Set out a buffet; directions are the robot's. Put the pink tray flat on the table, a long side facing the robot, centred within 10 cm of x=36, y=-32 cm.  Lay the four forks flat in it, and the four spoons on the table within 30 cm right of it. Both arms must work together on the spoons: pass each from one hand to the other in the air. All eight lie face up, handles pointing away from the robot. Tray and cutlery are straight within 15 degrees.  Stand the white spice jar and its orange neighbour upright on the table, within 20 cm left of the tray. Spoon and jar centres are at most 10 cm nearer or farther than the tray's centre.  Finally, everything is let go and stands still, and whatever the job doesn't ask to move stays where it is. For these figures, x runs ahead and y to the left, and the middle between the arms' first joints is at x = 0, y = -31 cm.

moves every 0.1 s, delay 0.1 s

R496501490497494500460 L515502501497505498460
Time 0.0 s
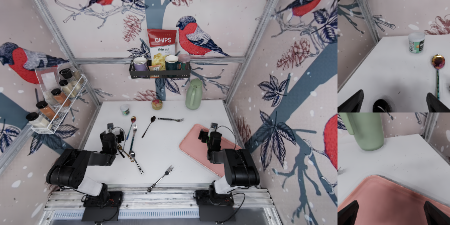C550 R570705379510539592599509486089 L405699375469530590595518527089

R493501481494488500460 L531504502494511495460
R491500478493486499468 L534503503493512495460
R489498476493483499488 L539499506493514493479
R485503472490480498494 L542499507492515493488
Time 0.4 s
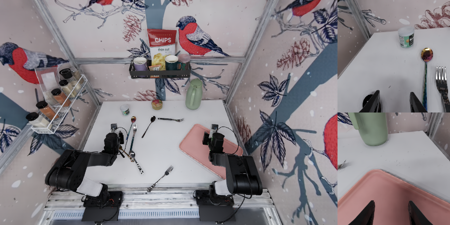C550 R569704375503542591599508493042 L412702375478537590597516517036

R486508473490481499500 L537501505492513494500
R485508470489480498500 L540502504491514494500
R483510467488478498500 L542503503490515494500
R484508471490481498500 L537500503492514495500
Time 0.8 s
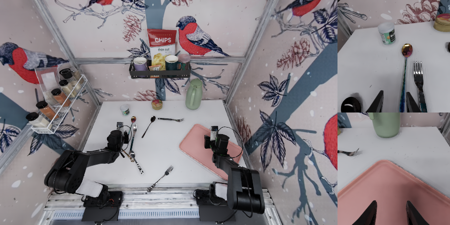C550 R567704367489549586599507508039 L424703376492546589599512503030

R483506470490479497500 L540501503491515495500
R482506468489477497500 L542504502489516495500
R486502473491481497500 L538503503490514496500
R485498473493479497500 L540506502489515497500
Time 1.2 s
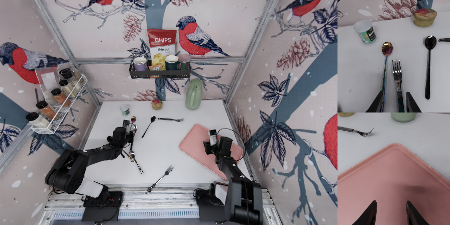C550 R563707357475560576596506526039 L437703378509554584599507485030

R484498470492478496500 L542510500487516498500
R486497474493481497500 L537509500489514498500
R484496471493479496500 L532511500490513498500
R483497466492476495500 L527514499491511499500
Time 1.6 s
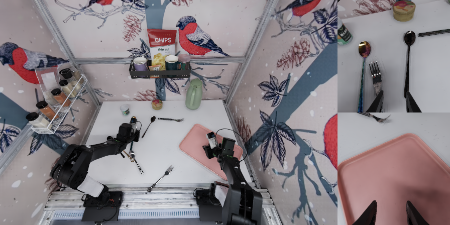C550 R560708350466567566591504542039 L447705379521562576596502472030

R483497460492474494500 L522523500493510499500
R482497457491472493500 L519528500496508500500
R481498455491472493500 L512519501499506500500
R482499457492473494500 L510506503502504499500
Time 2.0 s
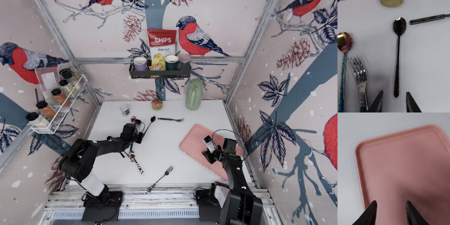C550 R557708339458575551578501562039 L452715378525569568594500466030

R485498465494479496500 L507496504503503498500
R487500471495483497500 L506496503503503499500
R488501477496486498500 L505497502502502499500
R492500484498489498500 L505497502503502499500
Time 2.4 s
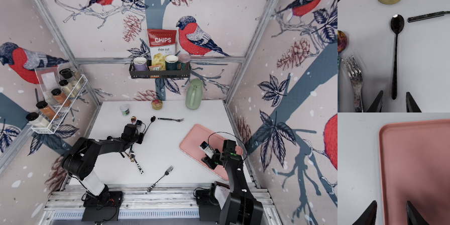C550 R554709331454580539567502574039 L452715378526568569594499465030

R493503488499492499500 L504498502
R495505491499495499500 L503499501
R496508491499496500500
R496510492499497500500 L500503499
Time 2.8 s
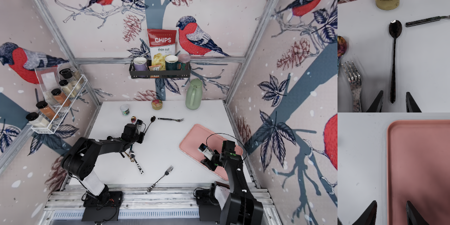C550 R553710329453581536563502578039 L454713379528566570593499464030

R497510493499497500500 L500503498
R497509495 L499502498
R497508495499497500500 L499501499
R497506495
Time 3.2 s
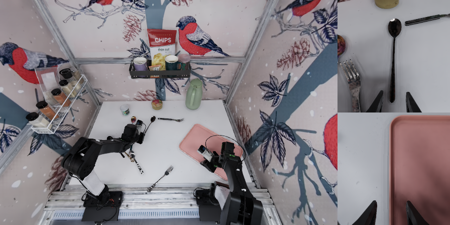C550 R553713328453581535562501579039 L454714378528566570593500463030

R498504495
R497503495
R497502494
R497502494
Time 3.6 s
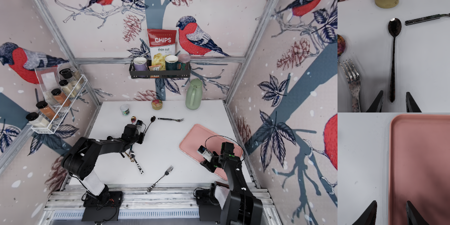C550 R553714328453581536561501579039 L454714378528566570593500463030

R497502494
R497502494
R498502495
R498501496
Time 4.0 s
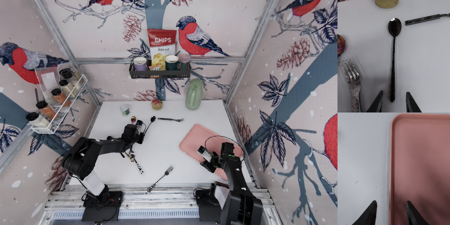C550 R553714328453581535561501580039 L454714378528566570593500463030

R499500498
hold
hold
hold
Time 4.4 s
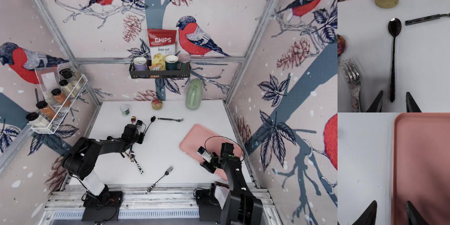C550 R553715327453581534560502580039 L454714378528566570593500463030

hold
R500504501 L501508503499502500500
R500509501 L501516506499504501500
R500509500 L502515506500504501500
R501511502 L501513506
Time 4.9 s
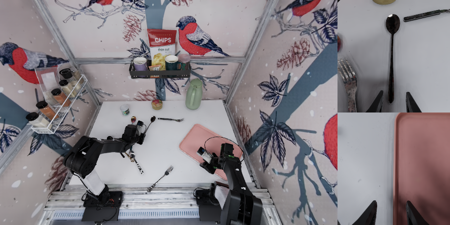C550 R552716326452582533560503580039 L454718378529568567592500461030

R502511505 L501507506503502499500
R502509505 L501505505503501498500
R502508505 L499509502
R502507506503501499500 L499510501
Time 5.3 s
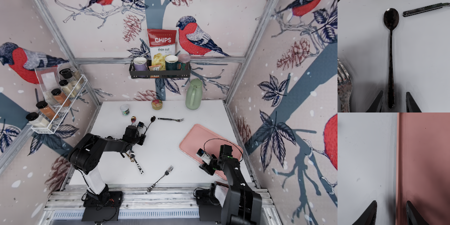C550 R552720325452582531560504580039 L454721379530567567591500459030

R502509505 L499510501
R502507505 L498507501
R503506505 L498503501
R503507505 L499501502
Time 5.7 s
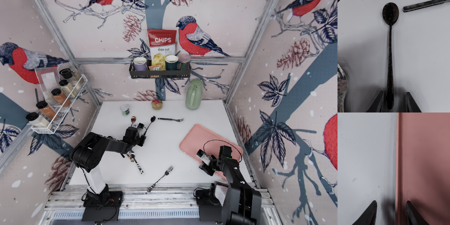C550 R552722326452582532560503580039 L454724379531567567591499459030

R502509504 L499501502
R502508504 L499502501
R503504505 L499502501
R503502504 L499502500
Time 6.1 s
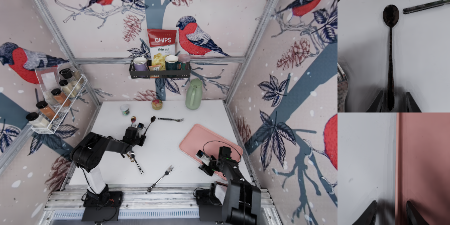C550 R552724326452581533560503580039 L454723379531566568591499459030

R502502502 L499502500
R502502502
R502502501
R502502501
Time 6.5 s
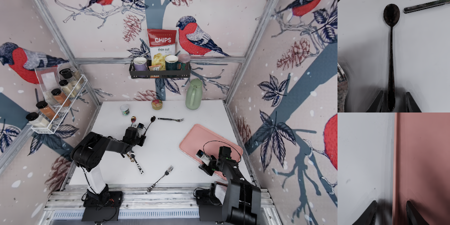C550 R552724327452581534560502580039 L454724379531566568591499459030

hold
hold
R501502498
R501502498
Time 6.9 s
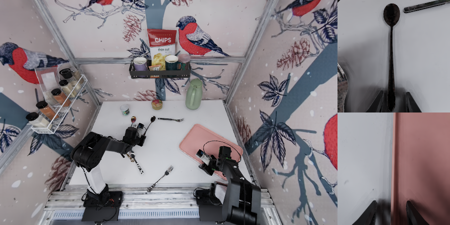C550 R552724327452581534560501580039 L454724379531566568591499459030

R501502498
R501501498499501500461
R501501498499501500461
R500501497499501500484
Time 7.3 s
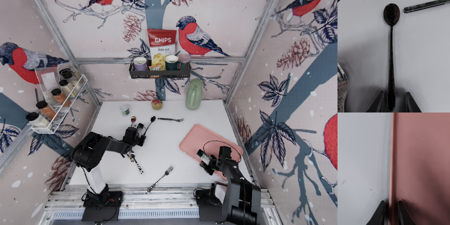C550 R553724328453581536560500580008 L454724379531566568591499459030

R499501497498501500493
R499501497498500500493
R499501497498501500493
R499498497 L500502500
R499495497499500500493 L500503500
R500492498 L500505500
R500490499 L499506499
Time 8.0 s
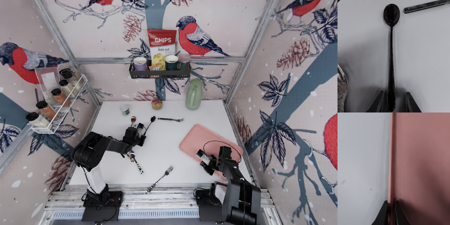C550 R553724327453581535560500580008 L454724379531566569591500459030

R499487501 L499508498
R499487502 L499508497
R500488503 L498508497
R500490504 L498508496497500502500
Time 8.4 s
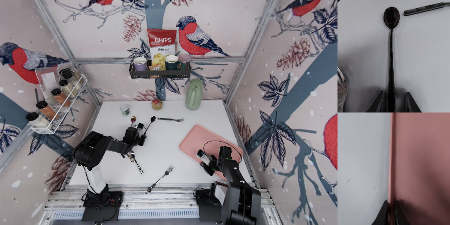C550 R553723326453581534560501580008 L454724380532564570591500459030

R500491505 L498508495497500502500
R501491505 L498508495497500502500
R501491505 L498509495496500501500
R500492505 L498508495497500501500
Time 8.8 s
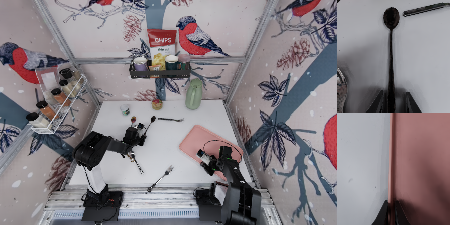C550 R553722326453581534560502580008 L454724380532564570591500459030

R500494505 L498508495497500501500
R501496505 L498508495497500501500
R501497505503499500493 L498508495496500501500
R501498505503499500493 L498508495496500501500
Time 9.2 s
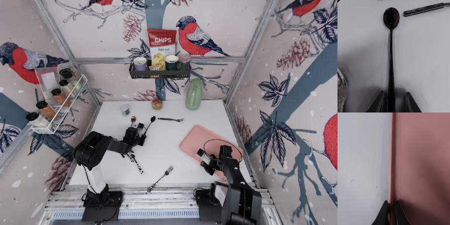C550 R553721326453582533561503580008 L454724380532564570591500459030

R500498504 L498508495496500501500
R500498503 L498508495496500501500
R500498503 L498507495497500501500
R500499503 L498507495497500501500
R499499503 L498507495496500501500
R499499503 L498508495496500501500
R500499503 L498507495497500501500
R500499503 L498507495496500501500
R499499502 L498507495496500501500
L498508495496500501500
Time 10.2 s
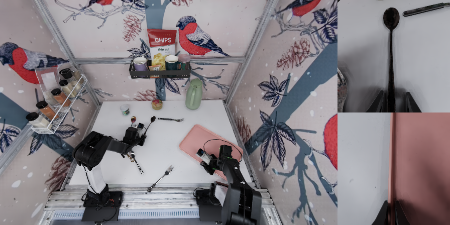C550 R553721327453582534560501580008 L454724380532564570591500459030

L498507495497500501500
L498507495497500501500
L498507495496500501471
L498508495496500501471
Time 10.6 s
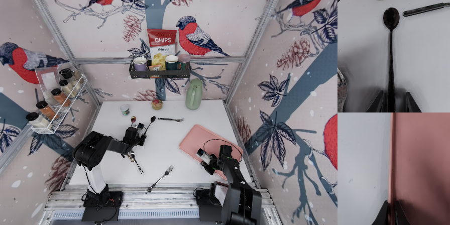C550 R553721327453582534560501580008 L454724381531564570591500459012

L500508494496500501489
L500507494496500501491
L500507494496500501491
L499507495496500501491
L499486495496500501491
L499465495496500501491
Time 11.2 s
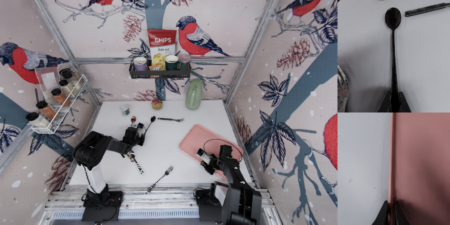C550 R553721327453582534560501580008 L454724381531564570591500459011

L500444496
L502426501
L505434509505500498491
L506448512508500497491
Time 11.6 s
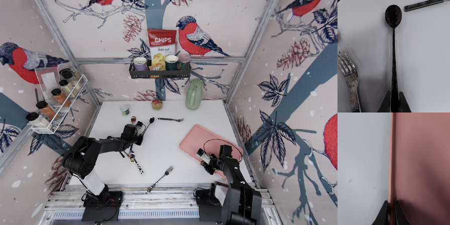C550 R553721327453581534560501580008 L452716376528572563591500459011

L505467511508500497491
L505472511508500497491
L507467515511500495491
L508465517512500495491
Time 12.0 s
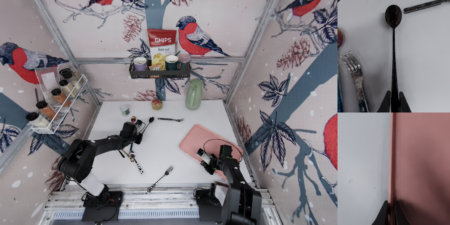C550 R553721327453581534560501580008 L451714375527575560591499459011

L508465518512500495491
L507468517511500495491
L506477514509500496491
L503489507505500498491
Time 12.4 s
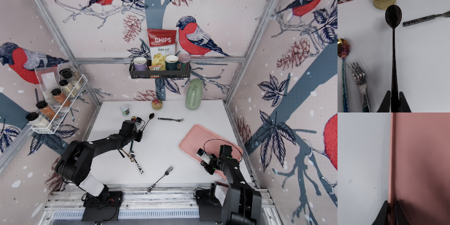C550 R553721327453581534560501580007 L453707378530569566591500459011

L501498502
hold
L500502499
L500502499
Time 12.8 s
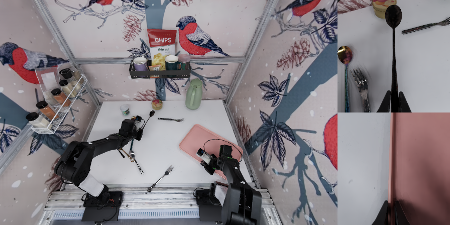C550 R553721327453581534560501580007 L453705379531566568591500459011

L500502499
L500502499
L500502499
L500502499
L500502499
L500502499
L500502499
L500502499
L499502499
L499502499
L499502499
R485500500499494500493 L499502499
R470499502499488501493 L499502499
R459498503499484500493 L499502499
R459499505499485500493 L499502499
R461500508499486498493
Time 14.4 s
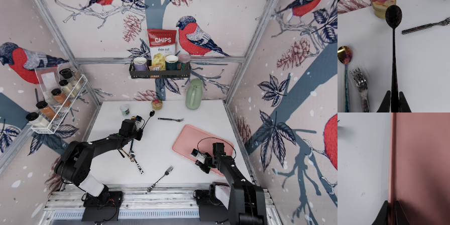C550 R540720327445580524543502590007 L453705379531566568591500459011

R463502511500487497493
R463503513500487497493 L499502499
R464503514501487496493 L499502499
R466503516502488496493
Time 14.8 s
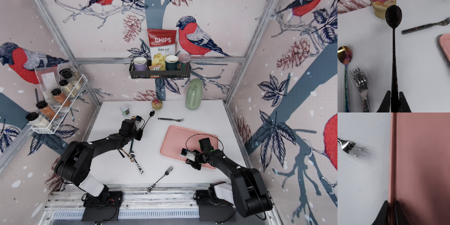C550 R525719329440579511523504597008 L453705379531566568591500459011

R469504515502489496493
R478504513502492496493
R483504512502493496493
R487505509502494495493
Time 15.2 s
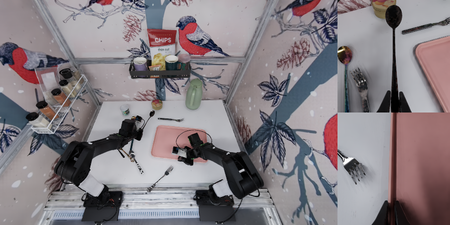C550 R516719332439579504511504599007 L453705379531566568591500459011

R488505508502494496493
R490506506502494496493
R493506505502495496493
R494506503502495496493
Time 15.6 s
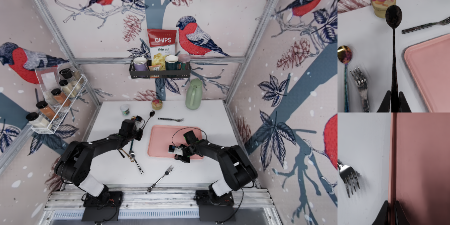C550 R510719335439579500504504600007 L453705379531567568591500459011

R495507502502495496493
R495508502502496496493
R497508502501497496493
R499509501501498496493
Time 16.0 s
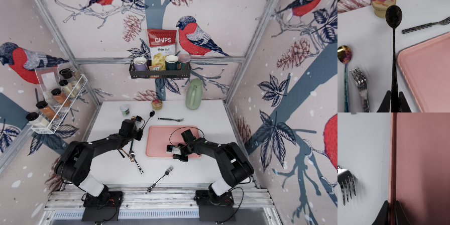C550 R508719336439579498501503600007 L453705379531567568591500459011

R501509500501499496493
R503509499501499496493
R503508499501499496493
R503508499500499496493
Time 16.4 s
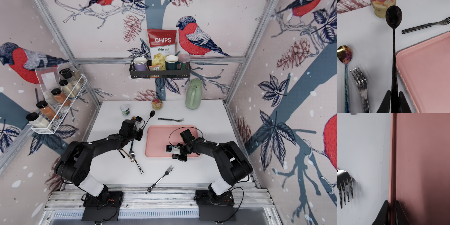C550 R507720336438579498499502600007 L453705379531567568591500459011

R504508499500500496493
R504508498500500496493
R504507498500500496493
R504507498500500496493
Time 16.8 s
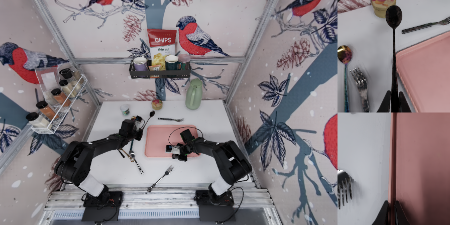C550 R507720336439579498498502600007 L453705379531567568591500459011

R505506498500501496493
R505505499500501496493
R505504499500501497493
R505504499499501497493
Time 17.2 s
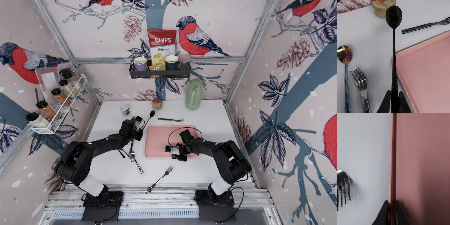C550 R507721336439579498498501600007 L453705379531567568591500459011

R504503499
R504503498
R503502498
R503502498
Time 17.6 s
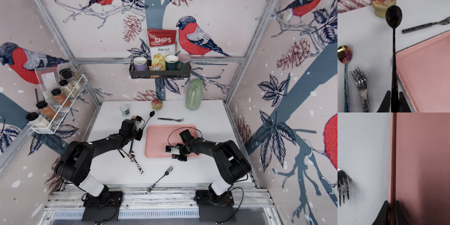C550 R507721337440580498498500600007 L453705379531567568591500459011

R503502498
R502501498
R502501498
R502501498
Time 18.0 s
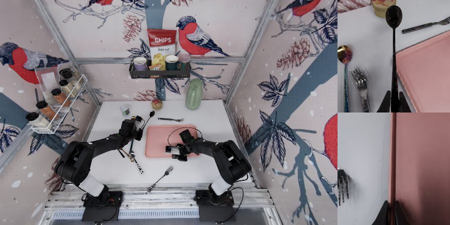C550 R507721337441581499498500600007 L453705379531567568591500459011

R501501498
R501501498
R501501498
R501501498
R500501498
R500501498
R501501498499501500523
R500500499499501500523
R498499501501500501518
R494495509506498503500
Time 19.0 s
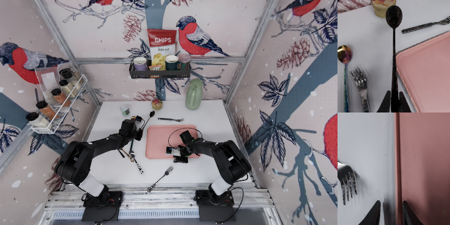C550 R509723333444583494501507600029 L453705379531567568591500459011

R494494510507497504500
R494494510507497504500
R494490509506497503500 L505500497500508500491
R495486506505498503500 L509500494500516500491
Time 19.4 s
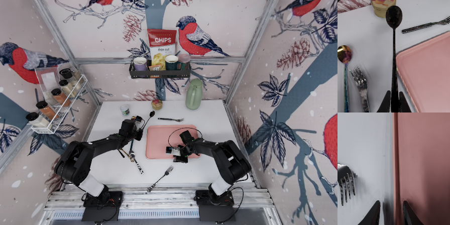C550 R509723334443582496501506600030 L454705379531567568591500459011

R496479504503498502500 L513500491500524499491
R497471505503499502500 L515499490501528499491
R496458505503499502500 L516499490501527499491
R497450503503499502500 L518497491501526499491
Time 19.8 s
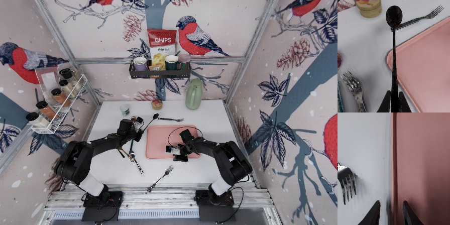C550 R508718336442582497500504600030 L456707376544568559580499441011

R499446500 L517494493502525499491
R501461497 L514490498503518498491
R502469496499499500514 L514489497503520498491
R501474496498500499514 L516491495503524497491
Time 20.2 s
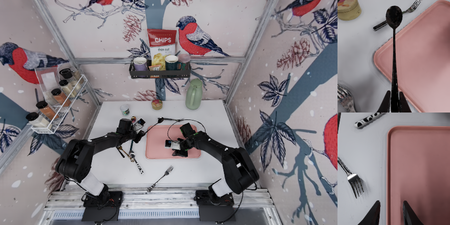C550 R508705337441581499500501600036 L459707374554568549568499427011

R498474504499501500508 L517492494502528497491
R495474512500502500500 L518492491502531497491
R491481523500505500500 L518492489502530497491
R488490532499507499500 L517492487501528497491
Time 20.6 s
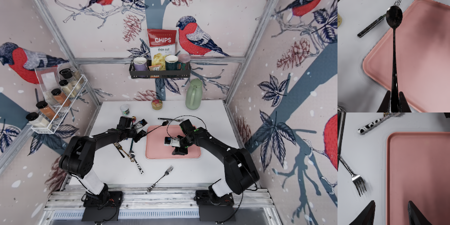C550 R506699340441581499500501600044 L462707373564567537551499414011

R488497536498509498500 L514493487501525497491
R488498538499510498500 L512494488500522497491
R488496537500510498500 L510494489500520496491
R489495534501509499500 L509494490500518496491
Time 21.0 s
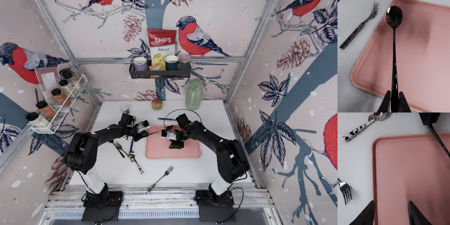C550 R502699350443582501507504600044 L465707371570567523531500405011

R491495530502508499500 L508493491499515496491
R493496524501506500500 L508493492499513496491
R494495520502505500500 L507493493499510496491
R496495514502504500500 L508493491499514496491
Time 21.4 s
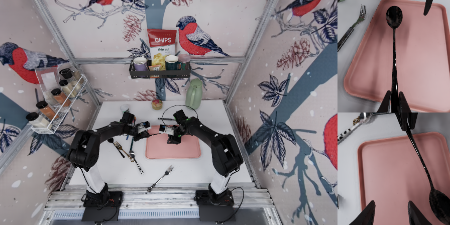C550 R499700358444583505514504599044 L467707370573567514519500402011

R497495509502503500500 L510493490499517496491
R498494508 L511492491499519496491
R498494507 L512493488498520495491
R497494507 L511493485497521495491
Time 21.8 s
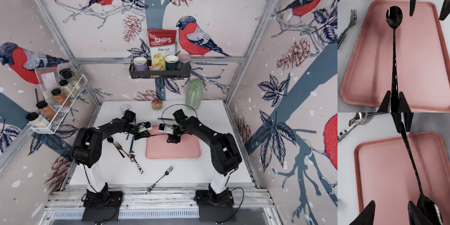C550 R499700359445583505516504599044 L468707370574567506507501400011

R497494507 L511494483497521495491
R498495506 L509493483496517496491
R499497503 L508492484496511496491
L507492486496507495491
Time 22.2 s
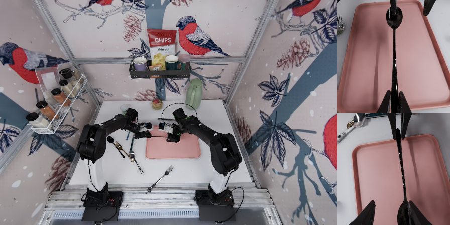C550 R499698360444583507517502599044 L470707368573568494491501400011

L506492489496505495491
L506492492497504495491
L506492493497503495491
L506493495497502496491
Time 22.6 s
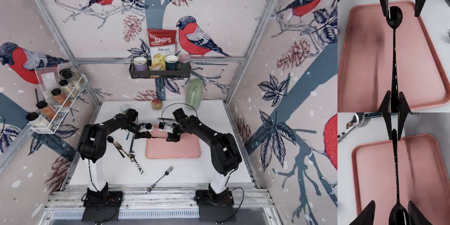C550 R499698360445583508517502599044 L470706367574567491487500401011

L504496496498501497491
L502498498
hold
hold
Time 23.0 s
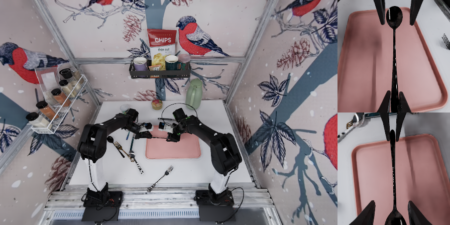C550 R499698360445583508517502599044 L472705366576564488486499401011

hold
hold
R495507502500499501500
R490513503500498502500
R488517503500498502500
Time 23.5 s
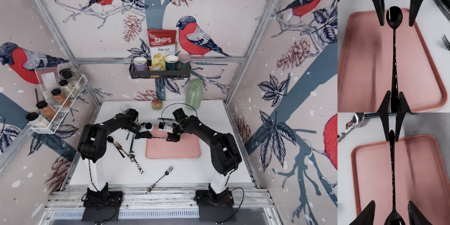C550 R498700361444583508517502599044 L472705366576564488486499401011

R489516501500497503500
R490513499500498503500
R492512497499498503500
R492513495498498502500
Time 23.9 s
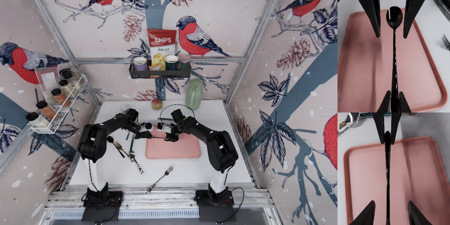C550 R495703364443582509516500599044 L472705366576564488486499401011

R493513494497498502500
R493513493497498502500
R494513493497498502500
R495512492497498502500
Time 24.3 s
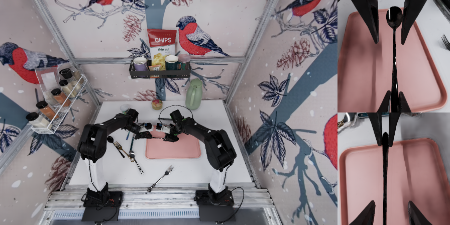C550 R494705364443581509515499599044 L472705365576564488486498401011

R496510492497498502500
R497508491497498502500
R498506491496498502500
R498506490496498501500
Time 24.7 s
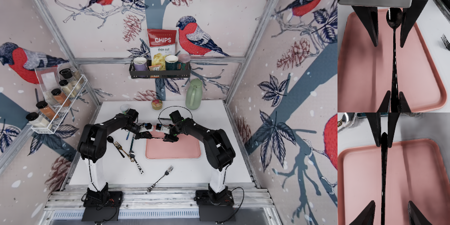C550 R493706365442581510514499599044 L472705365576564488486498401011

R499506490496498501500
R499506491496498501500
R499506491496499501460
R500505494497499500460
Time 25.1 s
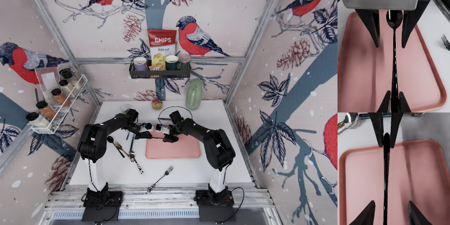C550 R493707364441580508514500599033 L472705365576564488486498401011

R500502496499499500478
hold
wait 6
L501499501500500500520
L501499501500500500520
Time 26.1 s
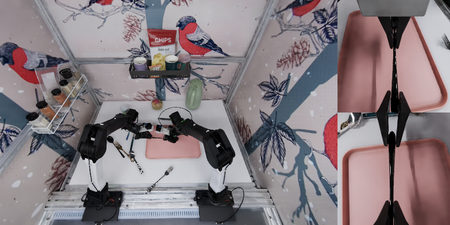C550 R492707362441580506513502599005 L472705365576564488486499401012

L500499501500500500516
hold
R500498502
R500498502
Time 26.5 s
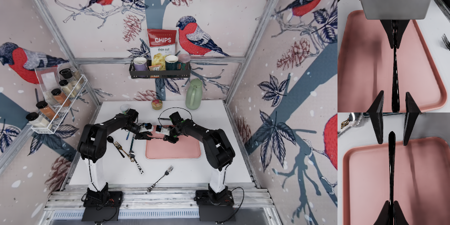C550 R493708362441580505513503599005 L471705365576564488486498401029

R500499502 L488490504501498500500
R500498502 L476482506501496500500
R500498502 L474479506501496500500
R514499501501503500496 L478480506502494499500
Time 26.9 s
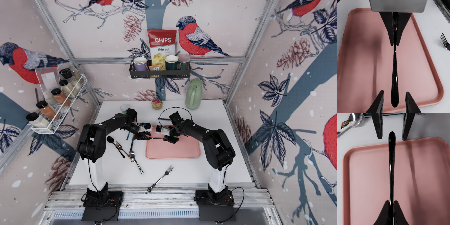C550 R493708362441580505513503599005 L468704366576564488488496401029

R530499500500505500496 L487484503503494499500
R542499499501506500496 L491489501503493499500
R534492502502505501496 L495494499502494500500
R532486504504508502496 L493497502501490500500
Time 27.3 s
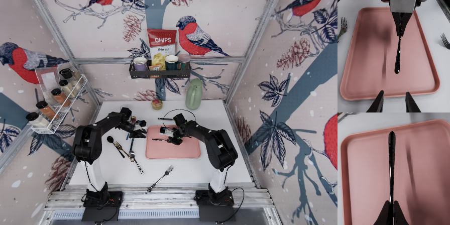C550 R501711361443582506517505598005 L463701366576564493494496400029

R533487504503511502496 L489498506502486500500
R538490502503514502496 L486499507502484500500
R543490507503517502496 L485498510504482501500
R544490509503518502496 L485498513504481501500
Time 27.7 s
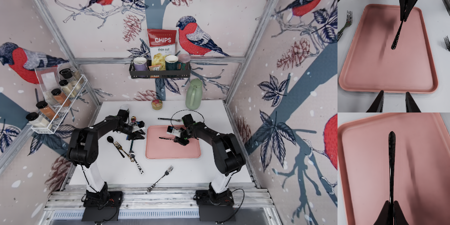C550 R512710360444582512527505596005 L460702365577564501506494400029

R541490509503518501496 L486498513504481501500
R542491509503518501496 L485498514504480501500
R544492507503519501496 L484498515505479501500
R542492507503518500496 L484497514505480501500
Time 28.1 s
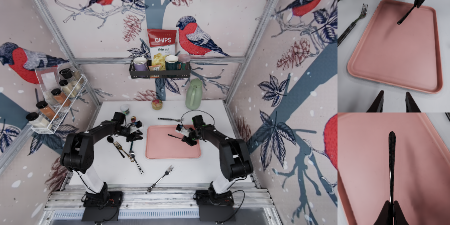C550 R527709362447582523545504589005 L456703366574565515526494404029

R544492507503519500496 L484496516505480501500
R544492508503519500496 L483496517505479501500
R543493507502518500496 L483497515505480501500
R544493507502518500496 L482497515505479502500
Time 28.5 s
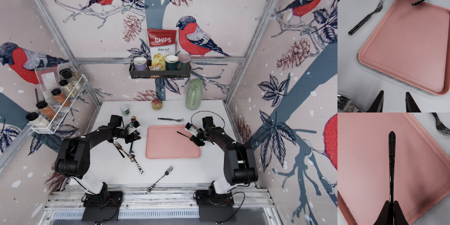C550 R539709363452582531559504581005 L452704367570566527540494409029

R544493505502518500496 L482496516505479502500
R543494503502518500496 L482495516506480502500
R544494503502519500496 L481495516506479501500
R544494504502519500496 L480496515506478501500
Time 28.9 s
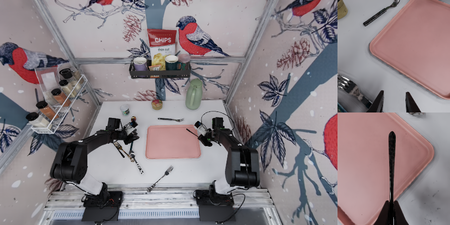C550 R553708365459582539572503569005 L448705368563567538556494417029

R543494504502518500496 L481495515506479501500
R544493505502518500496 L481494516506479501500
R546493505502519499496 L480493517506478501500
R544493506502518499496 L480494515506479501500
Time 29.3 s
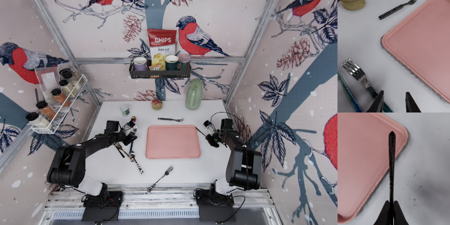C550 R568708365468583545585504553005 L443706369553569549571495430029

R546492507503518499496 L480494514506478501500
R548492509503519499496 L480493514506478501500
R548492511503518499496 L480492514507479501500
R549493512503519499496 L480492515507478502500
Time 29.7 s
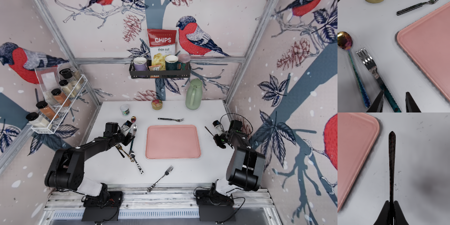C550 R582708366477583550593504537005 L438708370542570558583495445029

R549493511502519499496 L480492514507478502500
R548493510502519499496 L481492513507479501500
R550495510502519498496 L480492513507478501500
R551497509502520498496 L479492513507477501500
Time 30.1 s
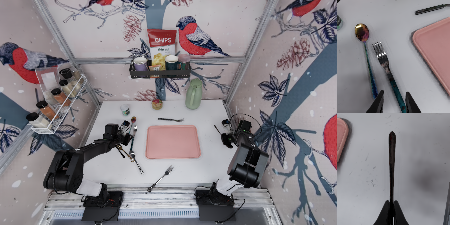C550 R595708367486584553598503521005 L433709371530571564592497461029

R541498508502516498496 L483491512507481501500
R534503507503513498496 L484492511507483501500
R529507507503511498496 L485494511507484501500
R523505507503509499496 L489494510507488501500
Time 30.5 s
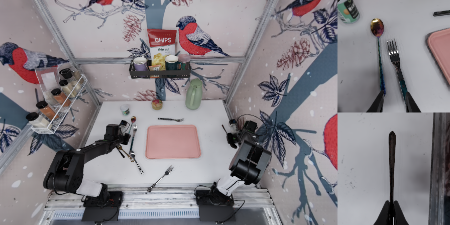C550 R603710368492584554599503510005 L430710372520571567596498473029

R518510505503507499496 L491500509507491501500
R513511505503505499496 L493505508507493501500
R512514504503505499496 L494509507506494501500
R510515502502505499496 L495509507505494501500
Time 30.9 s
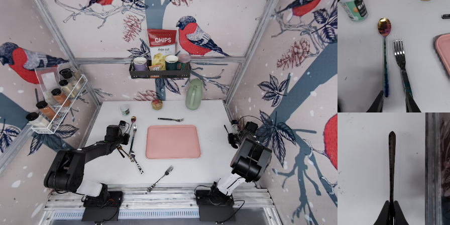C550 R607713369495583555600502506005 L428712373516570569598498480029

R509513501502504499496 L495504509506495500500
R510510501502504499496 L496501509507495500500
R510509502502504499496 L496502508507495501500
R510509501502504499496 L495502507506495501500
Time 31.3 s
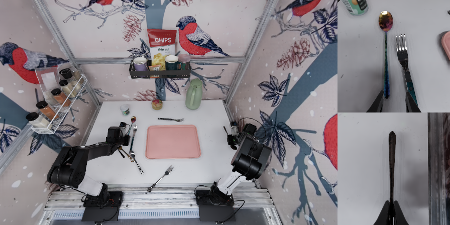C550 R607717369495583555600502505005 L427716373514570570598498482029

R509510500501504499496 L496502507506496501500
R508508500501504499496 L496500507506496501500
R508505500501504500496 L496498507506496501500
R508503500501504500496 L496496507506497501500
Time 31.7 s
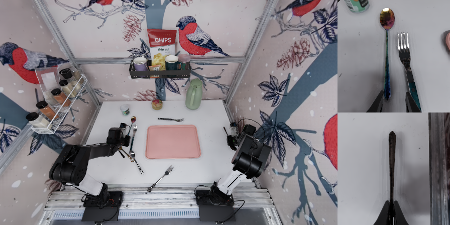C550 R608719369496583555600502505005 L427717373513570570599498484029

R507502500501503500496 L497495506505497501500
R507502500501503500496 L497496505505497501500
R507501500501503500496 L497497505504497501500
R506501500501503500496 L497497504504498501500
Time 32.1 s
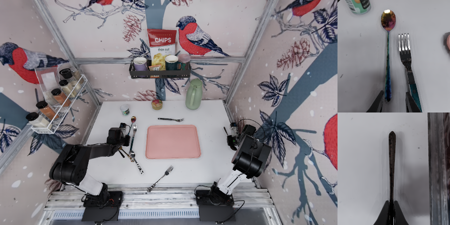C550 R608720369496583555600502504005 L427717374512569571599499485029

R503501500 L498497504503498500500
L499497503
L500498502
hold
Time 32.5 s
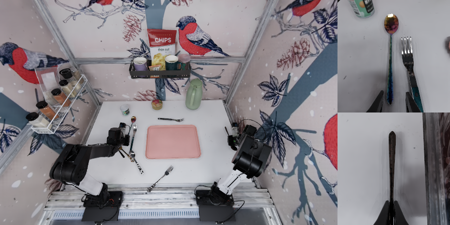C550 R610720370497583556600502502005 L426716375510567574599500487029

hold
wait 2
R500504500 L497508502
R500508500 L494515504
R500511499 L494520503
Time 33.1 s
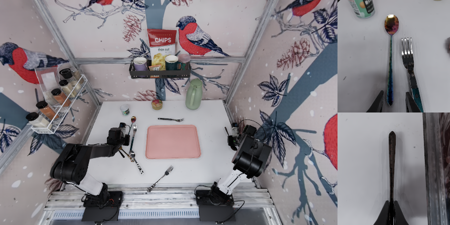C550 R610721370498583556600502502005 L426718375510567574599500487029

R500512500 L496518503
R501510501 L498511503503502500500
R502508502 L499505503503502500500
R502504502 L499504501502502500500
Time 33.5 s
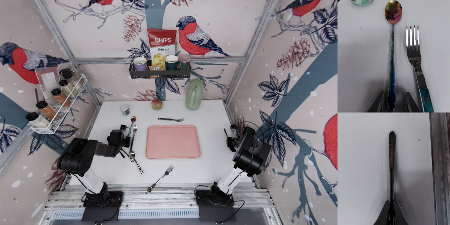C550 R609725369497583556600502502005 L425724376509567574599500488029

R501503501 L498507498
R500503499500500500532 L498507498
R499503499499500500532 L498507496
R499503498499500500522 L498507495
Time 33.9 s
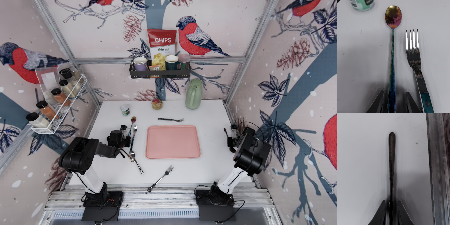C550 R610725370498582557600501501024 L425724377510565575599500487029

R498504497 L498507495497502500500
R498503498 L498507495497502500500
R498503498 L498507494497501501500
R498503497 L499507494497501501500
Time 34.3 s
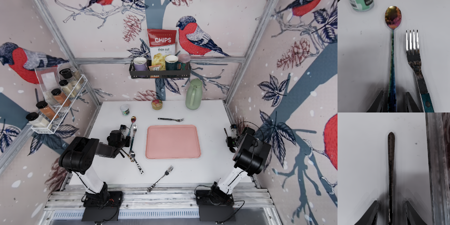C550 R610725370499582557600501501035 L425724377511565576599500486029

R498503497 L499507495
R498499497 L499507495497500501471
R498494498 L499507495497500500471
R498485498 L500507495497500500489
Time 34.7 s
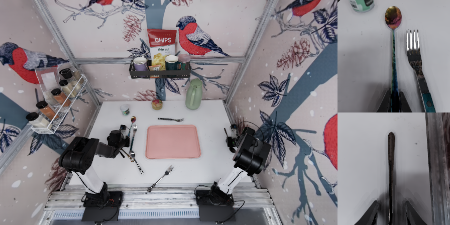C550 R610725370499582557600501501035 L425724377510564576599500486011

R498476498 L500507495497500500490
R499460499 L500506495497500500490
R500446502 L500506495497500500490
R503434507504499498500 L500506495497500500490
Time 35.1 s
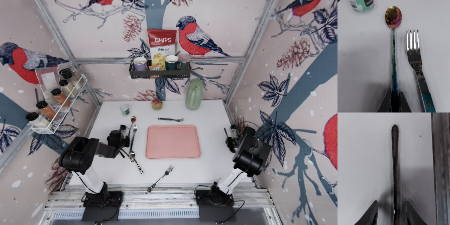C550 R609723367496585553600504501035 L425724377510564576599500486011

R503444507505499498500 L500506495497500500490
R498447504503498499509 L500484495497500500490
R494448501502496500509 L500461496497500500490
R490451502503494499505 L504448497497502500490
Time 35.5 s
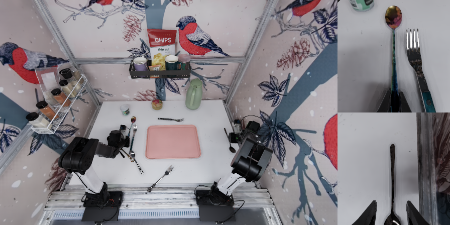C550 R609709368496585552600504501044 L424723374510568573599500486011

R487455504505492498500 L508438505501503500490
R477467503505486498500 L514446510504506499490
R469474504505481499500 L517459508504508499490
R461476506506475499500 L528471504505513499490
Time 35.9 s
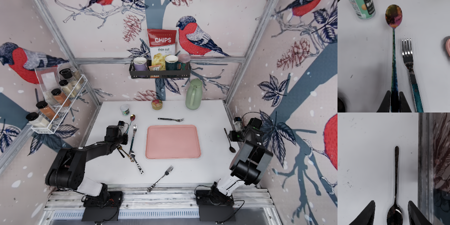C550 R607704367494586551600504506044 L425712374512570570599500484011

R457475506507472499500 L538473505507518499490
R454475505508471499500 L547469508510522498490
R453476504508470500500 L551466511511524497490
R465477504508477500500 L539465515512518497490
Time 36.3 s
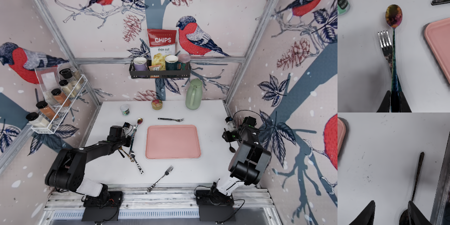C550 R595703367481586548595505530044 L435713369523574563595498467011

R465479502507477500500 L540468515511518496490
R462479502507476500500 L544471512511520496490
R468478504507480500500 L538473512510517497490
R465478504508479501500 L542472511510519496490
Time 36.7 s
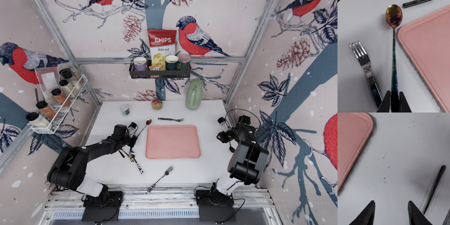C550 R585703366471586542587505549044 L446712369535573558587497451011

R463478504508477501500 L545471512510520496490
R469477505508481501500 L539471513511517496490
R465477504508479502500 L543471511510519495490
R464478504507477502500 L545471509510521495490
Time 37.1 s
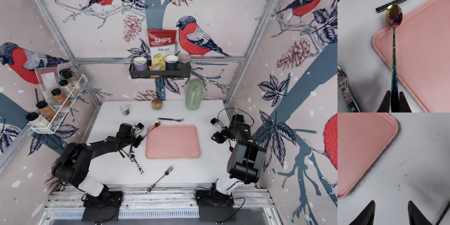C550 R576703365463586536577505564044 L456712368545573551577496436011

R469479504507481502500 L540471511510517495490
R465481504506479503500 L544472508510519495490
R463485502505477503500 L547473507509521494490
R469485503505481503500 L540473509509517494490
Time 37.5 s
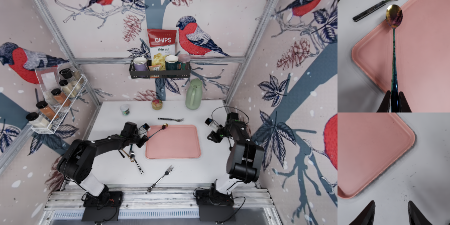C550 R566701365457585530561503579044 L467712366555573540563495422011

R465486502504479504500 L544472507509519494490
R463486501504478504500 L547473505509521494490
R469485502504481504500 L541473507509518494490
R465486500504480504500 L544474505508520494490
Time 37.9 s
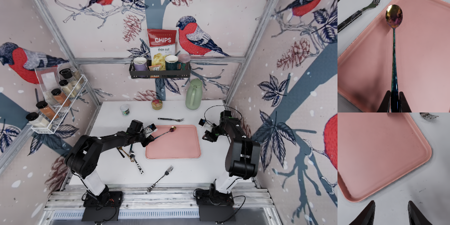C550 R558702365452585522547503588044 L476712366562572531550495414011

R463486499503478504500 L546474503507521494490
R469486501503482504500 L541474505508518494490
R467486500503481505500 L542475501507519493490
R470486498503482505500 L538476500506518494490
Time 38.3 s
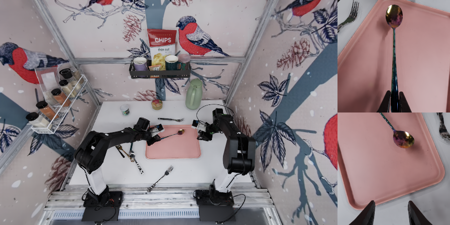C550 R549702365449585513530503595044 L487711365567572520534495406011

R469486499503482504500 L540477502506518494490
R474486499502486505500 L532476503507514494490
R478486498502488505500 L528476502506512493490
R481486499502490505500 L525477502506511493490
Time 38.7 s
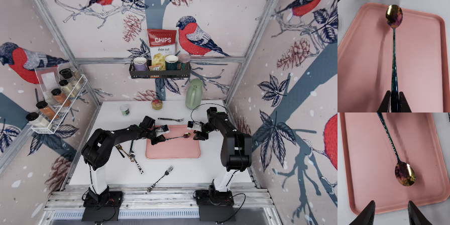C550 R542702364447585505515503599044 L495711364569571510520494402011

R480486499502490504500 L527476504506511493490
R480486499502490505500 L526476504506510493490
R482487499501491505500 L525476504506509493490
R484487499501492505500 L523476504506508493490
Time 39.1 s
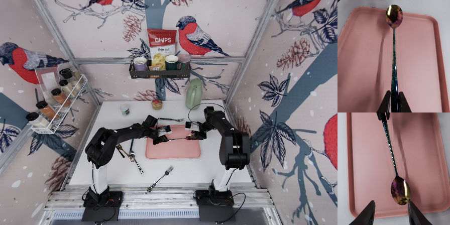C550 R539701364447585502508503600044 L498711363570571505513494401011

R484487499501493505500 L523477504506508494490
R483487498501493505500 L523477504506508494490
R485486499501494505500 L521476504506507493490
R488486500501495505500 L517477504505505493490
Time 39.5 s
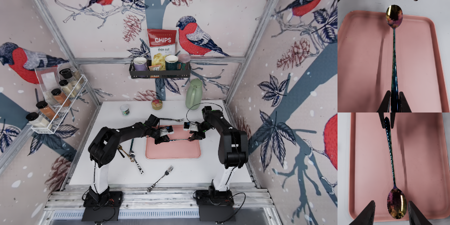C550 R537702364447585499503503600044 L501711363570571501508494400011

R490486500502496505500 L515477505505504493490
R491487499502497505500 L514477506505503493490
R491487499501497505500 L515476507506503493490
R491487499501498505500 L515476507506503493490
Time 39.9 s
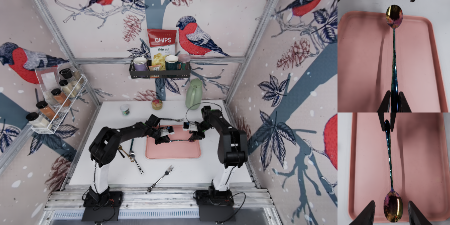C550 R536701364446584498501503600044 L502711362570571500506494400011

R492488500501498504500 L513479506506503494490
R494491499501499503500 L509485504504502495490
R497494499 L505490503503501497490
R499496499 L502493503502500498490
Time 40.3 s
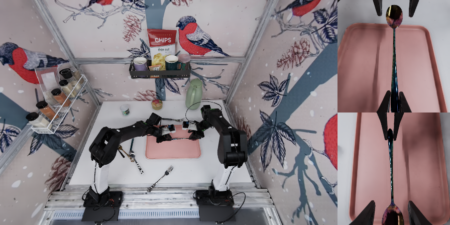C550 R534699364443582497499503600044 L505707363573568500503496400011

R500497500 L501494503
R501497501 L501495502
R501498501 L500496502
R501498501 L500496501
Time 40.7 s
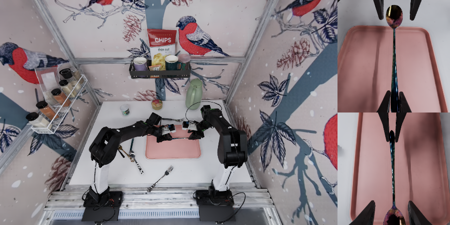C550 R534699364443582497499503600044 L505707364574567501503497400011

R501498501 L500496501
R501498501 L500496501
R501498501 L500496501
L500497501
L499498500
L499498500
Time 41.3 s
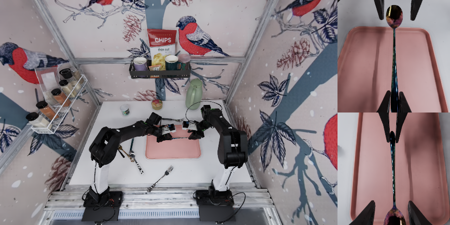C550 R534698364443582497499503600044 L506706364574567501503498400011

hold
hold
hold
L499502500
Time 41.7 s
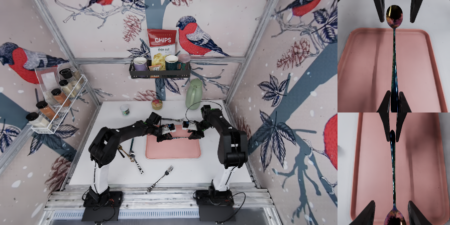C550 R534698364443582497499503600044 L506705364575567501503498400011

L499502500
L499502500
R495507501500499500500 L499502500
R491513501 L499502500
R488518501500498501500
R488520499 L499502500
R490521497497500501500 L499502499
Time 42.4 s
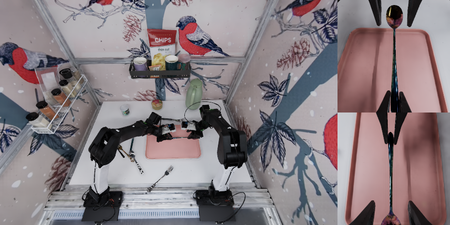C550 R531700365443582499496499600044 L506705364575567501503498400011

R491521498496500501500
R491521497495500501500
R491521497495500501500
R492523495494500501500
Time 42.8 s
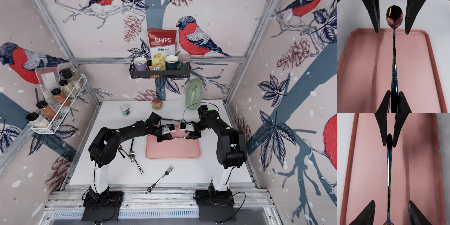C550 R529701366442582501496496600044 L506705364575567501503498400011

R492524494494500501500
R493522494493501501500
R494519494494501501500
R495517494494501501500
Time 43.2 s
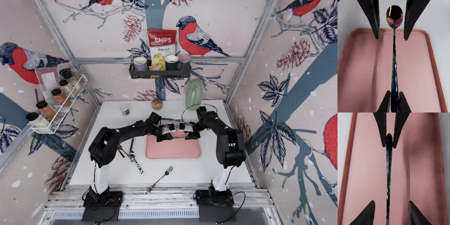C550 R528703366442582500495496600044 L506705364575567501503498400011

R496517494493501501500
R496516494493500501500
R497516493493500501500
R497513494494500501500
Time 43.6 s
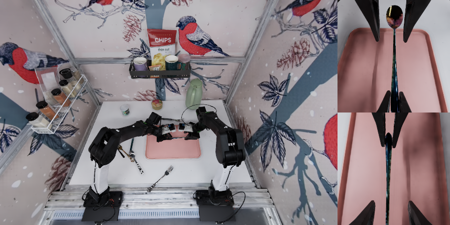C550 R528706365442582498496499600044 L506705364575567501503498400011

R498507495497500501460
R498502498499500501460
R499500499500500500477
hold
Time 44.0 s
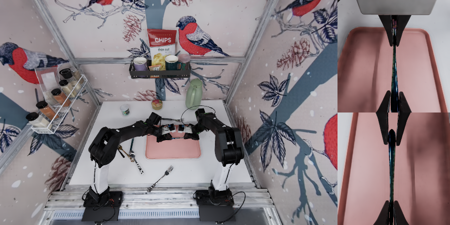C550 R527707364442581496496502600005 L505706364574567501503498400011

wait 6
L500499500500500500520
L500499500500500500520
L501499500500500500517
R502499501 L500499501
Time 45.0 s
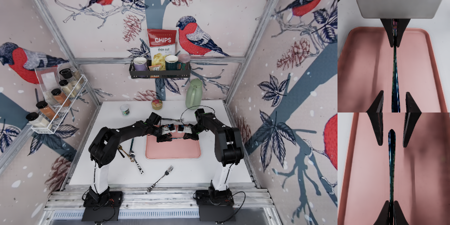C550 R527707364442581496495502600005 L505706364574567501503498400030

R503499501
R503499501
R502499501 L489490499500499500500
R502499501 L477481497500497500500
L476481495500497500500
R516500501500503500496 L480487495500496500509
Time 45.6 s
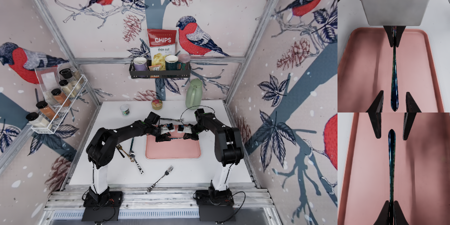C550 R526707364442581496495502600005 L502702363575566503505499400030

R531500502500506500496 L488499494499496501509
R540500502500508500496 L491508492497496502505
R538498501500513500496 L489509490498488501500
R532495499501517500496 L487505488500481500500
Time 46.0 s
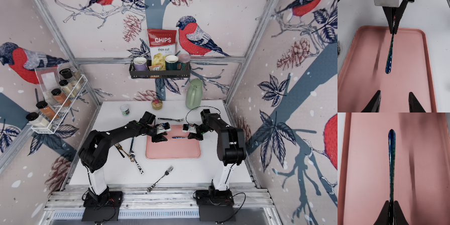C550 R538709365442581500506504600005 L497700361574567506511497401038

R529493500502520500496 L486502485501476500500
R531491505503524499496 L490498489503474499500
R532492509503526499496 L490498493504472498500
R533495509502527499496 L487500494503470498500
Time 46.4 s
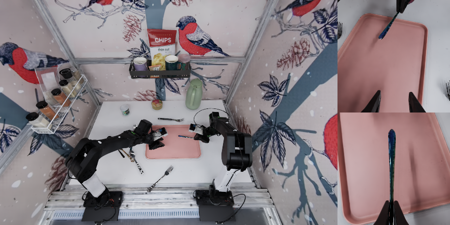C550 R545708364442581511524504597005 L492701353570568519529497404038

R534496510502527498496 L486501494503469499500
R536496510502527497496 L485500495503468498500
R537496510502527497496 L484500495503468498500
R537495510502528497496 L482501495503467498500
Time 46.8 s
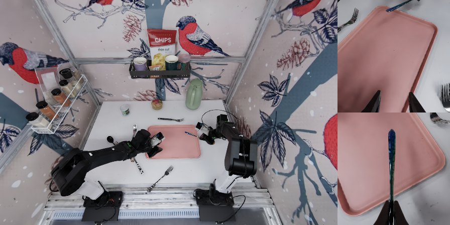C550 R555708364447581525548505587005 L488702346563569537552499415038

R538495510502528497496 L481501495502467499500
R538495510502528497496 L480502494502467499500
R539495510502528497496 L478502493502466499500
R539495510502529497496 L475505491502466500500
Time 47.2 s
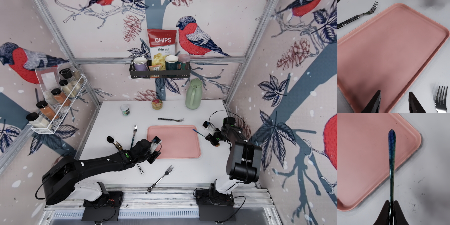C550 R565708365456582537570505571005 L484702340552567553572499431038

R539495510502529497496 L472507489501466501500
R540494510502529497496 L469509489501465502500
R541494510503529496496 L467510488501465502500
R542494509503529496496 L466510487501465503500
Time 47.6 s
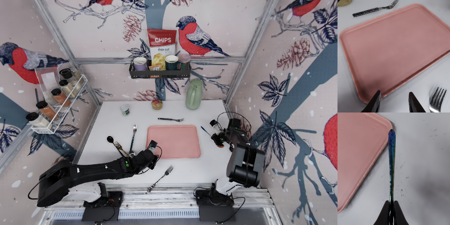C550 R577708366470583547588506547005 L480703333535567566589497455038

R542493509503529496496 L465509487502465503500
R543492509503529496496 L466506487502465503500
R539493509503526496496 L468504488503465503500
R535494508503523496496 L467504487503465504500
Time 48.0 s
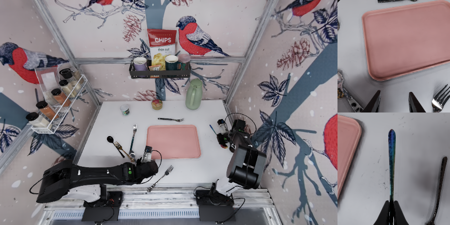C550 R586708367482584551597506525005 L474705327518568571598497478038

R529499508503519496496 L465504486504465505500
R526505507503516496496 L464504484504466505500
R521519507503512496496 L465502486505470506500
R518531507503510496496 L467500489505474506500
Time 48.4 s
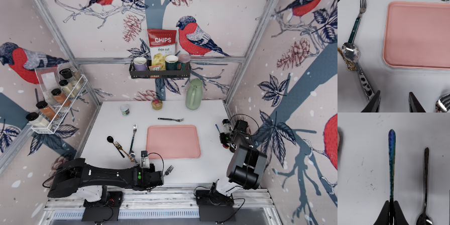C550 R592710367492584554600505508005 L469707319495570571599496512038

R516538507503508496496 L470499492506478506500
R515527509503506496496 L476498496506484507500
R516509512505505495496 L479501496505487507500
R516496514507504494496 L481503495504488507500
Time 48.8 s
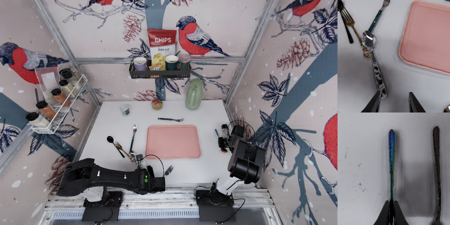C550 R592721366492586551600506505005 L465707317483570570596495528038

R514494512506503495496 L483509496504491508500
R512497508504503496496 L486513497503494508500
R511497506503503496496 L487514498502496508500
R511498506502503496496 L488513499502497507500
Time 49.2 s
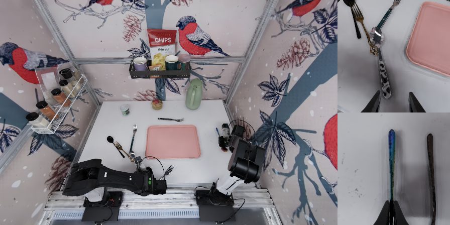C550 R594720368494584554600504504005 L463710315477568569593495537038

R509499505502502497496 L488513499502498507500
R506500503 L488513499502499508500
R504500502 L488513499502499508500
L489513499502499508500
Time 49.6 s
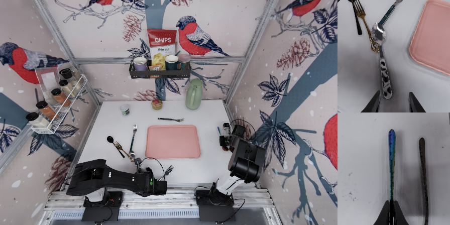C550 R596720369498583556600501502005 L463713315475568569592494539038

L488511499501500508500
L488508499501500508500
L488506500501500508500
L489504500502501508500
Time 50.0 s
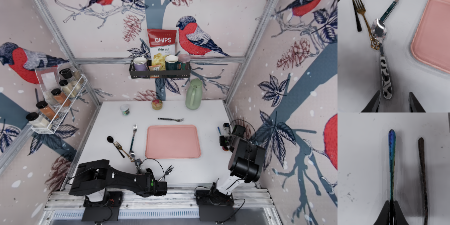C550 R596720369498583556600501502005 L463715314475569568591494540038

L488504500502501509500
L488504500502501509500
L487504501502501509500
L488502501502501508500
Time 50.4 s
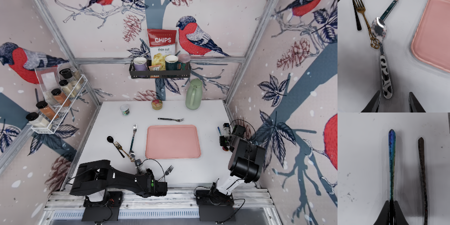C550 R596720369498583556600501502005 L462716314474568568591495540038

L492499502502501506500
L495497502502501504500
L497497502501500503500
L499497501
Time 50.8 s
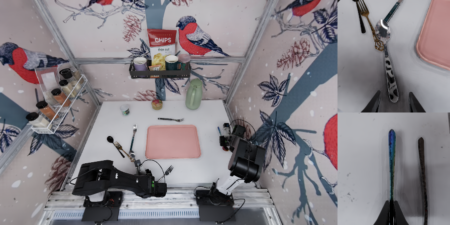C550 R596720369498583556600501502005 L460717314471566569592499540038

hold
L502499501
L503499501
L503499500
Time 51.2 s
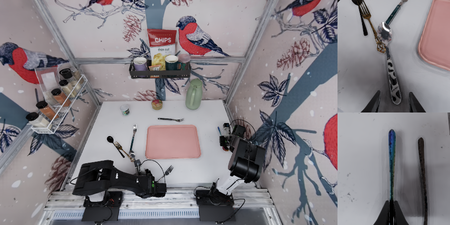C550 R596720369498583556600501502005 L459716314469565569592501540038

L503500500
hold
hold
hold
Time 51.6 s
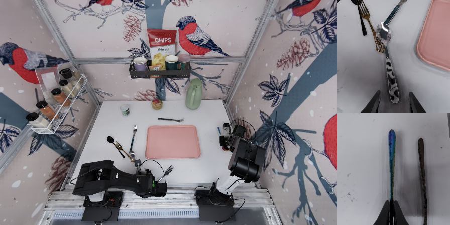C550 R596720369498583556600501502005 L460716314470566569592501540038

hold
R500504500 L499508501500503499500
R500508500 L498516501500505499500
R500512500 L497521501500505499500
R500513501 L498521501500505499500
R499513500 L502520501501504499500
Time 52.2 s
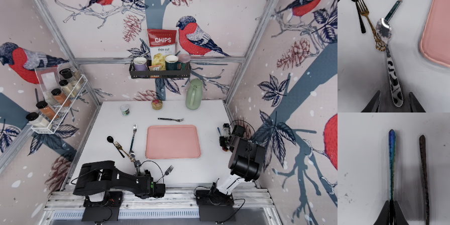C550 R597722369498583555600502502005 L458721314471566570593501538038

R498514499 L502519500501503499500
R498511497 L502514500
R498508497 L501508500
R498505498500500500532 L501505499
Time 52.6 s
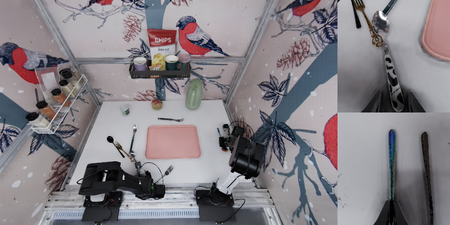C550 R597725370498583555600501502005 L459724315472565571593500536038

R498504497500500500532 L500505499
R497505497500500500522 L500505499
R497505497 L499505498
R497504496 L499505498
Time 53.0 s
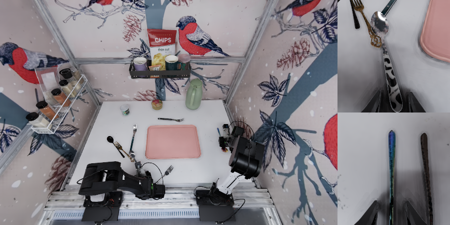C550 R597725370498583556600501502035 L459724315473564572593500536038

R498503497 L500505498
R498503497 L499505498497499499500
R498503497 L500505497497499499500
R498499496 L500505497497499498500
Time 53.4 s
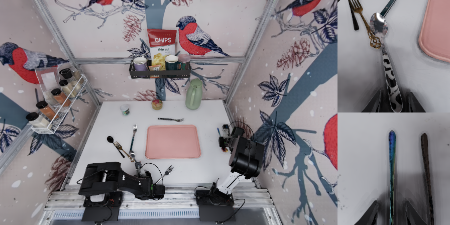C550 R597725370498582557600501502035 L459724315473563573594500534038

R498495496 L500505497497499498500
R498491496 L500505497497499498500
R498486496 L500505497497499498500
R498479497 L500505496497498498500
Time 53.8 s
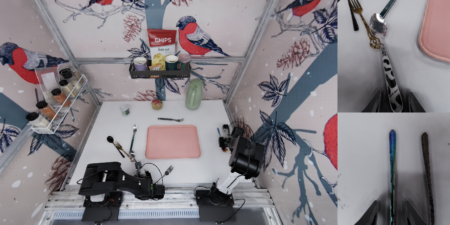C550 R596725369498583556600501502035 L459724315474563573594500534038

R500473501 L500505496497498498500
R502468505 L500505496497498498500
R504468507503500498500 L500505497497498498500
R504471506503500498500 L500505496497498498500
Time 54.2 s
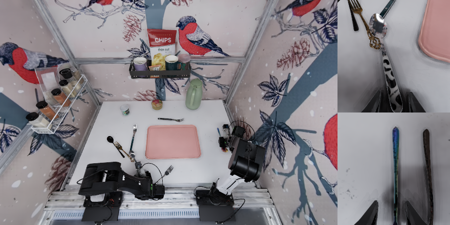C550 R595721368497584554600503502035 L459724316474563573594500534038

R503475505 L500505496497498498500
R503476506503500498500 L500505497497498498500
R503474507503500498500 L500505497497498498500
R504473508504500498500 L500505496497498498500
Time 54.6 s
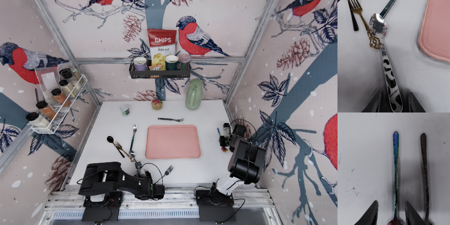C550 R595718367496585553600503502035 L459724316474563573594500534038

R505475508504500498500 L500505496497498498500
R504478507504500498500 L500505496497498498500
R503481507504500498500 L500505497497498498500
R503481507504500498500 L500505496497498498500
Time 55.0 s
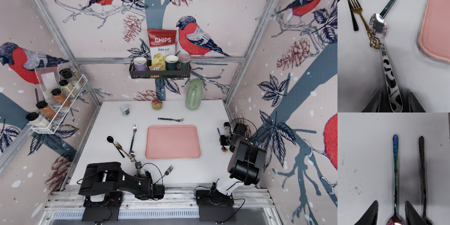C550 R595717367496585552600504502035 L459724316474563573594500534038

R504481508505500497500 L500505496497498498500
R504481509505500497500 L500505496497498498500
R504483508504500497500 L500505497497498498500
R503490505 L500505496497498498500
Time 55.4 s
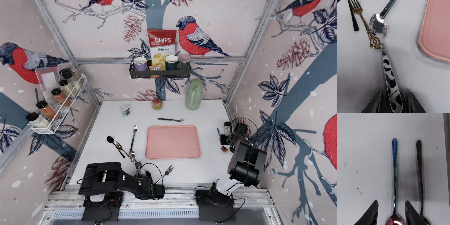C550 R596714368497584555600502502035 L459724316474563573594500534038

R502497501 L500505496497498498500
R500502499 L500505496496498498500
R500502499 L500505497497498498500
L500505497497498498500
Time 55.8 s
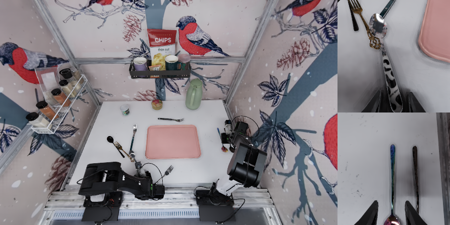C550 R596712369498583556600501502035 L459724316474563573594500534038

L500505496497498498500
L500505496497498498500
L500505497497498498462
L500505496496498498463
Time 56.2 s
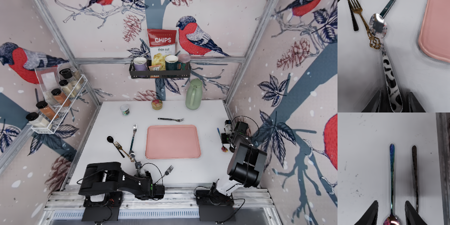C550 R597712369499583556600501501035 L459724316474563573594500534029

L500503496496498498482
L500503496496498498485
L501503496497498498485
L501503496497498498485
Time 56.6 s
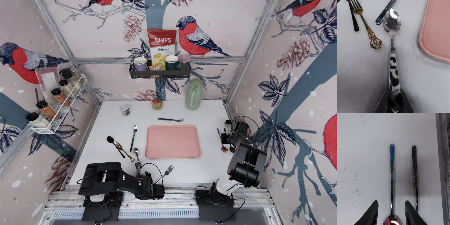C550 R597712369499583556600501501035 L458724316474563573594501534016

L500483496496498498490
L500462496496498498490
L500443497497498498490
L500430500
L494449500500499504490
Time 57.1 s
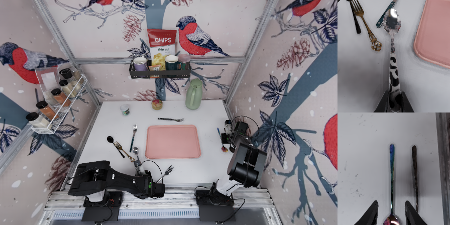C550 R597712369499583556600501501035 L461715315477567571594496535016

L488470500500500507490
L486486500500500508490
L490490500501500505490
L493490501501500503490
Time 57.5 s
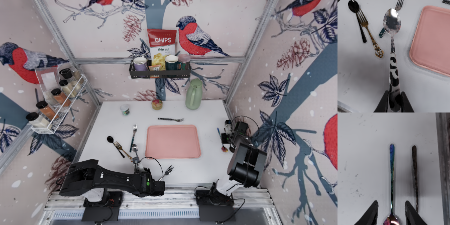C550 R597712369499583556600501501035 L460707314475567570594498535016

L494491501
L496491501
L499493501
L500495501
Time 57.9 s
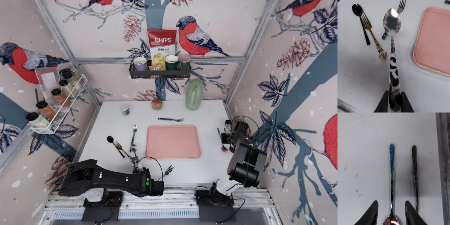C550 R597712369499583556600501501035 L458706314473566570594501535016

L502497501
L503498501
L503498501
L502499501
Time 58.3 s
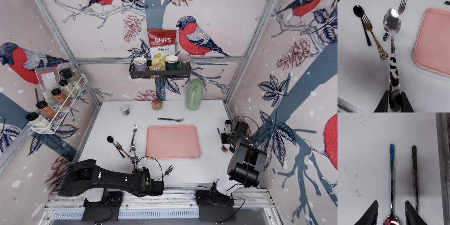C550 R597712369499583556600501501035 L458705314473566570594501535016

L501499501
hold
hold
hold
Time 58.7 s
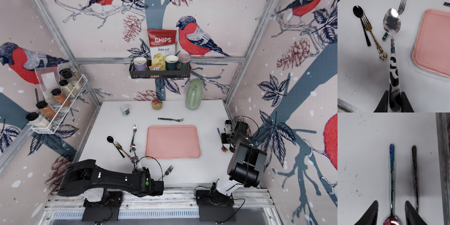C550 R597712369499583556600501501035 L458705314474566571594500535016

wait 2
R500485500500500501509 L505501505500505500490
R500470500500500501509 L510501509500510500490
R500456500501500500505 L513501513500514500490
R499461499 L509503512500512501490
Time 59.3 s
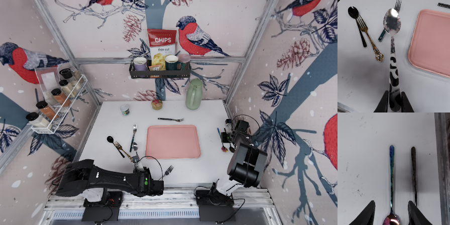C550 R597707370498583555600501501044 L461704316480566573596498529016

R497459495 L510504513500513502490
R495460493499499501500 L513504514500515502490
R494453493 L515504516501518502490
R490457493499496501500 L520503520501522501490
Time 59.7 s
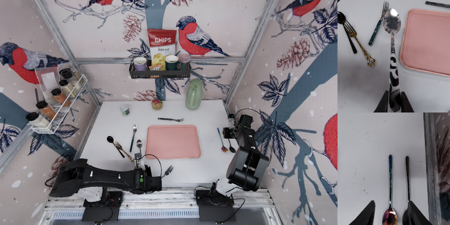C550 R598697371499583556600500501044 L463704319487566574598499518016

R485466491499493501500 L525502523501525501490
R478481490498489502500 L529501525501528501490
R474489490499486502500 L534502524501530500490
R467491492500480501500 L537502522500532499490
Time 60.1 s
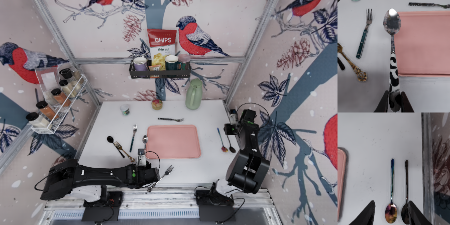C550 R595688370496583555600501505044 L465704326500565576600502499016

R461489494502475501500 L539501522500533498490
R456489495503472501500 L541498522500533496490
R455489495504470501500 L543496521501534495490
R455488494505470501500 L544495520501535494490
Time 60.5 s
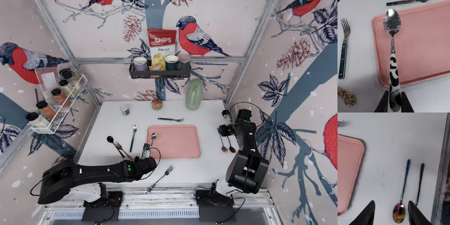C550 R585689369484584552596502526044 L471706334516567573597504475016

R456488494505470501500 L544495520501535494490
R456488494504470502500 L543496520502536495490
R456488493504469502500 L544496519502536494490
R456489494504469502500 L546490520503536492490
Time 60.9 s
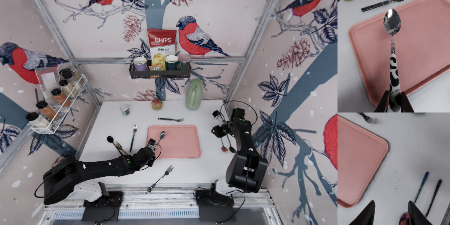C550 R572687369468582547584501555044 L477709341534571562585504448016

R455494493502469503500 L549484521504536490490
R455497492501470503500 L549481522505537489490
R456498491500470504500 L547482521505537490490
R457497490500470504500 L544483521505536490490
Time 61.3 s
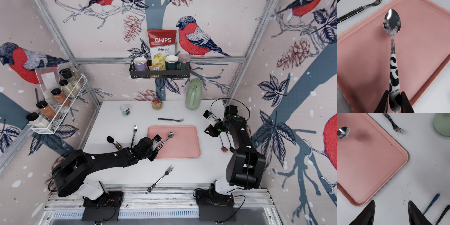C550 R559686368456582537565500576044 L485708349550571549568501427016

R458496490500470504500 L543484519504536490490
R458496489500470504500 L540487517504536491490
R457496488499471504500 L537490515503536492490
R458496488499471505500 L535492513502536493490
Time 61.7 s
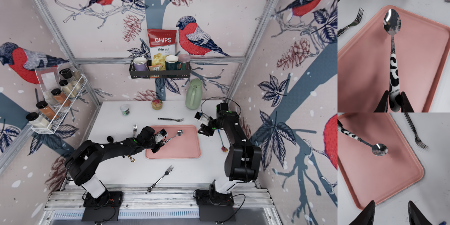C550 R547686368446581524540500591044 L494706357564569534546500411016

R458497487498471505500 L533493513501536493490
R463498486498474505500 L531494512501536492490
R467499486497476504500 L528496510500536493490
R474503486497481504500 L520498502500527493490
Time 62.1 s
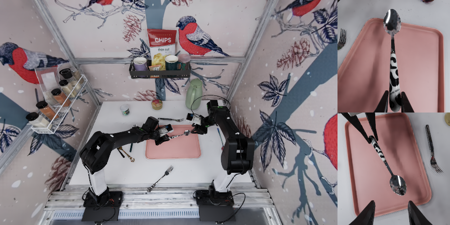C550 R537687368442580511518499598044 L502705364571568517523500403016

R479507487497484504500 L513498494499519493490
R486514487497489504500 L507499488499513493490
R490517489497492504500 L507498493499510493490
R492519489497494504500 L508496497500508492490
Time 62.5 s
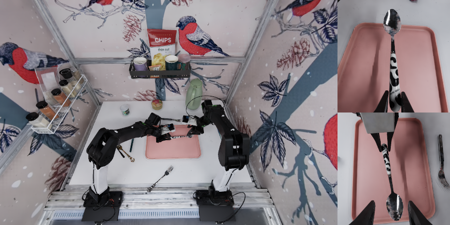C550 R532689367440580504504499600044 L504706364572569506509499400016

R493519490497496504500 L508496499500507492490
R493516491497496503500 L508495500500505493490
R493512492497497503500 L507495501501504494490
R493511493497497503500 L507493502502502495490
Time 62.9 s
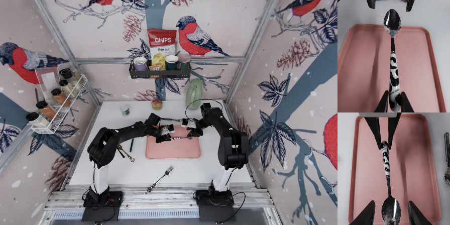C550 R531695366440580502502499600044 L505706363575566501504497400016

R494512491496497503500 L505494502501501496490
R494512490496497503500 L503497502
R494511490496497503500
R495508490496497503500
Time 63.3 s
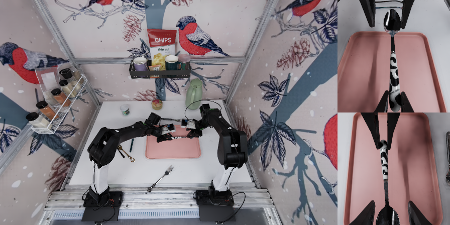C550 R531698367440580502501499600044 L506704364577563501502499400016

R495505490496497503500 L498502500
R495504489496497503500 L498502500
R495503489496498503500 L498502500
R495503489496498503500 L499502499
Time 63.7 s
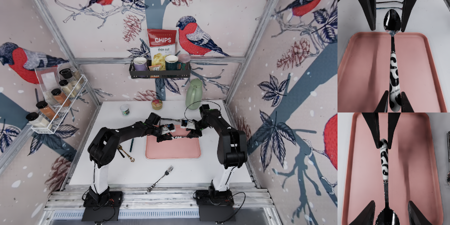C550 R530698367440580502501498600044 L506704364577563501502499400016

R495503489496498503500 L499502499
R496502490496498503500
R497500492497498502500 L499502499
R499500494497499502500 L499502499
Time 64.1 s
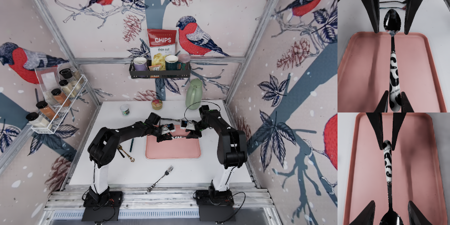C550 R530699365439579500500500600044 L506704364577563501503499400016

R500501496
R500501498
hold
hold
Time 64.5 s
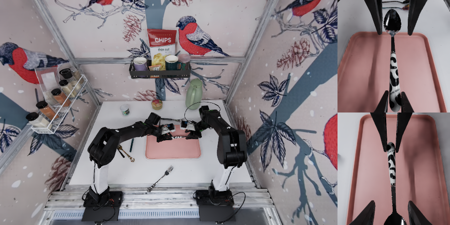C550 R529699364437578497498502600044 L506704364577563501503498400016

hold
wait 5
R496506501501499500500
R492511502501497500500
R490515502501497500500
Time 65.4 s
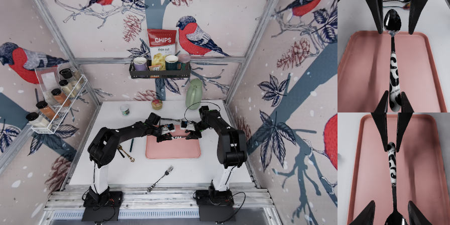C550 R529699364437578497498503600044 L506705364577564501503498400016

R490513503501497501500
R491510504502497501500
R492506505503497501500
R492506505503497501500
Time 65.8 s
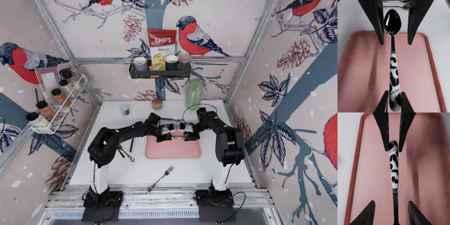C550 R527704364437578494496504600044 L506705364577564501503498400016

R492505504503497501500
R492506504503497501500
R492506503503497501500
R493505503502498501500
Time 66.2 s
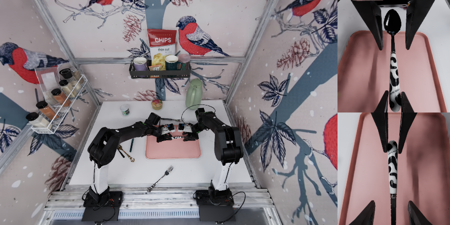C550 R525706364437578493494504600044 L506705364577564501503498400016

R495503503
R497500503
R497499502
R497499502
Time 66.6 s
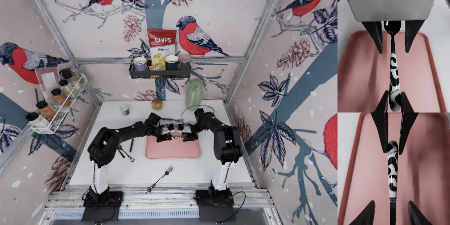C550 R524707364437577493493504600044 L506705364577564501503498400016

R497499502
R497499502
R498499501501499501460
R499499501501500500460
R500500500501500500478
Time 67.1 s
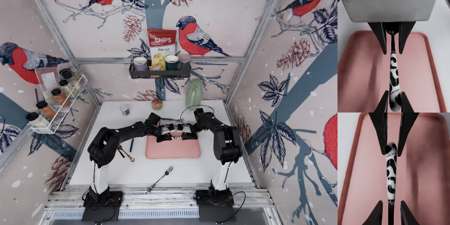C550 R524707365437577493492502600016 L506705364577564501503498400016

R500500500501500500492
R500499501501500500492
R500499501501500500492
hold
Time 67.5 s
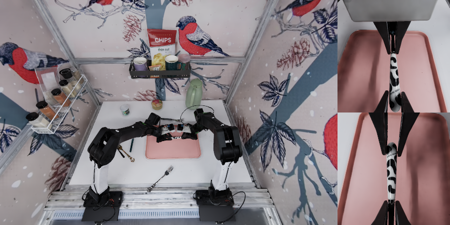C550 R523707365436577493492502600009 L506705364577564501503498400016

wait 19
L500499500501500500520
L500499500500500500520
L500499500501500500517
R501499498
R501500497
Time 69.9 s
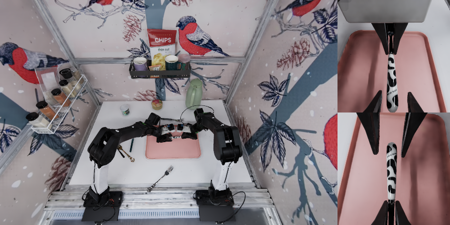C550 R523707365436577495492500600009 L506705364577564501503498400035

R501500497
R501500497 L487491501501498501500
R501501498 L474484500501496501500
R501500498 L469480499501495501500
R516501500498503500492 L470484499501492501492
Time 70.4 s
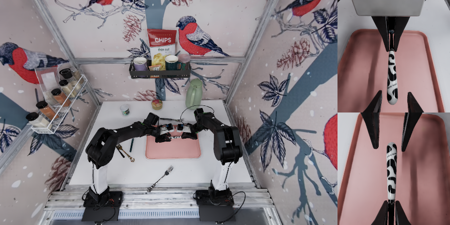C550 R523707365436577494492501600009 L501702364577564504506498400035

R531501501499507500492 L475493496501489502492
R537501503499509500492 L480503494500488503495
R537500503500515500492 L477505498501482503500
R529498503500518500492 L474502502503477503500
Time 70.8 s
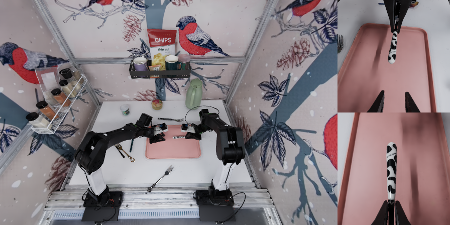C550 R533707365436577499501502600009 L493701361575565511516497401028

R526499504500522500492 L469500502504473503500
R527498510501526499492 L468498505505471502500
R529499513501528499492 L468498507505469502500
R530500514501529499492 L467499508504468503500
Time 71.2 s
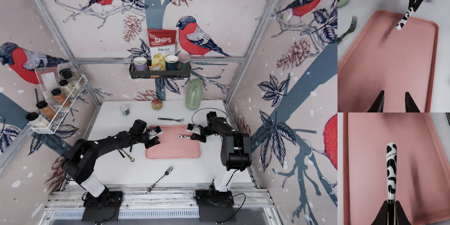C550 R540706364437577512522503597009 L483703357568568529540499408028

R531500515501530499492 L467500507504468503500
R532500515501530499492 L466499506504468503500
R532499515502530499492 L465501505503468503500
R533499516502531499492 L464501505503468503500
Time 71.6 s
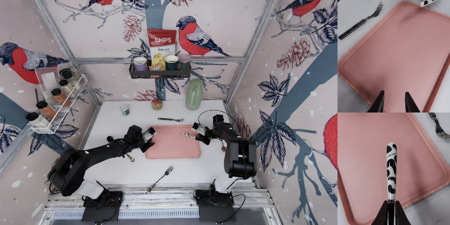C550 R548707364442578525545504589009 L474703356556569545561502421028

R533499516502531499492 L463501504503468503500
R534498517502531499492 L462502503503468504500
R535498517502531499492 L461502502502467504500
R536497516503531499492 L459504500501467504500
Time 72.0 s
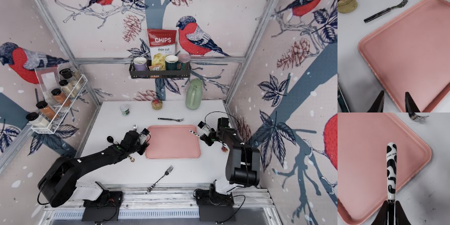C550 R556707365452579539568504574009 L465704355541570559580504440028

R537497516503531498492 L457506497500467505500
R537497515503531498492 L455508495499467505500
R538496516503532498492 L455508494499467505500
R538496515503532498492 L454509493498467506500
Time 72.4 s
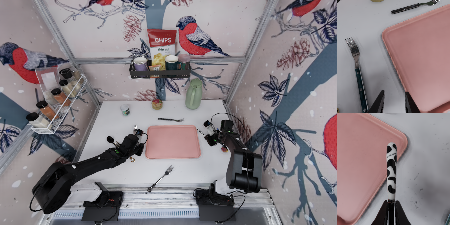C550 R564707366465580550585504553009 L455704353521570568593505465028

R539495515504532498492 L459511494498471506500
R540494515504532498492 L464513494499476506500
R536495515504528498492 L471525495500481505500
R532495514505524498492 L476538495499485505500
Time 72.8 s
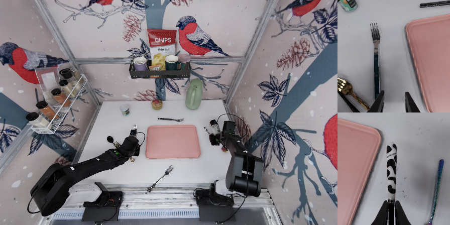C550 R573707367481581556596504528009 L446707352504572570599506488028

R524496512505518498492 L482533497500489505500
R522500511505516498492 L489516502502493503500
R521503512505514498492 L495499507506495501500
R519510513505512498492 L496495507506496501500
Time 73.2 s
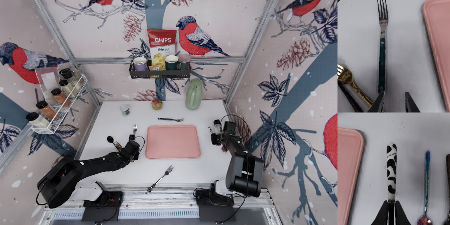C550 R577709367489581557599504513009 L442717349496575566599509495028

R517515513505510498492 L494498504504496502500
R515519512505508498492 L493500502503496503500
R514518512504507498492 L493501501502496504500
R514512513505506497492 L494501501501497503500
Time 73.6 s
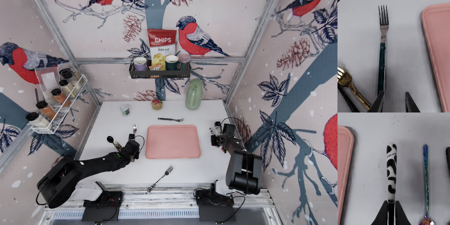C550 R579714367493581558600504507009 L442715351496573569600508497028

R514508515506506497492 L496501500501498502500
R513507513506505497492 L497501500
R512508512505505498492 L498501500
R512509512504505498492
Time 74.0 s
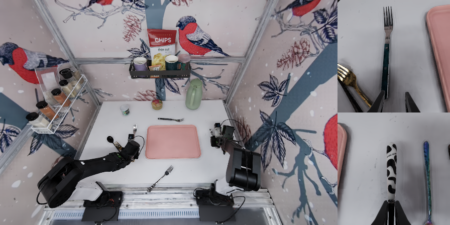C550 R580717368494581559600503506009 L441716351493572569599510499028

R512509511504505498492
R511506511504505498492
R511503510504505498492
R511501510504504498492
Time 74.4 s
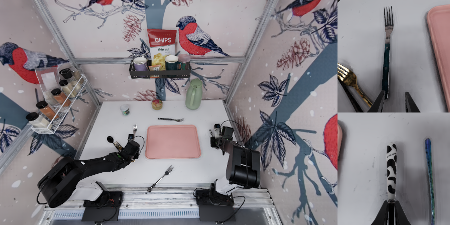C550 R580719368495581559600503505009 L441716351493572570599511500028

R510501510503504498492
R510502509503504498492
R509501508503504499492
R507498507503503499492
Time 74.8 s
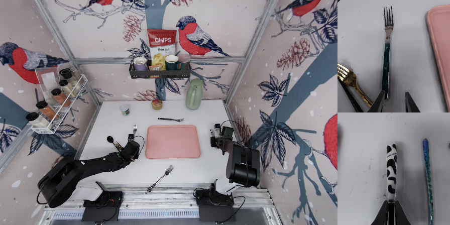C550 R581720369496580560600502503008 L441716351493571570599511500028

R504497505
R501498503
hold
hold
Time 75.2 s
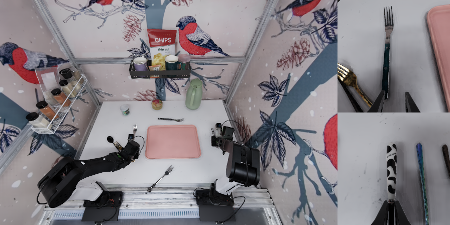C550 R583720371498578562600501501008 L441716351493571570599511500028

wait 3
R500504500 L495505504
R500508500 L490509509499502500500
R500511500 L488512510
R500513500 L490511510500503501500
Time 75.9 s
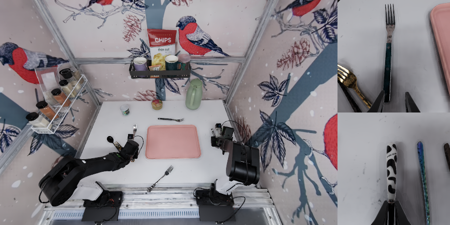C550 R583721371498579561600501501008 L438718352492572569599510500028

R499512499 L498509507501504500500
R499512498 L500509505502503499500
R499507499 L502510503502503499500
R500504499 L501512503
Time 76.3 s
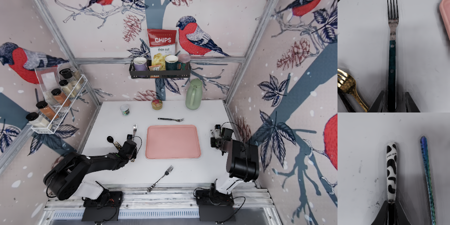C550 R583725371498579562600501501008 L436723353493573568599511498028

R499503498500499500528 L501507503
R499503497500499500528 L501503503
R499503497499499500521 L499503499
R498504496 L498503498
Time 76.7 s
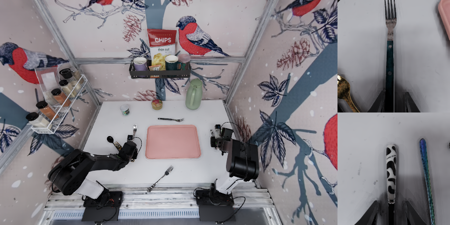C550 R583725372499578563600501501035 L437724354495571570600510497028

R498504496 L498503498
R499504496 L498503498
R499502497 L498503498
R499502497 L498503498
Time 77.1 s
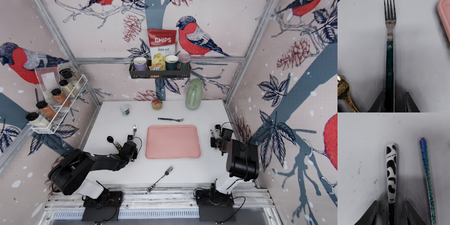C550 R583725371499578562600501501035 L437724354495571570599510497028

R499499497 L498503498
R499495497 L498503498
R499490497 L498503497
R499486497 L498503497
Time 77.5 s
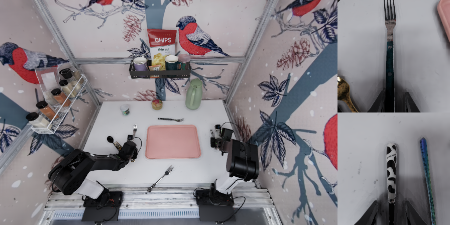C550 R583725371499578562600501501035 L437724355496571570599510497028

R499479498 L498503497
R500472502 L499503497
R502468506503500499500 L499503497
R502469508504500499500 L499503497
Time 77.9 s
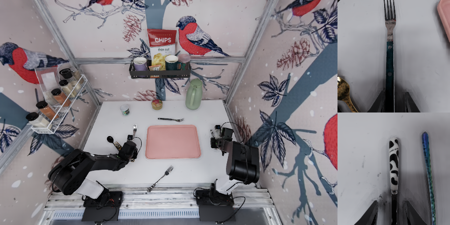C550 R582723369498581559600502501035 L437724355496571570599510497028

R502473506503500499500 L499502497
R501476505 L499503497
R502475506503500499500 L499503497
R502474507504500499500 L499502498
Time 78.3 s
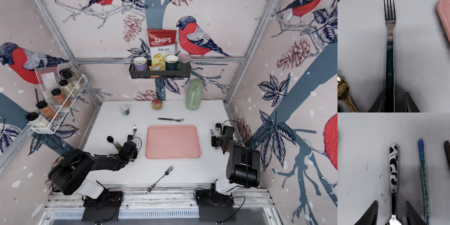C550 R582719369497581559600502501035 L437724355496571570599510497028

R502474508504500499500 L498502498
R502476508504500499500 L498502498
R502479507504500499500 L499502498
R502481507504500499500 L499502498
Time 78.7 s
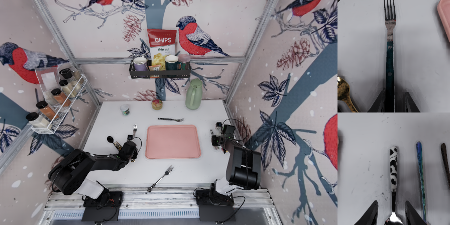C550 R582716369497581558600502501035 L437724355496571570599510497028

R502482507505500499500 L499502498
R502481508505500499500 L499501499
R502481509505500499500 L499501499
R502483508505500499500 L499501499
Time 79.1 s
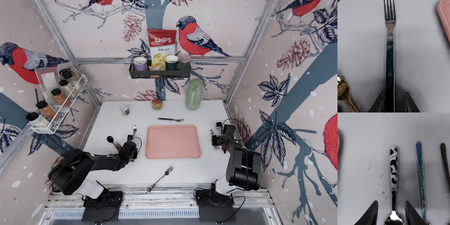C550 R582715369497581559600502501035 L437724355496571570599510497028

R501490505503500499500 L499501499
R500497501 L499501499
L499501499
hold
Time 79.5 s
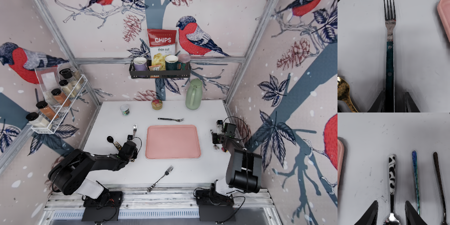C550 R583712371498579562600501502035 L437724355496571570599510497028

L499501499499500501473
L499501499499500501473
L500501499499500501489
L500501499499500500489
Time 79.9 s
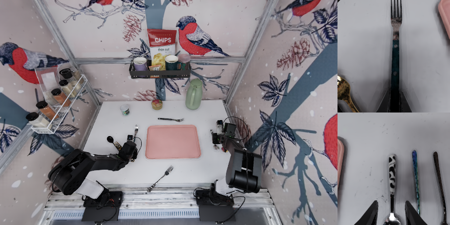C550 R583712371498579562600501502035 L437724354495571570599510497012

L500501499500500500489
L499481499
L500461499
L501443501
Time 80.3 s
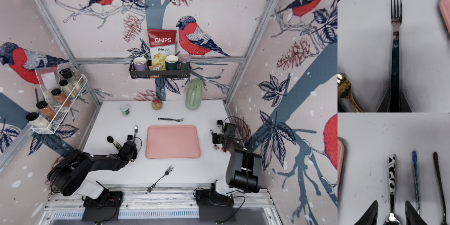C550 R583712371498579562600501502035 L435723352493574566599513496012

L506429509504500497490
L508441514507500496490
L508460513507500496490
L506478510506500496490
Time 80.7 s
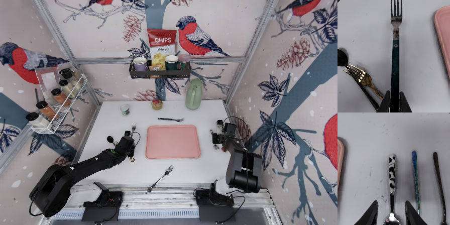C550 R583712371498579562600501502035 L434710351491576564599515496012

L508479513508500495490
L511475519511500493490
L513473521512500492490
L513473521512500492490
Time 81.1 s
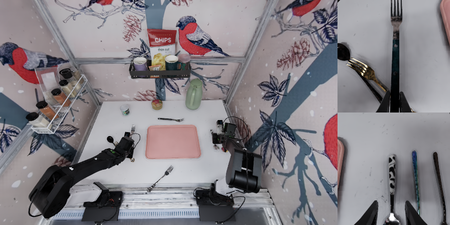C550 R583712371498579562600501502035 L433711349489578561598517496012

L513475520512500493490
L510481516510500494490
L506489511506500496490
L503494506504500498490
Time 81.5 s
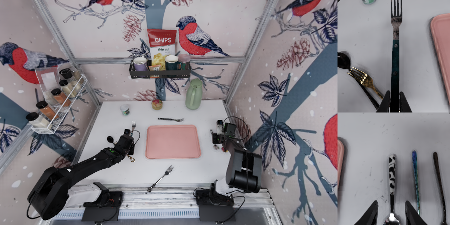C550 R583712371498579562600501502035 L436706353493574567599512497012

L502497503
L502498501
hold
hold
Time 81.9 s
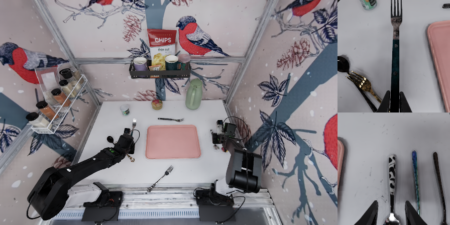C550 R583712371498579562600501502035 L437705354495572569599510497012

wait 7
L498501499
L498501499
L498501499
L498502499
L499502499
R500494500500500500508 L510502502499508500490
R499487500500499500508 L521502504499516499490
R499480501500499500505 L532502506499523499490
R498476500 L539501509499528498490
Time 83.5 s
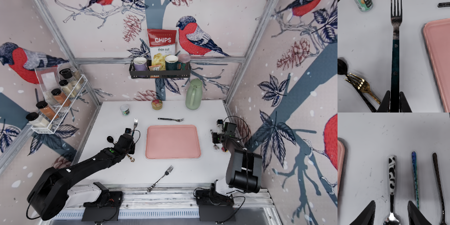C550 R583710371498579561600501502043 L439705354500572569599511488012

R497474498 L543500510499530497490
R497475496500498500500 L546496511500531496490
R496481496 L547494511501532495490
R494487496500497501500 L547494511501532495490
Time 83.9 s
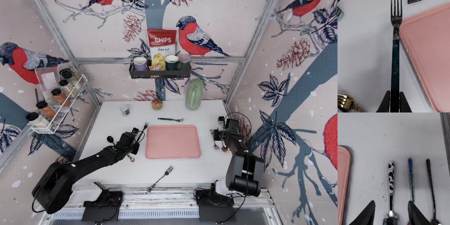C550 R583703372498578562600501502044 L449706356517574565593510465012

R493491497500496501500 L546495510501532495490
R492491498501496501500 L546495510501532495490
R492489500502495500500 L545495509501533495490
R491488501502495500500 L545495508501533495490
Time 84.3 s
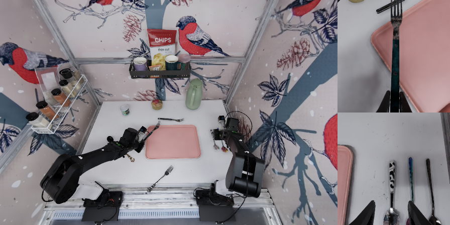C550 R583702372498580561600501503044 L461706359537575555578508438012

R489488501502494500500 L545496507500533495490
R488489502503493501500 L544496505500533495490
R487491502503492501500 L543498502498533496490
R487491502503492501500 L540501499497533496490
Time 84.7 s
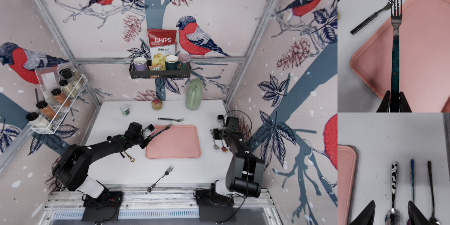C550 R581701372496579561600501506044 L472705363551573545560507421012

R487491503503492501500 L539502497496533497490
R487491503503492501500 L539504495495533497490
R477492507503486501500 L538504494495533497490
R467494510504480501500 L537505492494533497490
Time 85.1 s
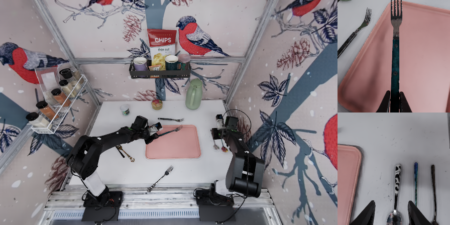C550 R579700373492579561599501511044 L483704367562573529536506407012

R460495511504474502500 L536506490494534498490
R458499510503472502500 L537506487493534498490
R458501506503472502500 L537507485492534498490
R457500501503471503500 L535507484491534498490
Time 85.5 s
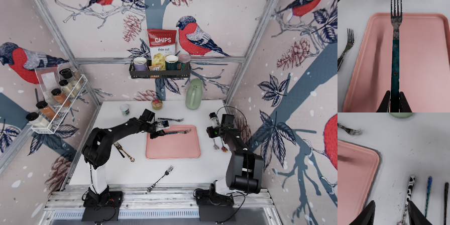C550 R569698376479577561595500533044 L495703371567574511509507401012

R457500494503471503500 L533508483490534499490
R458500491502470504500 L531509481489533499490
R457500486502470504500 L519509477489525499490
R457501482502470504500 L506510473488516500490
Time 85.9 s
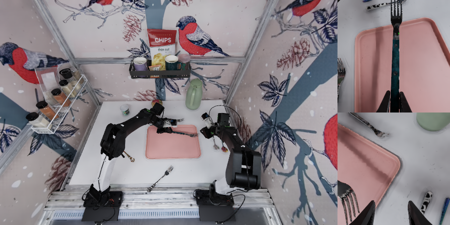C550 R557698376460574554581500559044 L508703375566574491477508403012

R457501477502470504500 L497510472488509500490
R457502473501470505500 L499507480489506498490
R460502471500472505500 L501505484491505497490
R464503471500474505500 L502505486491504497490
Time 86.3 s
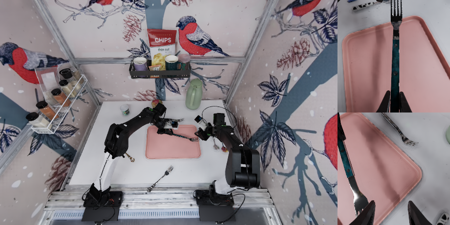C550 R547698371448573545565499576044 L506704371563576484472504404012

R469503473499478505500 L503504489493503497490
R478503479498484505500 L503503493494502497490
R481503480498487504500 L502500496497501498490
R483503481498488504500 L502498499
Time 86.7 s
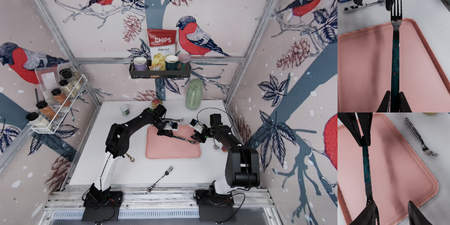C550 R539698366439571535549499587044 L507706368564573477469498405012

R482503481498488504500 L501498500
R484503482497489504500
R485503482497491504500
R485503483497491504500
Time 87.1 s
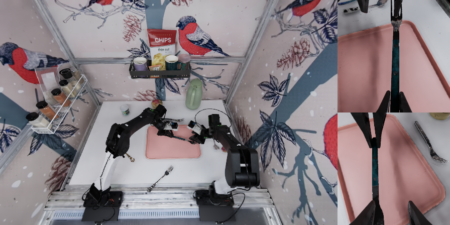C550 R536698363436571530541498591044 L507705368565572477469497405012

R485503483497491504500
R486503483496492504500
R489503485496494504500
R491503487496495504500
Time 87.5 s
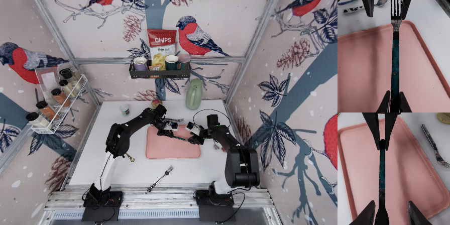C550 R534698362435570527536498593044 L507705368565572477469497405012

R493503489496496504500
R493503489496497504500
R494503490496497504500
R494503490496497504500
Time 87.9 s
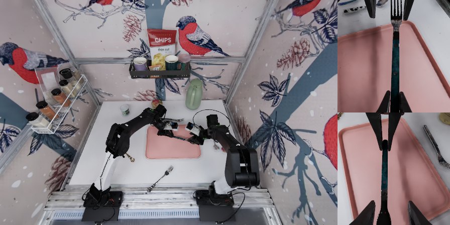C550 R534698361434570526535498594044 L507705368565572477469498405012

R495503491496497503500
R496503492497498502500
R498502495
R499502497
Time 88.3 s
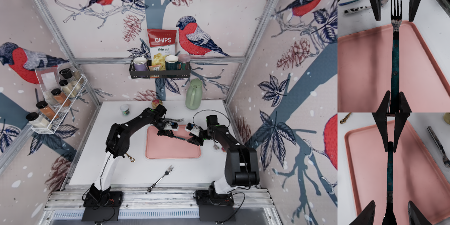C550 R532698359431569523533502594044 L507705368565572477469498405012

R500502498
R500502499
hold
hold
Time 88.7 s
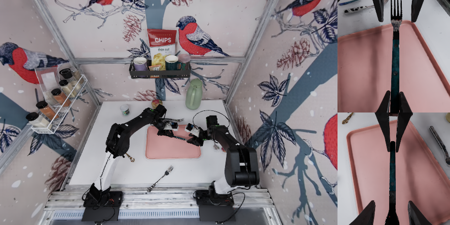C550 R532699358431569522533503595044 L507705368565572477469498405012

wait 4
R495506503
R490512504501501501500
R488515506
R490513508
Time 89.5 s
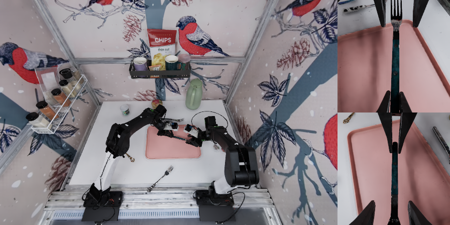C550 R530701358430568520531503595044 L507706368565573477469498405012

R493508511502502501500
R495506511503502501500
R496506510502502501500
R495506508
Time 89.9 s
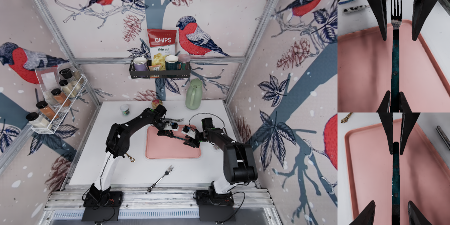C550 R527705359429567521531503595044 L507706368565573477469498405012

R496504507
R496504506
R497505506
R498504506
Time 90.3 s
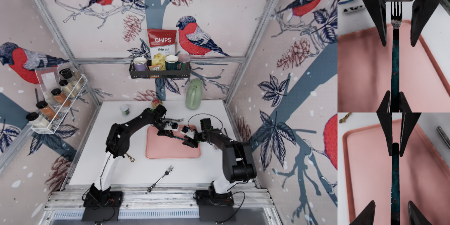C550 R525706360428567521531503595044 L507706368565573477469498405012

R499503505
R501501505
R501501505
R502501504
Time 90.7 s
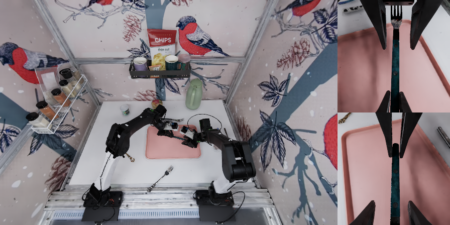C550 R524707360428566521531503595044 L507706368565573477469498405012

R502501504
R502501503
R502501503501502499460
R501501502500501499460
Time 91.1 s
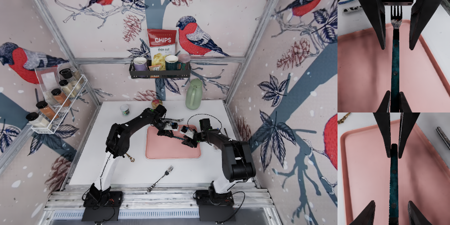C550 R524707361428566522532503595033 L507706368565573477469498405012

R501501501500501499478
R501501500500501500489
R501501500500501500489
R501501500500501500489
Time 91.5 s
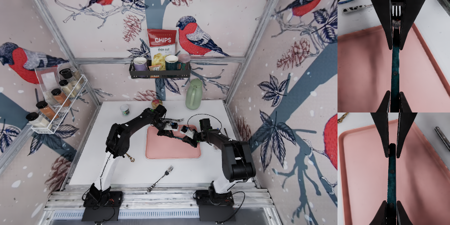C550 R524707361429566523532502595012 L507706368565573477469498405012

hold
hold
hold
hold
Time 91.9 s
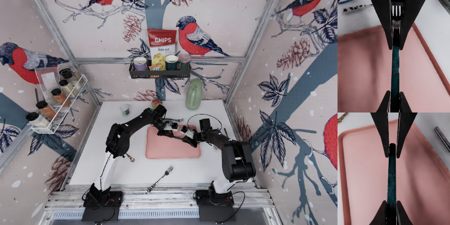C550 R524707361429566523532502595012 L507706368565573477469498405012

hold
L500499500499500499520
L500498500499500499520
L500499500500500499517
R499497501
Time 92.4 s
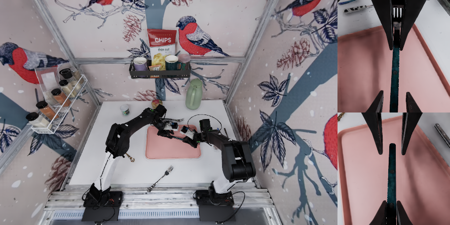C550 R525708361430567523534503594012 L507705368565573477469498405030

R498496501 L500503500
R498496500 L499504500
R498496501 L488495502
R498496501 L476485504500501502500
R498496501 L477485503
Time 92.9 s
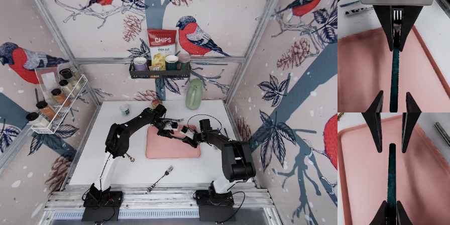C550 R525708361430568523534503594012 L506704368565572477469498405031

R512495496 L469485498502503504494
R526494492 L465489492503506507494
R523494492 L459496484504508510500
R513493493 L454504479505509513500
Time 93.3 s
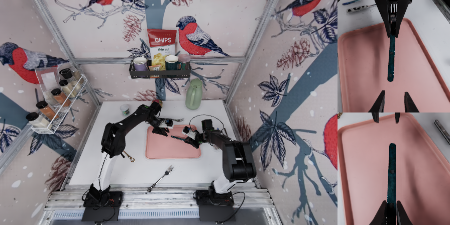C550 R530708360430568524535503594012 L498699368564574477467499405026

R501494493501496501490 L449512478505509515500
R497494494501497502490 L462511485504508512500
R498493497 L462511487505508512500
R498491499502500502490 L460511486506509513500
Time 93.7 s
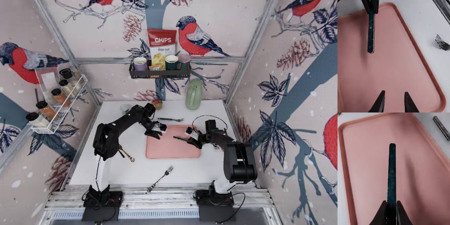C550 R532708359430568523534503594012 L487700363555580476461500408026

R498491500 L452512481506509515500
R498491500 L462508487505508512500
R498493500501502501490 L461508487505508512500
R498493500501504501490 L458510486505509513500
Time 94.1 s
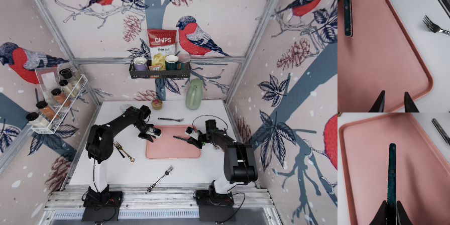C550 R532707359430568524534502594012 L475701358546586478455501411026

R499494501501506501490 L451512481505509515500
R499496500500505501490 L462508487505508512500
R500499502500507500490 L462508487505508512500
R500500503500510499490 L459509486506509513500
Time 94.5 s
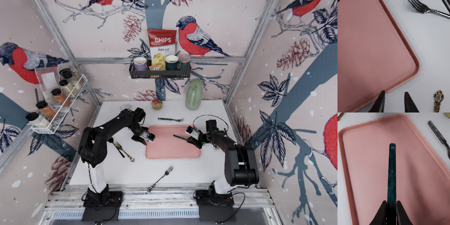C550 R532705359430567526538503593012 L465703353537591480450501413026

R501500504500512499490 L451512482506510514500
R501498505501510499490 L461509489505508512500
R502498508501513499490 L462508491506508512500
R502499508501515499490 L460510489507509512500
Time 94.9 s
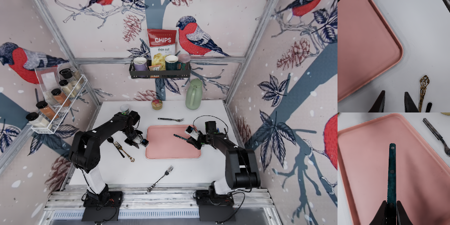C550 R532706359433567532546504589012 L454704348528595483445501417026

R503499508501518499490 L452512483507510514500
R504498509502515499490 L462509489506508512500
R505497512503519498490 L467513493505508511500
R505497514503522498490 L468520494505508510500
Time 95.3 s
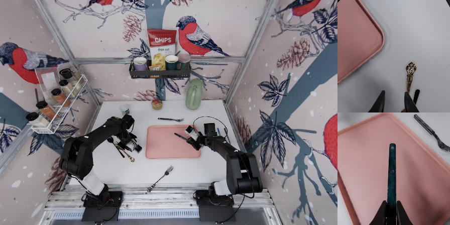C550 R532706360438568540558504582012 L443706344519597489440502420026

R505497514502526498490 L471532493503507510500
R507495517503529499490 L477538496503506508500
R509495519503531499490 L486528502503505506500
R510495518503533499490 L490517504502503505500
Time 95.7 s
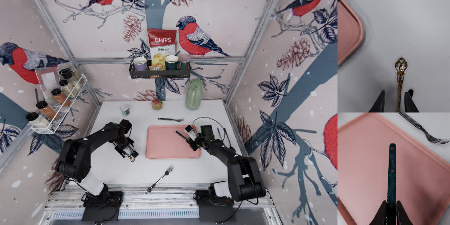C550 R531707361448570549571504570012 L438714340514598490437501423026

R510494519504533499490 L492509505501502505500
R511493519505534499490 L492508501499502505500
R513492519505534499490 L492508499498502505500
R514492518505534500490 L492508497497502505500
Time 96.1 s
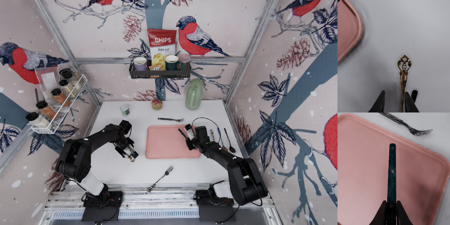C550 R531708363466572560588503547012 L437715342514599494436504424026

R514492518505534500490 L493507497497501504500
R513491519506533500490 L495505497497501503500
R512491518506527500490 L497502497
R511490517506521500490 L498501497
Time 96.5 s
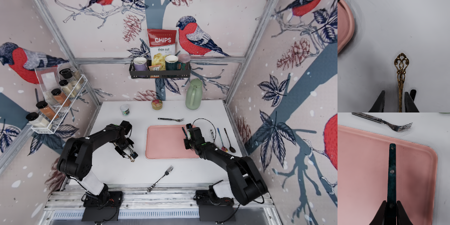C550 R533708364481573566597502526012 L436717342510599492435501424026

R510493516506518500490 L499500497
R507497515506517499490 L500500497
R505506513505514499490 L500500498
R505509513506512500490
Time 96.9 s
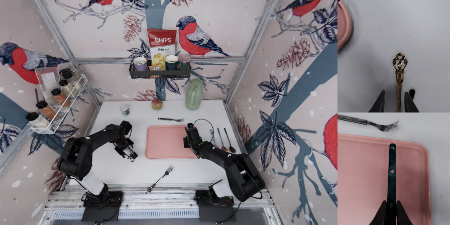C550 R534710366491573568599501513012 L435717342510599491434500425026

R505509514508510500490
R505509512508508500490
R504508509507507500490
R504505509507506500490
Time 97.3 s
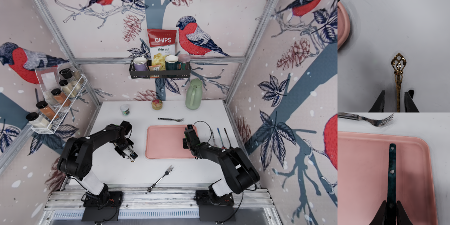C550 R535716367495573568600501507012 L435717341510599490434499425026

R503503509507506500490
R504504509506506500490
R504505508505505499490
R504505507505505499490
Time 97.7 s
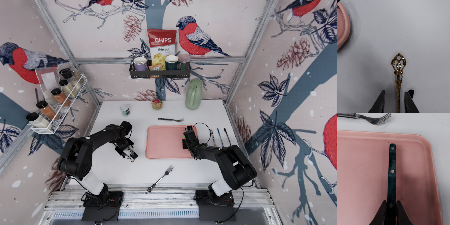C550 R535718368495572569600501506012 L435717341510599490434499425026

R505502506505505499490
R505500506505505499490
R504497506505505499490
R505497505505505499490
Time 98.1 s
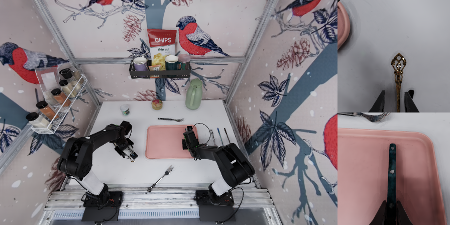C550 R535719368495572569600501506012 L435717341510599490434499425026

R505498505505505499490
R505498505505504499490
R504499504504504499490
R502498503503503499490
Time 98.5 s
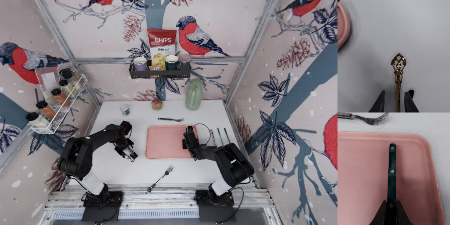C550 R535719369497570571600501503012 L435717341510599490434499425026

R501498502
hold
hold
hold
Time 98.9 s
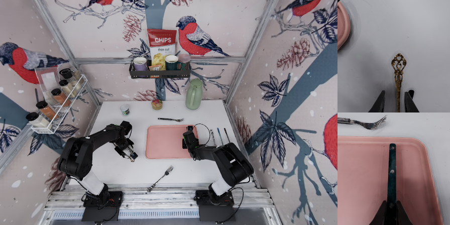C550 R536718370499568573600500501012 L435717341510599490434499425026

R500502499
hold
hold
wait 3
L500484500500496499528
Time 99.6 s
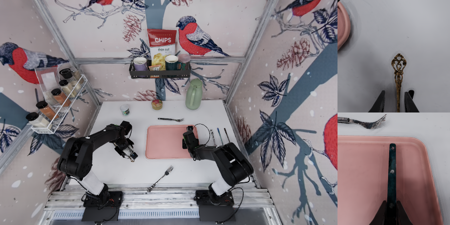C550 R536719370499568573600500501012 L435717341510599490434499425026

R500500499499499500490 L501472500499493499528
L501465499499491499516
L501472497499492499500
L499483492499493499500
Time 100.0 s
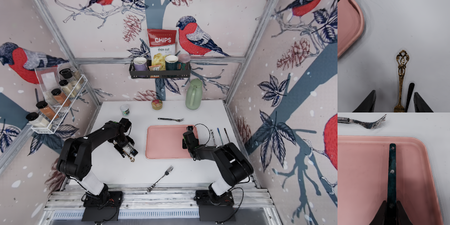C550 R536719370499568573600500501012 L436711343511599491438500421053

L498492492498494499500
L499494494499494499500
L500495494499488498500
L502495494498482496500
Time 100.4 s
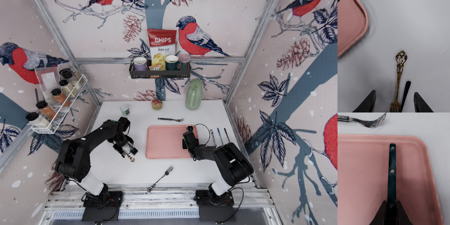C550 R536719369499569572600500501012 L436709342513599490444499417053

R499498501 L502495494498476495500
R499498501 L502497493498474495500
R499498501 L503498494499472494500
R499498502 L505498496500472494500
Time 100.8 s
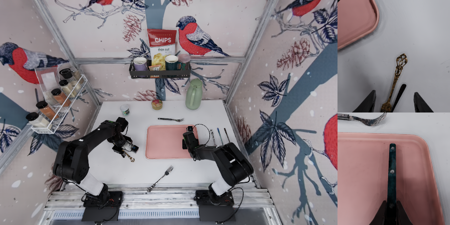C550 R536719369499569572600500502012 L436708341518598490462498408053

R500498502 L505498498500472493500
R500498502 L506497500501472493500
R499498501 L505498500502471493500
R499498501 L505498500502471493500
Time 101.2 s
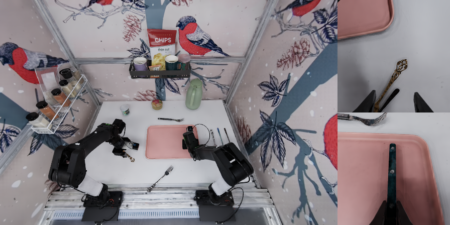C550 R536719369499570572600500502012 L436708339525597494488497401053

R499498502 L505498501503471493500
R500498502 L505497503503471493500
R499498501 L505498504504471493500
R499498501 L505497505505471493500
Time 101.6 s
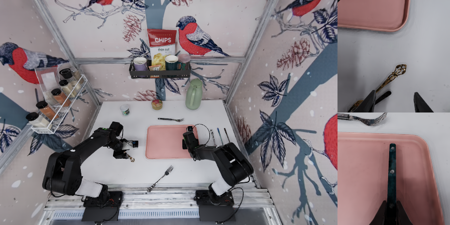C550 R536719369499570572600500502012 L437708337531595502518497402053

R499498501 L505498505506471493500
R500498502 L505497506506471493500
R500498502 L505497506506471493500
R500498501 L505497507507471493500
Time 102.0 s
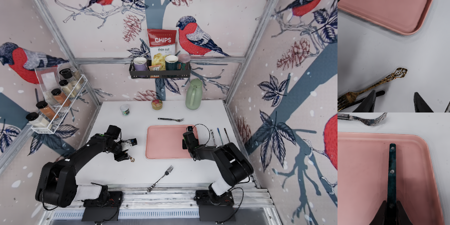C550 R536719369499569572600500502012 L437708336533593514545497411053

R499498501 L505497507508472494500
R499498501 L503497508508471495500
R500498501 L501497510509470496500
L500497511509470496500
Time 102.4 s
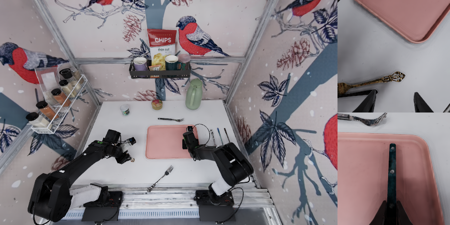C550 R536719369499569572600500502012 L439708335534591523564496423053

L500497511510469497500
L499496512511469497500
L499495512511469497500
L497495513512468497500
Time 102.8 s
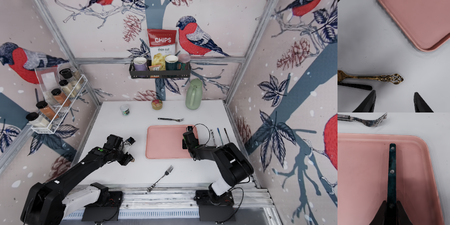C550 R536719369499569572600500502012 L440709334527589536583498444053

L497494513512467497500
L496494512513467498500
L495493513513466498500
L494493513514466498500
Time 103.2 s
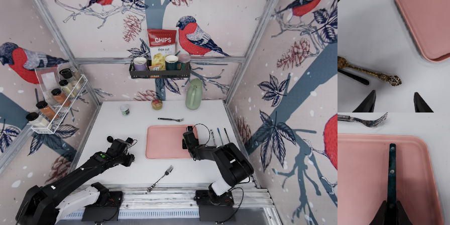C550 R536719369499569572600500502012 L441709333517587546594499467053

L493493513515465498500
L492494511515465499500
L492495511514465499500
L491493510515465500500
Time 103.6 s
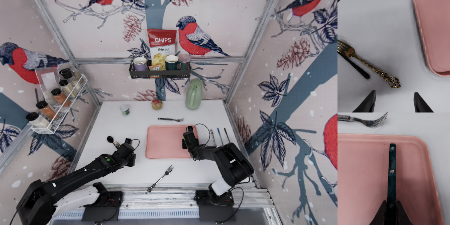C550 R536719369499569572600500502012 L442710333502584554600502493053

L492490511515465500500
L493486511516466500500
L493485511517466500500
L492486508516467501500
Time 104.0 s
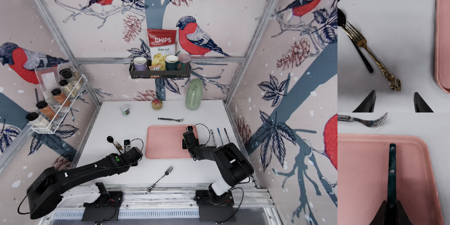C550 R536719369499569572600500502012 L442710334484580557598504522053

L491488506516467502500
L491488505516468503500
L491488503515469504500
L490488502515469505500
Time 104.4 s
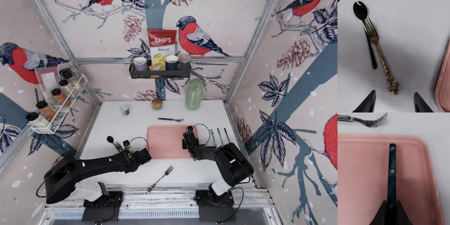C550 R536719369499569572600500502012 L443710334465576555587503550053

L490488502513478504500
L489488501511487504500
L488488501509494504500
L492489502507498504500
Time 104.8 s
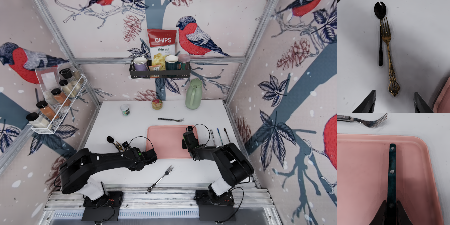C550 R536719369499569572600500502012 L442710334455573551576502565053

L494490504507500504500
L496490504507501504500
L497492504506501503500
L497494503504501502500
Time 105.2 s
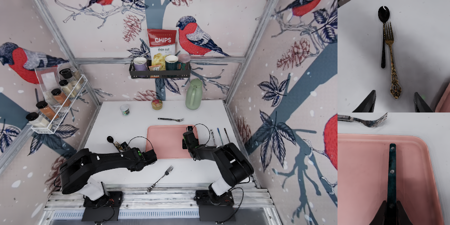C550 R536719369499569572600500502012 L441708334452570554575501566053

L498496502
L498498501
hold
hold
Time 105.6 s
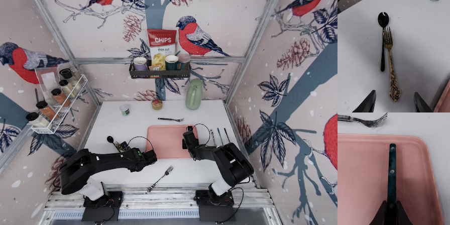C550 R536719369499569572600500502012 L440707335452568556576499566053

hold
L499502499
L499502499
hold
R500501500 L500501499499498500500
L500501499500497500500
L501502499500495501500
L502502499500494501500
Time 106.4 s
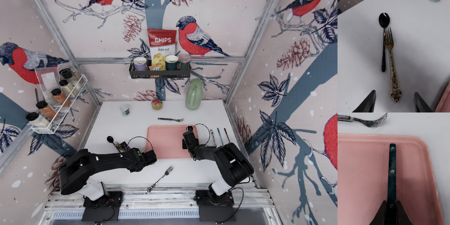C550 R536719369499569572600500502012 L440707334451567555575500566053

L502509500500493501500
L503514500501493500500
L502516499501494500500
L503516500502494499500
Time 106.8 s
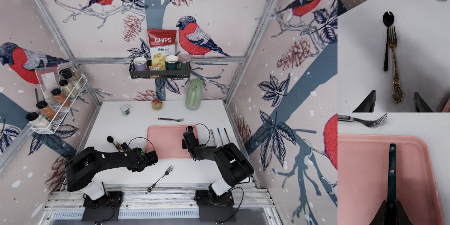C550 R536719369499569572600500502012 L439709334447566553571502570053

L505514501502495498500
L505513501502496498500
L505513501501496498500
L504513500501496498500
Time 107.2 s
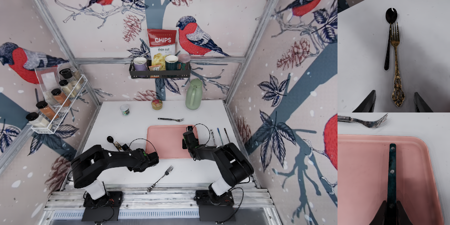C550 R536719369498569573600500502012 L439713334444565551568502573053

L504513500501496498500
L504511500501497498500
L504508500
L504506500
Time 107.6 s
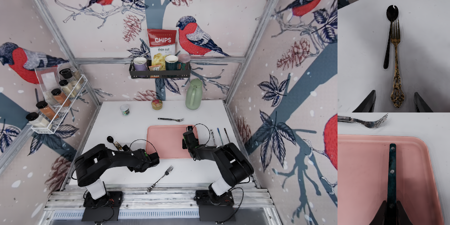C550 R536719369498569573600500502012 L439715334443565551567501574053

L503506499
L503506499
L503506499
L503505499
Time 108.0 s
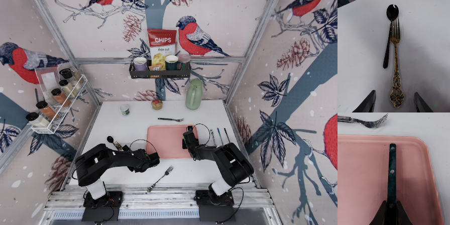C550 R536719369498569573600500502012 L439716334443565550566501575053

L503503500
L502501500
hold
hold
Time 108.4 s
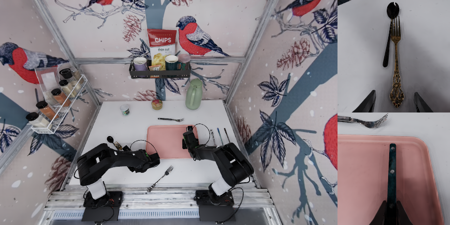C550 R536719369498569573600500502012 L440717334443565550566500575053

hold
R500506500 L504507500
R500512500 L506514500
R501516500 L505519500
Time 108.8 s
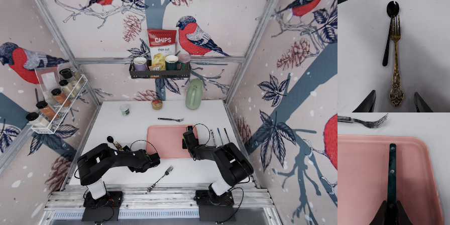C550 R535719370498569573600500502012 L440718334443566550566500575053

R501517499 L503519500
R501511498 L501515500
R501506498 L499512499
R501502498501500501531 L497511497
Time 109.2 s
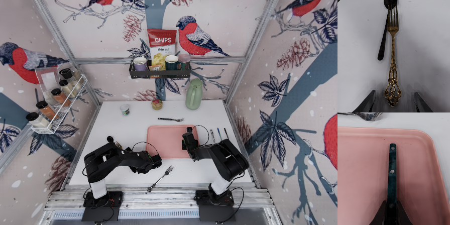C550 R535723370499569572600500502012 L442723334444566550566500575053

R501503497500500501531 L495510496
R501504496499500500524 L495508496
R502505495 L495506496
R502501495 L494506496
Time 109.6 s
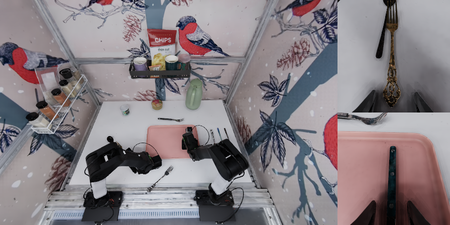C550 R535723370498568573600501502042 L442724334444566550566499575053

R501496496 L495506496
R501491497 L495506496499499501460
R501486498 L495506496499499501460
R500470500 L497505497499499500466
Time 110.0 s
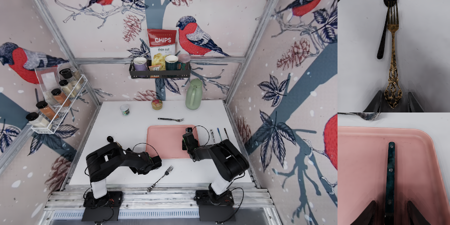C550 R536723369499569572600500502042 L441724334443565551566500575023

R499458501 L498505497499499499478
R498456502 L498505497499499499478
R499470501 L498505497498499499478
R501490496497500499500 L499505497
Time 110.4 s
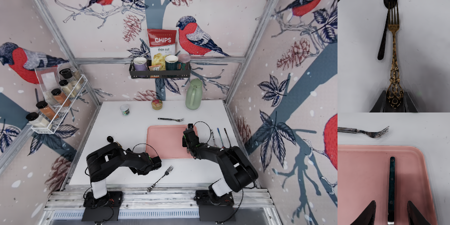C550 R535711371497567575600502502042 L441724334443564552567499574023

R502500495496500498500 L499490498498498499490
R501498497 L499477498
R501496499 L500467498
R500495500 L500466500
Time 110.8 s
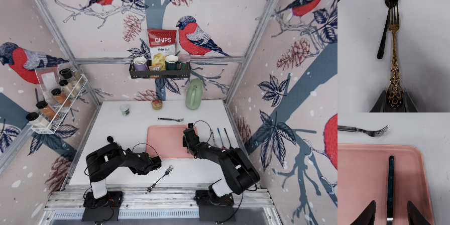C550 R536712369499569572600500502042 L442723333443565550566500575023

R499494502 L498464501
R499493503 L495467500
R499493503 L495467501499501503490
R499495502 L496468502
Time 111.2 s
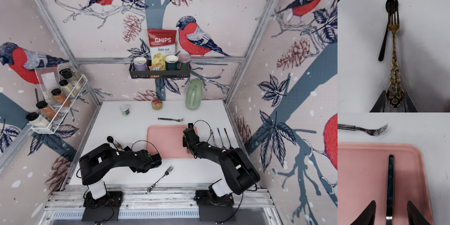C550 R536711369499569572600500502042 L442717333444567549565499576023

R499498500 L496471502
L496473501500501503490
L496475501500501503490
L496475501500501503490
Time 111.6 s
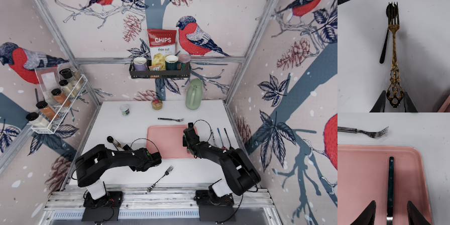C550 R536710369498569572600500502042 L443712333445567549565499576023

L496475502
L496476502
L496479502
L496482502
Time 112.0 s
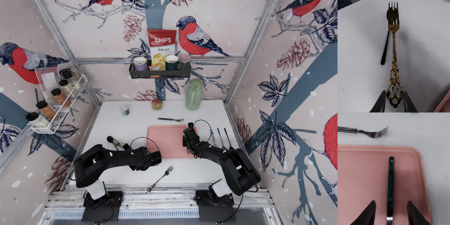C550 R536710369499569572600500502042 L443709333444567549565499576023

L496483502
L497484502
L497486502
L497491502
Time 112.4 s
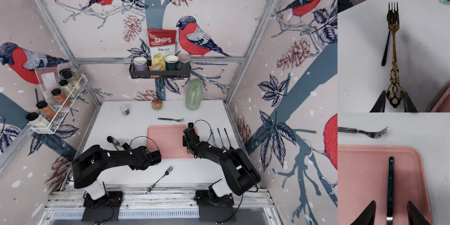C550 R536710369499569573600500502042 L443706333444567549565499576023

L497495502
L498498502
L500498502
L501499502
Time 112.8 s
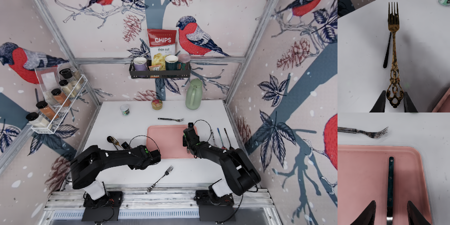C550 R536710369499569573600500502042 L442705333443566549566501575023

hold
hold
hold
hold
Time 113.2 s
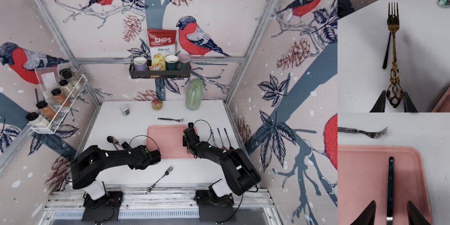C550 R536710369499569573600500502042 L442705334443566550566501575023

hold
R499485500500498500500 L504501501500506499490
R498471500500497500500 L507501502500511499490
R497458500499496500500 L509501503501515499490
R494467499499493500500 L511502503500520500490
R494485494496490499500 L515503504500525501490
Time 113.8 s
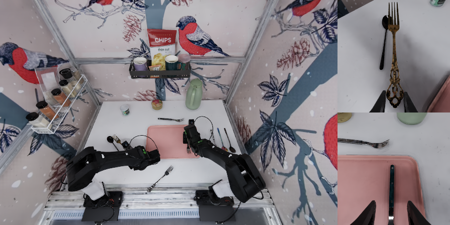C550 R534696371496565576600503503042 L443704334450566556574500567023

R494504490493488497500 L518503506500528500490
R493508492493487497500 L520503507501529500490
R487505493495482498500 L522503508501530500490
R482502494496476499500 L524503508501530500490
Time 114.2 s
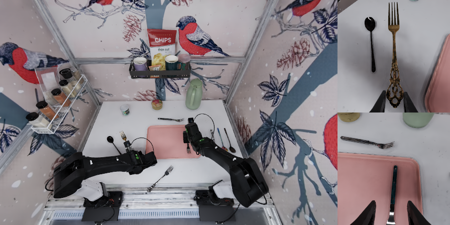C550 R534697369492568573599501510042 L445704335463567565587501549023

R478501494497472500500 L525502509501531499490
R476501493497469500500 L527502508501531498490
R474500493497468500500 L529503508500531497490
R473499493497467500500 L530503508500531497490
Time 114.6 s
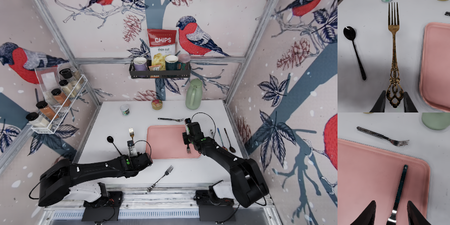C550 R529698367476571566594500534042 L449704336483566574598504519023

R472499492498467500500 L531502508500532496490
R472503491497466500500 L532501507500533495490
R473507489496466499500 L534499507500533495490
R473508489495466499500 L536497506501534494490
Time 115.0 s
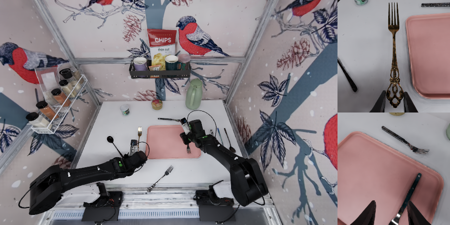C550 R524696367461571559583499556042 L452705338499567574600505496023

R474506488496467499500 L537497505501535494490
R474506487496467500500 L536496504502535493490
R475507486496467500500 L537494504502535492490
R476508486495467500500 L538492503502536492490
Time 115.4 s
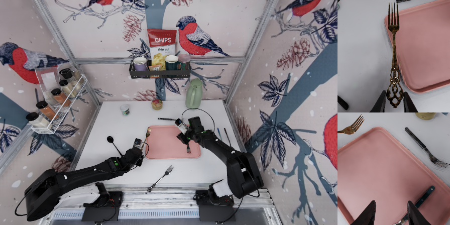C550 R517696365448573545564499577042 L456707340518570569595506469023

R477507485495466500500 L538491503503536491490
R478507484495467500500 L538490502503537491490
R478507482495467500500 L538491501503537491490
R478508481495467500500 L538489501503537491490
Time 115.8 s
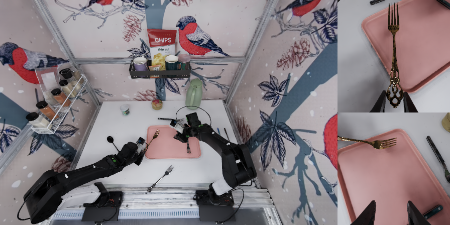C550 R511696364439575526537498593042 L461708341538573557581503442023

R478508480494467500500 L540484503504537490490
R478508479494467500500 L541479505506538488490
R477508476494466500500 L536479504506529489490
R478509474493466500500 L529482500506521489490
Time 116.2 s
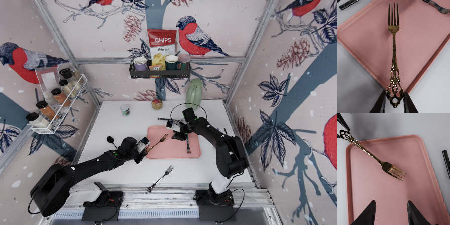C550 R506697364437577512514496599042 L465709342551574544565500424023

R479509474493467500500 L523483499506514490490
R480509474492467500500 L519485500505510491490
R482508474492469500500 L518485502505508491490
R484507474491472501500 L517486503504506491490
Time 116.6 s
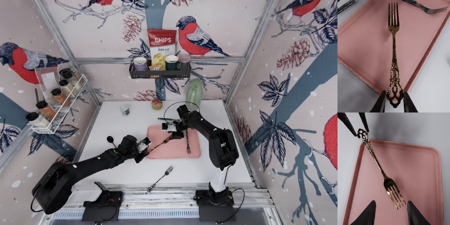C550 R500697362439579495485495599042 L468708341557573539557500418023

R487507474491476501500 L515486504504505492490
R492507475490483501500 L512488505504504493490
R492507477490485501500 L509490505504502495490
R491507479490485501500 L506492504503501497490
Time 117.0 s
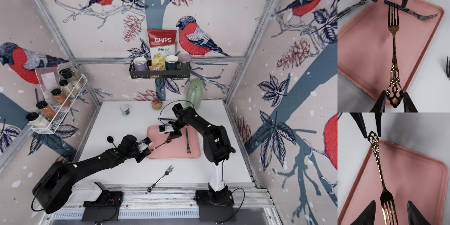C550 R497697360443580483466495594042 L471706341562569538553499415023

R489507481490483501500 L503496503
R489508480490483501500 L500498502
R493508479490488501500
R497507479490492501500 L499502499
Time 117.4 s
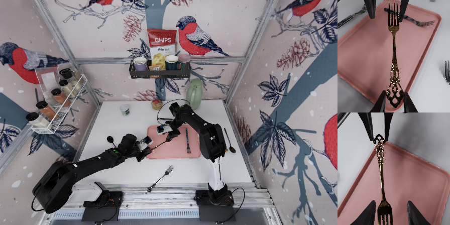C550 R494697359447581476452495588042 L472704342564566539552499415023

R498506481490495501500 L499502499
R498506483490496501500 L499502500
R498506484490497501500 L498502500
R497506485490497501500 L499502500
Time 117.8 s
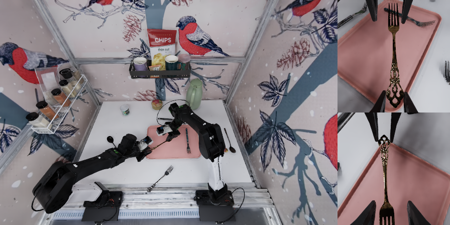C550 R495697358448581474451496587042 L472704342564566539552499415023

R497506487491498501500
R497504491494499501500
R498501495496499501500
R499499498
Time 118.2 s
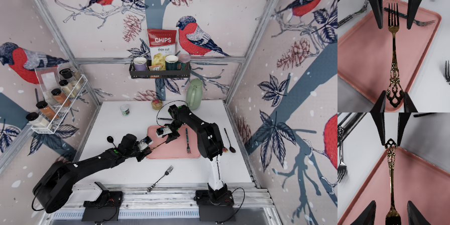C550 R494699355448578467449502586042 L472704342564566539552499415023

hold
hold
hold
hold
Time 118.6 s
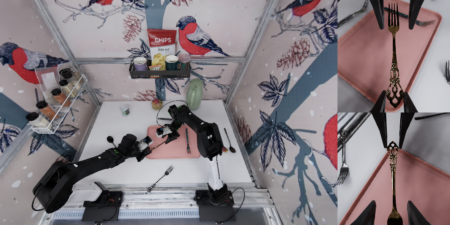C550 R494699354447578466448503586042 L472705342564566539553499415023

R496507499500500501500
R493513497500499503500
R491517496499498503500
R491518496499498503500
R492516497499499503500
R493513497
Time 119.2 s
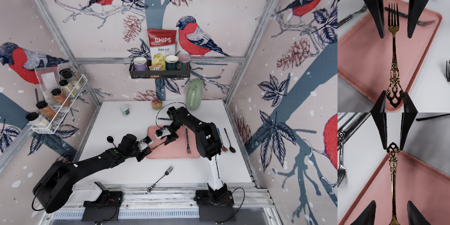C550 R492702353446576464447503585042 L472705342564567539553500415023

R494512498500499503500
R494511498
R495512497
R495513497499499502500
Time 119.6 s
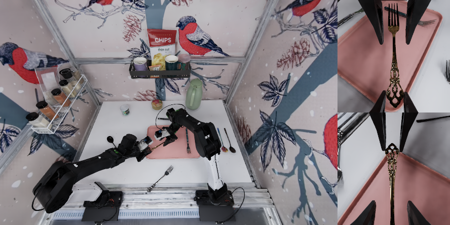C550 R490705353445575463446502584042 L472705342564567539553499415023

R496511497
R497509498
R499506498
R499504498
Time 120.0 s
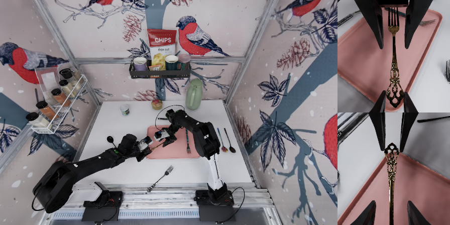C550 R489706352444574462446501584042 L472705342564567539553499415023

R500505498
R500504498
R500502499
R500501500500500500460
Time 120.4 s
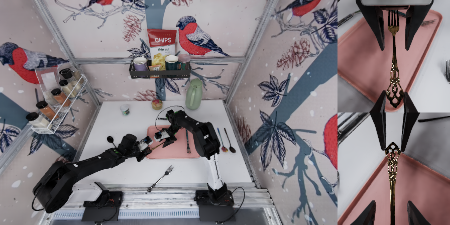C550 R489707352444574462445502584042 L472705342564567539553499415023

R500500500500500500460
R500500500500500500480
R500500499500500500494
R500500499500500500494
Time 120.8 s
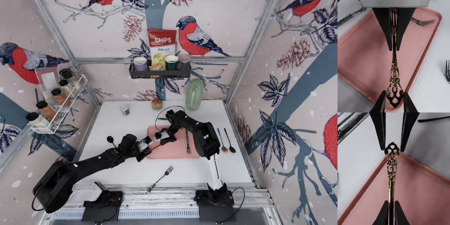C550 R489708352444574462445501584007 L472705342564567539552499415023

R500500500500500499494
hold
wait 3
L500499500500500499520
L500499500500500499520
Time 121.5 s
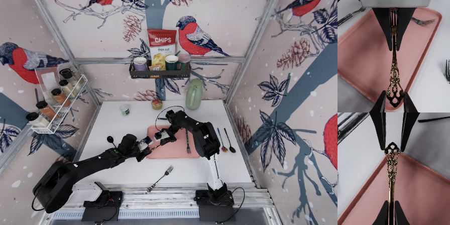C550 R489708352444573462445501584007 L472705342564567539552499415024

L500499500500500499518
R501499502
R502500503
R502500502
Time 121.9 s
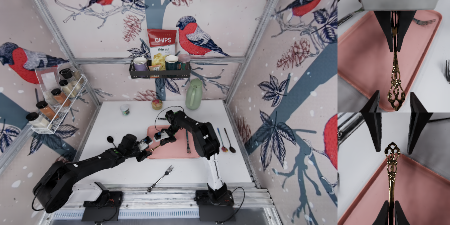C550 R488707351444574462444501583007 L472705342564567539553499415042

R502501502 L489490494500498500500
R502500502 L478482489500496500500
R501500502 L476481486500496500500
R513500509 L479494486497494502500
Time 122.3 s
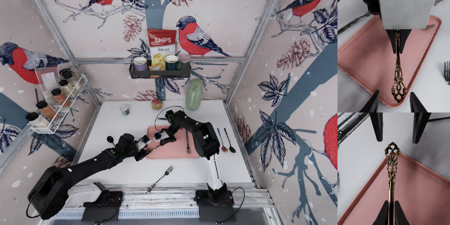C550 R488708351445574462444501583007 L469698342564563543555501416042

R524499516 L482512486493493504500
R523498515 L479521489492485505500
R517498508 L475521492493479504500
R507497499500499501494 L472517495495474503500
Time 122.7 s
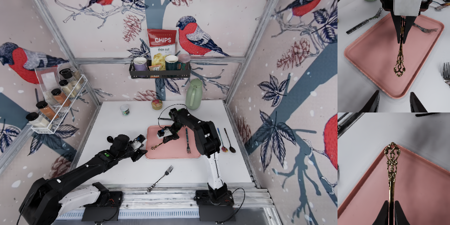C550 R494707356444574463447502585007 L464696341560563549562500422042

R501496496500499501494 L472515498496472502500
R501495497500502501494 L471515499496470503500
R502495498500505501494 L470516500496469503500
R504495499500511501494 L468516500497468503500
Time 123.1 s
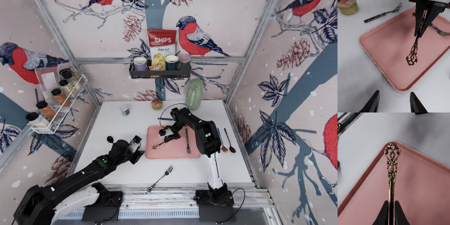C550 R495708357444574463447503585007 L459698340548563561579498439042

R504492502502517501494 L466516500497468503500
R504486507504523502494 L465515500497468503500
R504482514506526502494 L464514500497468504500
R504484517507528502494 L464515499498468504500
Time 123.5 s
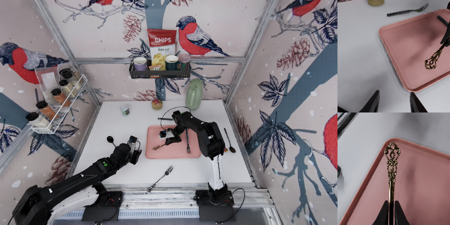C550 R497709354440575471463507593007 L452699341528564571594497466042

R504487518506529502494 L463515498498467504500
R505489518506530502494 L463514498498467505500
R505489520506530502494 L463512498498467505500
R505487521507530502494 L464508499499468504500
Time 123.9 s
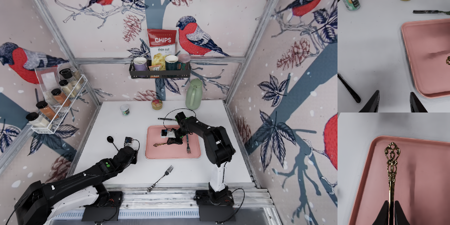C550 R500709355437576487490508599007 L445703340506567574600497494042

R505487522507530502494 L466503500501468503500
R505486522507530502494 L466503499501468504500
R505486521507530502494 L466503498501469504500
R505485521507530502494 L465503497500469505500
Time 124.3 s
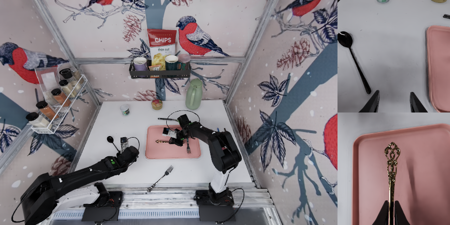C550 R502710357438578503515508599007 L439705341488567573598496520042

R506485520507531502494 L464503496500469505500
R505484519508530502494 L465503495500470506500
R505484519508530502494 L464503494500470506500
R505484519508530502494 L467503493500475507500
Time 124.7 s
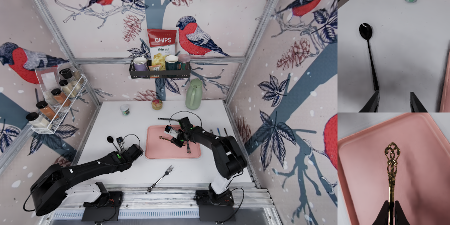C550 R506710360445580522545506589007 L433706342467568565587495549042

R506484520509530503494 L470504493500480507500
R506483519509529503494 L474517492500485508500
R506483518509529503494 L477529493500488508500
R504481518509523503494 L481530493499491508500
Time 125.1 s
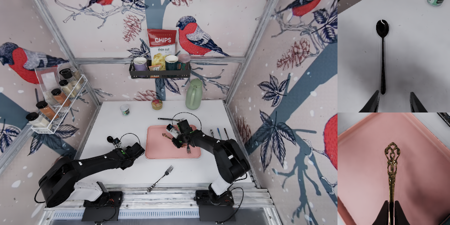C550 R508711362455582536567504574007 L429711342456569558577496563042

R505481517509524503494 L483519493500494507500
R507482517509526503494 L487505496501496506500
R507482516509528503494 L487500496501498506500
R508482516509530503494 L486500494500499508500
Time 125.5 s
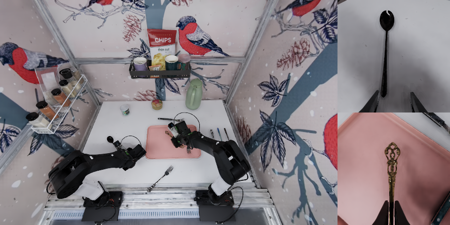C550 R510711364464583544580503560007 L428716342454569556574495567042

R509481516509531503494 L485500493499499508500
R511481517509531503494 L484500492498499509500
R511481517509532503494 L487500493498499508500
R511481518509532503494 L490500495498499506500
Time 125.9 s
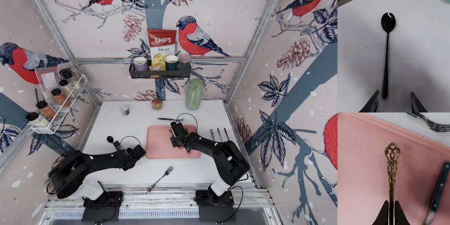C550 R513710365481583553594500534007 L426716342452567557574496567042

R507483517509526503494 L493501496498500504500
R506487514507519502494 L495501496498500502500
R506493512506516501494 L498501498
R504495512506514501494
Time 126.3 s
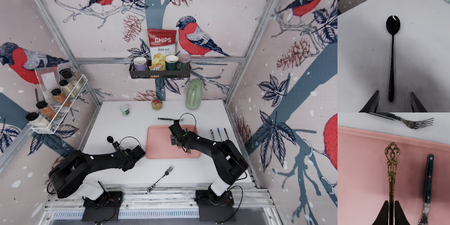C550 R516709367492582557599500514007 L424716340449566556574500568042

R501503512507511502494
R500507511507509502494
R499509511508507502494
R499509509508505502494
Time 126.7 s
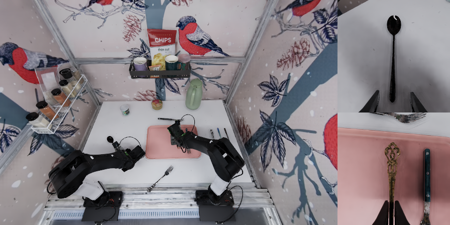C550 R516713368497582557600499507007 L424716340449566556574500568042

R499507509508504502494
R498503510508504502494
R498501510509504502494
R498501510508504502494
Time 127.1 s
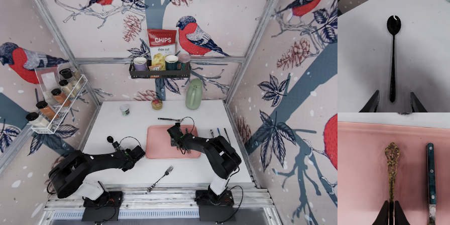C550 R517718368499582557600499504007 L424716340449566555574500568042

R499502508508503502494
R499502509507503502494
R499500508508503502494
R498496509508503502494
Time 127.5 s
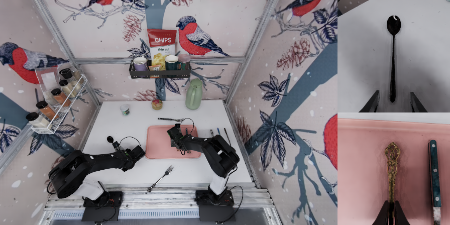C550 R517720368499582557600499503007 L424716340449566555574500568042

R499494508507502501494
R499493508507502501494
R499493507507502501494
R499493508507502501494
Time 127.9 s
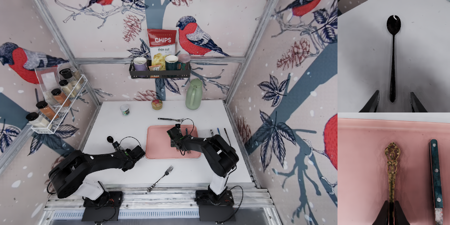C550 R517721369499581558600499502007 L424716340449566555574500568042

R499494507506501501494
R499495505505501501494
R499496503503501501494
R499497502
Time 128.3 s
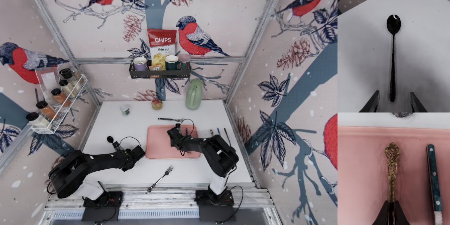C550 R517720370500579561600500501007 L424716340449566555574500568042

R499497501
R499498501
R499498500
R499498500
R499498500
R499498500
hold
hold
hold
R500498500
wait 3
R499498501
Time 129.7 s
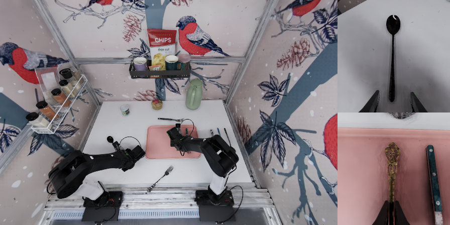C550 R517720370500578562600500500007 L424716340449566555574500568042

R499498501
R499498501
R499503501 L496508501500501501500
R499509501 L493515502
R499513501 L492522500
R499517501 L493526497499502502500
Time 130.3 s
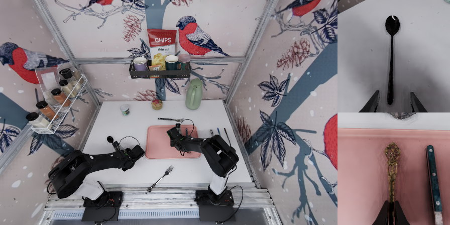C550 R516719370500578563600500500007 L424717341450566556574498568042

R501519499 L496523497499502502500
R503520496 L497518497
R504520495497499498536 L498514497
R504518495497499498536 L497514495
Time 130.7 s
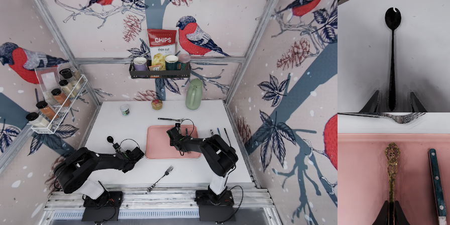C550 R515719372498577564600502500012 L423722341450566557574498567042

R504518495497499498525 L496512494
R504519494497499498500 L495510494
R504512495497500498500 L495508494
R502502497 L495507493498501502500
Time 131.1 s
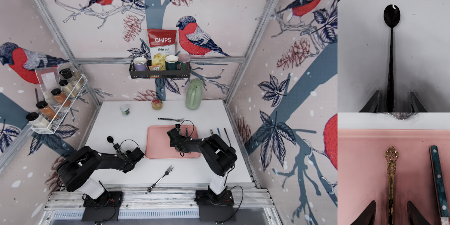C550 R516723371499578563600501500041 L424724342451565558574497567042

R500491500 L494508493497501503460
R500486500 L494507493497501503460
R500471500 L496507494497501502480
R498455502 L497506494497500501490
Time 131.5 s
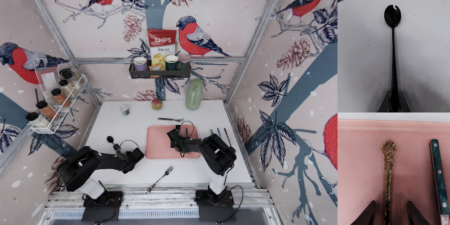C550 R517723370500579561600499500041 L423724342450564558575498567011

R497448504 L497506494497500501490
R498460503 L498506494497500500490
R501480499 L499506495497500500490
R503493496 L499491495496500500490
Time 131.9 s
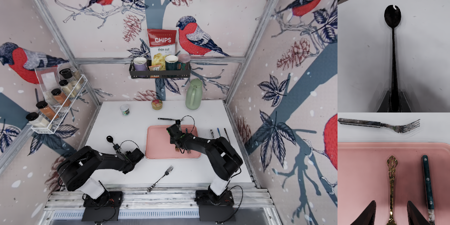C550 R516712371499577563600501500041 L422724342449563559575498567011

R502494497 L499477496496500499490
R500492499 L499467496497500499490
R499491500 L501467501
R499491501 L501469503
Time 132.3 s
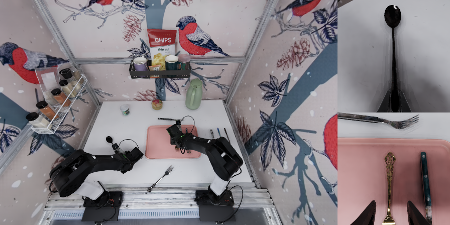C550 R517713370500579562600499500041 L422720340451566557575499566011

R498490502 L499472502
R498491502 L500471503
R498495502 L501471505
L501474505
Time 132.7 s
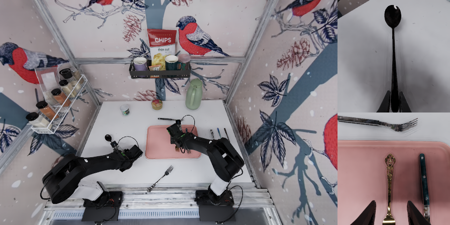C550 R516710370499578563600500500041 L422713340451567556575500566011

L500477504
L501477505
L501477505
L502477506503500500490
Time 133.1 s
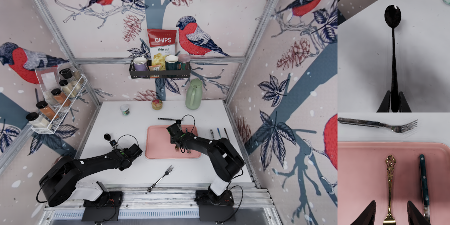C550 R516710370499578563600500500041 L422710340450567555575502566011

L501478506503500500490
L502481506503500500490
L501483505504500499490
L501485505504499499490
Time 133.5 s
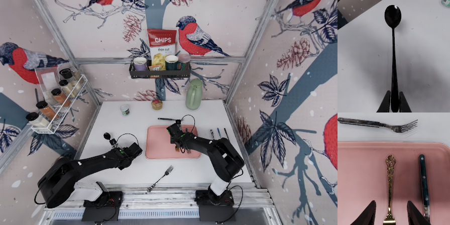C550 R516710370499578563600500500041 L422709340450567554575503566011

L502485506504499499490
L502486506504499499490
L502486507505499499490
L501488506505499499490
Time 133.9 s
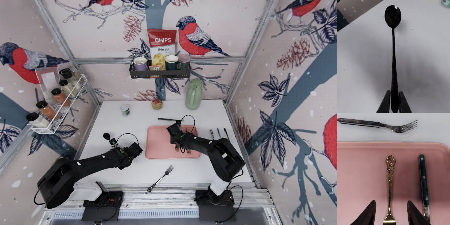C550 R516710370499578563600500500041 L422708340450567555575503566011

L500491504504499500490
L499494503
L498496502
L498498501
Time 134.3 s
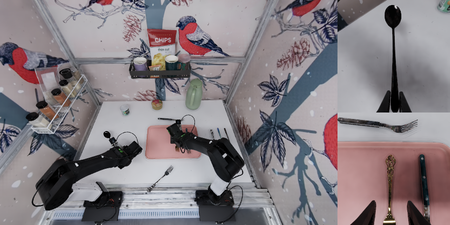C550 R516710370499578563600500500041 L423705341450566556575500566011

hold
hold
hold
hold
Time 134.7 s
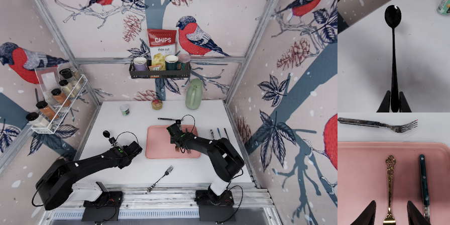C550 R516710370499578563600501500041 L422705341450565557575500566011

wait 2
R500486499499498499500 L505501500500505500490
R499471499499497499500 L509501501499511500490
R499457499499496499500 L513501500499515500490
R501462497500496499500 L511503500498513500490
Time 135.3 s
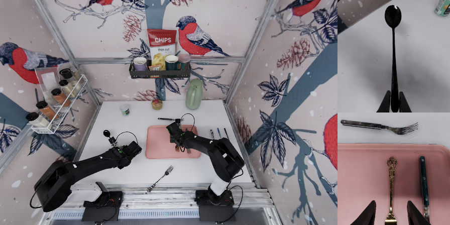C550 R515705372498578563600501502041 L423704341453564560578499563011

R503473493499494499500 L517505501498518500490
R505487490498492498500 L521507501497522500490
R504494491497492497500 L527507501497527500490
R503494493499492498500 L531505503497529500490
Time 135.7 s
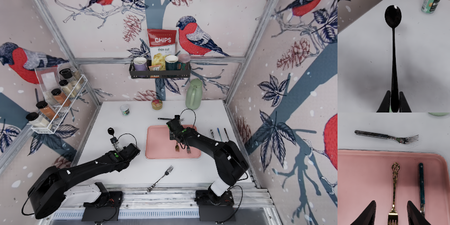C550 R514699371494578563600502506041 L426704341460564566586500552011

R501494493499487498500 L533505504497530499490
R499494492499481499500 L533505504497531499490
R498496491499476499500 L534505504498532499490
R497498490499473499500 L536504504498533499490
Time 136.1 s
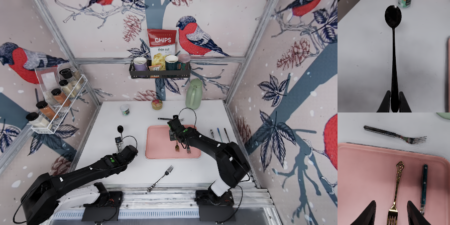C550 R513698369486579559598502521041 L432704342479565573597502526011

R494498490500471499500 L537503504499533498490
R492498489500470499500 L537501504499533498490
R491497489501469500500 L537500504500533497490
R491496489501469500500 L538499504500534497490
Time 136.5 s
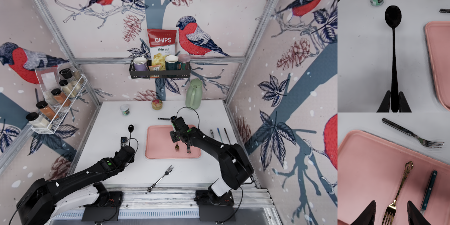C550 R510698367472580552589501546041 L439705342499567574600503499011

R491496488501469500500 L539499503501534496490
R491496488501469500500 L540498502501534496490
R491496487500469500500 L541497502502535496490
R491497487500469500500 L541496502502535496490
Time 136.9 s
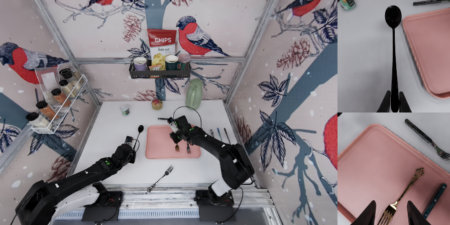C550 R508699365459581543573501568041 L446706343518569571596503473011

R491497488500469500500 L541496501502535495490
R491500487499468499500 L542494501502536495490
R492503486498468498500 L543490502503536494490
R492503485498468499500 L544486503504536493490
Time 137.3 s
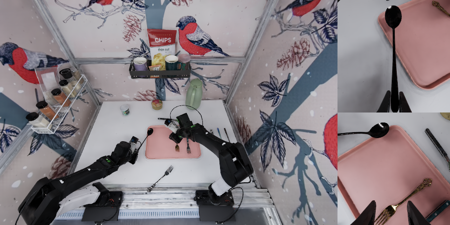C550 R505697363450580532554500584041 L451709343532572562588502452011

R493502484497469499500 L545482504506536492490
R493503483497469499500 L544482504506536491490
R494503482497469499500 L543483503506536491490
R495503481497469499500 L542483502505536491490
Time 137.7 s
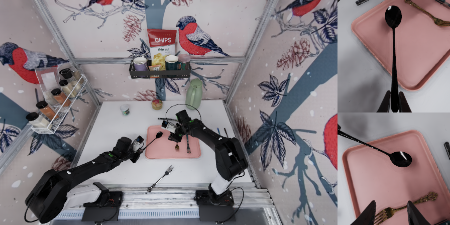C550 R502697362444581517529499596041 L459709344548573549572500430011

R498503483496477500500 L535483501506529491490
R499502483496479500500 L532484499505527492490
R500502483496481500500 L529487497504525492490
R499502485496481500500 L528489497503524493490
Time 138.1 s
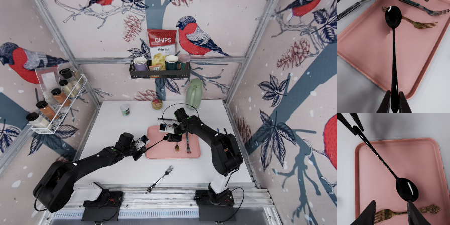C550 R500698359443582505506498600041 L465707345559571538554500416011

R501502486495485500500 L523490497502520493490
R500502485495483500500 L518490496502515493490
R499502483495479500500 L514490496501511493490
R499502484495482500500 L513491496501509493490
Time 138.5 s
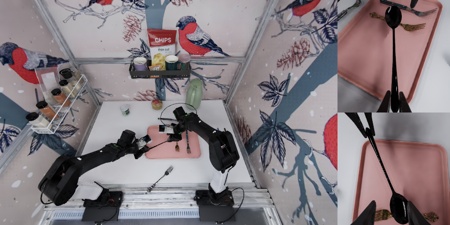C550 R499698359444583497491498600041 L469707345564571531544500410011

R498503482494479500500 L512491497501508494490
R498502480494477499500 L512491498501507494490
R499501481494481500500 L511491499501506494490
R501502480494487500500 L509494499501505495490
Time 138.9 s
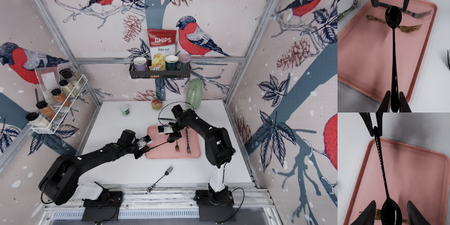C550 R498698359446583488473496596041 L470706344566569529540500408011

R503501480493492500500 L506495499501503496490
R502501483493495500500 L504496501501502497490
R501500485493496501500 L502497501
R501500486494497501500 L501498501
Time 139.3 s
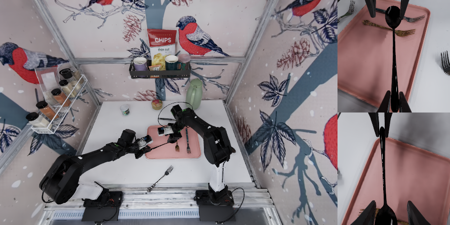C550 R498698357448584483466498594041 L472705344570567526537498407011

R500500489494498501500
R500500493496499500500
R500501496
R500501498
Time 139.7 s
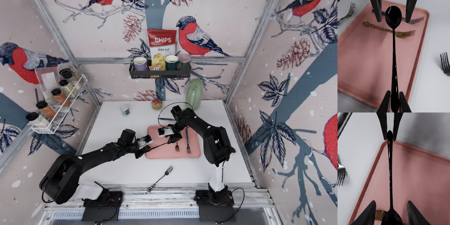C550 R498698354448582478464502593041 L472705344570566526536498407011

hold
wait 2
R496507499500500501500
R493512498500499501500
R491516497
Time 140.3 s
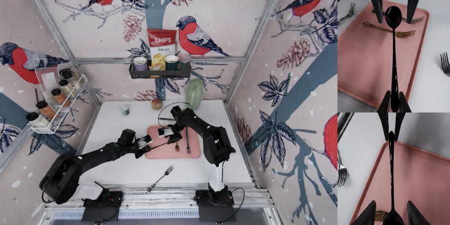C550 R497698354447582478464501593041 L472705344570566526536499407011

R492518497
R493516498499500501500
R494514499
R495513499499500501500
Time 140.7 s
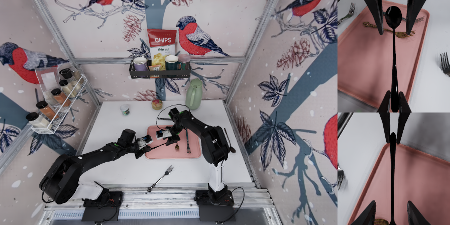C550 R495702353447582477462501592041 L472705344570566526536499407011

R496513498
R496513498
R496513497
R497511498
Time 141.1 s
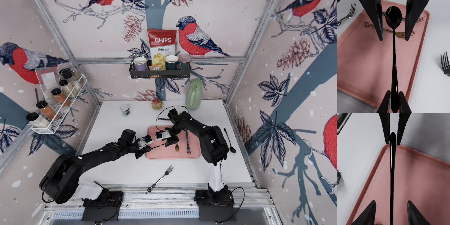C550 R493704352447581476461501592041 L472705344570566527537499407011

R498508499
R500507500
R501506499
R501506499
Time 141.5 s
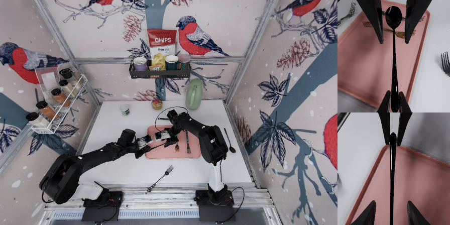C550 R493705352447581476460501592041 L472705344570566527537499407011

R501506499
R501505499
R500503500499501500460
R500502500499500500460
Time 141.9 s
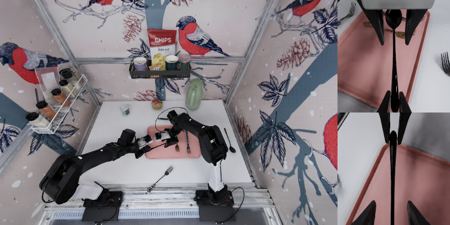C550 R493706352447581476461502592031 L472705344570566527537499407011

R500500500500500500480
hold
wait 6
L500500500500500500520
L500500501500500500520
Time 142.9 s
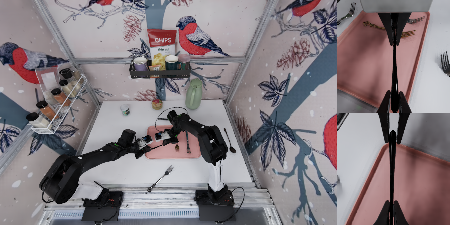C550 R493707352447581476461502592005 L472705344570567526537499407014

L500500500500500500517
hold
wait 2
L491489496
L483477493
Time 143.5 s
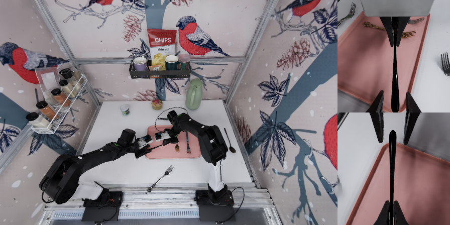C550 R493707352447581476461502592005 L472704344570566527537499407030

L478470491
R515500505500503500496 L483467490499500500538
R529500510500506500496 L488471487497501501538
R537499513500508500496 L492477486495500501520
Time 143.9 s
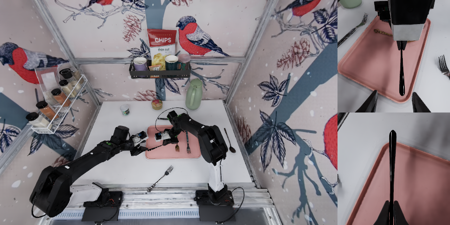C550 R495708352447581475463505593005 L466692345570564532540503408067

R536494515503513501496 L484475487495494499500
R529489511505516502496 L476474488496487498500
R519487508506514502496 L477479490496486498500
R518486513506518502496 L474480492497482497500
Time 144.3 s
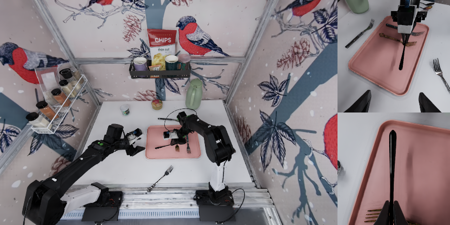C550 R506710353445581480476508597005 L462683343569562538546503411067

R521489517506522501496 L469483494496479497500
R529491518505526500496 L463482495497474497500
R531491519506528500496 L462482494498473496500
R530490521506529500496 L462485494497472496500
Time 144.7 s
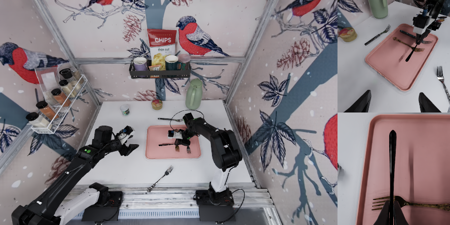C550 R514709354442581494500508600005 L452671341562555556565503424067

R531490521506529500496 L460487496497472497500
R531490522506529499496 L460487497497471497500
R532491522507529499496 L459484497498471497500
R532491521507529499496 L459480497500471497500
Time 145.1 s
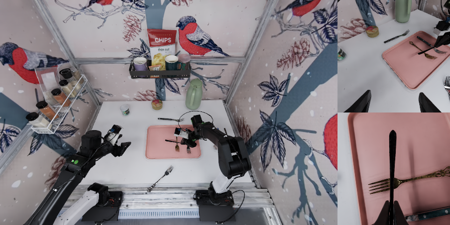C550 R523709356444582507524508597005 L442665340549552570581502442067

R533491521507529499496 L458479497501470497500
R534490522506530499496 L458480497501470498500
R534489523506530499496 L457481498501470498500
R535489522507530498496 L456481498501470498500
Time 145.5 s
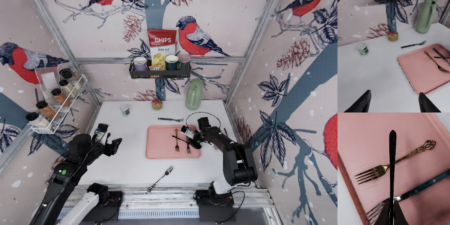C550 R533709358450583524553508584005 L430655338528545585595500468067

R536490522507530498496 L455480497502469499500
R536490521507530498496 L455478496503469499500
R537489522507530498496 L455478495504469500500
R538489522507530498496 L454478494504469500500
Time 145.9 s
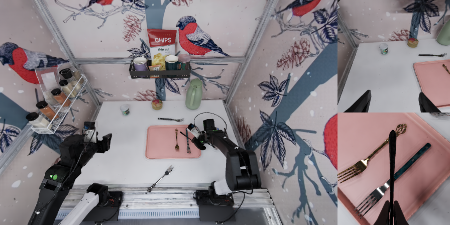C550 R542709360459584534572507569005 L420647338507541591600499493067

R539488521507530497496 L455478493504469501500
R539488521507531497496 L455477494504469501500
R540487520507531497496 L455478495503469502500
R540487520507531497496 L455480495503469502500
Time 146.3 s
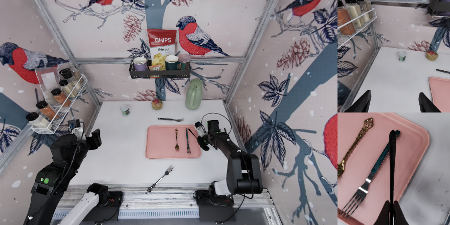C550 R552709362471585543588506547005 L408638336482534592598498520067

R542487520508531497496 L455480494502469503500
R538488519508528497496 L454479492503469503500
R534488517508525497496 L455477492503469504500
R528492517508520497496 L454478493502470504500
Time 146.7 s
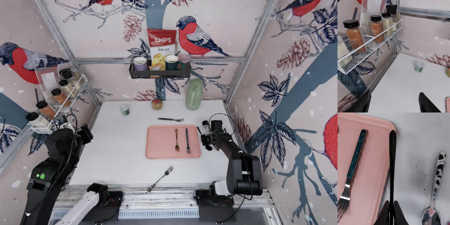C550 R561710365485586548598505522005 L396629335456530585589497546067

R524497516508517497496 L454478493502471504500
R520497514508512497496 L465486495501478503500
R517510514507510497496 L469487497501481503500
R515522515507508497496 L469485498501483502500
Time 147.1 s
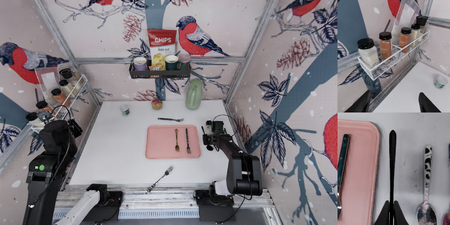C550 R565711365491586551599505509005 L384623333435526571574499568067

R514531514507507496496 L466482499502482502500
R513520515508506496496 L475486501501487502500
R512501520510505496496 L479490502501490502500
R512488524512504496496 L480491501500490502500
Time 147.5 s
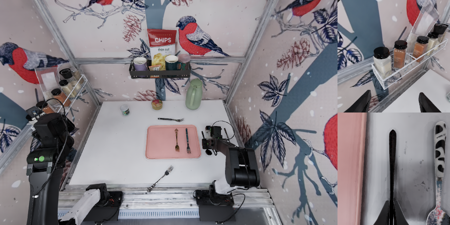C550 R566723364493587549600505505005 L375619333424525560561498579067

R511489520510504497496 L479490501500490502500
R510490516508503497496 L482490502500492501500
R510492514507503497496 L484492502500493501500
R510492513506503497496 L487494501500495501500
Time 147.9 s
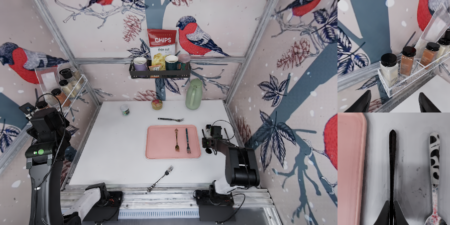C550 R567721366494585552600504504005 L369616334418525552554498584067

R508493511505503497496 L490495501500496501500
R506495508504502498496 L491495501499496501500
R503496506503501499496 L491494502499496501500
R502497504 L490496502499496501500
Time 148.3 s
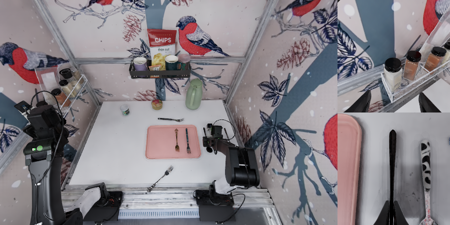C550 R569720368497583556600502502005 L366614334417524549550498586067

R500499502 L492499501499497501500
L495501500
L497500501
L498499500
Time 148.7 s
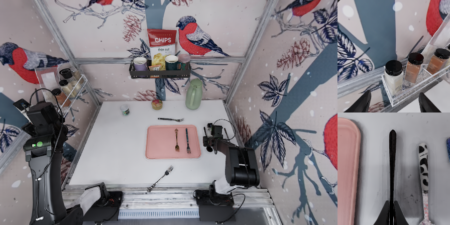C550 R569720369498583556600501502005 L365615335416525547549499587067

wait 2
R500502500 L487506507
R500505500 L475513513
R500507500 L470520519
R500510500 L469521526498503500500
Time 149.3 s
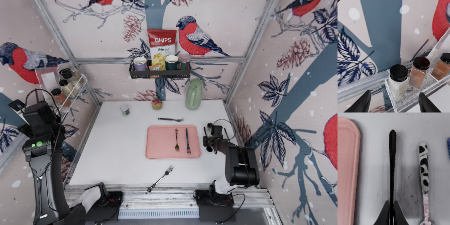C550 R569721369498583556600501502005 L359615334414523544545498589067

R499512499 L468519530499504500500
R499511497 L477513525500504500500
R499512495 L483509520501504501500
R499512495 L486504517502504501500
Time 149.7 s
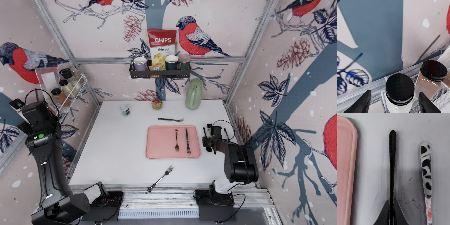C550 R569723370498582557600501502005 L349621342414526544546500589067

R499510496 L485505514
R499508495 L486508514
R499505496499500500532 L493507511
R499504495499500500532 L497505507
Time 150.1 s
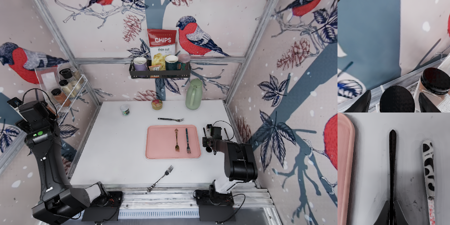C550 R569724370498582557600501502013 L345622345414525546547500588067

R499505494498500500522 L499503504
R499505494 L499504503
R499505494 L499505503
R499504495 L499505502
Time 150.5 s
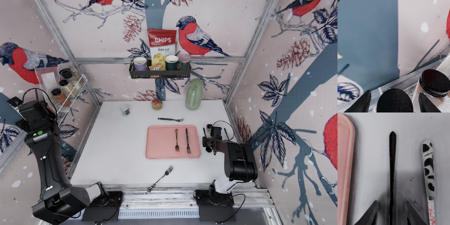C550 R569725370498582557600501502035 L345622345415524546548499588067

R499503497 L499505502
R500502497 L499506502
R500498497 L499505502
R500494497 L499504501
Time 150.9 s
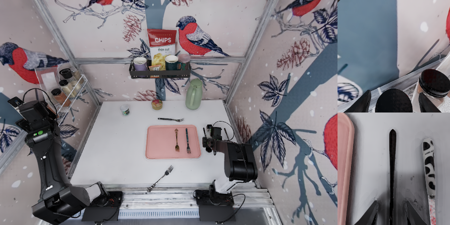C550 R569725370498582557600502502035 L344622346415524547548499588067

R500490497 L500501500499500500460
R500486497 L501500500500500500460
R500471499 L501500499500500500460
R500456503 L501503499498500499460
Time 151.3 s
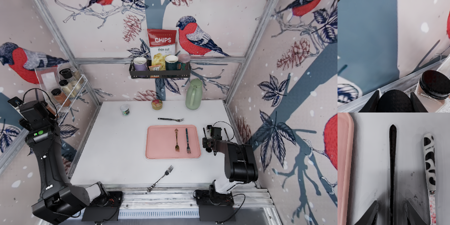C550 R569725367498584554600502502035 L344622346415523546547499588042

R500450507503500500500 L501503500498500499460
R500462506503500500500 L501503499499500499460
R500481500 L501503500
R500493497 L501489500
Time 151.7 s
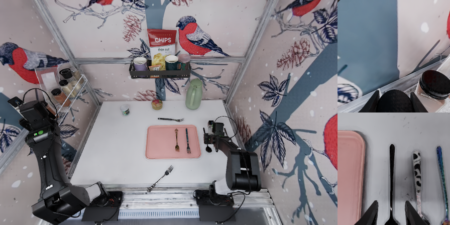C550 R569714369498582557600501501035 L344622346415523546547499588042

R500492500 L501474500
R499490503 L501474499
R500489505 L502463498
R500489505 L503457496505500503490
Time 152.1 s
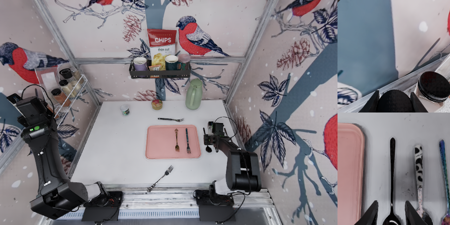C550 R569715367498584554600502501035 L344621347416531545548503587042

R500489506503500500500 L502450497506499504490
R500492504 L502458496507499505490
R500497503 L501463495506499505490
L500468495505499504490
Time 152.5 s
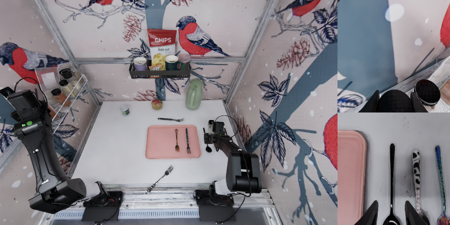C550 R569712369498583556600501501035 L344614347417531546549502587042

L500465497506499505490
L501464496507499505490
L501465495507499505490
L501466496507499505490
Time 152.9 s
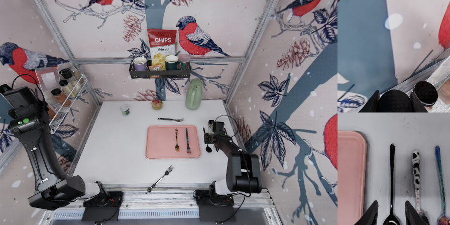C550 R569712369498583556600501501035 L344611347417532546549503587042

L500466497507499505490
L500467497507499505490
L500470497508499506490
L500473496508499506490
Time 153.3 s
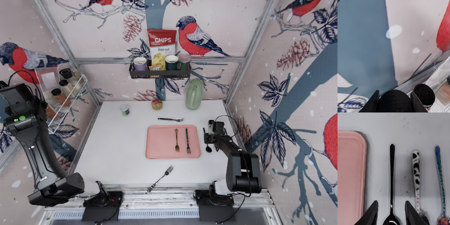C550 R569712369498583556600501501035 L344608347417532545549503587042

L501475496508499506490
L500475496508499505490
L500475496508499505490
L501475496508499506490
L500476496508499505490
L500478497507499505490
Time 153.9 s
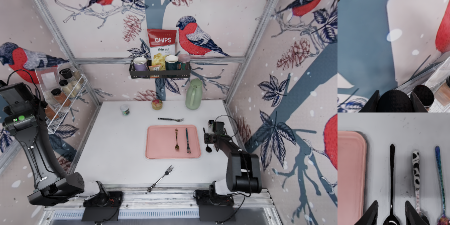C550 R569712369498583556600501501035 L344606347417531546549503587042

L500481496506499504490
L500486497504499503490
L500493497
L500498498
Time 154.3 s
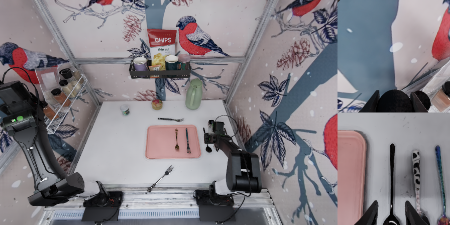C550 R569712369498583556600501501035 L344601346415525547549500587042

hold
hold
hold
hold
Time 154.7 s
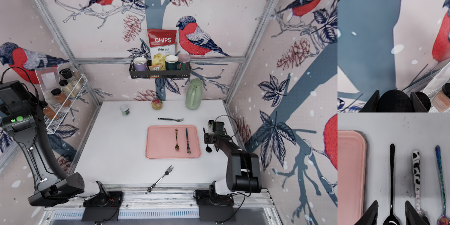C550 R569712369498583556600501501035 L344601346415525546548500588042

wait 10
R498494498500498500500
R497489497
R492488493500493500500
R488488489499490499500
R479490481499483499500
R471493476498476500500
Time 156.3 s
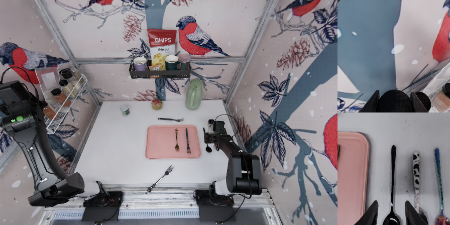C550 R568709368496583556600501506035 L344601346415525546548500588042

R464497471497471500500
R462503466496469500500
R461507461495468499500
R461508460495468499500
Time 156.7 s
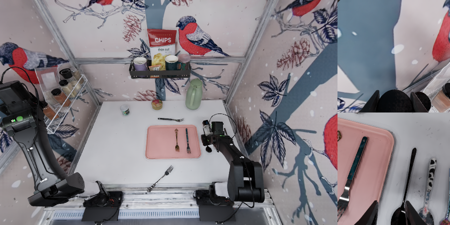C550 R560706364484582554596500529035 L344601346415525546548500588042

R462506461495468499500
R462506461495468500500
R463506460495468500500
R464507459495469499500
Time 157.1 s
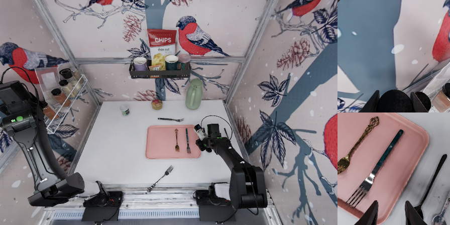C550 R549707356471584546584499555035 L344601346415525546548500588042

R464506458495469499500
R465506458495469499500
R467506458495469499500
R467506459495469499500
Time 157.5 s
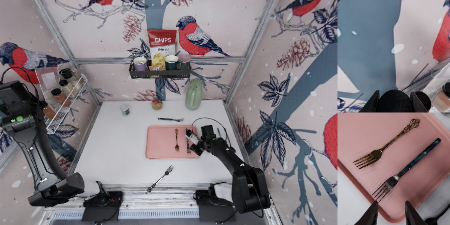C550 R536707347460586532561499579035 L344601346415525546548500588042

R468504459496469499500
R468503461496469499500
R469502462496470499500
R469501464496470499500
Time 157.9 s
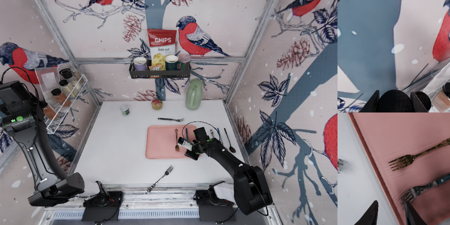C550 R527708338455587520539499592035 L344601346415525546548500588042

R469501464496470499500
R470501464496471499500
R471501464496471499500
R472501464496471498500
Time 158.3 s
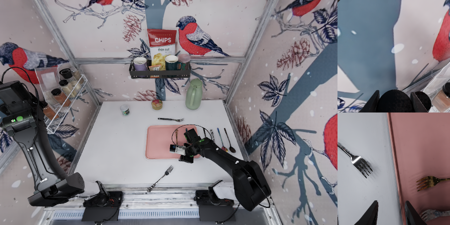C550 R515708329453588504507499600035 L344601346415525546548500588042

R473501464496471498500
R474501464496471498500
R475501464496471498500
R475501464497471498500
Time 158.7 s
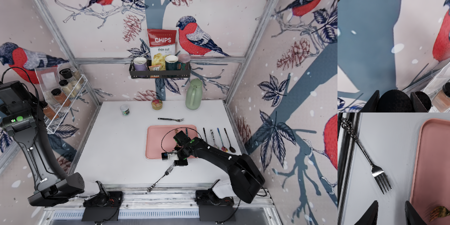C550 R506708322455589493482499598035 L344601346415525546548500588042

R476501463497471498500
R477501463496471497500
R479502465496471497500
R481502466496473497500
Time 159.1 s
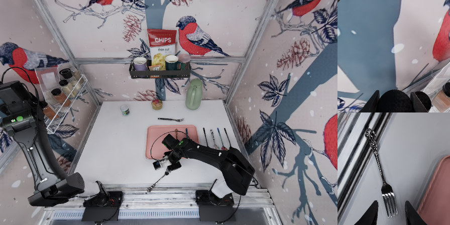C550 R494708314460590481451497587035 L344601346415525546548500588042

R491502472496480497500
R497505476496484497500
R500508479496487497500
R501513481495489497500
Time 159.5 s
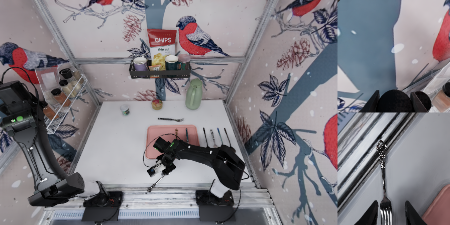C550 R489709309465590476438497579035 L344601346415525546548500588042

R503515483495491497500
R504514487496494498500
R504513488496495498500
R505513487496495498500
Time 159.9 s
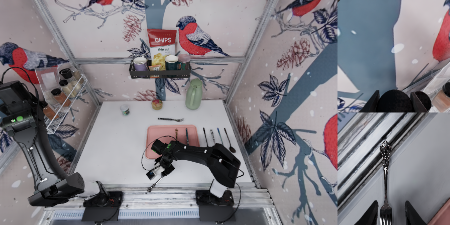C550 R488712308467591474434498575035 L344601346415525546548500588042

R508515486495495497500
R509516485495495497500
R510516485495496497500
R510513485495496497500
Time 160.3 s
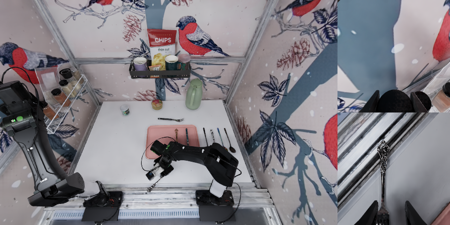C550 R487715308467591474433497574035 L344601346415525546548500588042

R510510485495496497500
R510507486495496497500
R511507485495497496500
R511507485494497496500
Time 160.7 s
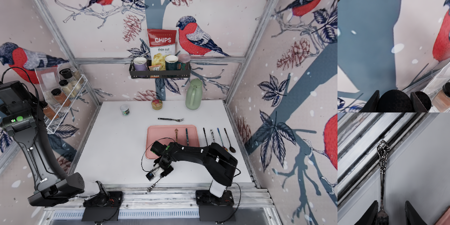C550 R487716308467591474432496573035 L344601346415525546548500588042

R512507485494497496500
R510506488495497497500
R508504490496498497500
R505502494498499498500
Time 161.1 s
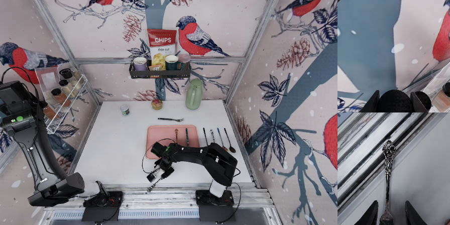C550 R488717305469590470431500572035 L344601346415525546548500588042

R503500497
R502500499
hold
hold
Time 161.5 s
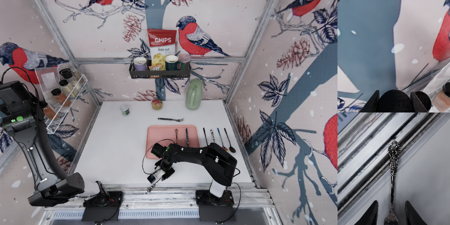C550 R489717304470590469430502572035 L344601346415525546548500588042

hold
R499507500500501500500
R499514500500503500500
R498519500500504500500
R495521501501504501500
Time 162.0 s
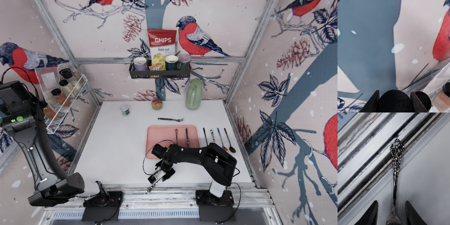C550 R490720303471590468430503572035 L344601346415525546548500588042

R493516503501504502500
R492512505502503503500
R492509506502503503500
R494508505502502502500
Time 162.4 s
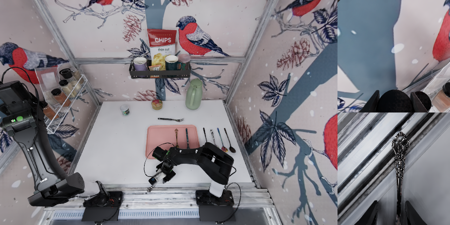C550 R491725302471590468432504573035 L344601346415525546548500588042

R495506505501502502500
R497505504
R498505503
R499505503
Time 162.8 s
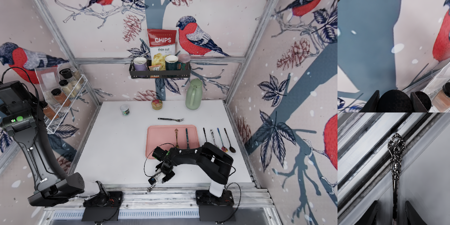C550 R489725303469590469432501573035 L344601346415525546548500588042

R500505503501502499465
R500505503501502499465
R501505503501502498485
R502505503501502498494
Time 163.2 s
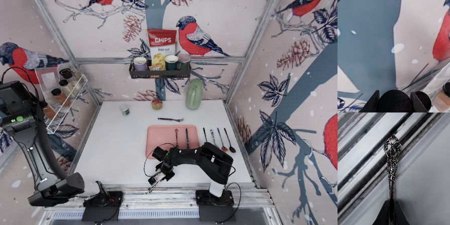C550 R489725303468589468432502573007 L344601346415525546548500588042

R502505503501502498494
R502505503501501498494
R502505503
R502505503
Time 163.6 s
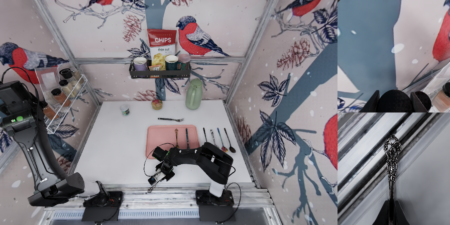C550 R489725303468589468432502574007 L344601346415525546548500588042

R502505503
R502505503
R502484503
R502464503
R500443504
R497426505503501501494
R498440503503501502494
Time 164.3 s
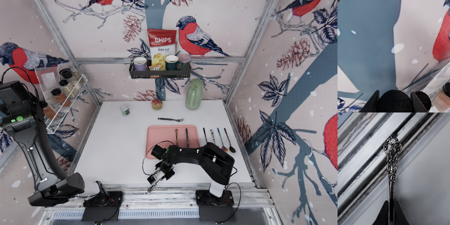C550 R488715304470590468433503574007 L344601346415525546548500588042

R503464500
R508485497
R505490498
R501489501
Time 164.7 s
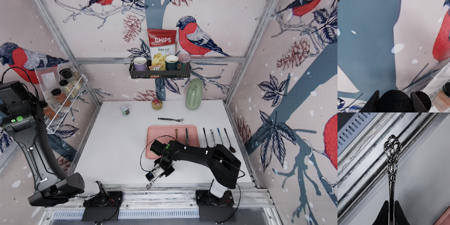C550 R489709304470590469433503574007 L344601346415525546548500588042

R499489502
R497489502502500502494
R496489502502500503494
R496491502502500503494
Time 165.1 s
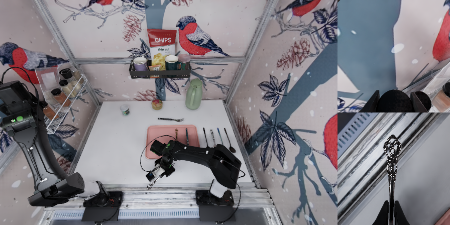C550 R489707303471590469433504574007 L344601346415525546548500588042

R498495501
hold
hold
hold
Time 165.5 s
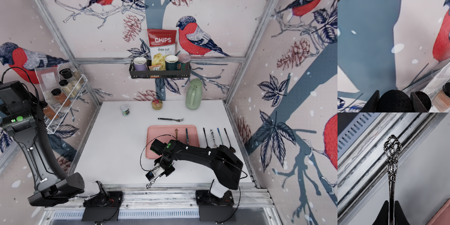C550 R489706304469590470433502574007 L344601346415525546548500588042

R500501508500508500494
R501501516500516500494
R502501524500523500494
R504502527500527501494
R505504528500529500494
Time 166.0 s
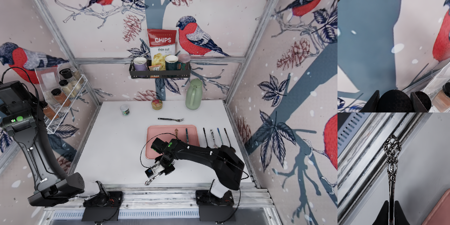C550 R489705307466590474444502583007 L344601346415525546548500588042

R505505528500529500494
R503504529500529500494
R504504530500529500494
R504504530500530500494
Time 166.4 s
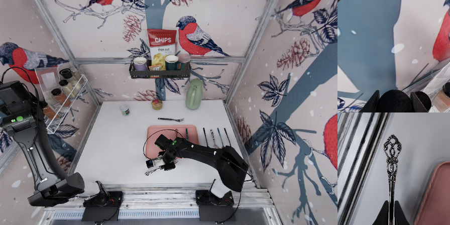C550 R490705315460591484468502595007 L344601346415525546548500588042

R504505530501530500494
R504504530501530501494
R505504531501530501494
R505503532501530501494
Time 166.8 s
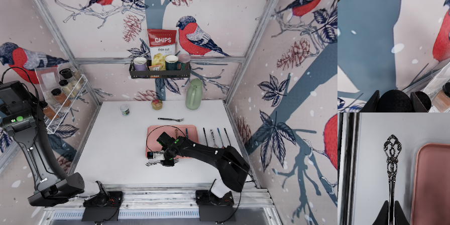C550 R491705323459591497499503600007 L344601346415525546548500588042

R505503532501530501494
R504503532501530501494
R504504532502531501494
R504504533502531501494
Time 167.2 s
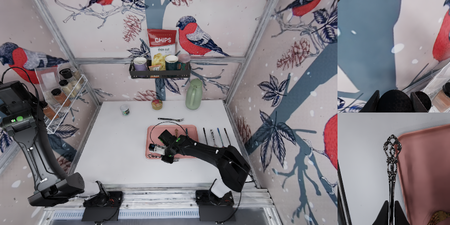C550 R492705331460591509527503596007 L344601346415525546548500588042

R504504535502531501494
R504504536502531501494
R503505538502531501494
R502504538502531501494
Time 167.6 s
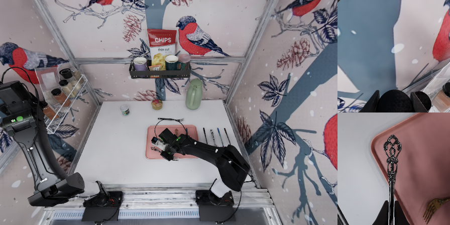C550 R494705338464591519552503585007 L344601346415525546548500588042

R502503539502531501494
R503503538502531501494
R504503538503531500494
R506504537503532500494
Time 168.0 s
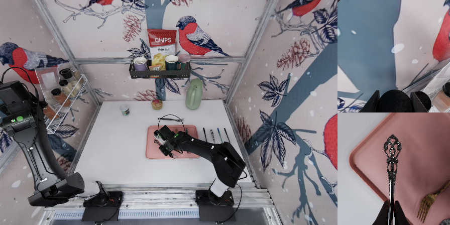C550 R494705346470591529574503568007 L344601346415525546548500588042

R507505536502532499494
R509506535502532499494
R510507535501532499494
R511507534501532498494
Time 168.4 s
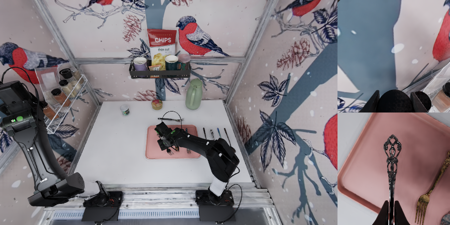C550 R494705355479591537590503544007 L344601346415525546548500588042

R512507534501532498494
R512508530501528498494
R513509526501525497494
R512513521501521497494
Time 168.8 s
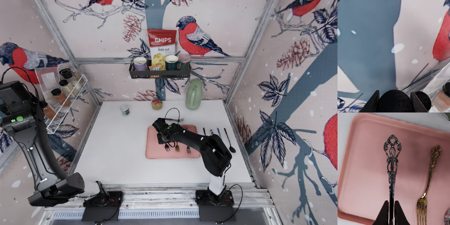C550 R494704362488591540597503522007 L344601346415525546548500588042

R511517518501517497494
R510524515501513497494
R509528513502510497494
R508528513502508497494
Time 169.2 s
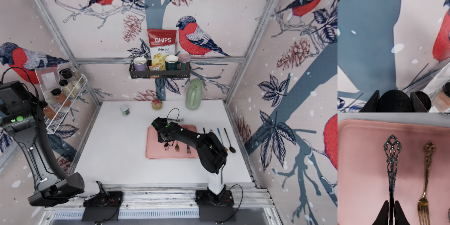C550 R496708365495591540600503507007 L344601346415525546548500588042

R507527512503506498494
R508527510502505497494
R508526510502504497494
R508524510502504497494
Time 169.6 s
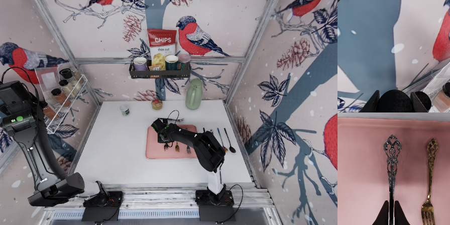C550 R496712366495591541600503505007 L344601346415525546548500588042

R509523509502504497494
R509523509502504497494
R509523509502504497494
R509520508502504497494
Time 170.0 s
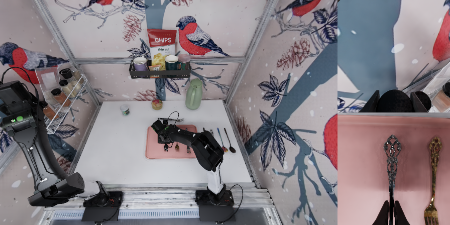C550 R495714366495591541600503504007 L344601346415525546548500588042

R509518507501503496494
R509516507501503496494
R509515507501503496494
R509514507502503496494
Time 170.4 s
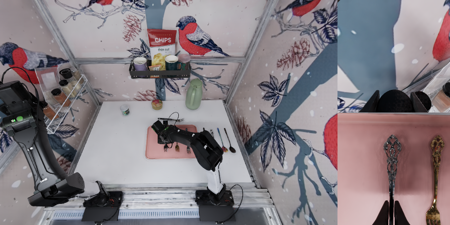C550 R495716367496591541600503503007 L344601346415525546548500588042

R509513507502503497494
R508512506501502497494
R506508504
R503504502
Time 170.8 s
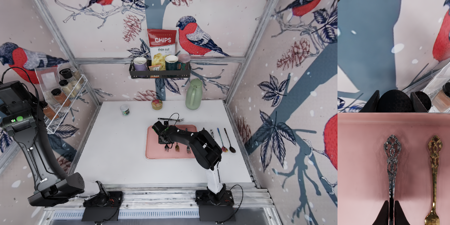C550 R497719368499591542600501501007 L344601346415525546548500588042

hold
hold
hold
hold
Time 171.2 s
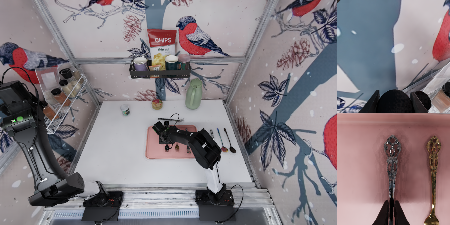C550 R498719369500590543600500501007 L344601346415525546548500588042

hold
R500503499
R500507499
R500510499
R499512500
R498513501
R498512501
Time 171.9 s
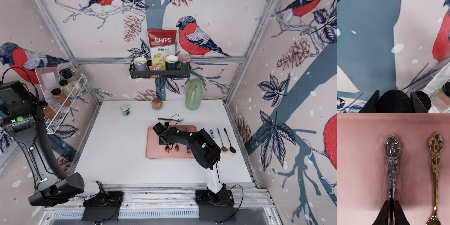C550 R498722368500590543600500501007 L344601346415525546548500588042

R498508501
R499504501
R498502501500500500536
R499502500500500500536
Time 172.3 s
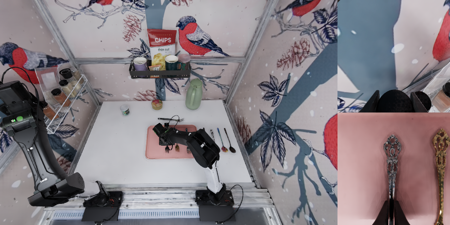C550 R498724368500590543600500500012 L344601346415525546548500588042

R500502500500500500525
R500502500
R500503499
R500503499
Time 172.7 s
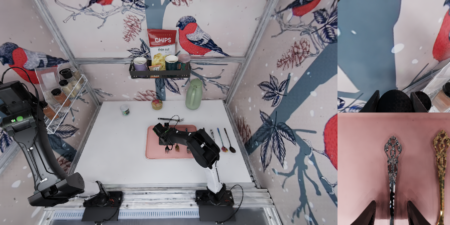C550 R498724369499590543600501500041 L344601346415525546548500588042

R500502499
hold
R500496499
R500490499
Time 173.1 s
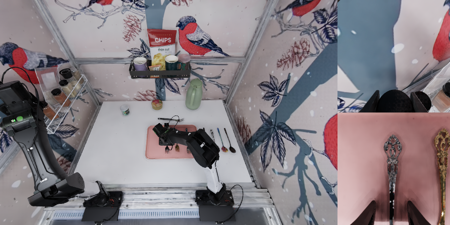C550 R498724369500590543600500500041 L344601346415525546548500588042

R500480499
R500470500
R499455501500500500484
R498441503502500502484
R498445503503499502492
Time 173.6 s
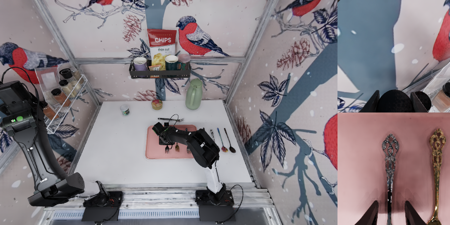C550 R498721368502591540600498501031 L344601346415525546548500588042

R500457502503498502500
R502472507502492500500
R503481514502486499500
R503481524503479499500
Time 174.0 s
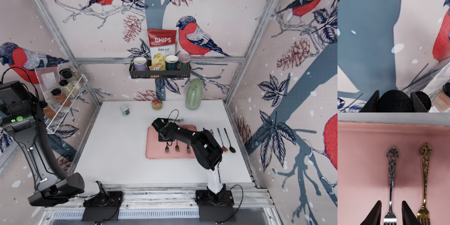C550 R499713370501591542600497505026 L344601346415525546548500588042

R500481530504474500500
R495481532505471502500
R492483532505469502500
R490486532505467502500
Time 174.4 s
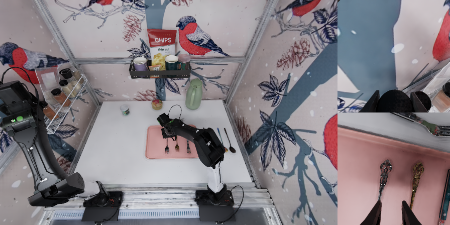C550 R503711378495590543596493526026 L344601346415525546548500588042

R489488533505467502500
R490491532505466502500
R490491531506466502500
R490490531506466503500
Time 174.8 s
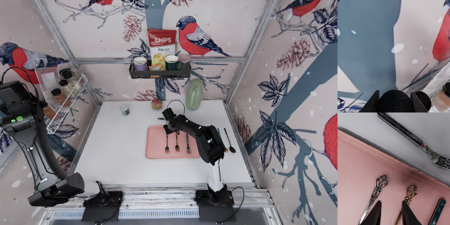C550 R504711388485589542585490551026 L344601346415525546548500588042

R489488532506466503500
R489488532507466504500
R489488530506466504500
R490490527506466504500
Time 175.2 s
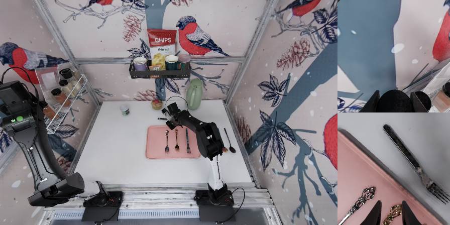C550 R505711397475588541571488570026 L344601346415525546548500588042

R490490526505466504500
R492491523504465504500
R493492521504465504500
R494493518503466505500
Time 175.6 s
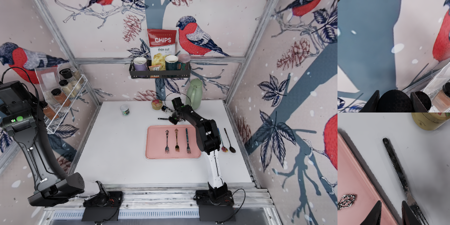C550 R506710409463585536545483588026 L344601346415525546548500588042

R494494514502467505500
R493497508501472505500
R492500502500476505500
R492505494498482505500
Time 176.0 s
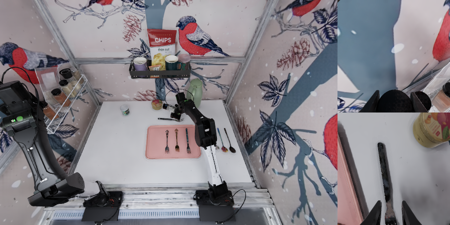C550 R506711416455584530525480595026 L344601346415525546548500588042

R491506493498487505500
R492505493498491505500
R492502496499493505500
R493503497499494505500
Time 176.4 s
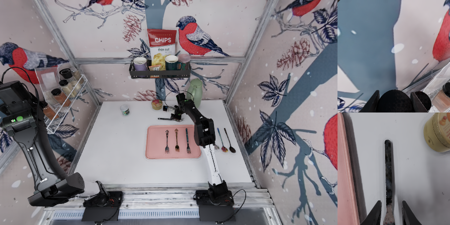C550 R506714416453585525515480597026 L344601346415525546548500588042

R493504498499495506500
R494504499499495506500
R494503499499496506500
R494501499499496506500
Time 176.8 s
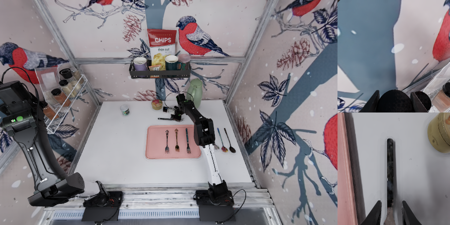C550 R506717416452585523513480597026 L344601346415525546548500588042

R494499498499497505500
R493497498499497505500
R493497498499497506500
R493497498499497506500
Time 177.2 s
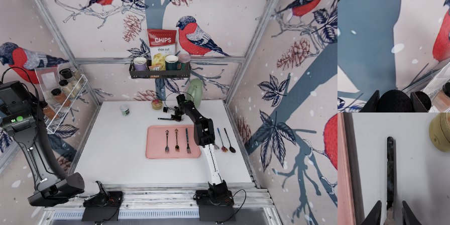C550 R506717416451584523513481597026 L344601346415525546548500588042

R494497498499497505500
R496497499499498503500
R498498500
R499497500
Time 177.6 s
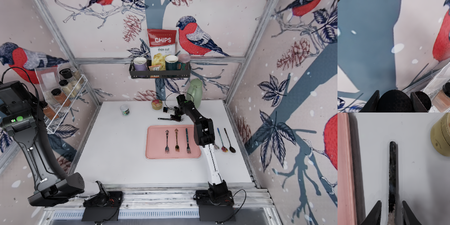C550 R504717416447582521511482598026 L344601346415525546548500588042

R500497499
R501497499
R501497500
R501497500
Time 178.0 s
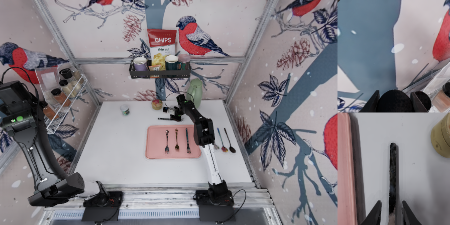C550 R504717415447582520511483598026 L344601346415525546548500588042

hold
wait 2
R498507503501501500500
R496513506
R495515507501502500500
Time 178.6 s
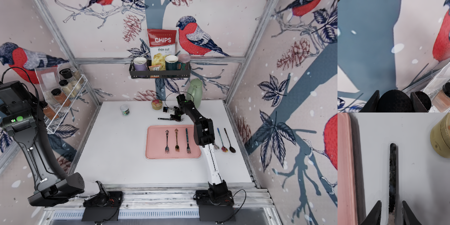C550 R504717416447582521511482598026 L344601346415525546548500588042

R496520505
R496519504
R497517503
R498516501
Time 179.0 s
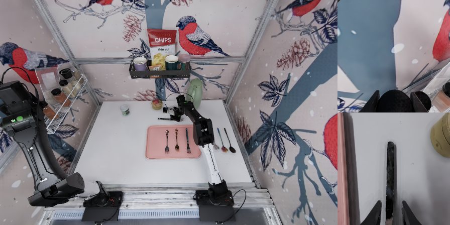C550 R504719417447582522511481598026 L344601346415525546548500588042

R498519499
R498520498
R498522498
R499523498498502499500
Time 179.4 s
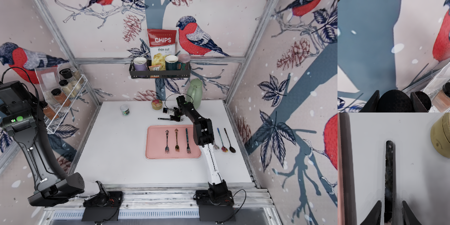C550 R503722417446581523511480597026 L344601346415525546548500588042

R499519499
R499515499
R499513498
R499512498
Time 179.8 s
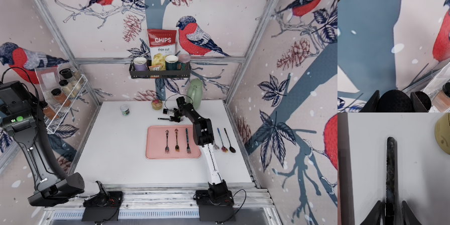C550 R503723418446581523512480597026 L344601346415525546548500588042

R499512498
R499511498
R500510498
R501509499
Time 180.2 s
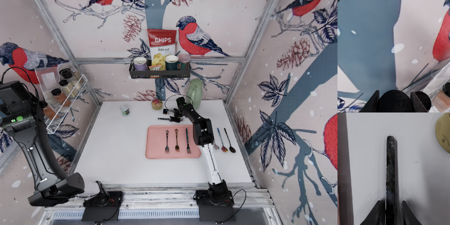C550 R503724418446581523513480597026 L344601346415525546548500588042

R501509498
R501508497
R501508496
R502508496
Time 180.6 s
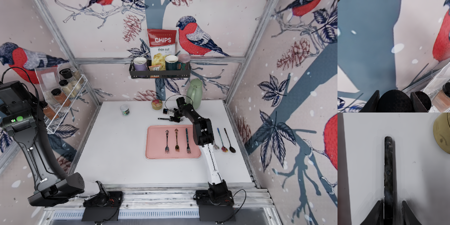C550 R503724418446581524514480597026 L344601346415525546548500588042

R501508496498500498474
R501508495498500498474
R501506496498500498488
R501506496498500498488
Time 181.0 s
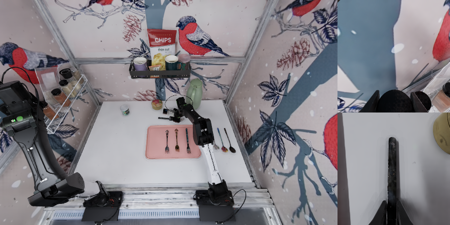C550 R503724418446580524514480597012 L344601346415525546548500588042

R501507495498500498488
R502487495498500498490
R501466496498500498490
R501446496
R500430498
R497440499
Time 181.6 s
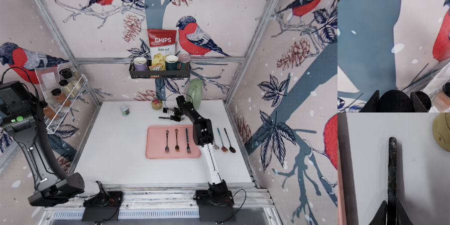C550 R505717418450583523514482597012 L344601346415525546548500588042

R497460497
R497482493498498502490
R496486495
R495481500502498503490
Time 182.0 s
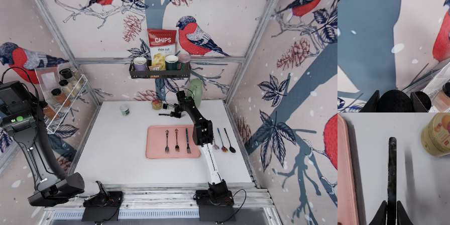C550 R505712417451585520514485598012 L344601346415525546548500588042

R494476502504498504490
R494475504506498504490
R494480503505498504490
R495484502504498503490
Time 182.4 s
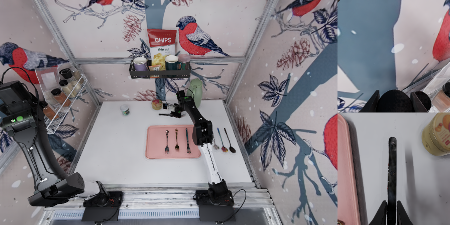C550 R505711417450584520514485598012 L344601346415525546548500588042

R496484501503499503490
R497485502503499502490
R498486502503499502490
R499487502503500501490
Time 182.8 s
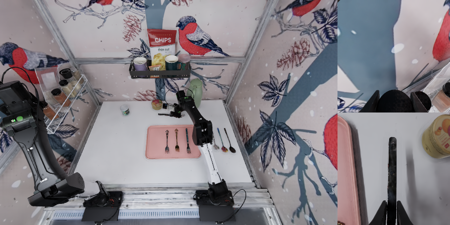C550 R504710417449583520513484598012 L344601346415525546548500588042

R500490501
R500495501
hold
R501507500
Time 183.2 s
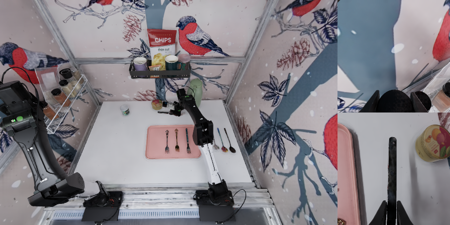C550 R503705418447582523513481597012 L344601346415525546548500588042

R501507499
R501507499
R501507500
R501507499
R501506499
R501506499
R501505500
R501505500
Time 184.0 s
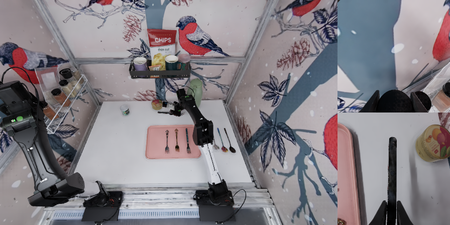C550 R503705417448582523513481597012 L344601346415525546548500588042

R496505491498508500490
R491505481497516500490
R487498475498523501490
R482477486505527502490
R482466496509530504490
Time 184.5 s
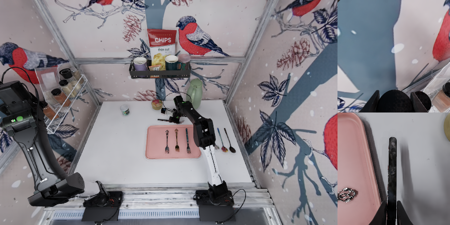C550 R500715404454587519526493596012 L344601346415525546548500588042

R486469498508532504490
R490479494506533504490
R491485491504533503490
R491486489503533504490
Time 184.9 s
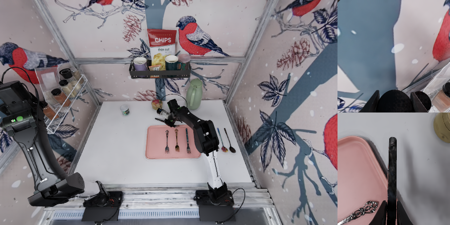C550 R495711398459586531548491588012 L344601346415525546548500588042

R490483489504534504490
R491481489505534505490
R491481488505534505490
R492482488505535505490
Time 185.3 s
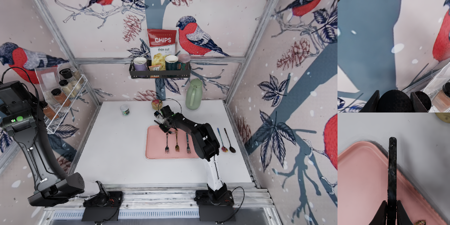C550 R490712389468587539569493572012 L344601346415525546548500588042

R493483487505535505490
R494484486505535505490
R495484485505535505490
R497485484505535505490
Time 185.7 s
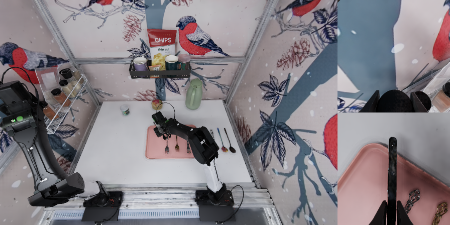C550 R484711381478586546586495551012 L344601346415525546548500588042

R499486483504535505490
R501487484504533504490
R502487486504532503490
R504491492505527502490
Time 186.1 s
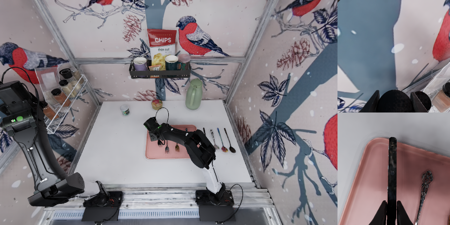C550 R480711372489586550597498523012 L344601346415525546548500588042

R503494497506523502490
R506505502505517501490
R507512505505513499490
R507517506504510498490
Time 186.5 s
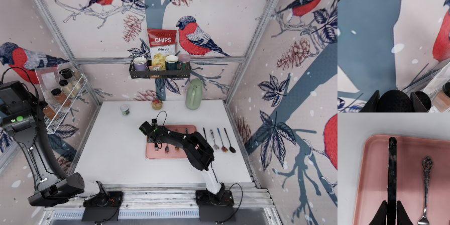C550 R479710369493585553600502509012 L344601346415525546548500588042

R507521506504508497490
R506520505504506497490
R505517505504505497490
R504514506504505497490
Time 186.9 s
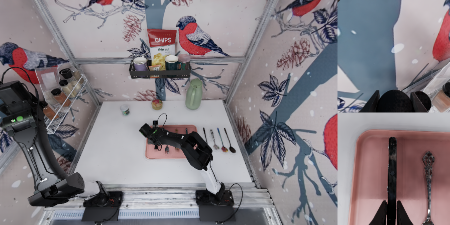C550 R480714368496585553600502505012 L344601346415525546548500588042

R504513507504505497490
R505514506504504497490
R506513506504504496490
R506510506504504496490
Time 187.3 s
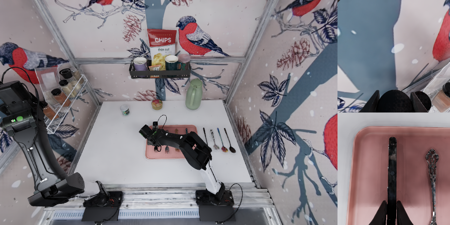C550 R479717368496585553600503503012 L344601346415525546548500588042

R506507506504504496490
R506506506504503497490
R506505506504503497490
R506505506504503496490
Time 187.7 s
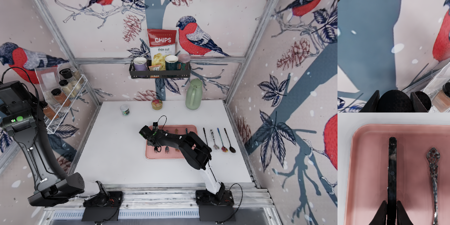C550 R479718369496584554600503503012 L344601346415525546548500588042

R505504505503503497490
R504503504502502498490
R502500503
R501498502
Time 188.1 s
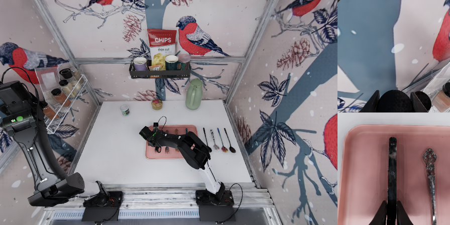C550 R481720370500583556600500501012 L344601346415525546548500588042

hold
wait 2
R500504500 L515499499500503500490
R500508500 L530498499500505500490
R500510500 L536498497500506500490
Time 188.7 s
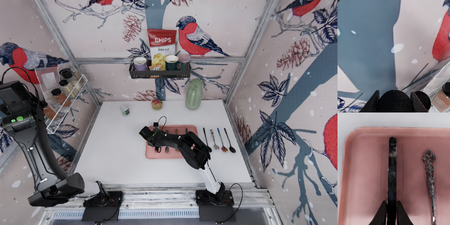C550 R480719370500582557600500501012 L346601346416525548549500587042

R501512499 L541499493500506500490
R501513499 L539501490499505499490
R501512499 L534505492497503499490
R500508500 L534508494497503498490
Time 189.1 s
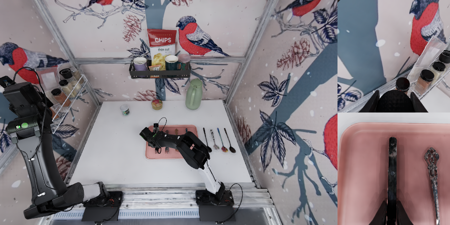C550 R481722370500582557600500501012 L360598346421522557559499581042

R500505500 L535511494496503498490
R500503500 L533512495496503499490
R500503500499500500531 L531518495496502499490
R500503500499500499531 L530523497496501499490
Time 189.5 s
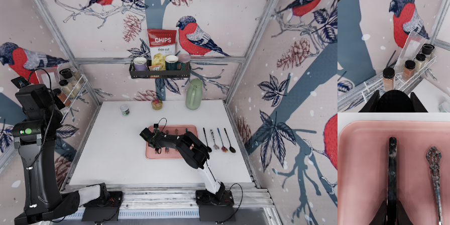C550 R481723370500582557600500501015 L374598347427522565566498575042

R500503499499500499523 L530527500496502499490
R500503500 L528531503497501500490
L524534504498501500490
L523533506499500501490
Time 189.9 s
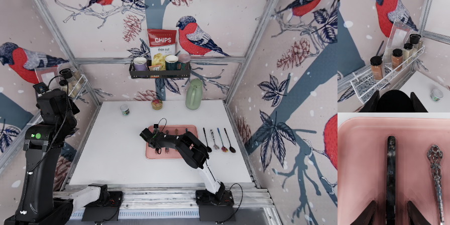C550 R481724370500583556600499500042 L388608349434526571573501568042

L514521504
R500495500 L515518505503499500490
R500493500 L517520506503499500490
R500491500 L523527508503501500490
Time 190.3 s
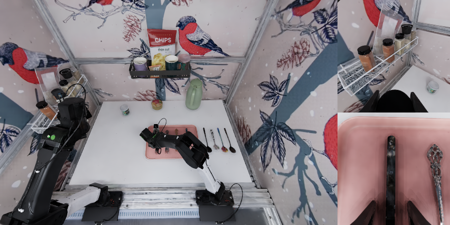C550 R481724370500583556600499500042 L394615351437526573576502565042

R499490500 L517520506
R499486501 L516521506502500500490
R499481501 L517521506503500500490
R499477501 L523528509502502501490
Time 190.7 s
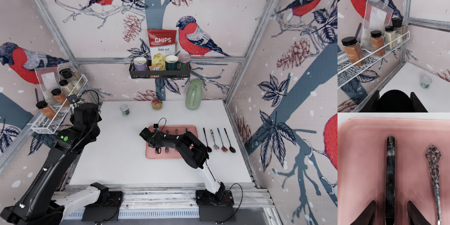C550 R481723370501583555600498500042 L403624354442526577580501560042

R499478500 L517522507
R501474500 L517520507501500500490
R502468500 L519521508502500500490
R502462501502500503500 L525530510501502501490
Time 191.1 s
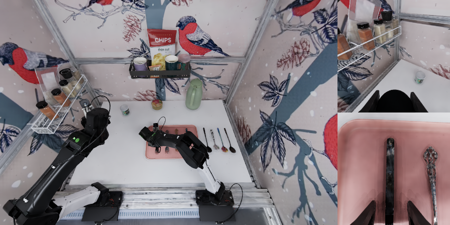C550 R482722369503584554600496501042 L411631357446525581583499556042

R500462502503500504500 L518528509
R507461502503500504500 L518526509500501501490
R514464501502500503500 L520524509501501501490
R521465500502499503500 L526530510501502501490
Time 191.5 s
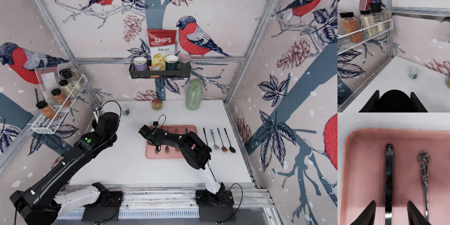C550 R482716369502584555600497500042 L417639359450526583586500551042

R520472499 L519526508
R528475498 L518526509500501501490
R532477497 L519524509502501501490
R539475496 L525530510501503501490
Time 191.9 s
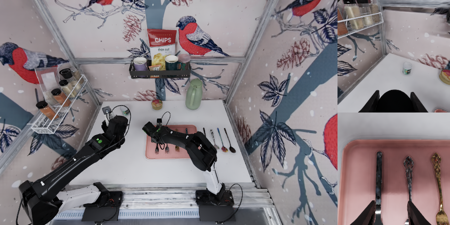C550 R490709370503583556600497499042 L426648363456526586589499546042

R528476498500497503500 L520526508
R526475498501497503500 L518526508500501502490
R529477497500496503500 L518527508502501501490
R536478494499496502500 L522535509501503501490
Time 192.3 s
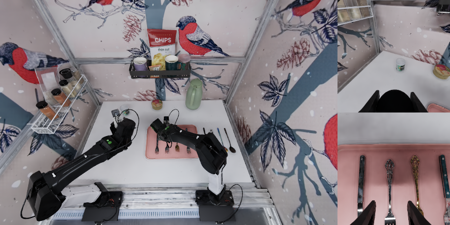C550 R501704370503583556600497498042 L434656366460525588591499541042

R528479497500496503500 L516529506
R527478496500496503500 L513530505
R529481494499495502500 L512531505501501501490
R536480493499495502500 L514542505501502501490
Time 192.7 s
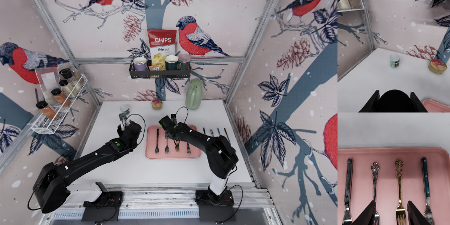C550 R510699371503583556600498497042 L439665368463525589592499539042

R529482494500496502500 L509535503
R528481493500495502500 L506534502
R528483493499494502500 L505532502
R534482492498494502500 L504542502
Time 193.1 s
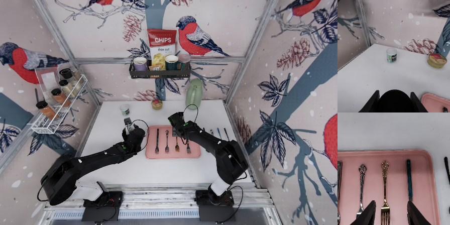C550 R521694371503583556600499497042 L442676369465525590593499537042

R528484493499495502500 L502536500
R526484492500494502500 L500535499
R527485491499494501500 L500534500
R533483491499494502500 L500542499
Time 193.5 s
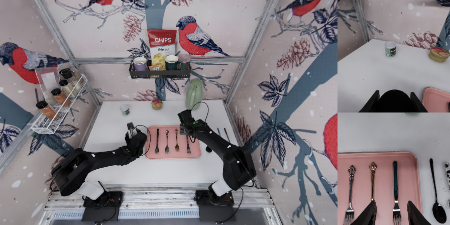C550 R533689371503583555600499497042 L443689370465525590593498536042

R526484492500495502500 L498536498
R525484491500494502500 L498518498
R526484491499493502500 L499503499
R533482492499493502500
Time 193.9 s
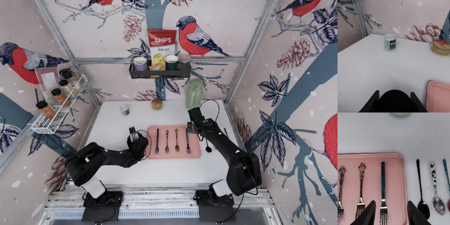C550 R543686371503583555600499496042 L443698370465525590593499536042

R524483493500494502500 L497503498
R520479494502493502500 L497505497498499504490
R522475496503493503500 L497506496498499504490
R530471497504493503500 L497506497498499504490
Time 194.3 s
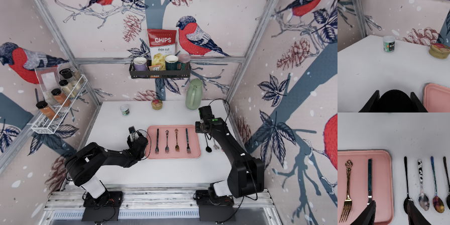C550 R555684370503586552600498496042 L444697370466524591593497536042

R522474498504494503500 L496506497498499504490
R519474497504492503500 L496505497498499503490
R520475496503492503500 L497503498
R526473497503493503500 L498502499
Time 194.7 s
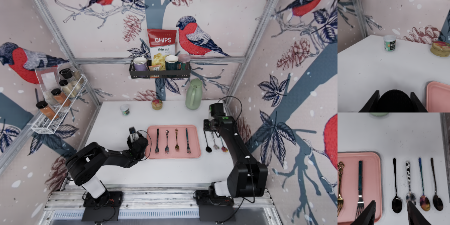C550 R567678370503585552600499496042 L443698370465524590593499537042

R520477497504494502500
R513482497503492502500
R509487497502492502500
R510485498502493502500
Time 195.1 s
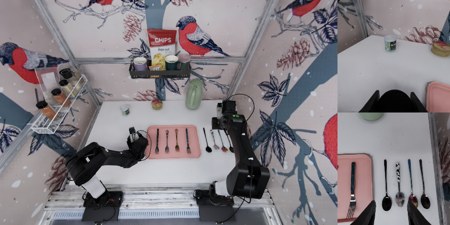C550 R576674369503585553600499496042 L443698369464524590593500537042

R509486500502494502500
R505489500502494503500
R503491500502494503500
R501492500502494503500
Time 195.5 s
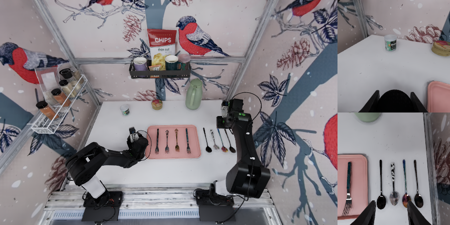C550 R581671369503585553600499496042 L443698369464525590593501537042

R501491501503494502500
R501490501503495502500
R502490501503495502500
R499491501503496502500
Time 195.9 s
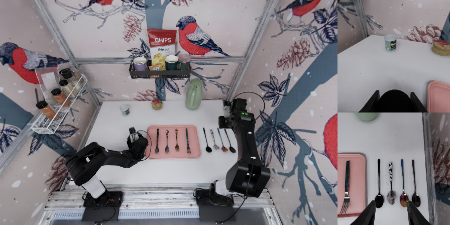C550 R583671369502585552600499497042 L443698369464525590593501537042

R496492501503495503500
R494493501503495503500
R494493501503496503500
R495493502503496502500
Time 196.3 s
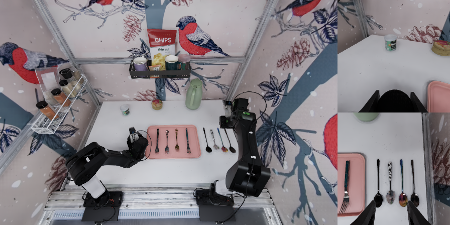C550 R584670369502585552600499498042 L443698369464525590593501537042

R495493502503496502500
R496494502503497502500
R497496501502498501500
R498497500
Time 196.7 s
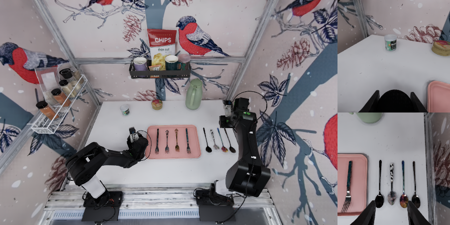C550 R583669369499585553600501501042 L443698369464525590593501537042

R499497500
R500497500
R500497500
R500497500
R500497500
R500498500
R500498500
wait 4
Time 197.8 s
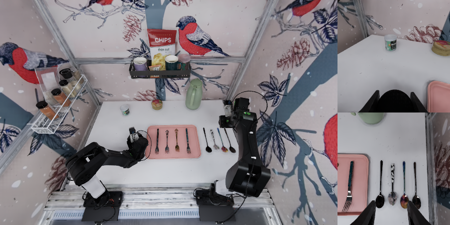C550 R582669369498584554600501502042 L443698369464525590593501537042

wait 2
L500503500
L500506500
L501509500
L501508501
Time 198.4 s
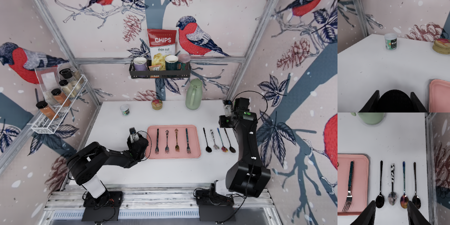C550 R582669369498584554600501502042 L442701369464526590593503537042

L502506502
L502505502502500498490
L501505501
L500505500
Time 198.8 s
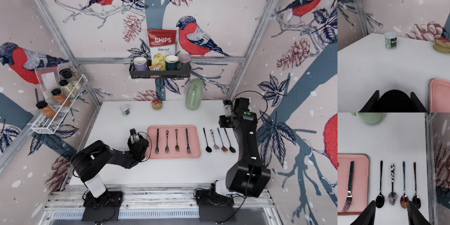C550 R582669369498584554600501502042 L443702370464524590593500538042

L500505499
L501505499
L501505499499501500531
L500505499499501501531
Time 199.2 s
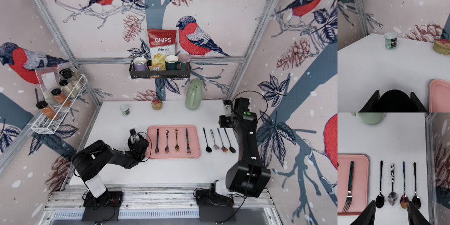C550 R582668369498584554600501502042 L443702370464524590593500538043

L500504499499501501528
L501502499
hold
hold
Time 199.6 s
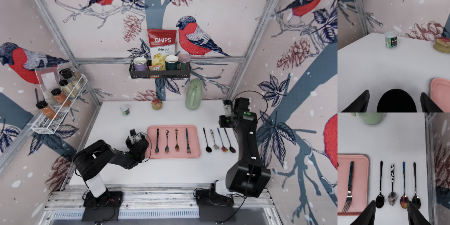C550 R582668369498584554600501502042 L443703369464524590593500537072

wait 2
L504497491
L507495481
L509491474
L506486471
L500480476501496500500
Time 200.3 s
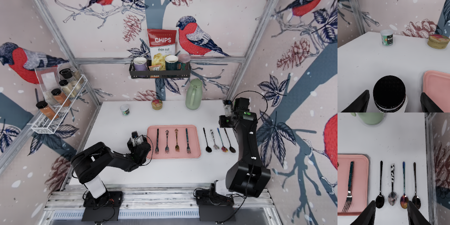C550 R582668369498584554600501502042 L448702363468525592595500533072

L496478479500495501500
L495460483500495501500
L498442484500495501500
L494441489501495501496
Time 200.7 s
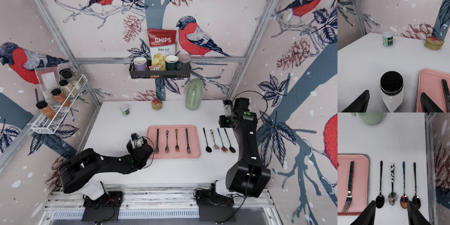C550 R582668369498584554600501502042 L450691358468525591594498533072

L487454491500494504500
L465465493497492507500
L451462495496489507500
L441451497499487504500
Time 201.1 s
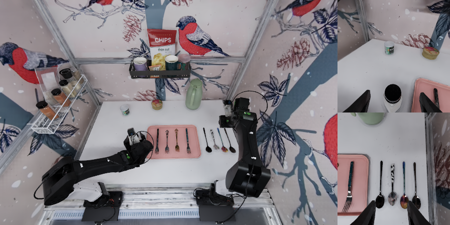C550 R582668369498584554600501502042 L444678356464525590592498538069

L440446497499488503500
L440452496498489505500
L441455496496490505500
L443456496496491505500
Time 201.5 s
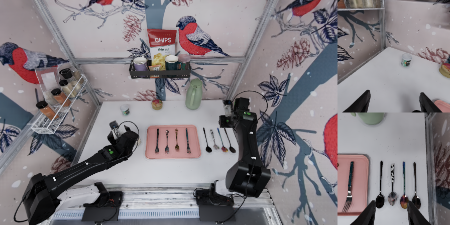C550 R582668369498584554600501502042 L424662356450523584585496552069

L444454497496492504500
L445454497496492503500
L446454497496493503500
L447454497496493502500
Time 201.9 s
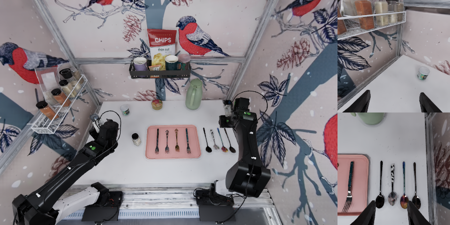C550 R582668369498584554600501502042 L407649356440523577578497562069

L448455496496494502500
L448455497497493502500
L448458499497493501500
L455466501496493501500
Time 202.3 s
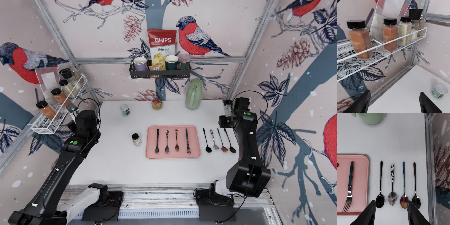C550 R582668369498584554600501502042 L387635355430523567569497573069

L461472502496493501500
L468477501497493500500
L477482500498495500500
L479484498499494500500
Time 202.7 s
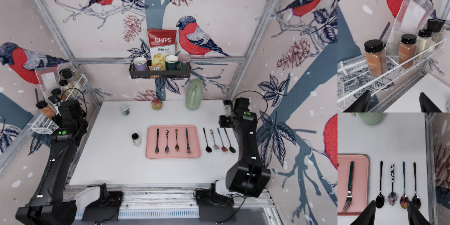C550 R582668369498584554600501502042 L372626357422524558559500580069

L482484497500494500500
L482484497500494500500
L484485497501494500500
L487486496501495500500
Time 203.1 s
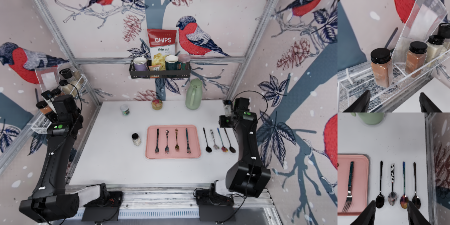C550 R582668369498584554600501502042 L367624358419525553555501584069

L489487496501496500500
L490488495501496500500
L491488495501496500500
L491488495501496500500
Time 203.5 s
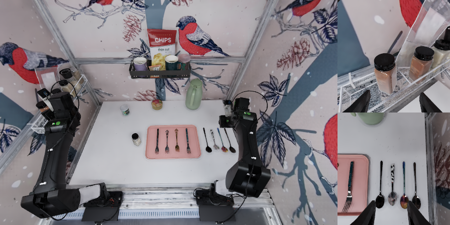C550 R582668369498584554600501502042 L363623358417525550552501586069

L491488495501495500500
L493489494502496500500
L495490493502497500500
L497491492502497501500
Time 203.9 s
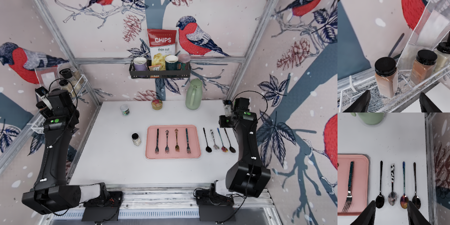C550 R582668369498584554600501502042 L361622359416526548550502587069

L497491493502498501500
L498491493502498501500
L498491493502498500500
L498491493502498500500
L499492494
L500495496
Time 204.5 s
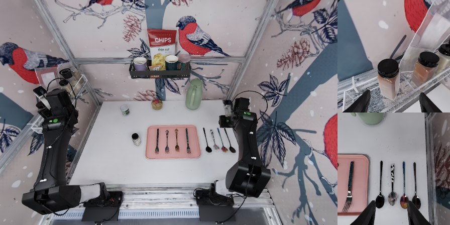C550 R582668369498584554600501502042 L361620358415525547549501587069

L500498497
L500498498
L501499499
hold
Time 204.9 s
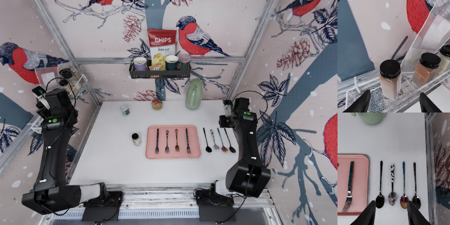C550 R582668369498584554600501502042 L360620357415525546548501588069

hold
hold
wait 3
L486502505
L471504509
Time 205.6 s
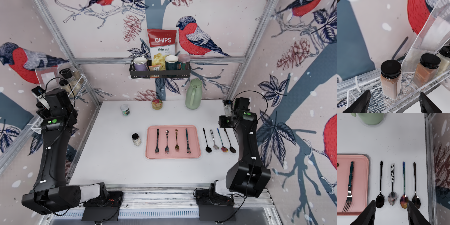C550 R582668369498584554600501501042 L360620357415525546547500588069

L463505513
L466507523500503501500
L472508529500506501500
L479504527501506501500
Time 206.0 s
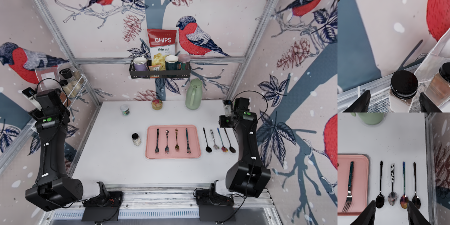C550 R582668369498584554600501501042 L349622357413526542543500590069

L484501522502506502500
L492497517502505502500
L496496513502504502500
L498498511501503501500
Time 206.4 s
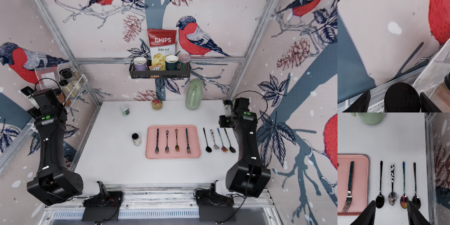C550 R582668369498584554600501501042 L344623361414526544545500589069

L498500510500503501500
L498500510500503501500
L498501510
L498501508500502501460
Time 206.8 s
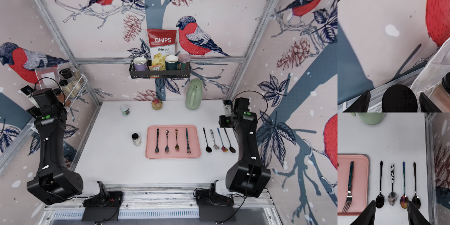C550 R582668369498584554600501501042 L344623362415525545547500588069

L499500504500501501460
L499498501501501501460
L500504500499500499460
L500502499500500500460
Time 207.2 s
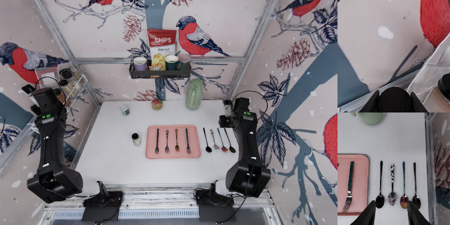C550 R582668369498584554600501501042 L344623364415525547548500588042

L500501498500499500460
L500501498
L500501498
L500501498
L500502498
L500487498
L501472498
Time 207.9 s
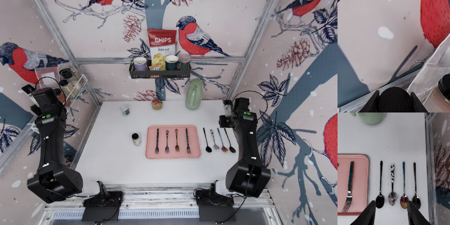C550 R582668369498584554600501501042 L344623364415524547548500588042

L501458499
L501447499
L501447497
L502452496
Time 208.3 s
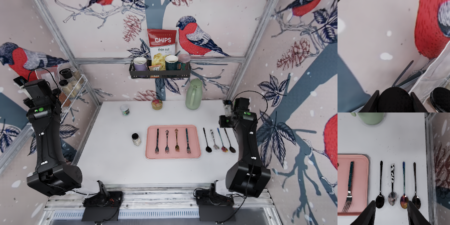C550 R582668369498584554600501501042 L343610365415524547548499588042

L501472497
L501491497497500498490
L501505497496500498490
L500504499
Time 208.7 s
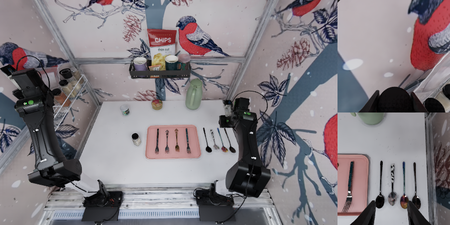C550 R582668369498584554600501501042 L344601364415524547548499588042

hold
L499496500
L499496500
L500495501
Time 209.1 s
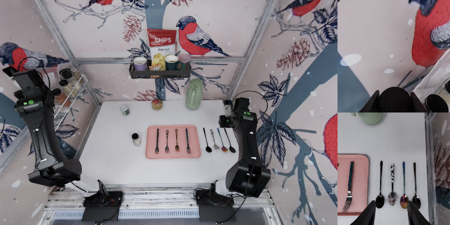C550 R582668369498584554600501501042 L344602364415526546548501588042

L501494500
L501494500
L501496500
hold
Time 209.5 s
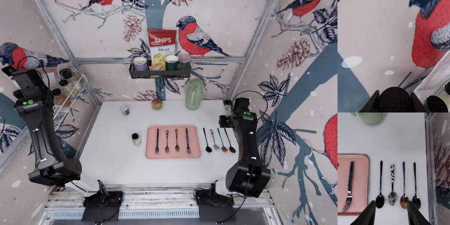C550 R582668369498584554600501501042 L344601364415525546548500588042

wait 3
L515499500500503500490
L531498499500506500490
L535498497500506500490
L541497492500506500490
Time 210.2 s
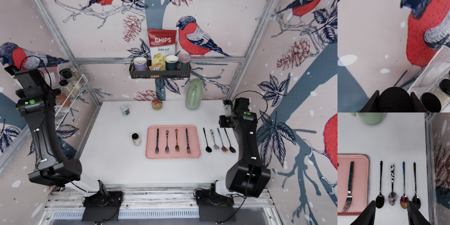C550 R582668369498584554600501501042 L348601366417525550552500586042

L541496487500505500490
L535498486500503500490
L537502488500504500490
L537505488499504499490
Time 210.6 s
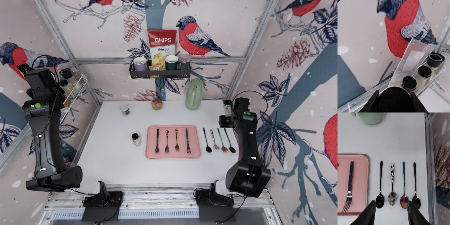C550 R582668369498584554600501501042 L363598365422523559560500580042

L534507490498503499490
L533513490499504499490
L531521489499504500490
L531525490499504500490
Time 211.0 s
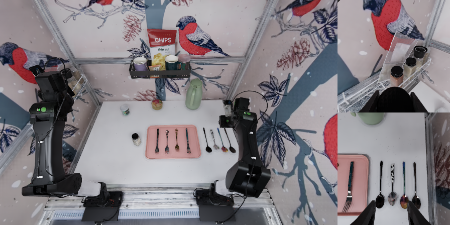C550 R582668369498584554600501501042 L374601364428525564566501575042

L527524493502504500490
L522525495504504500490
L520531496504504500490
L513519497505502500490
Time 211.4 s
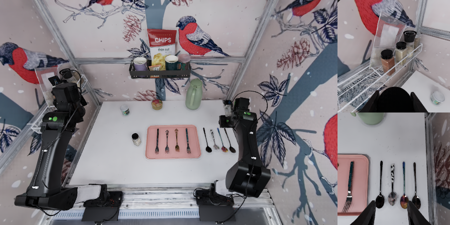C550 R582668369498584554600501501042 L385612363433528569573504568042

L514517498506502499490
L515519498507503499490
L520529497505504499490
L514520497505503500490
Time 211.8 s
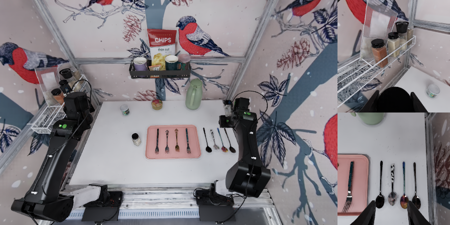C550 R582668369498584554600501501042 L392623363439528574578504563042

L514519499505503499490
L515521498506503499490
L520530497505505499490
L514522497504503499490
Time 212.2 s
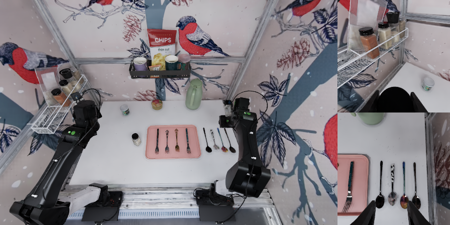C550 R582668369498584554600501501042 L398632364444528578582503557042

L513521498505502499490
L515521499506503499490
L520531498505505499490
L513522498504503499490
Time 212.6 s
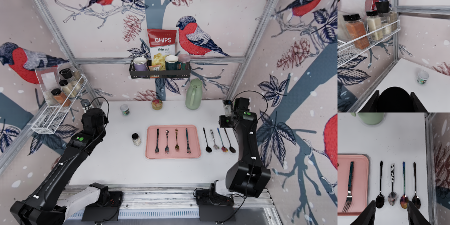C550 R582668369498584554600501501042 L404642364450527582586503551042

L513521498504503499490
L515521498505503498490
L520531498505505498490
L514523498504503499490
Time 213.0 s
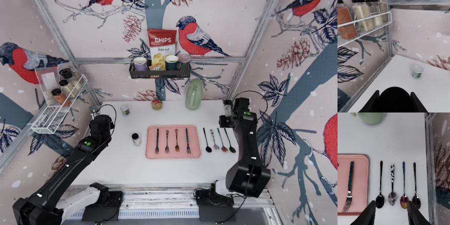C550 R582668369498584554600501501042 L410651364456527585589503545042

L512523498504502499490
L512523499505502498490
L515533498505503498490
L509527498503502498490
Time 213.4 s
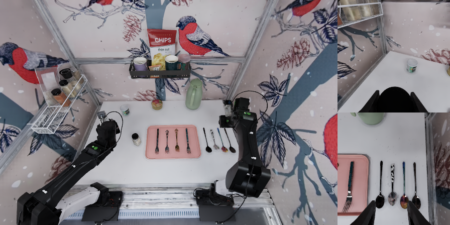C550 R582668369498584554600501501042 L415659364460527588591503541042

L507527499504501498490
L507528501505501498490
L510539500504502498490
L507530499
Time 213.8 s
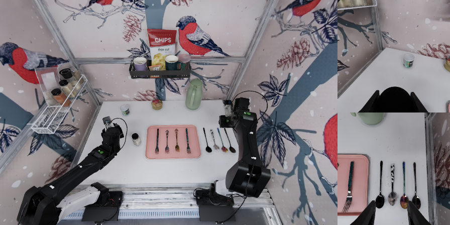C550 R582668369498584554600501501042 L418672364463527589593503537042

L503527499504500498490
L502527500506499497490
L501536499504499498490
L500530498503499499490
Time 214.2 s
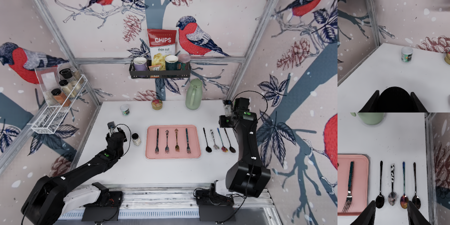C550 R582668369498584554600501501042 L420684365465528589593504536042

L499520498505499498490
L500512499507499497490
L499515498505499497490
L498516497503499498490
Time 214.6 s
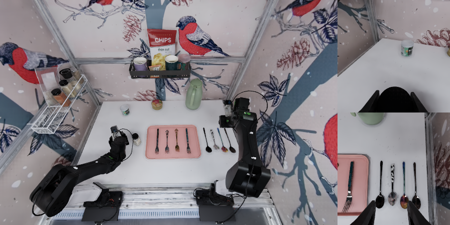C550 R582668369498584554600501501042 L420691365465527590593503536042

L498512496503499498490
L498510496503499498490
L497510496503499499490
L497511496
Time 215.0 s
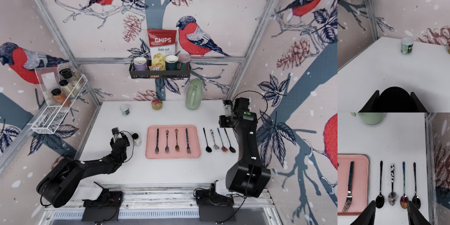C550 R582668369498584554600501501042 L420694365465526590593502536042

L497511495
L497510495
L497506495
L496505494
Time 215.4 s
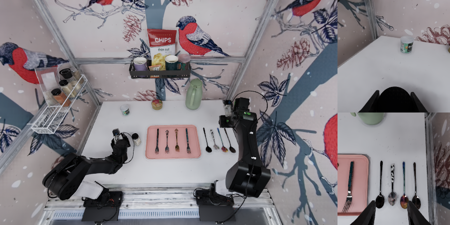C550 R582668369498584554600501501042 L421697366465525590593501536042

L496503494
L496504494
L496505493
L496505493
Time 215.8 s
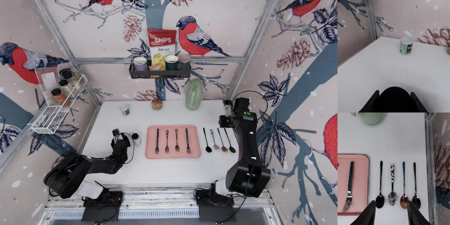C550 R582668369498584554600501501042 L421697366466524591593500536042

L496505494
L498502497
hold
hold
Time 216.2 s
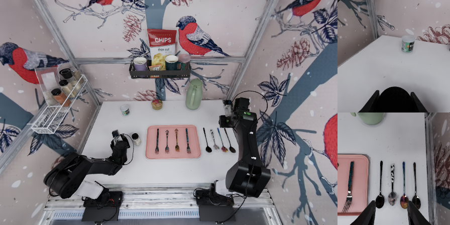C550 R582668369498584554600501501042 L420698364465525590593501536042

hold
hold
hold
L500504499
L500508500
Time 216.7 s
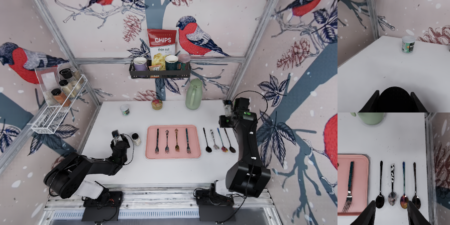C550 R582668369498584554600501501042 L420698364464524590593500537042

L500510500
L500509500
L500506501
L500505502
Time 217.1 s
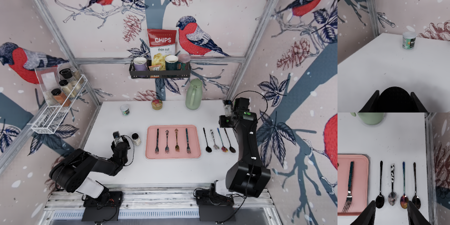C550 R582668369498584554600501501042 L419702364464525590593502537042

L500504501
L500504500
L500504499
L500504500
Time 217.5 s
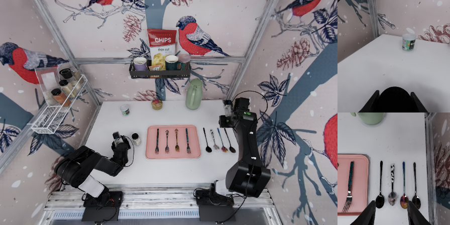C550 R582668369498584554600501501042 L420702364464523590593500537042

L500504499498500500531
L500504500498500500531
L500504499498500500528
L500504499
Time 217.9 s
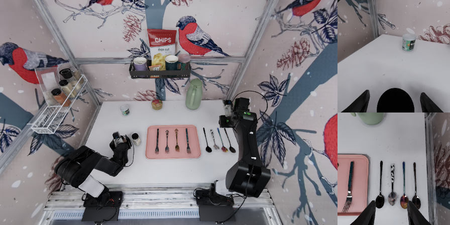C550 R582668369498584554600501501042 L420702364464523590593499537072

L500504500
L500504499
L500503500
L500503500
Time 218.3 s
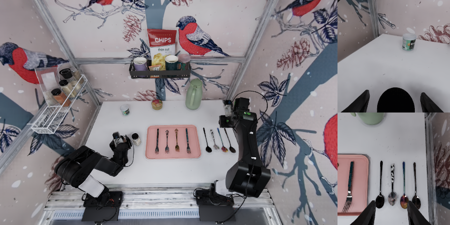C550 R582668369498584554600501501042 L419703364464524590593500537072

L504499491
L508495483
L509491475
L505492471
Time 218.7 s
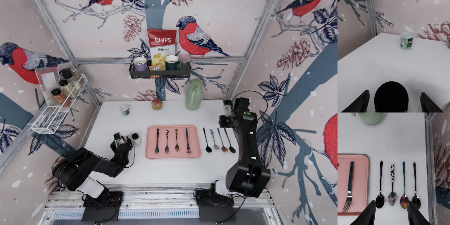C550 R582668369498584554600501501042 L423701361467524591594498534072

L500492474499497502500
L497492478497497503500
L494478480497496503500
L494464479496496504500
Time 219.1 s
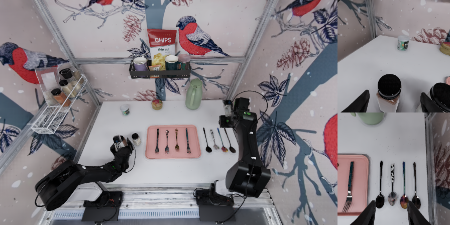C550 R582668369498584554600501501042 L425695354467523592594497534072

L487452478497497504500
L478452476495497505500
L467460472492497508500
L465464472490498509500
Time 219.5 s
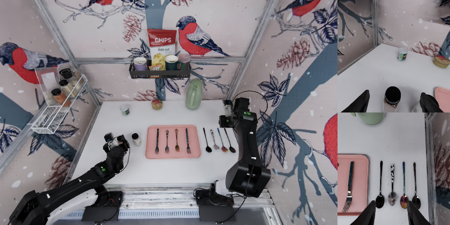C550 R582668369498584554600501501042 L422674348468519593593489535072

L475481480490499509500
L487498488490500509500
L497513495490502509500
L499511498493502507500
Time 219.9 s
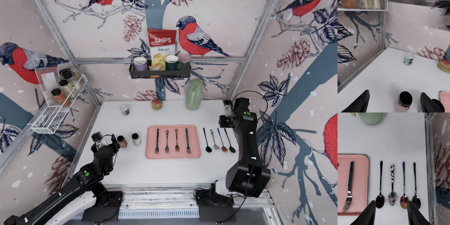C550 R582668369498584554600501501042 L415667343465521591592493538072

L500505499496502504500
L500502500497501503500
hold
hold
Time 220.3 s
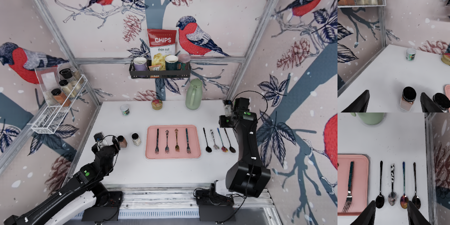C550 R582668369498584554600501501042 L415669342465524590593499536072

L500498501
L500497501
L501497501
L501496501
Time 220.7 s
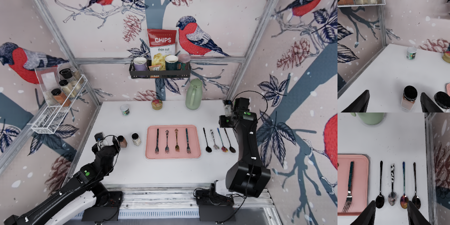C550 R582668369498584554600501501042 L415669342465525590593501536072

L500497500
L500497500
hold
hold
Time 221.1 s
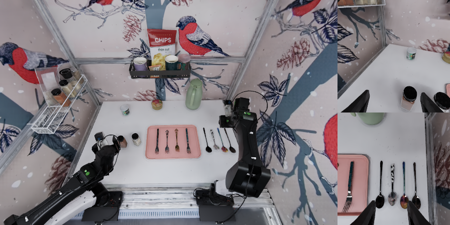C550 R582668369498584554600501501042 L415669343465525590593501536072

hold
hold
hold
hold
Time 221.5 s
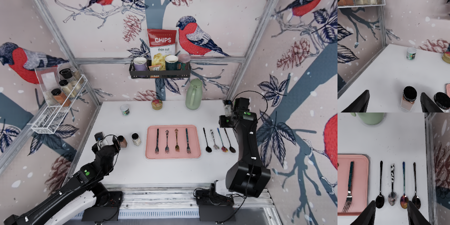C550 R582668369498584554600501501042 L415669343465525590593500536072

hold
hold
hold
hold
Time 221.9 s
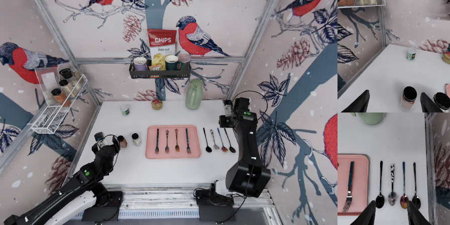C550 R582668369498584554600501501042 L415669343465524590593500536072

hold
hold
hold
hold
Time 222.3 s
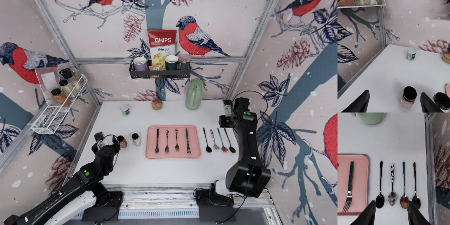C550 R582668369498584554600501501042 L415669343465524590593500536072

done
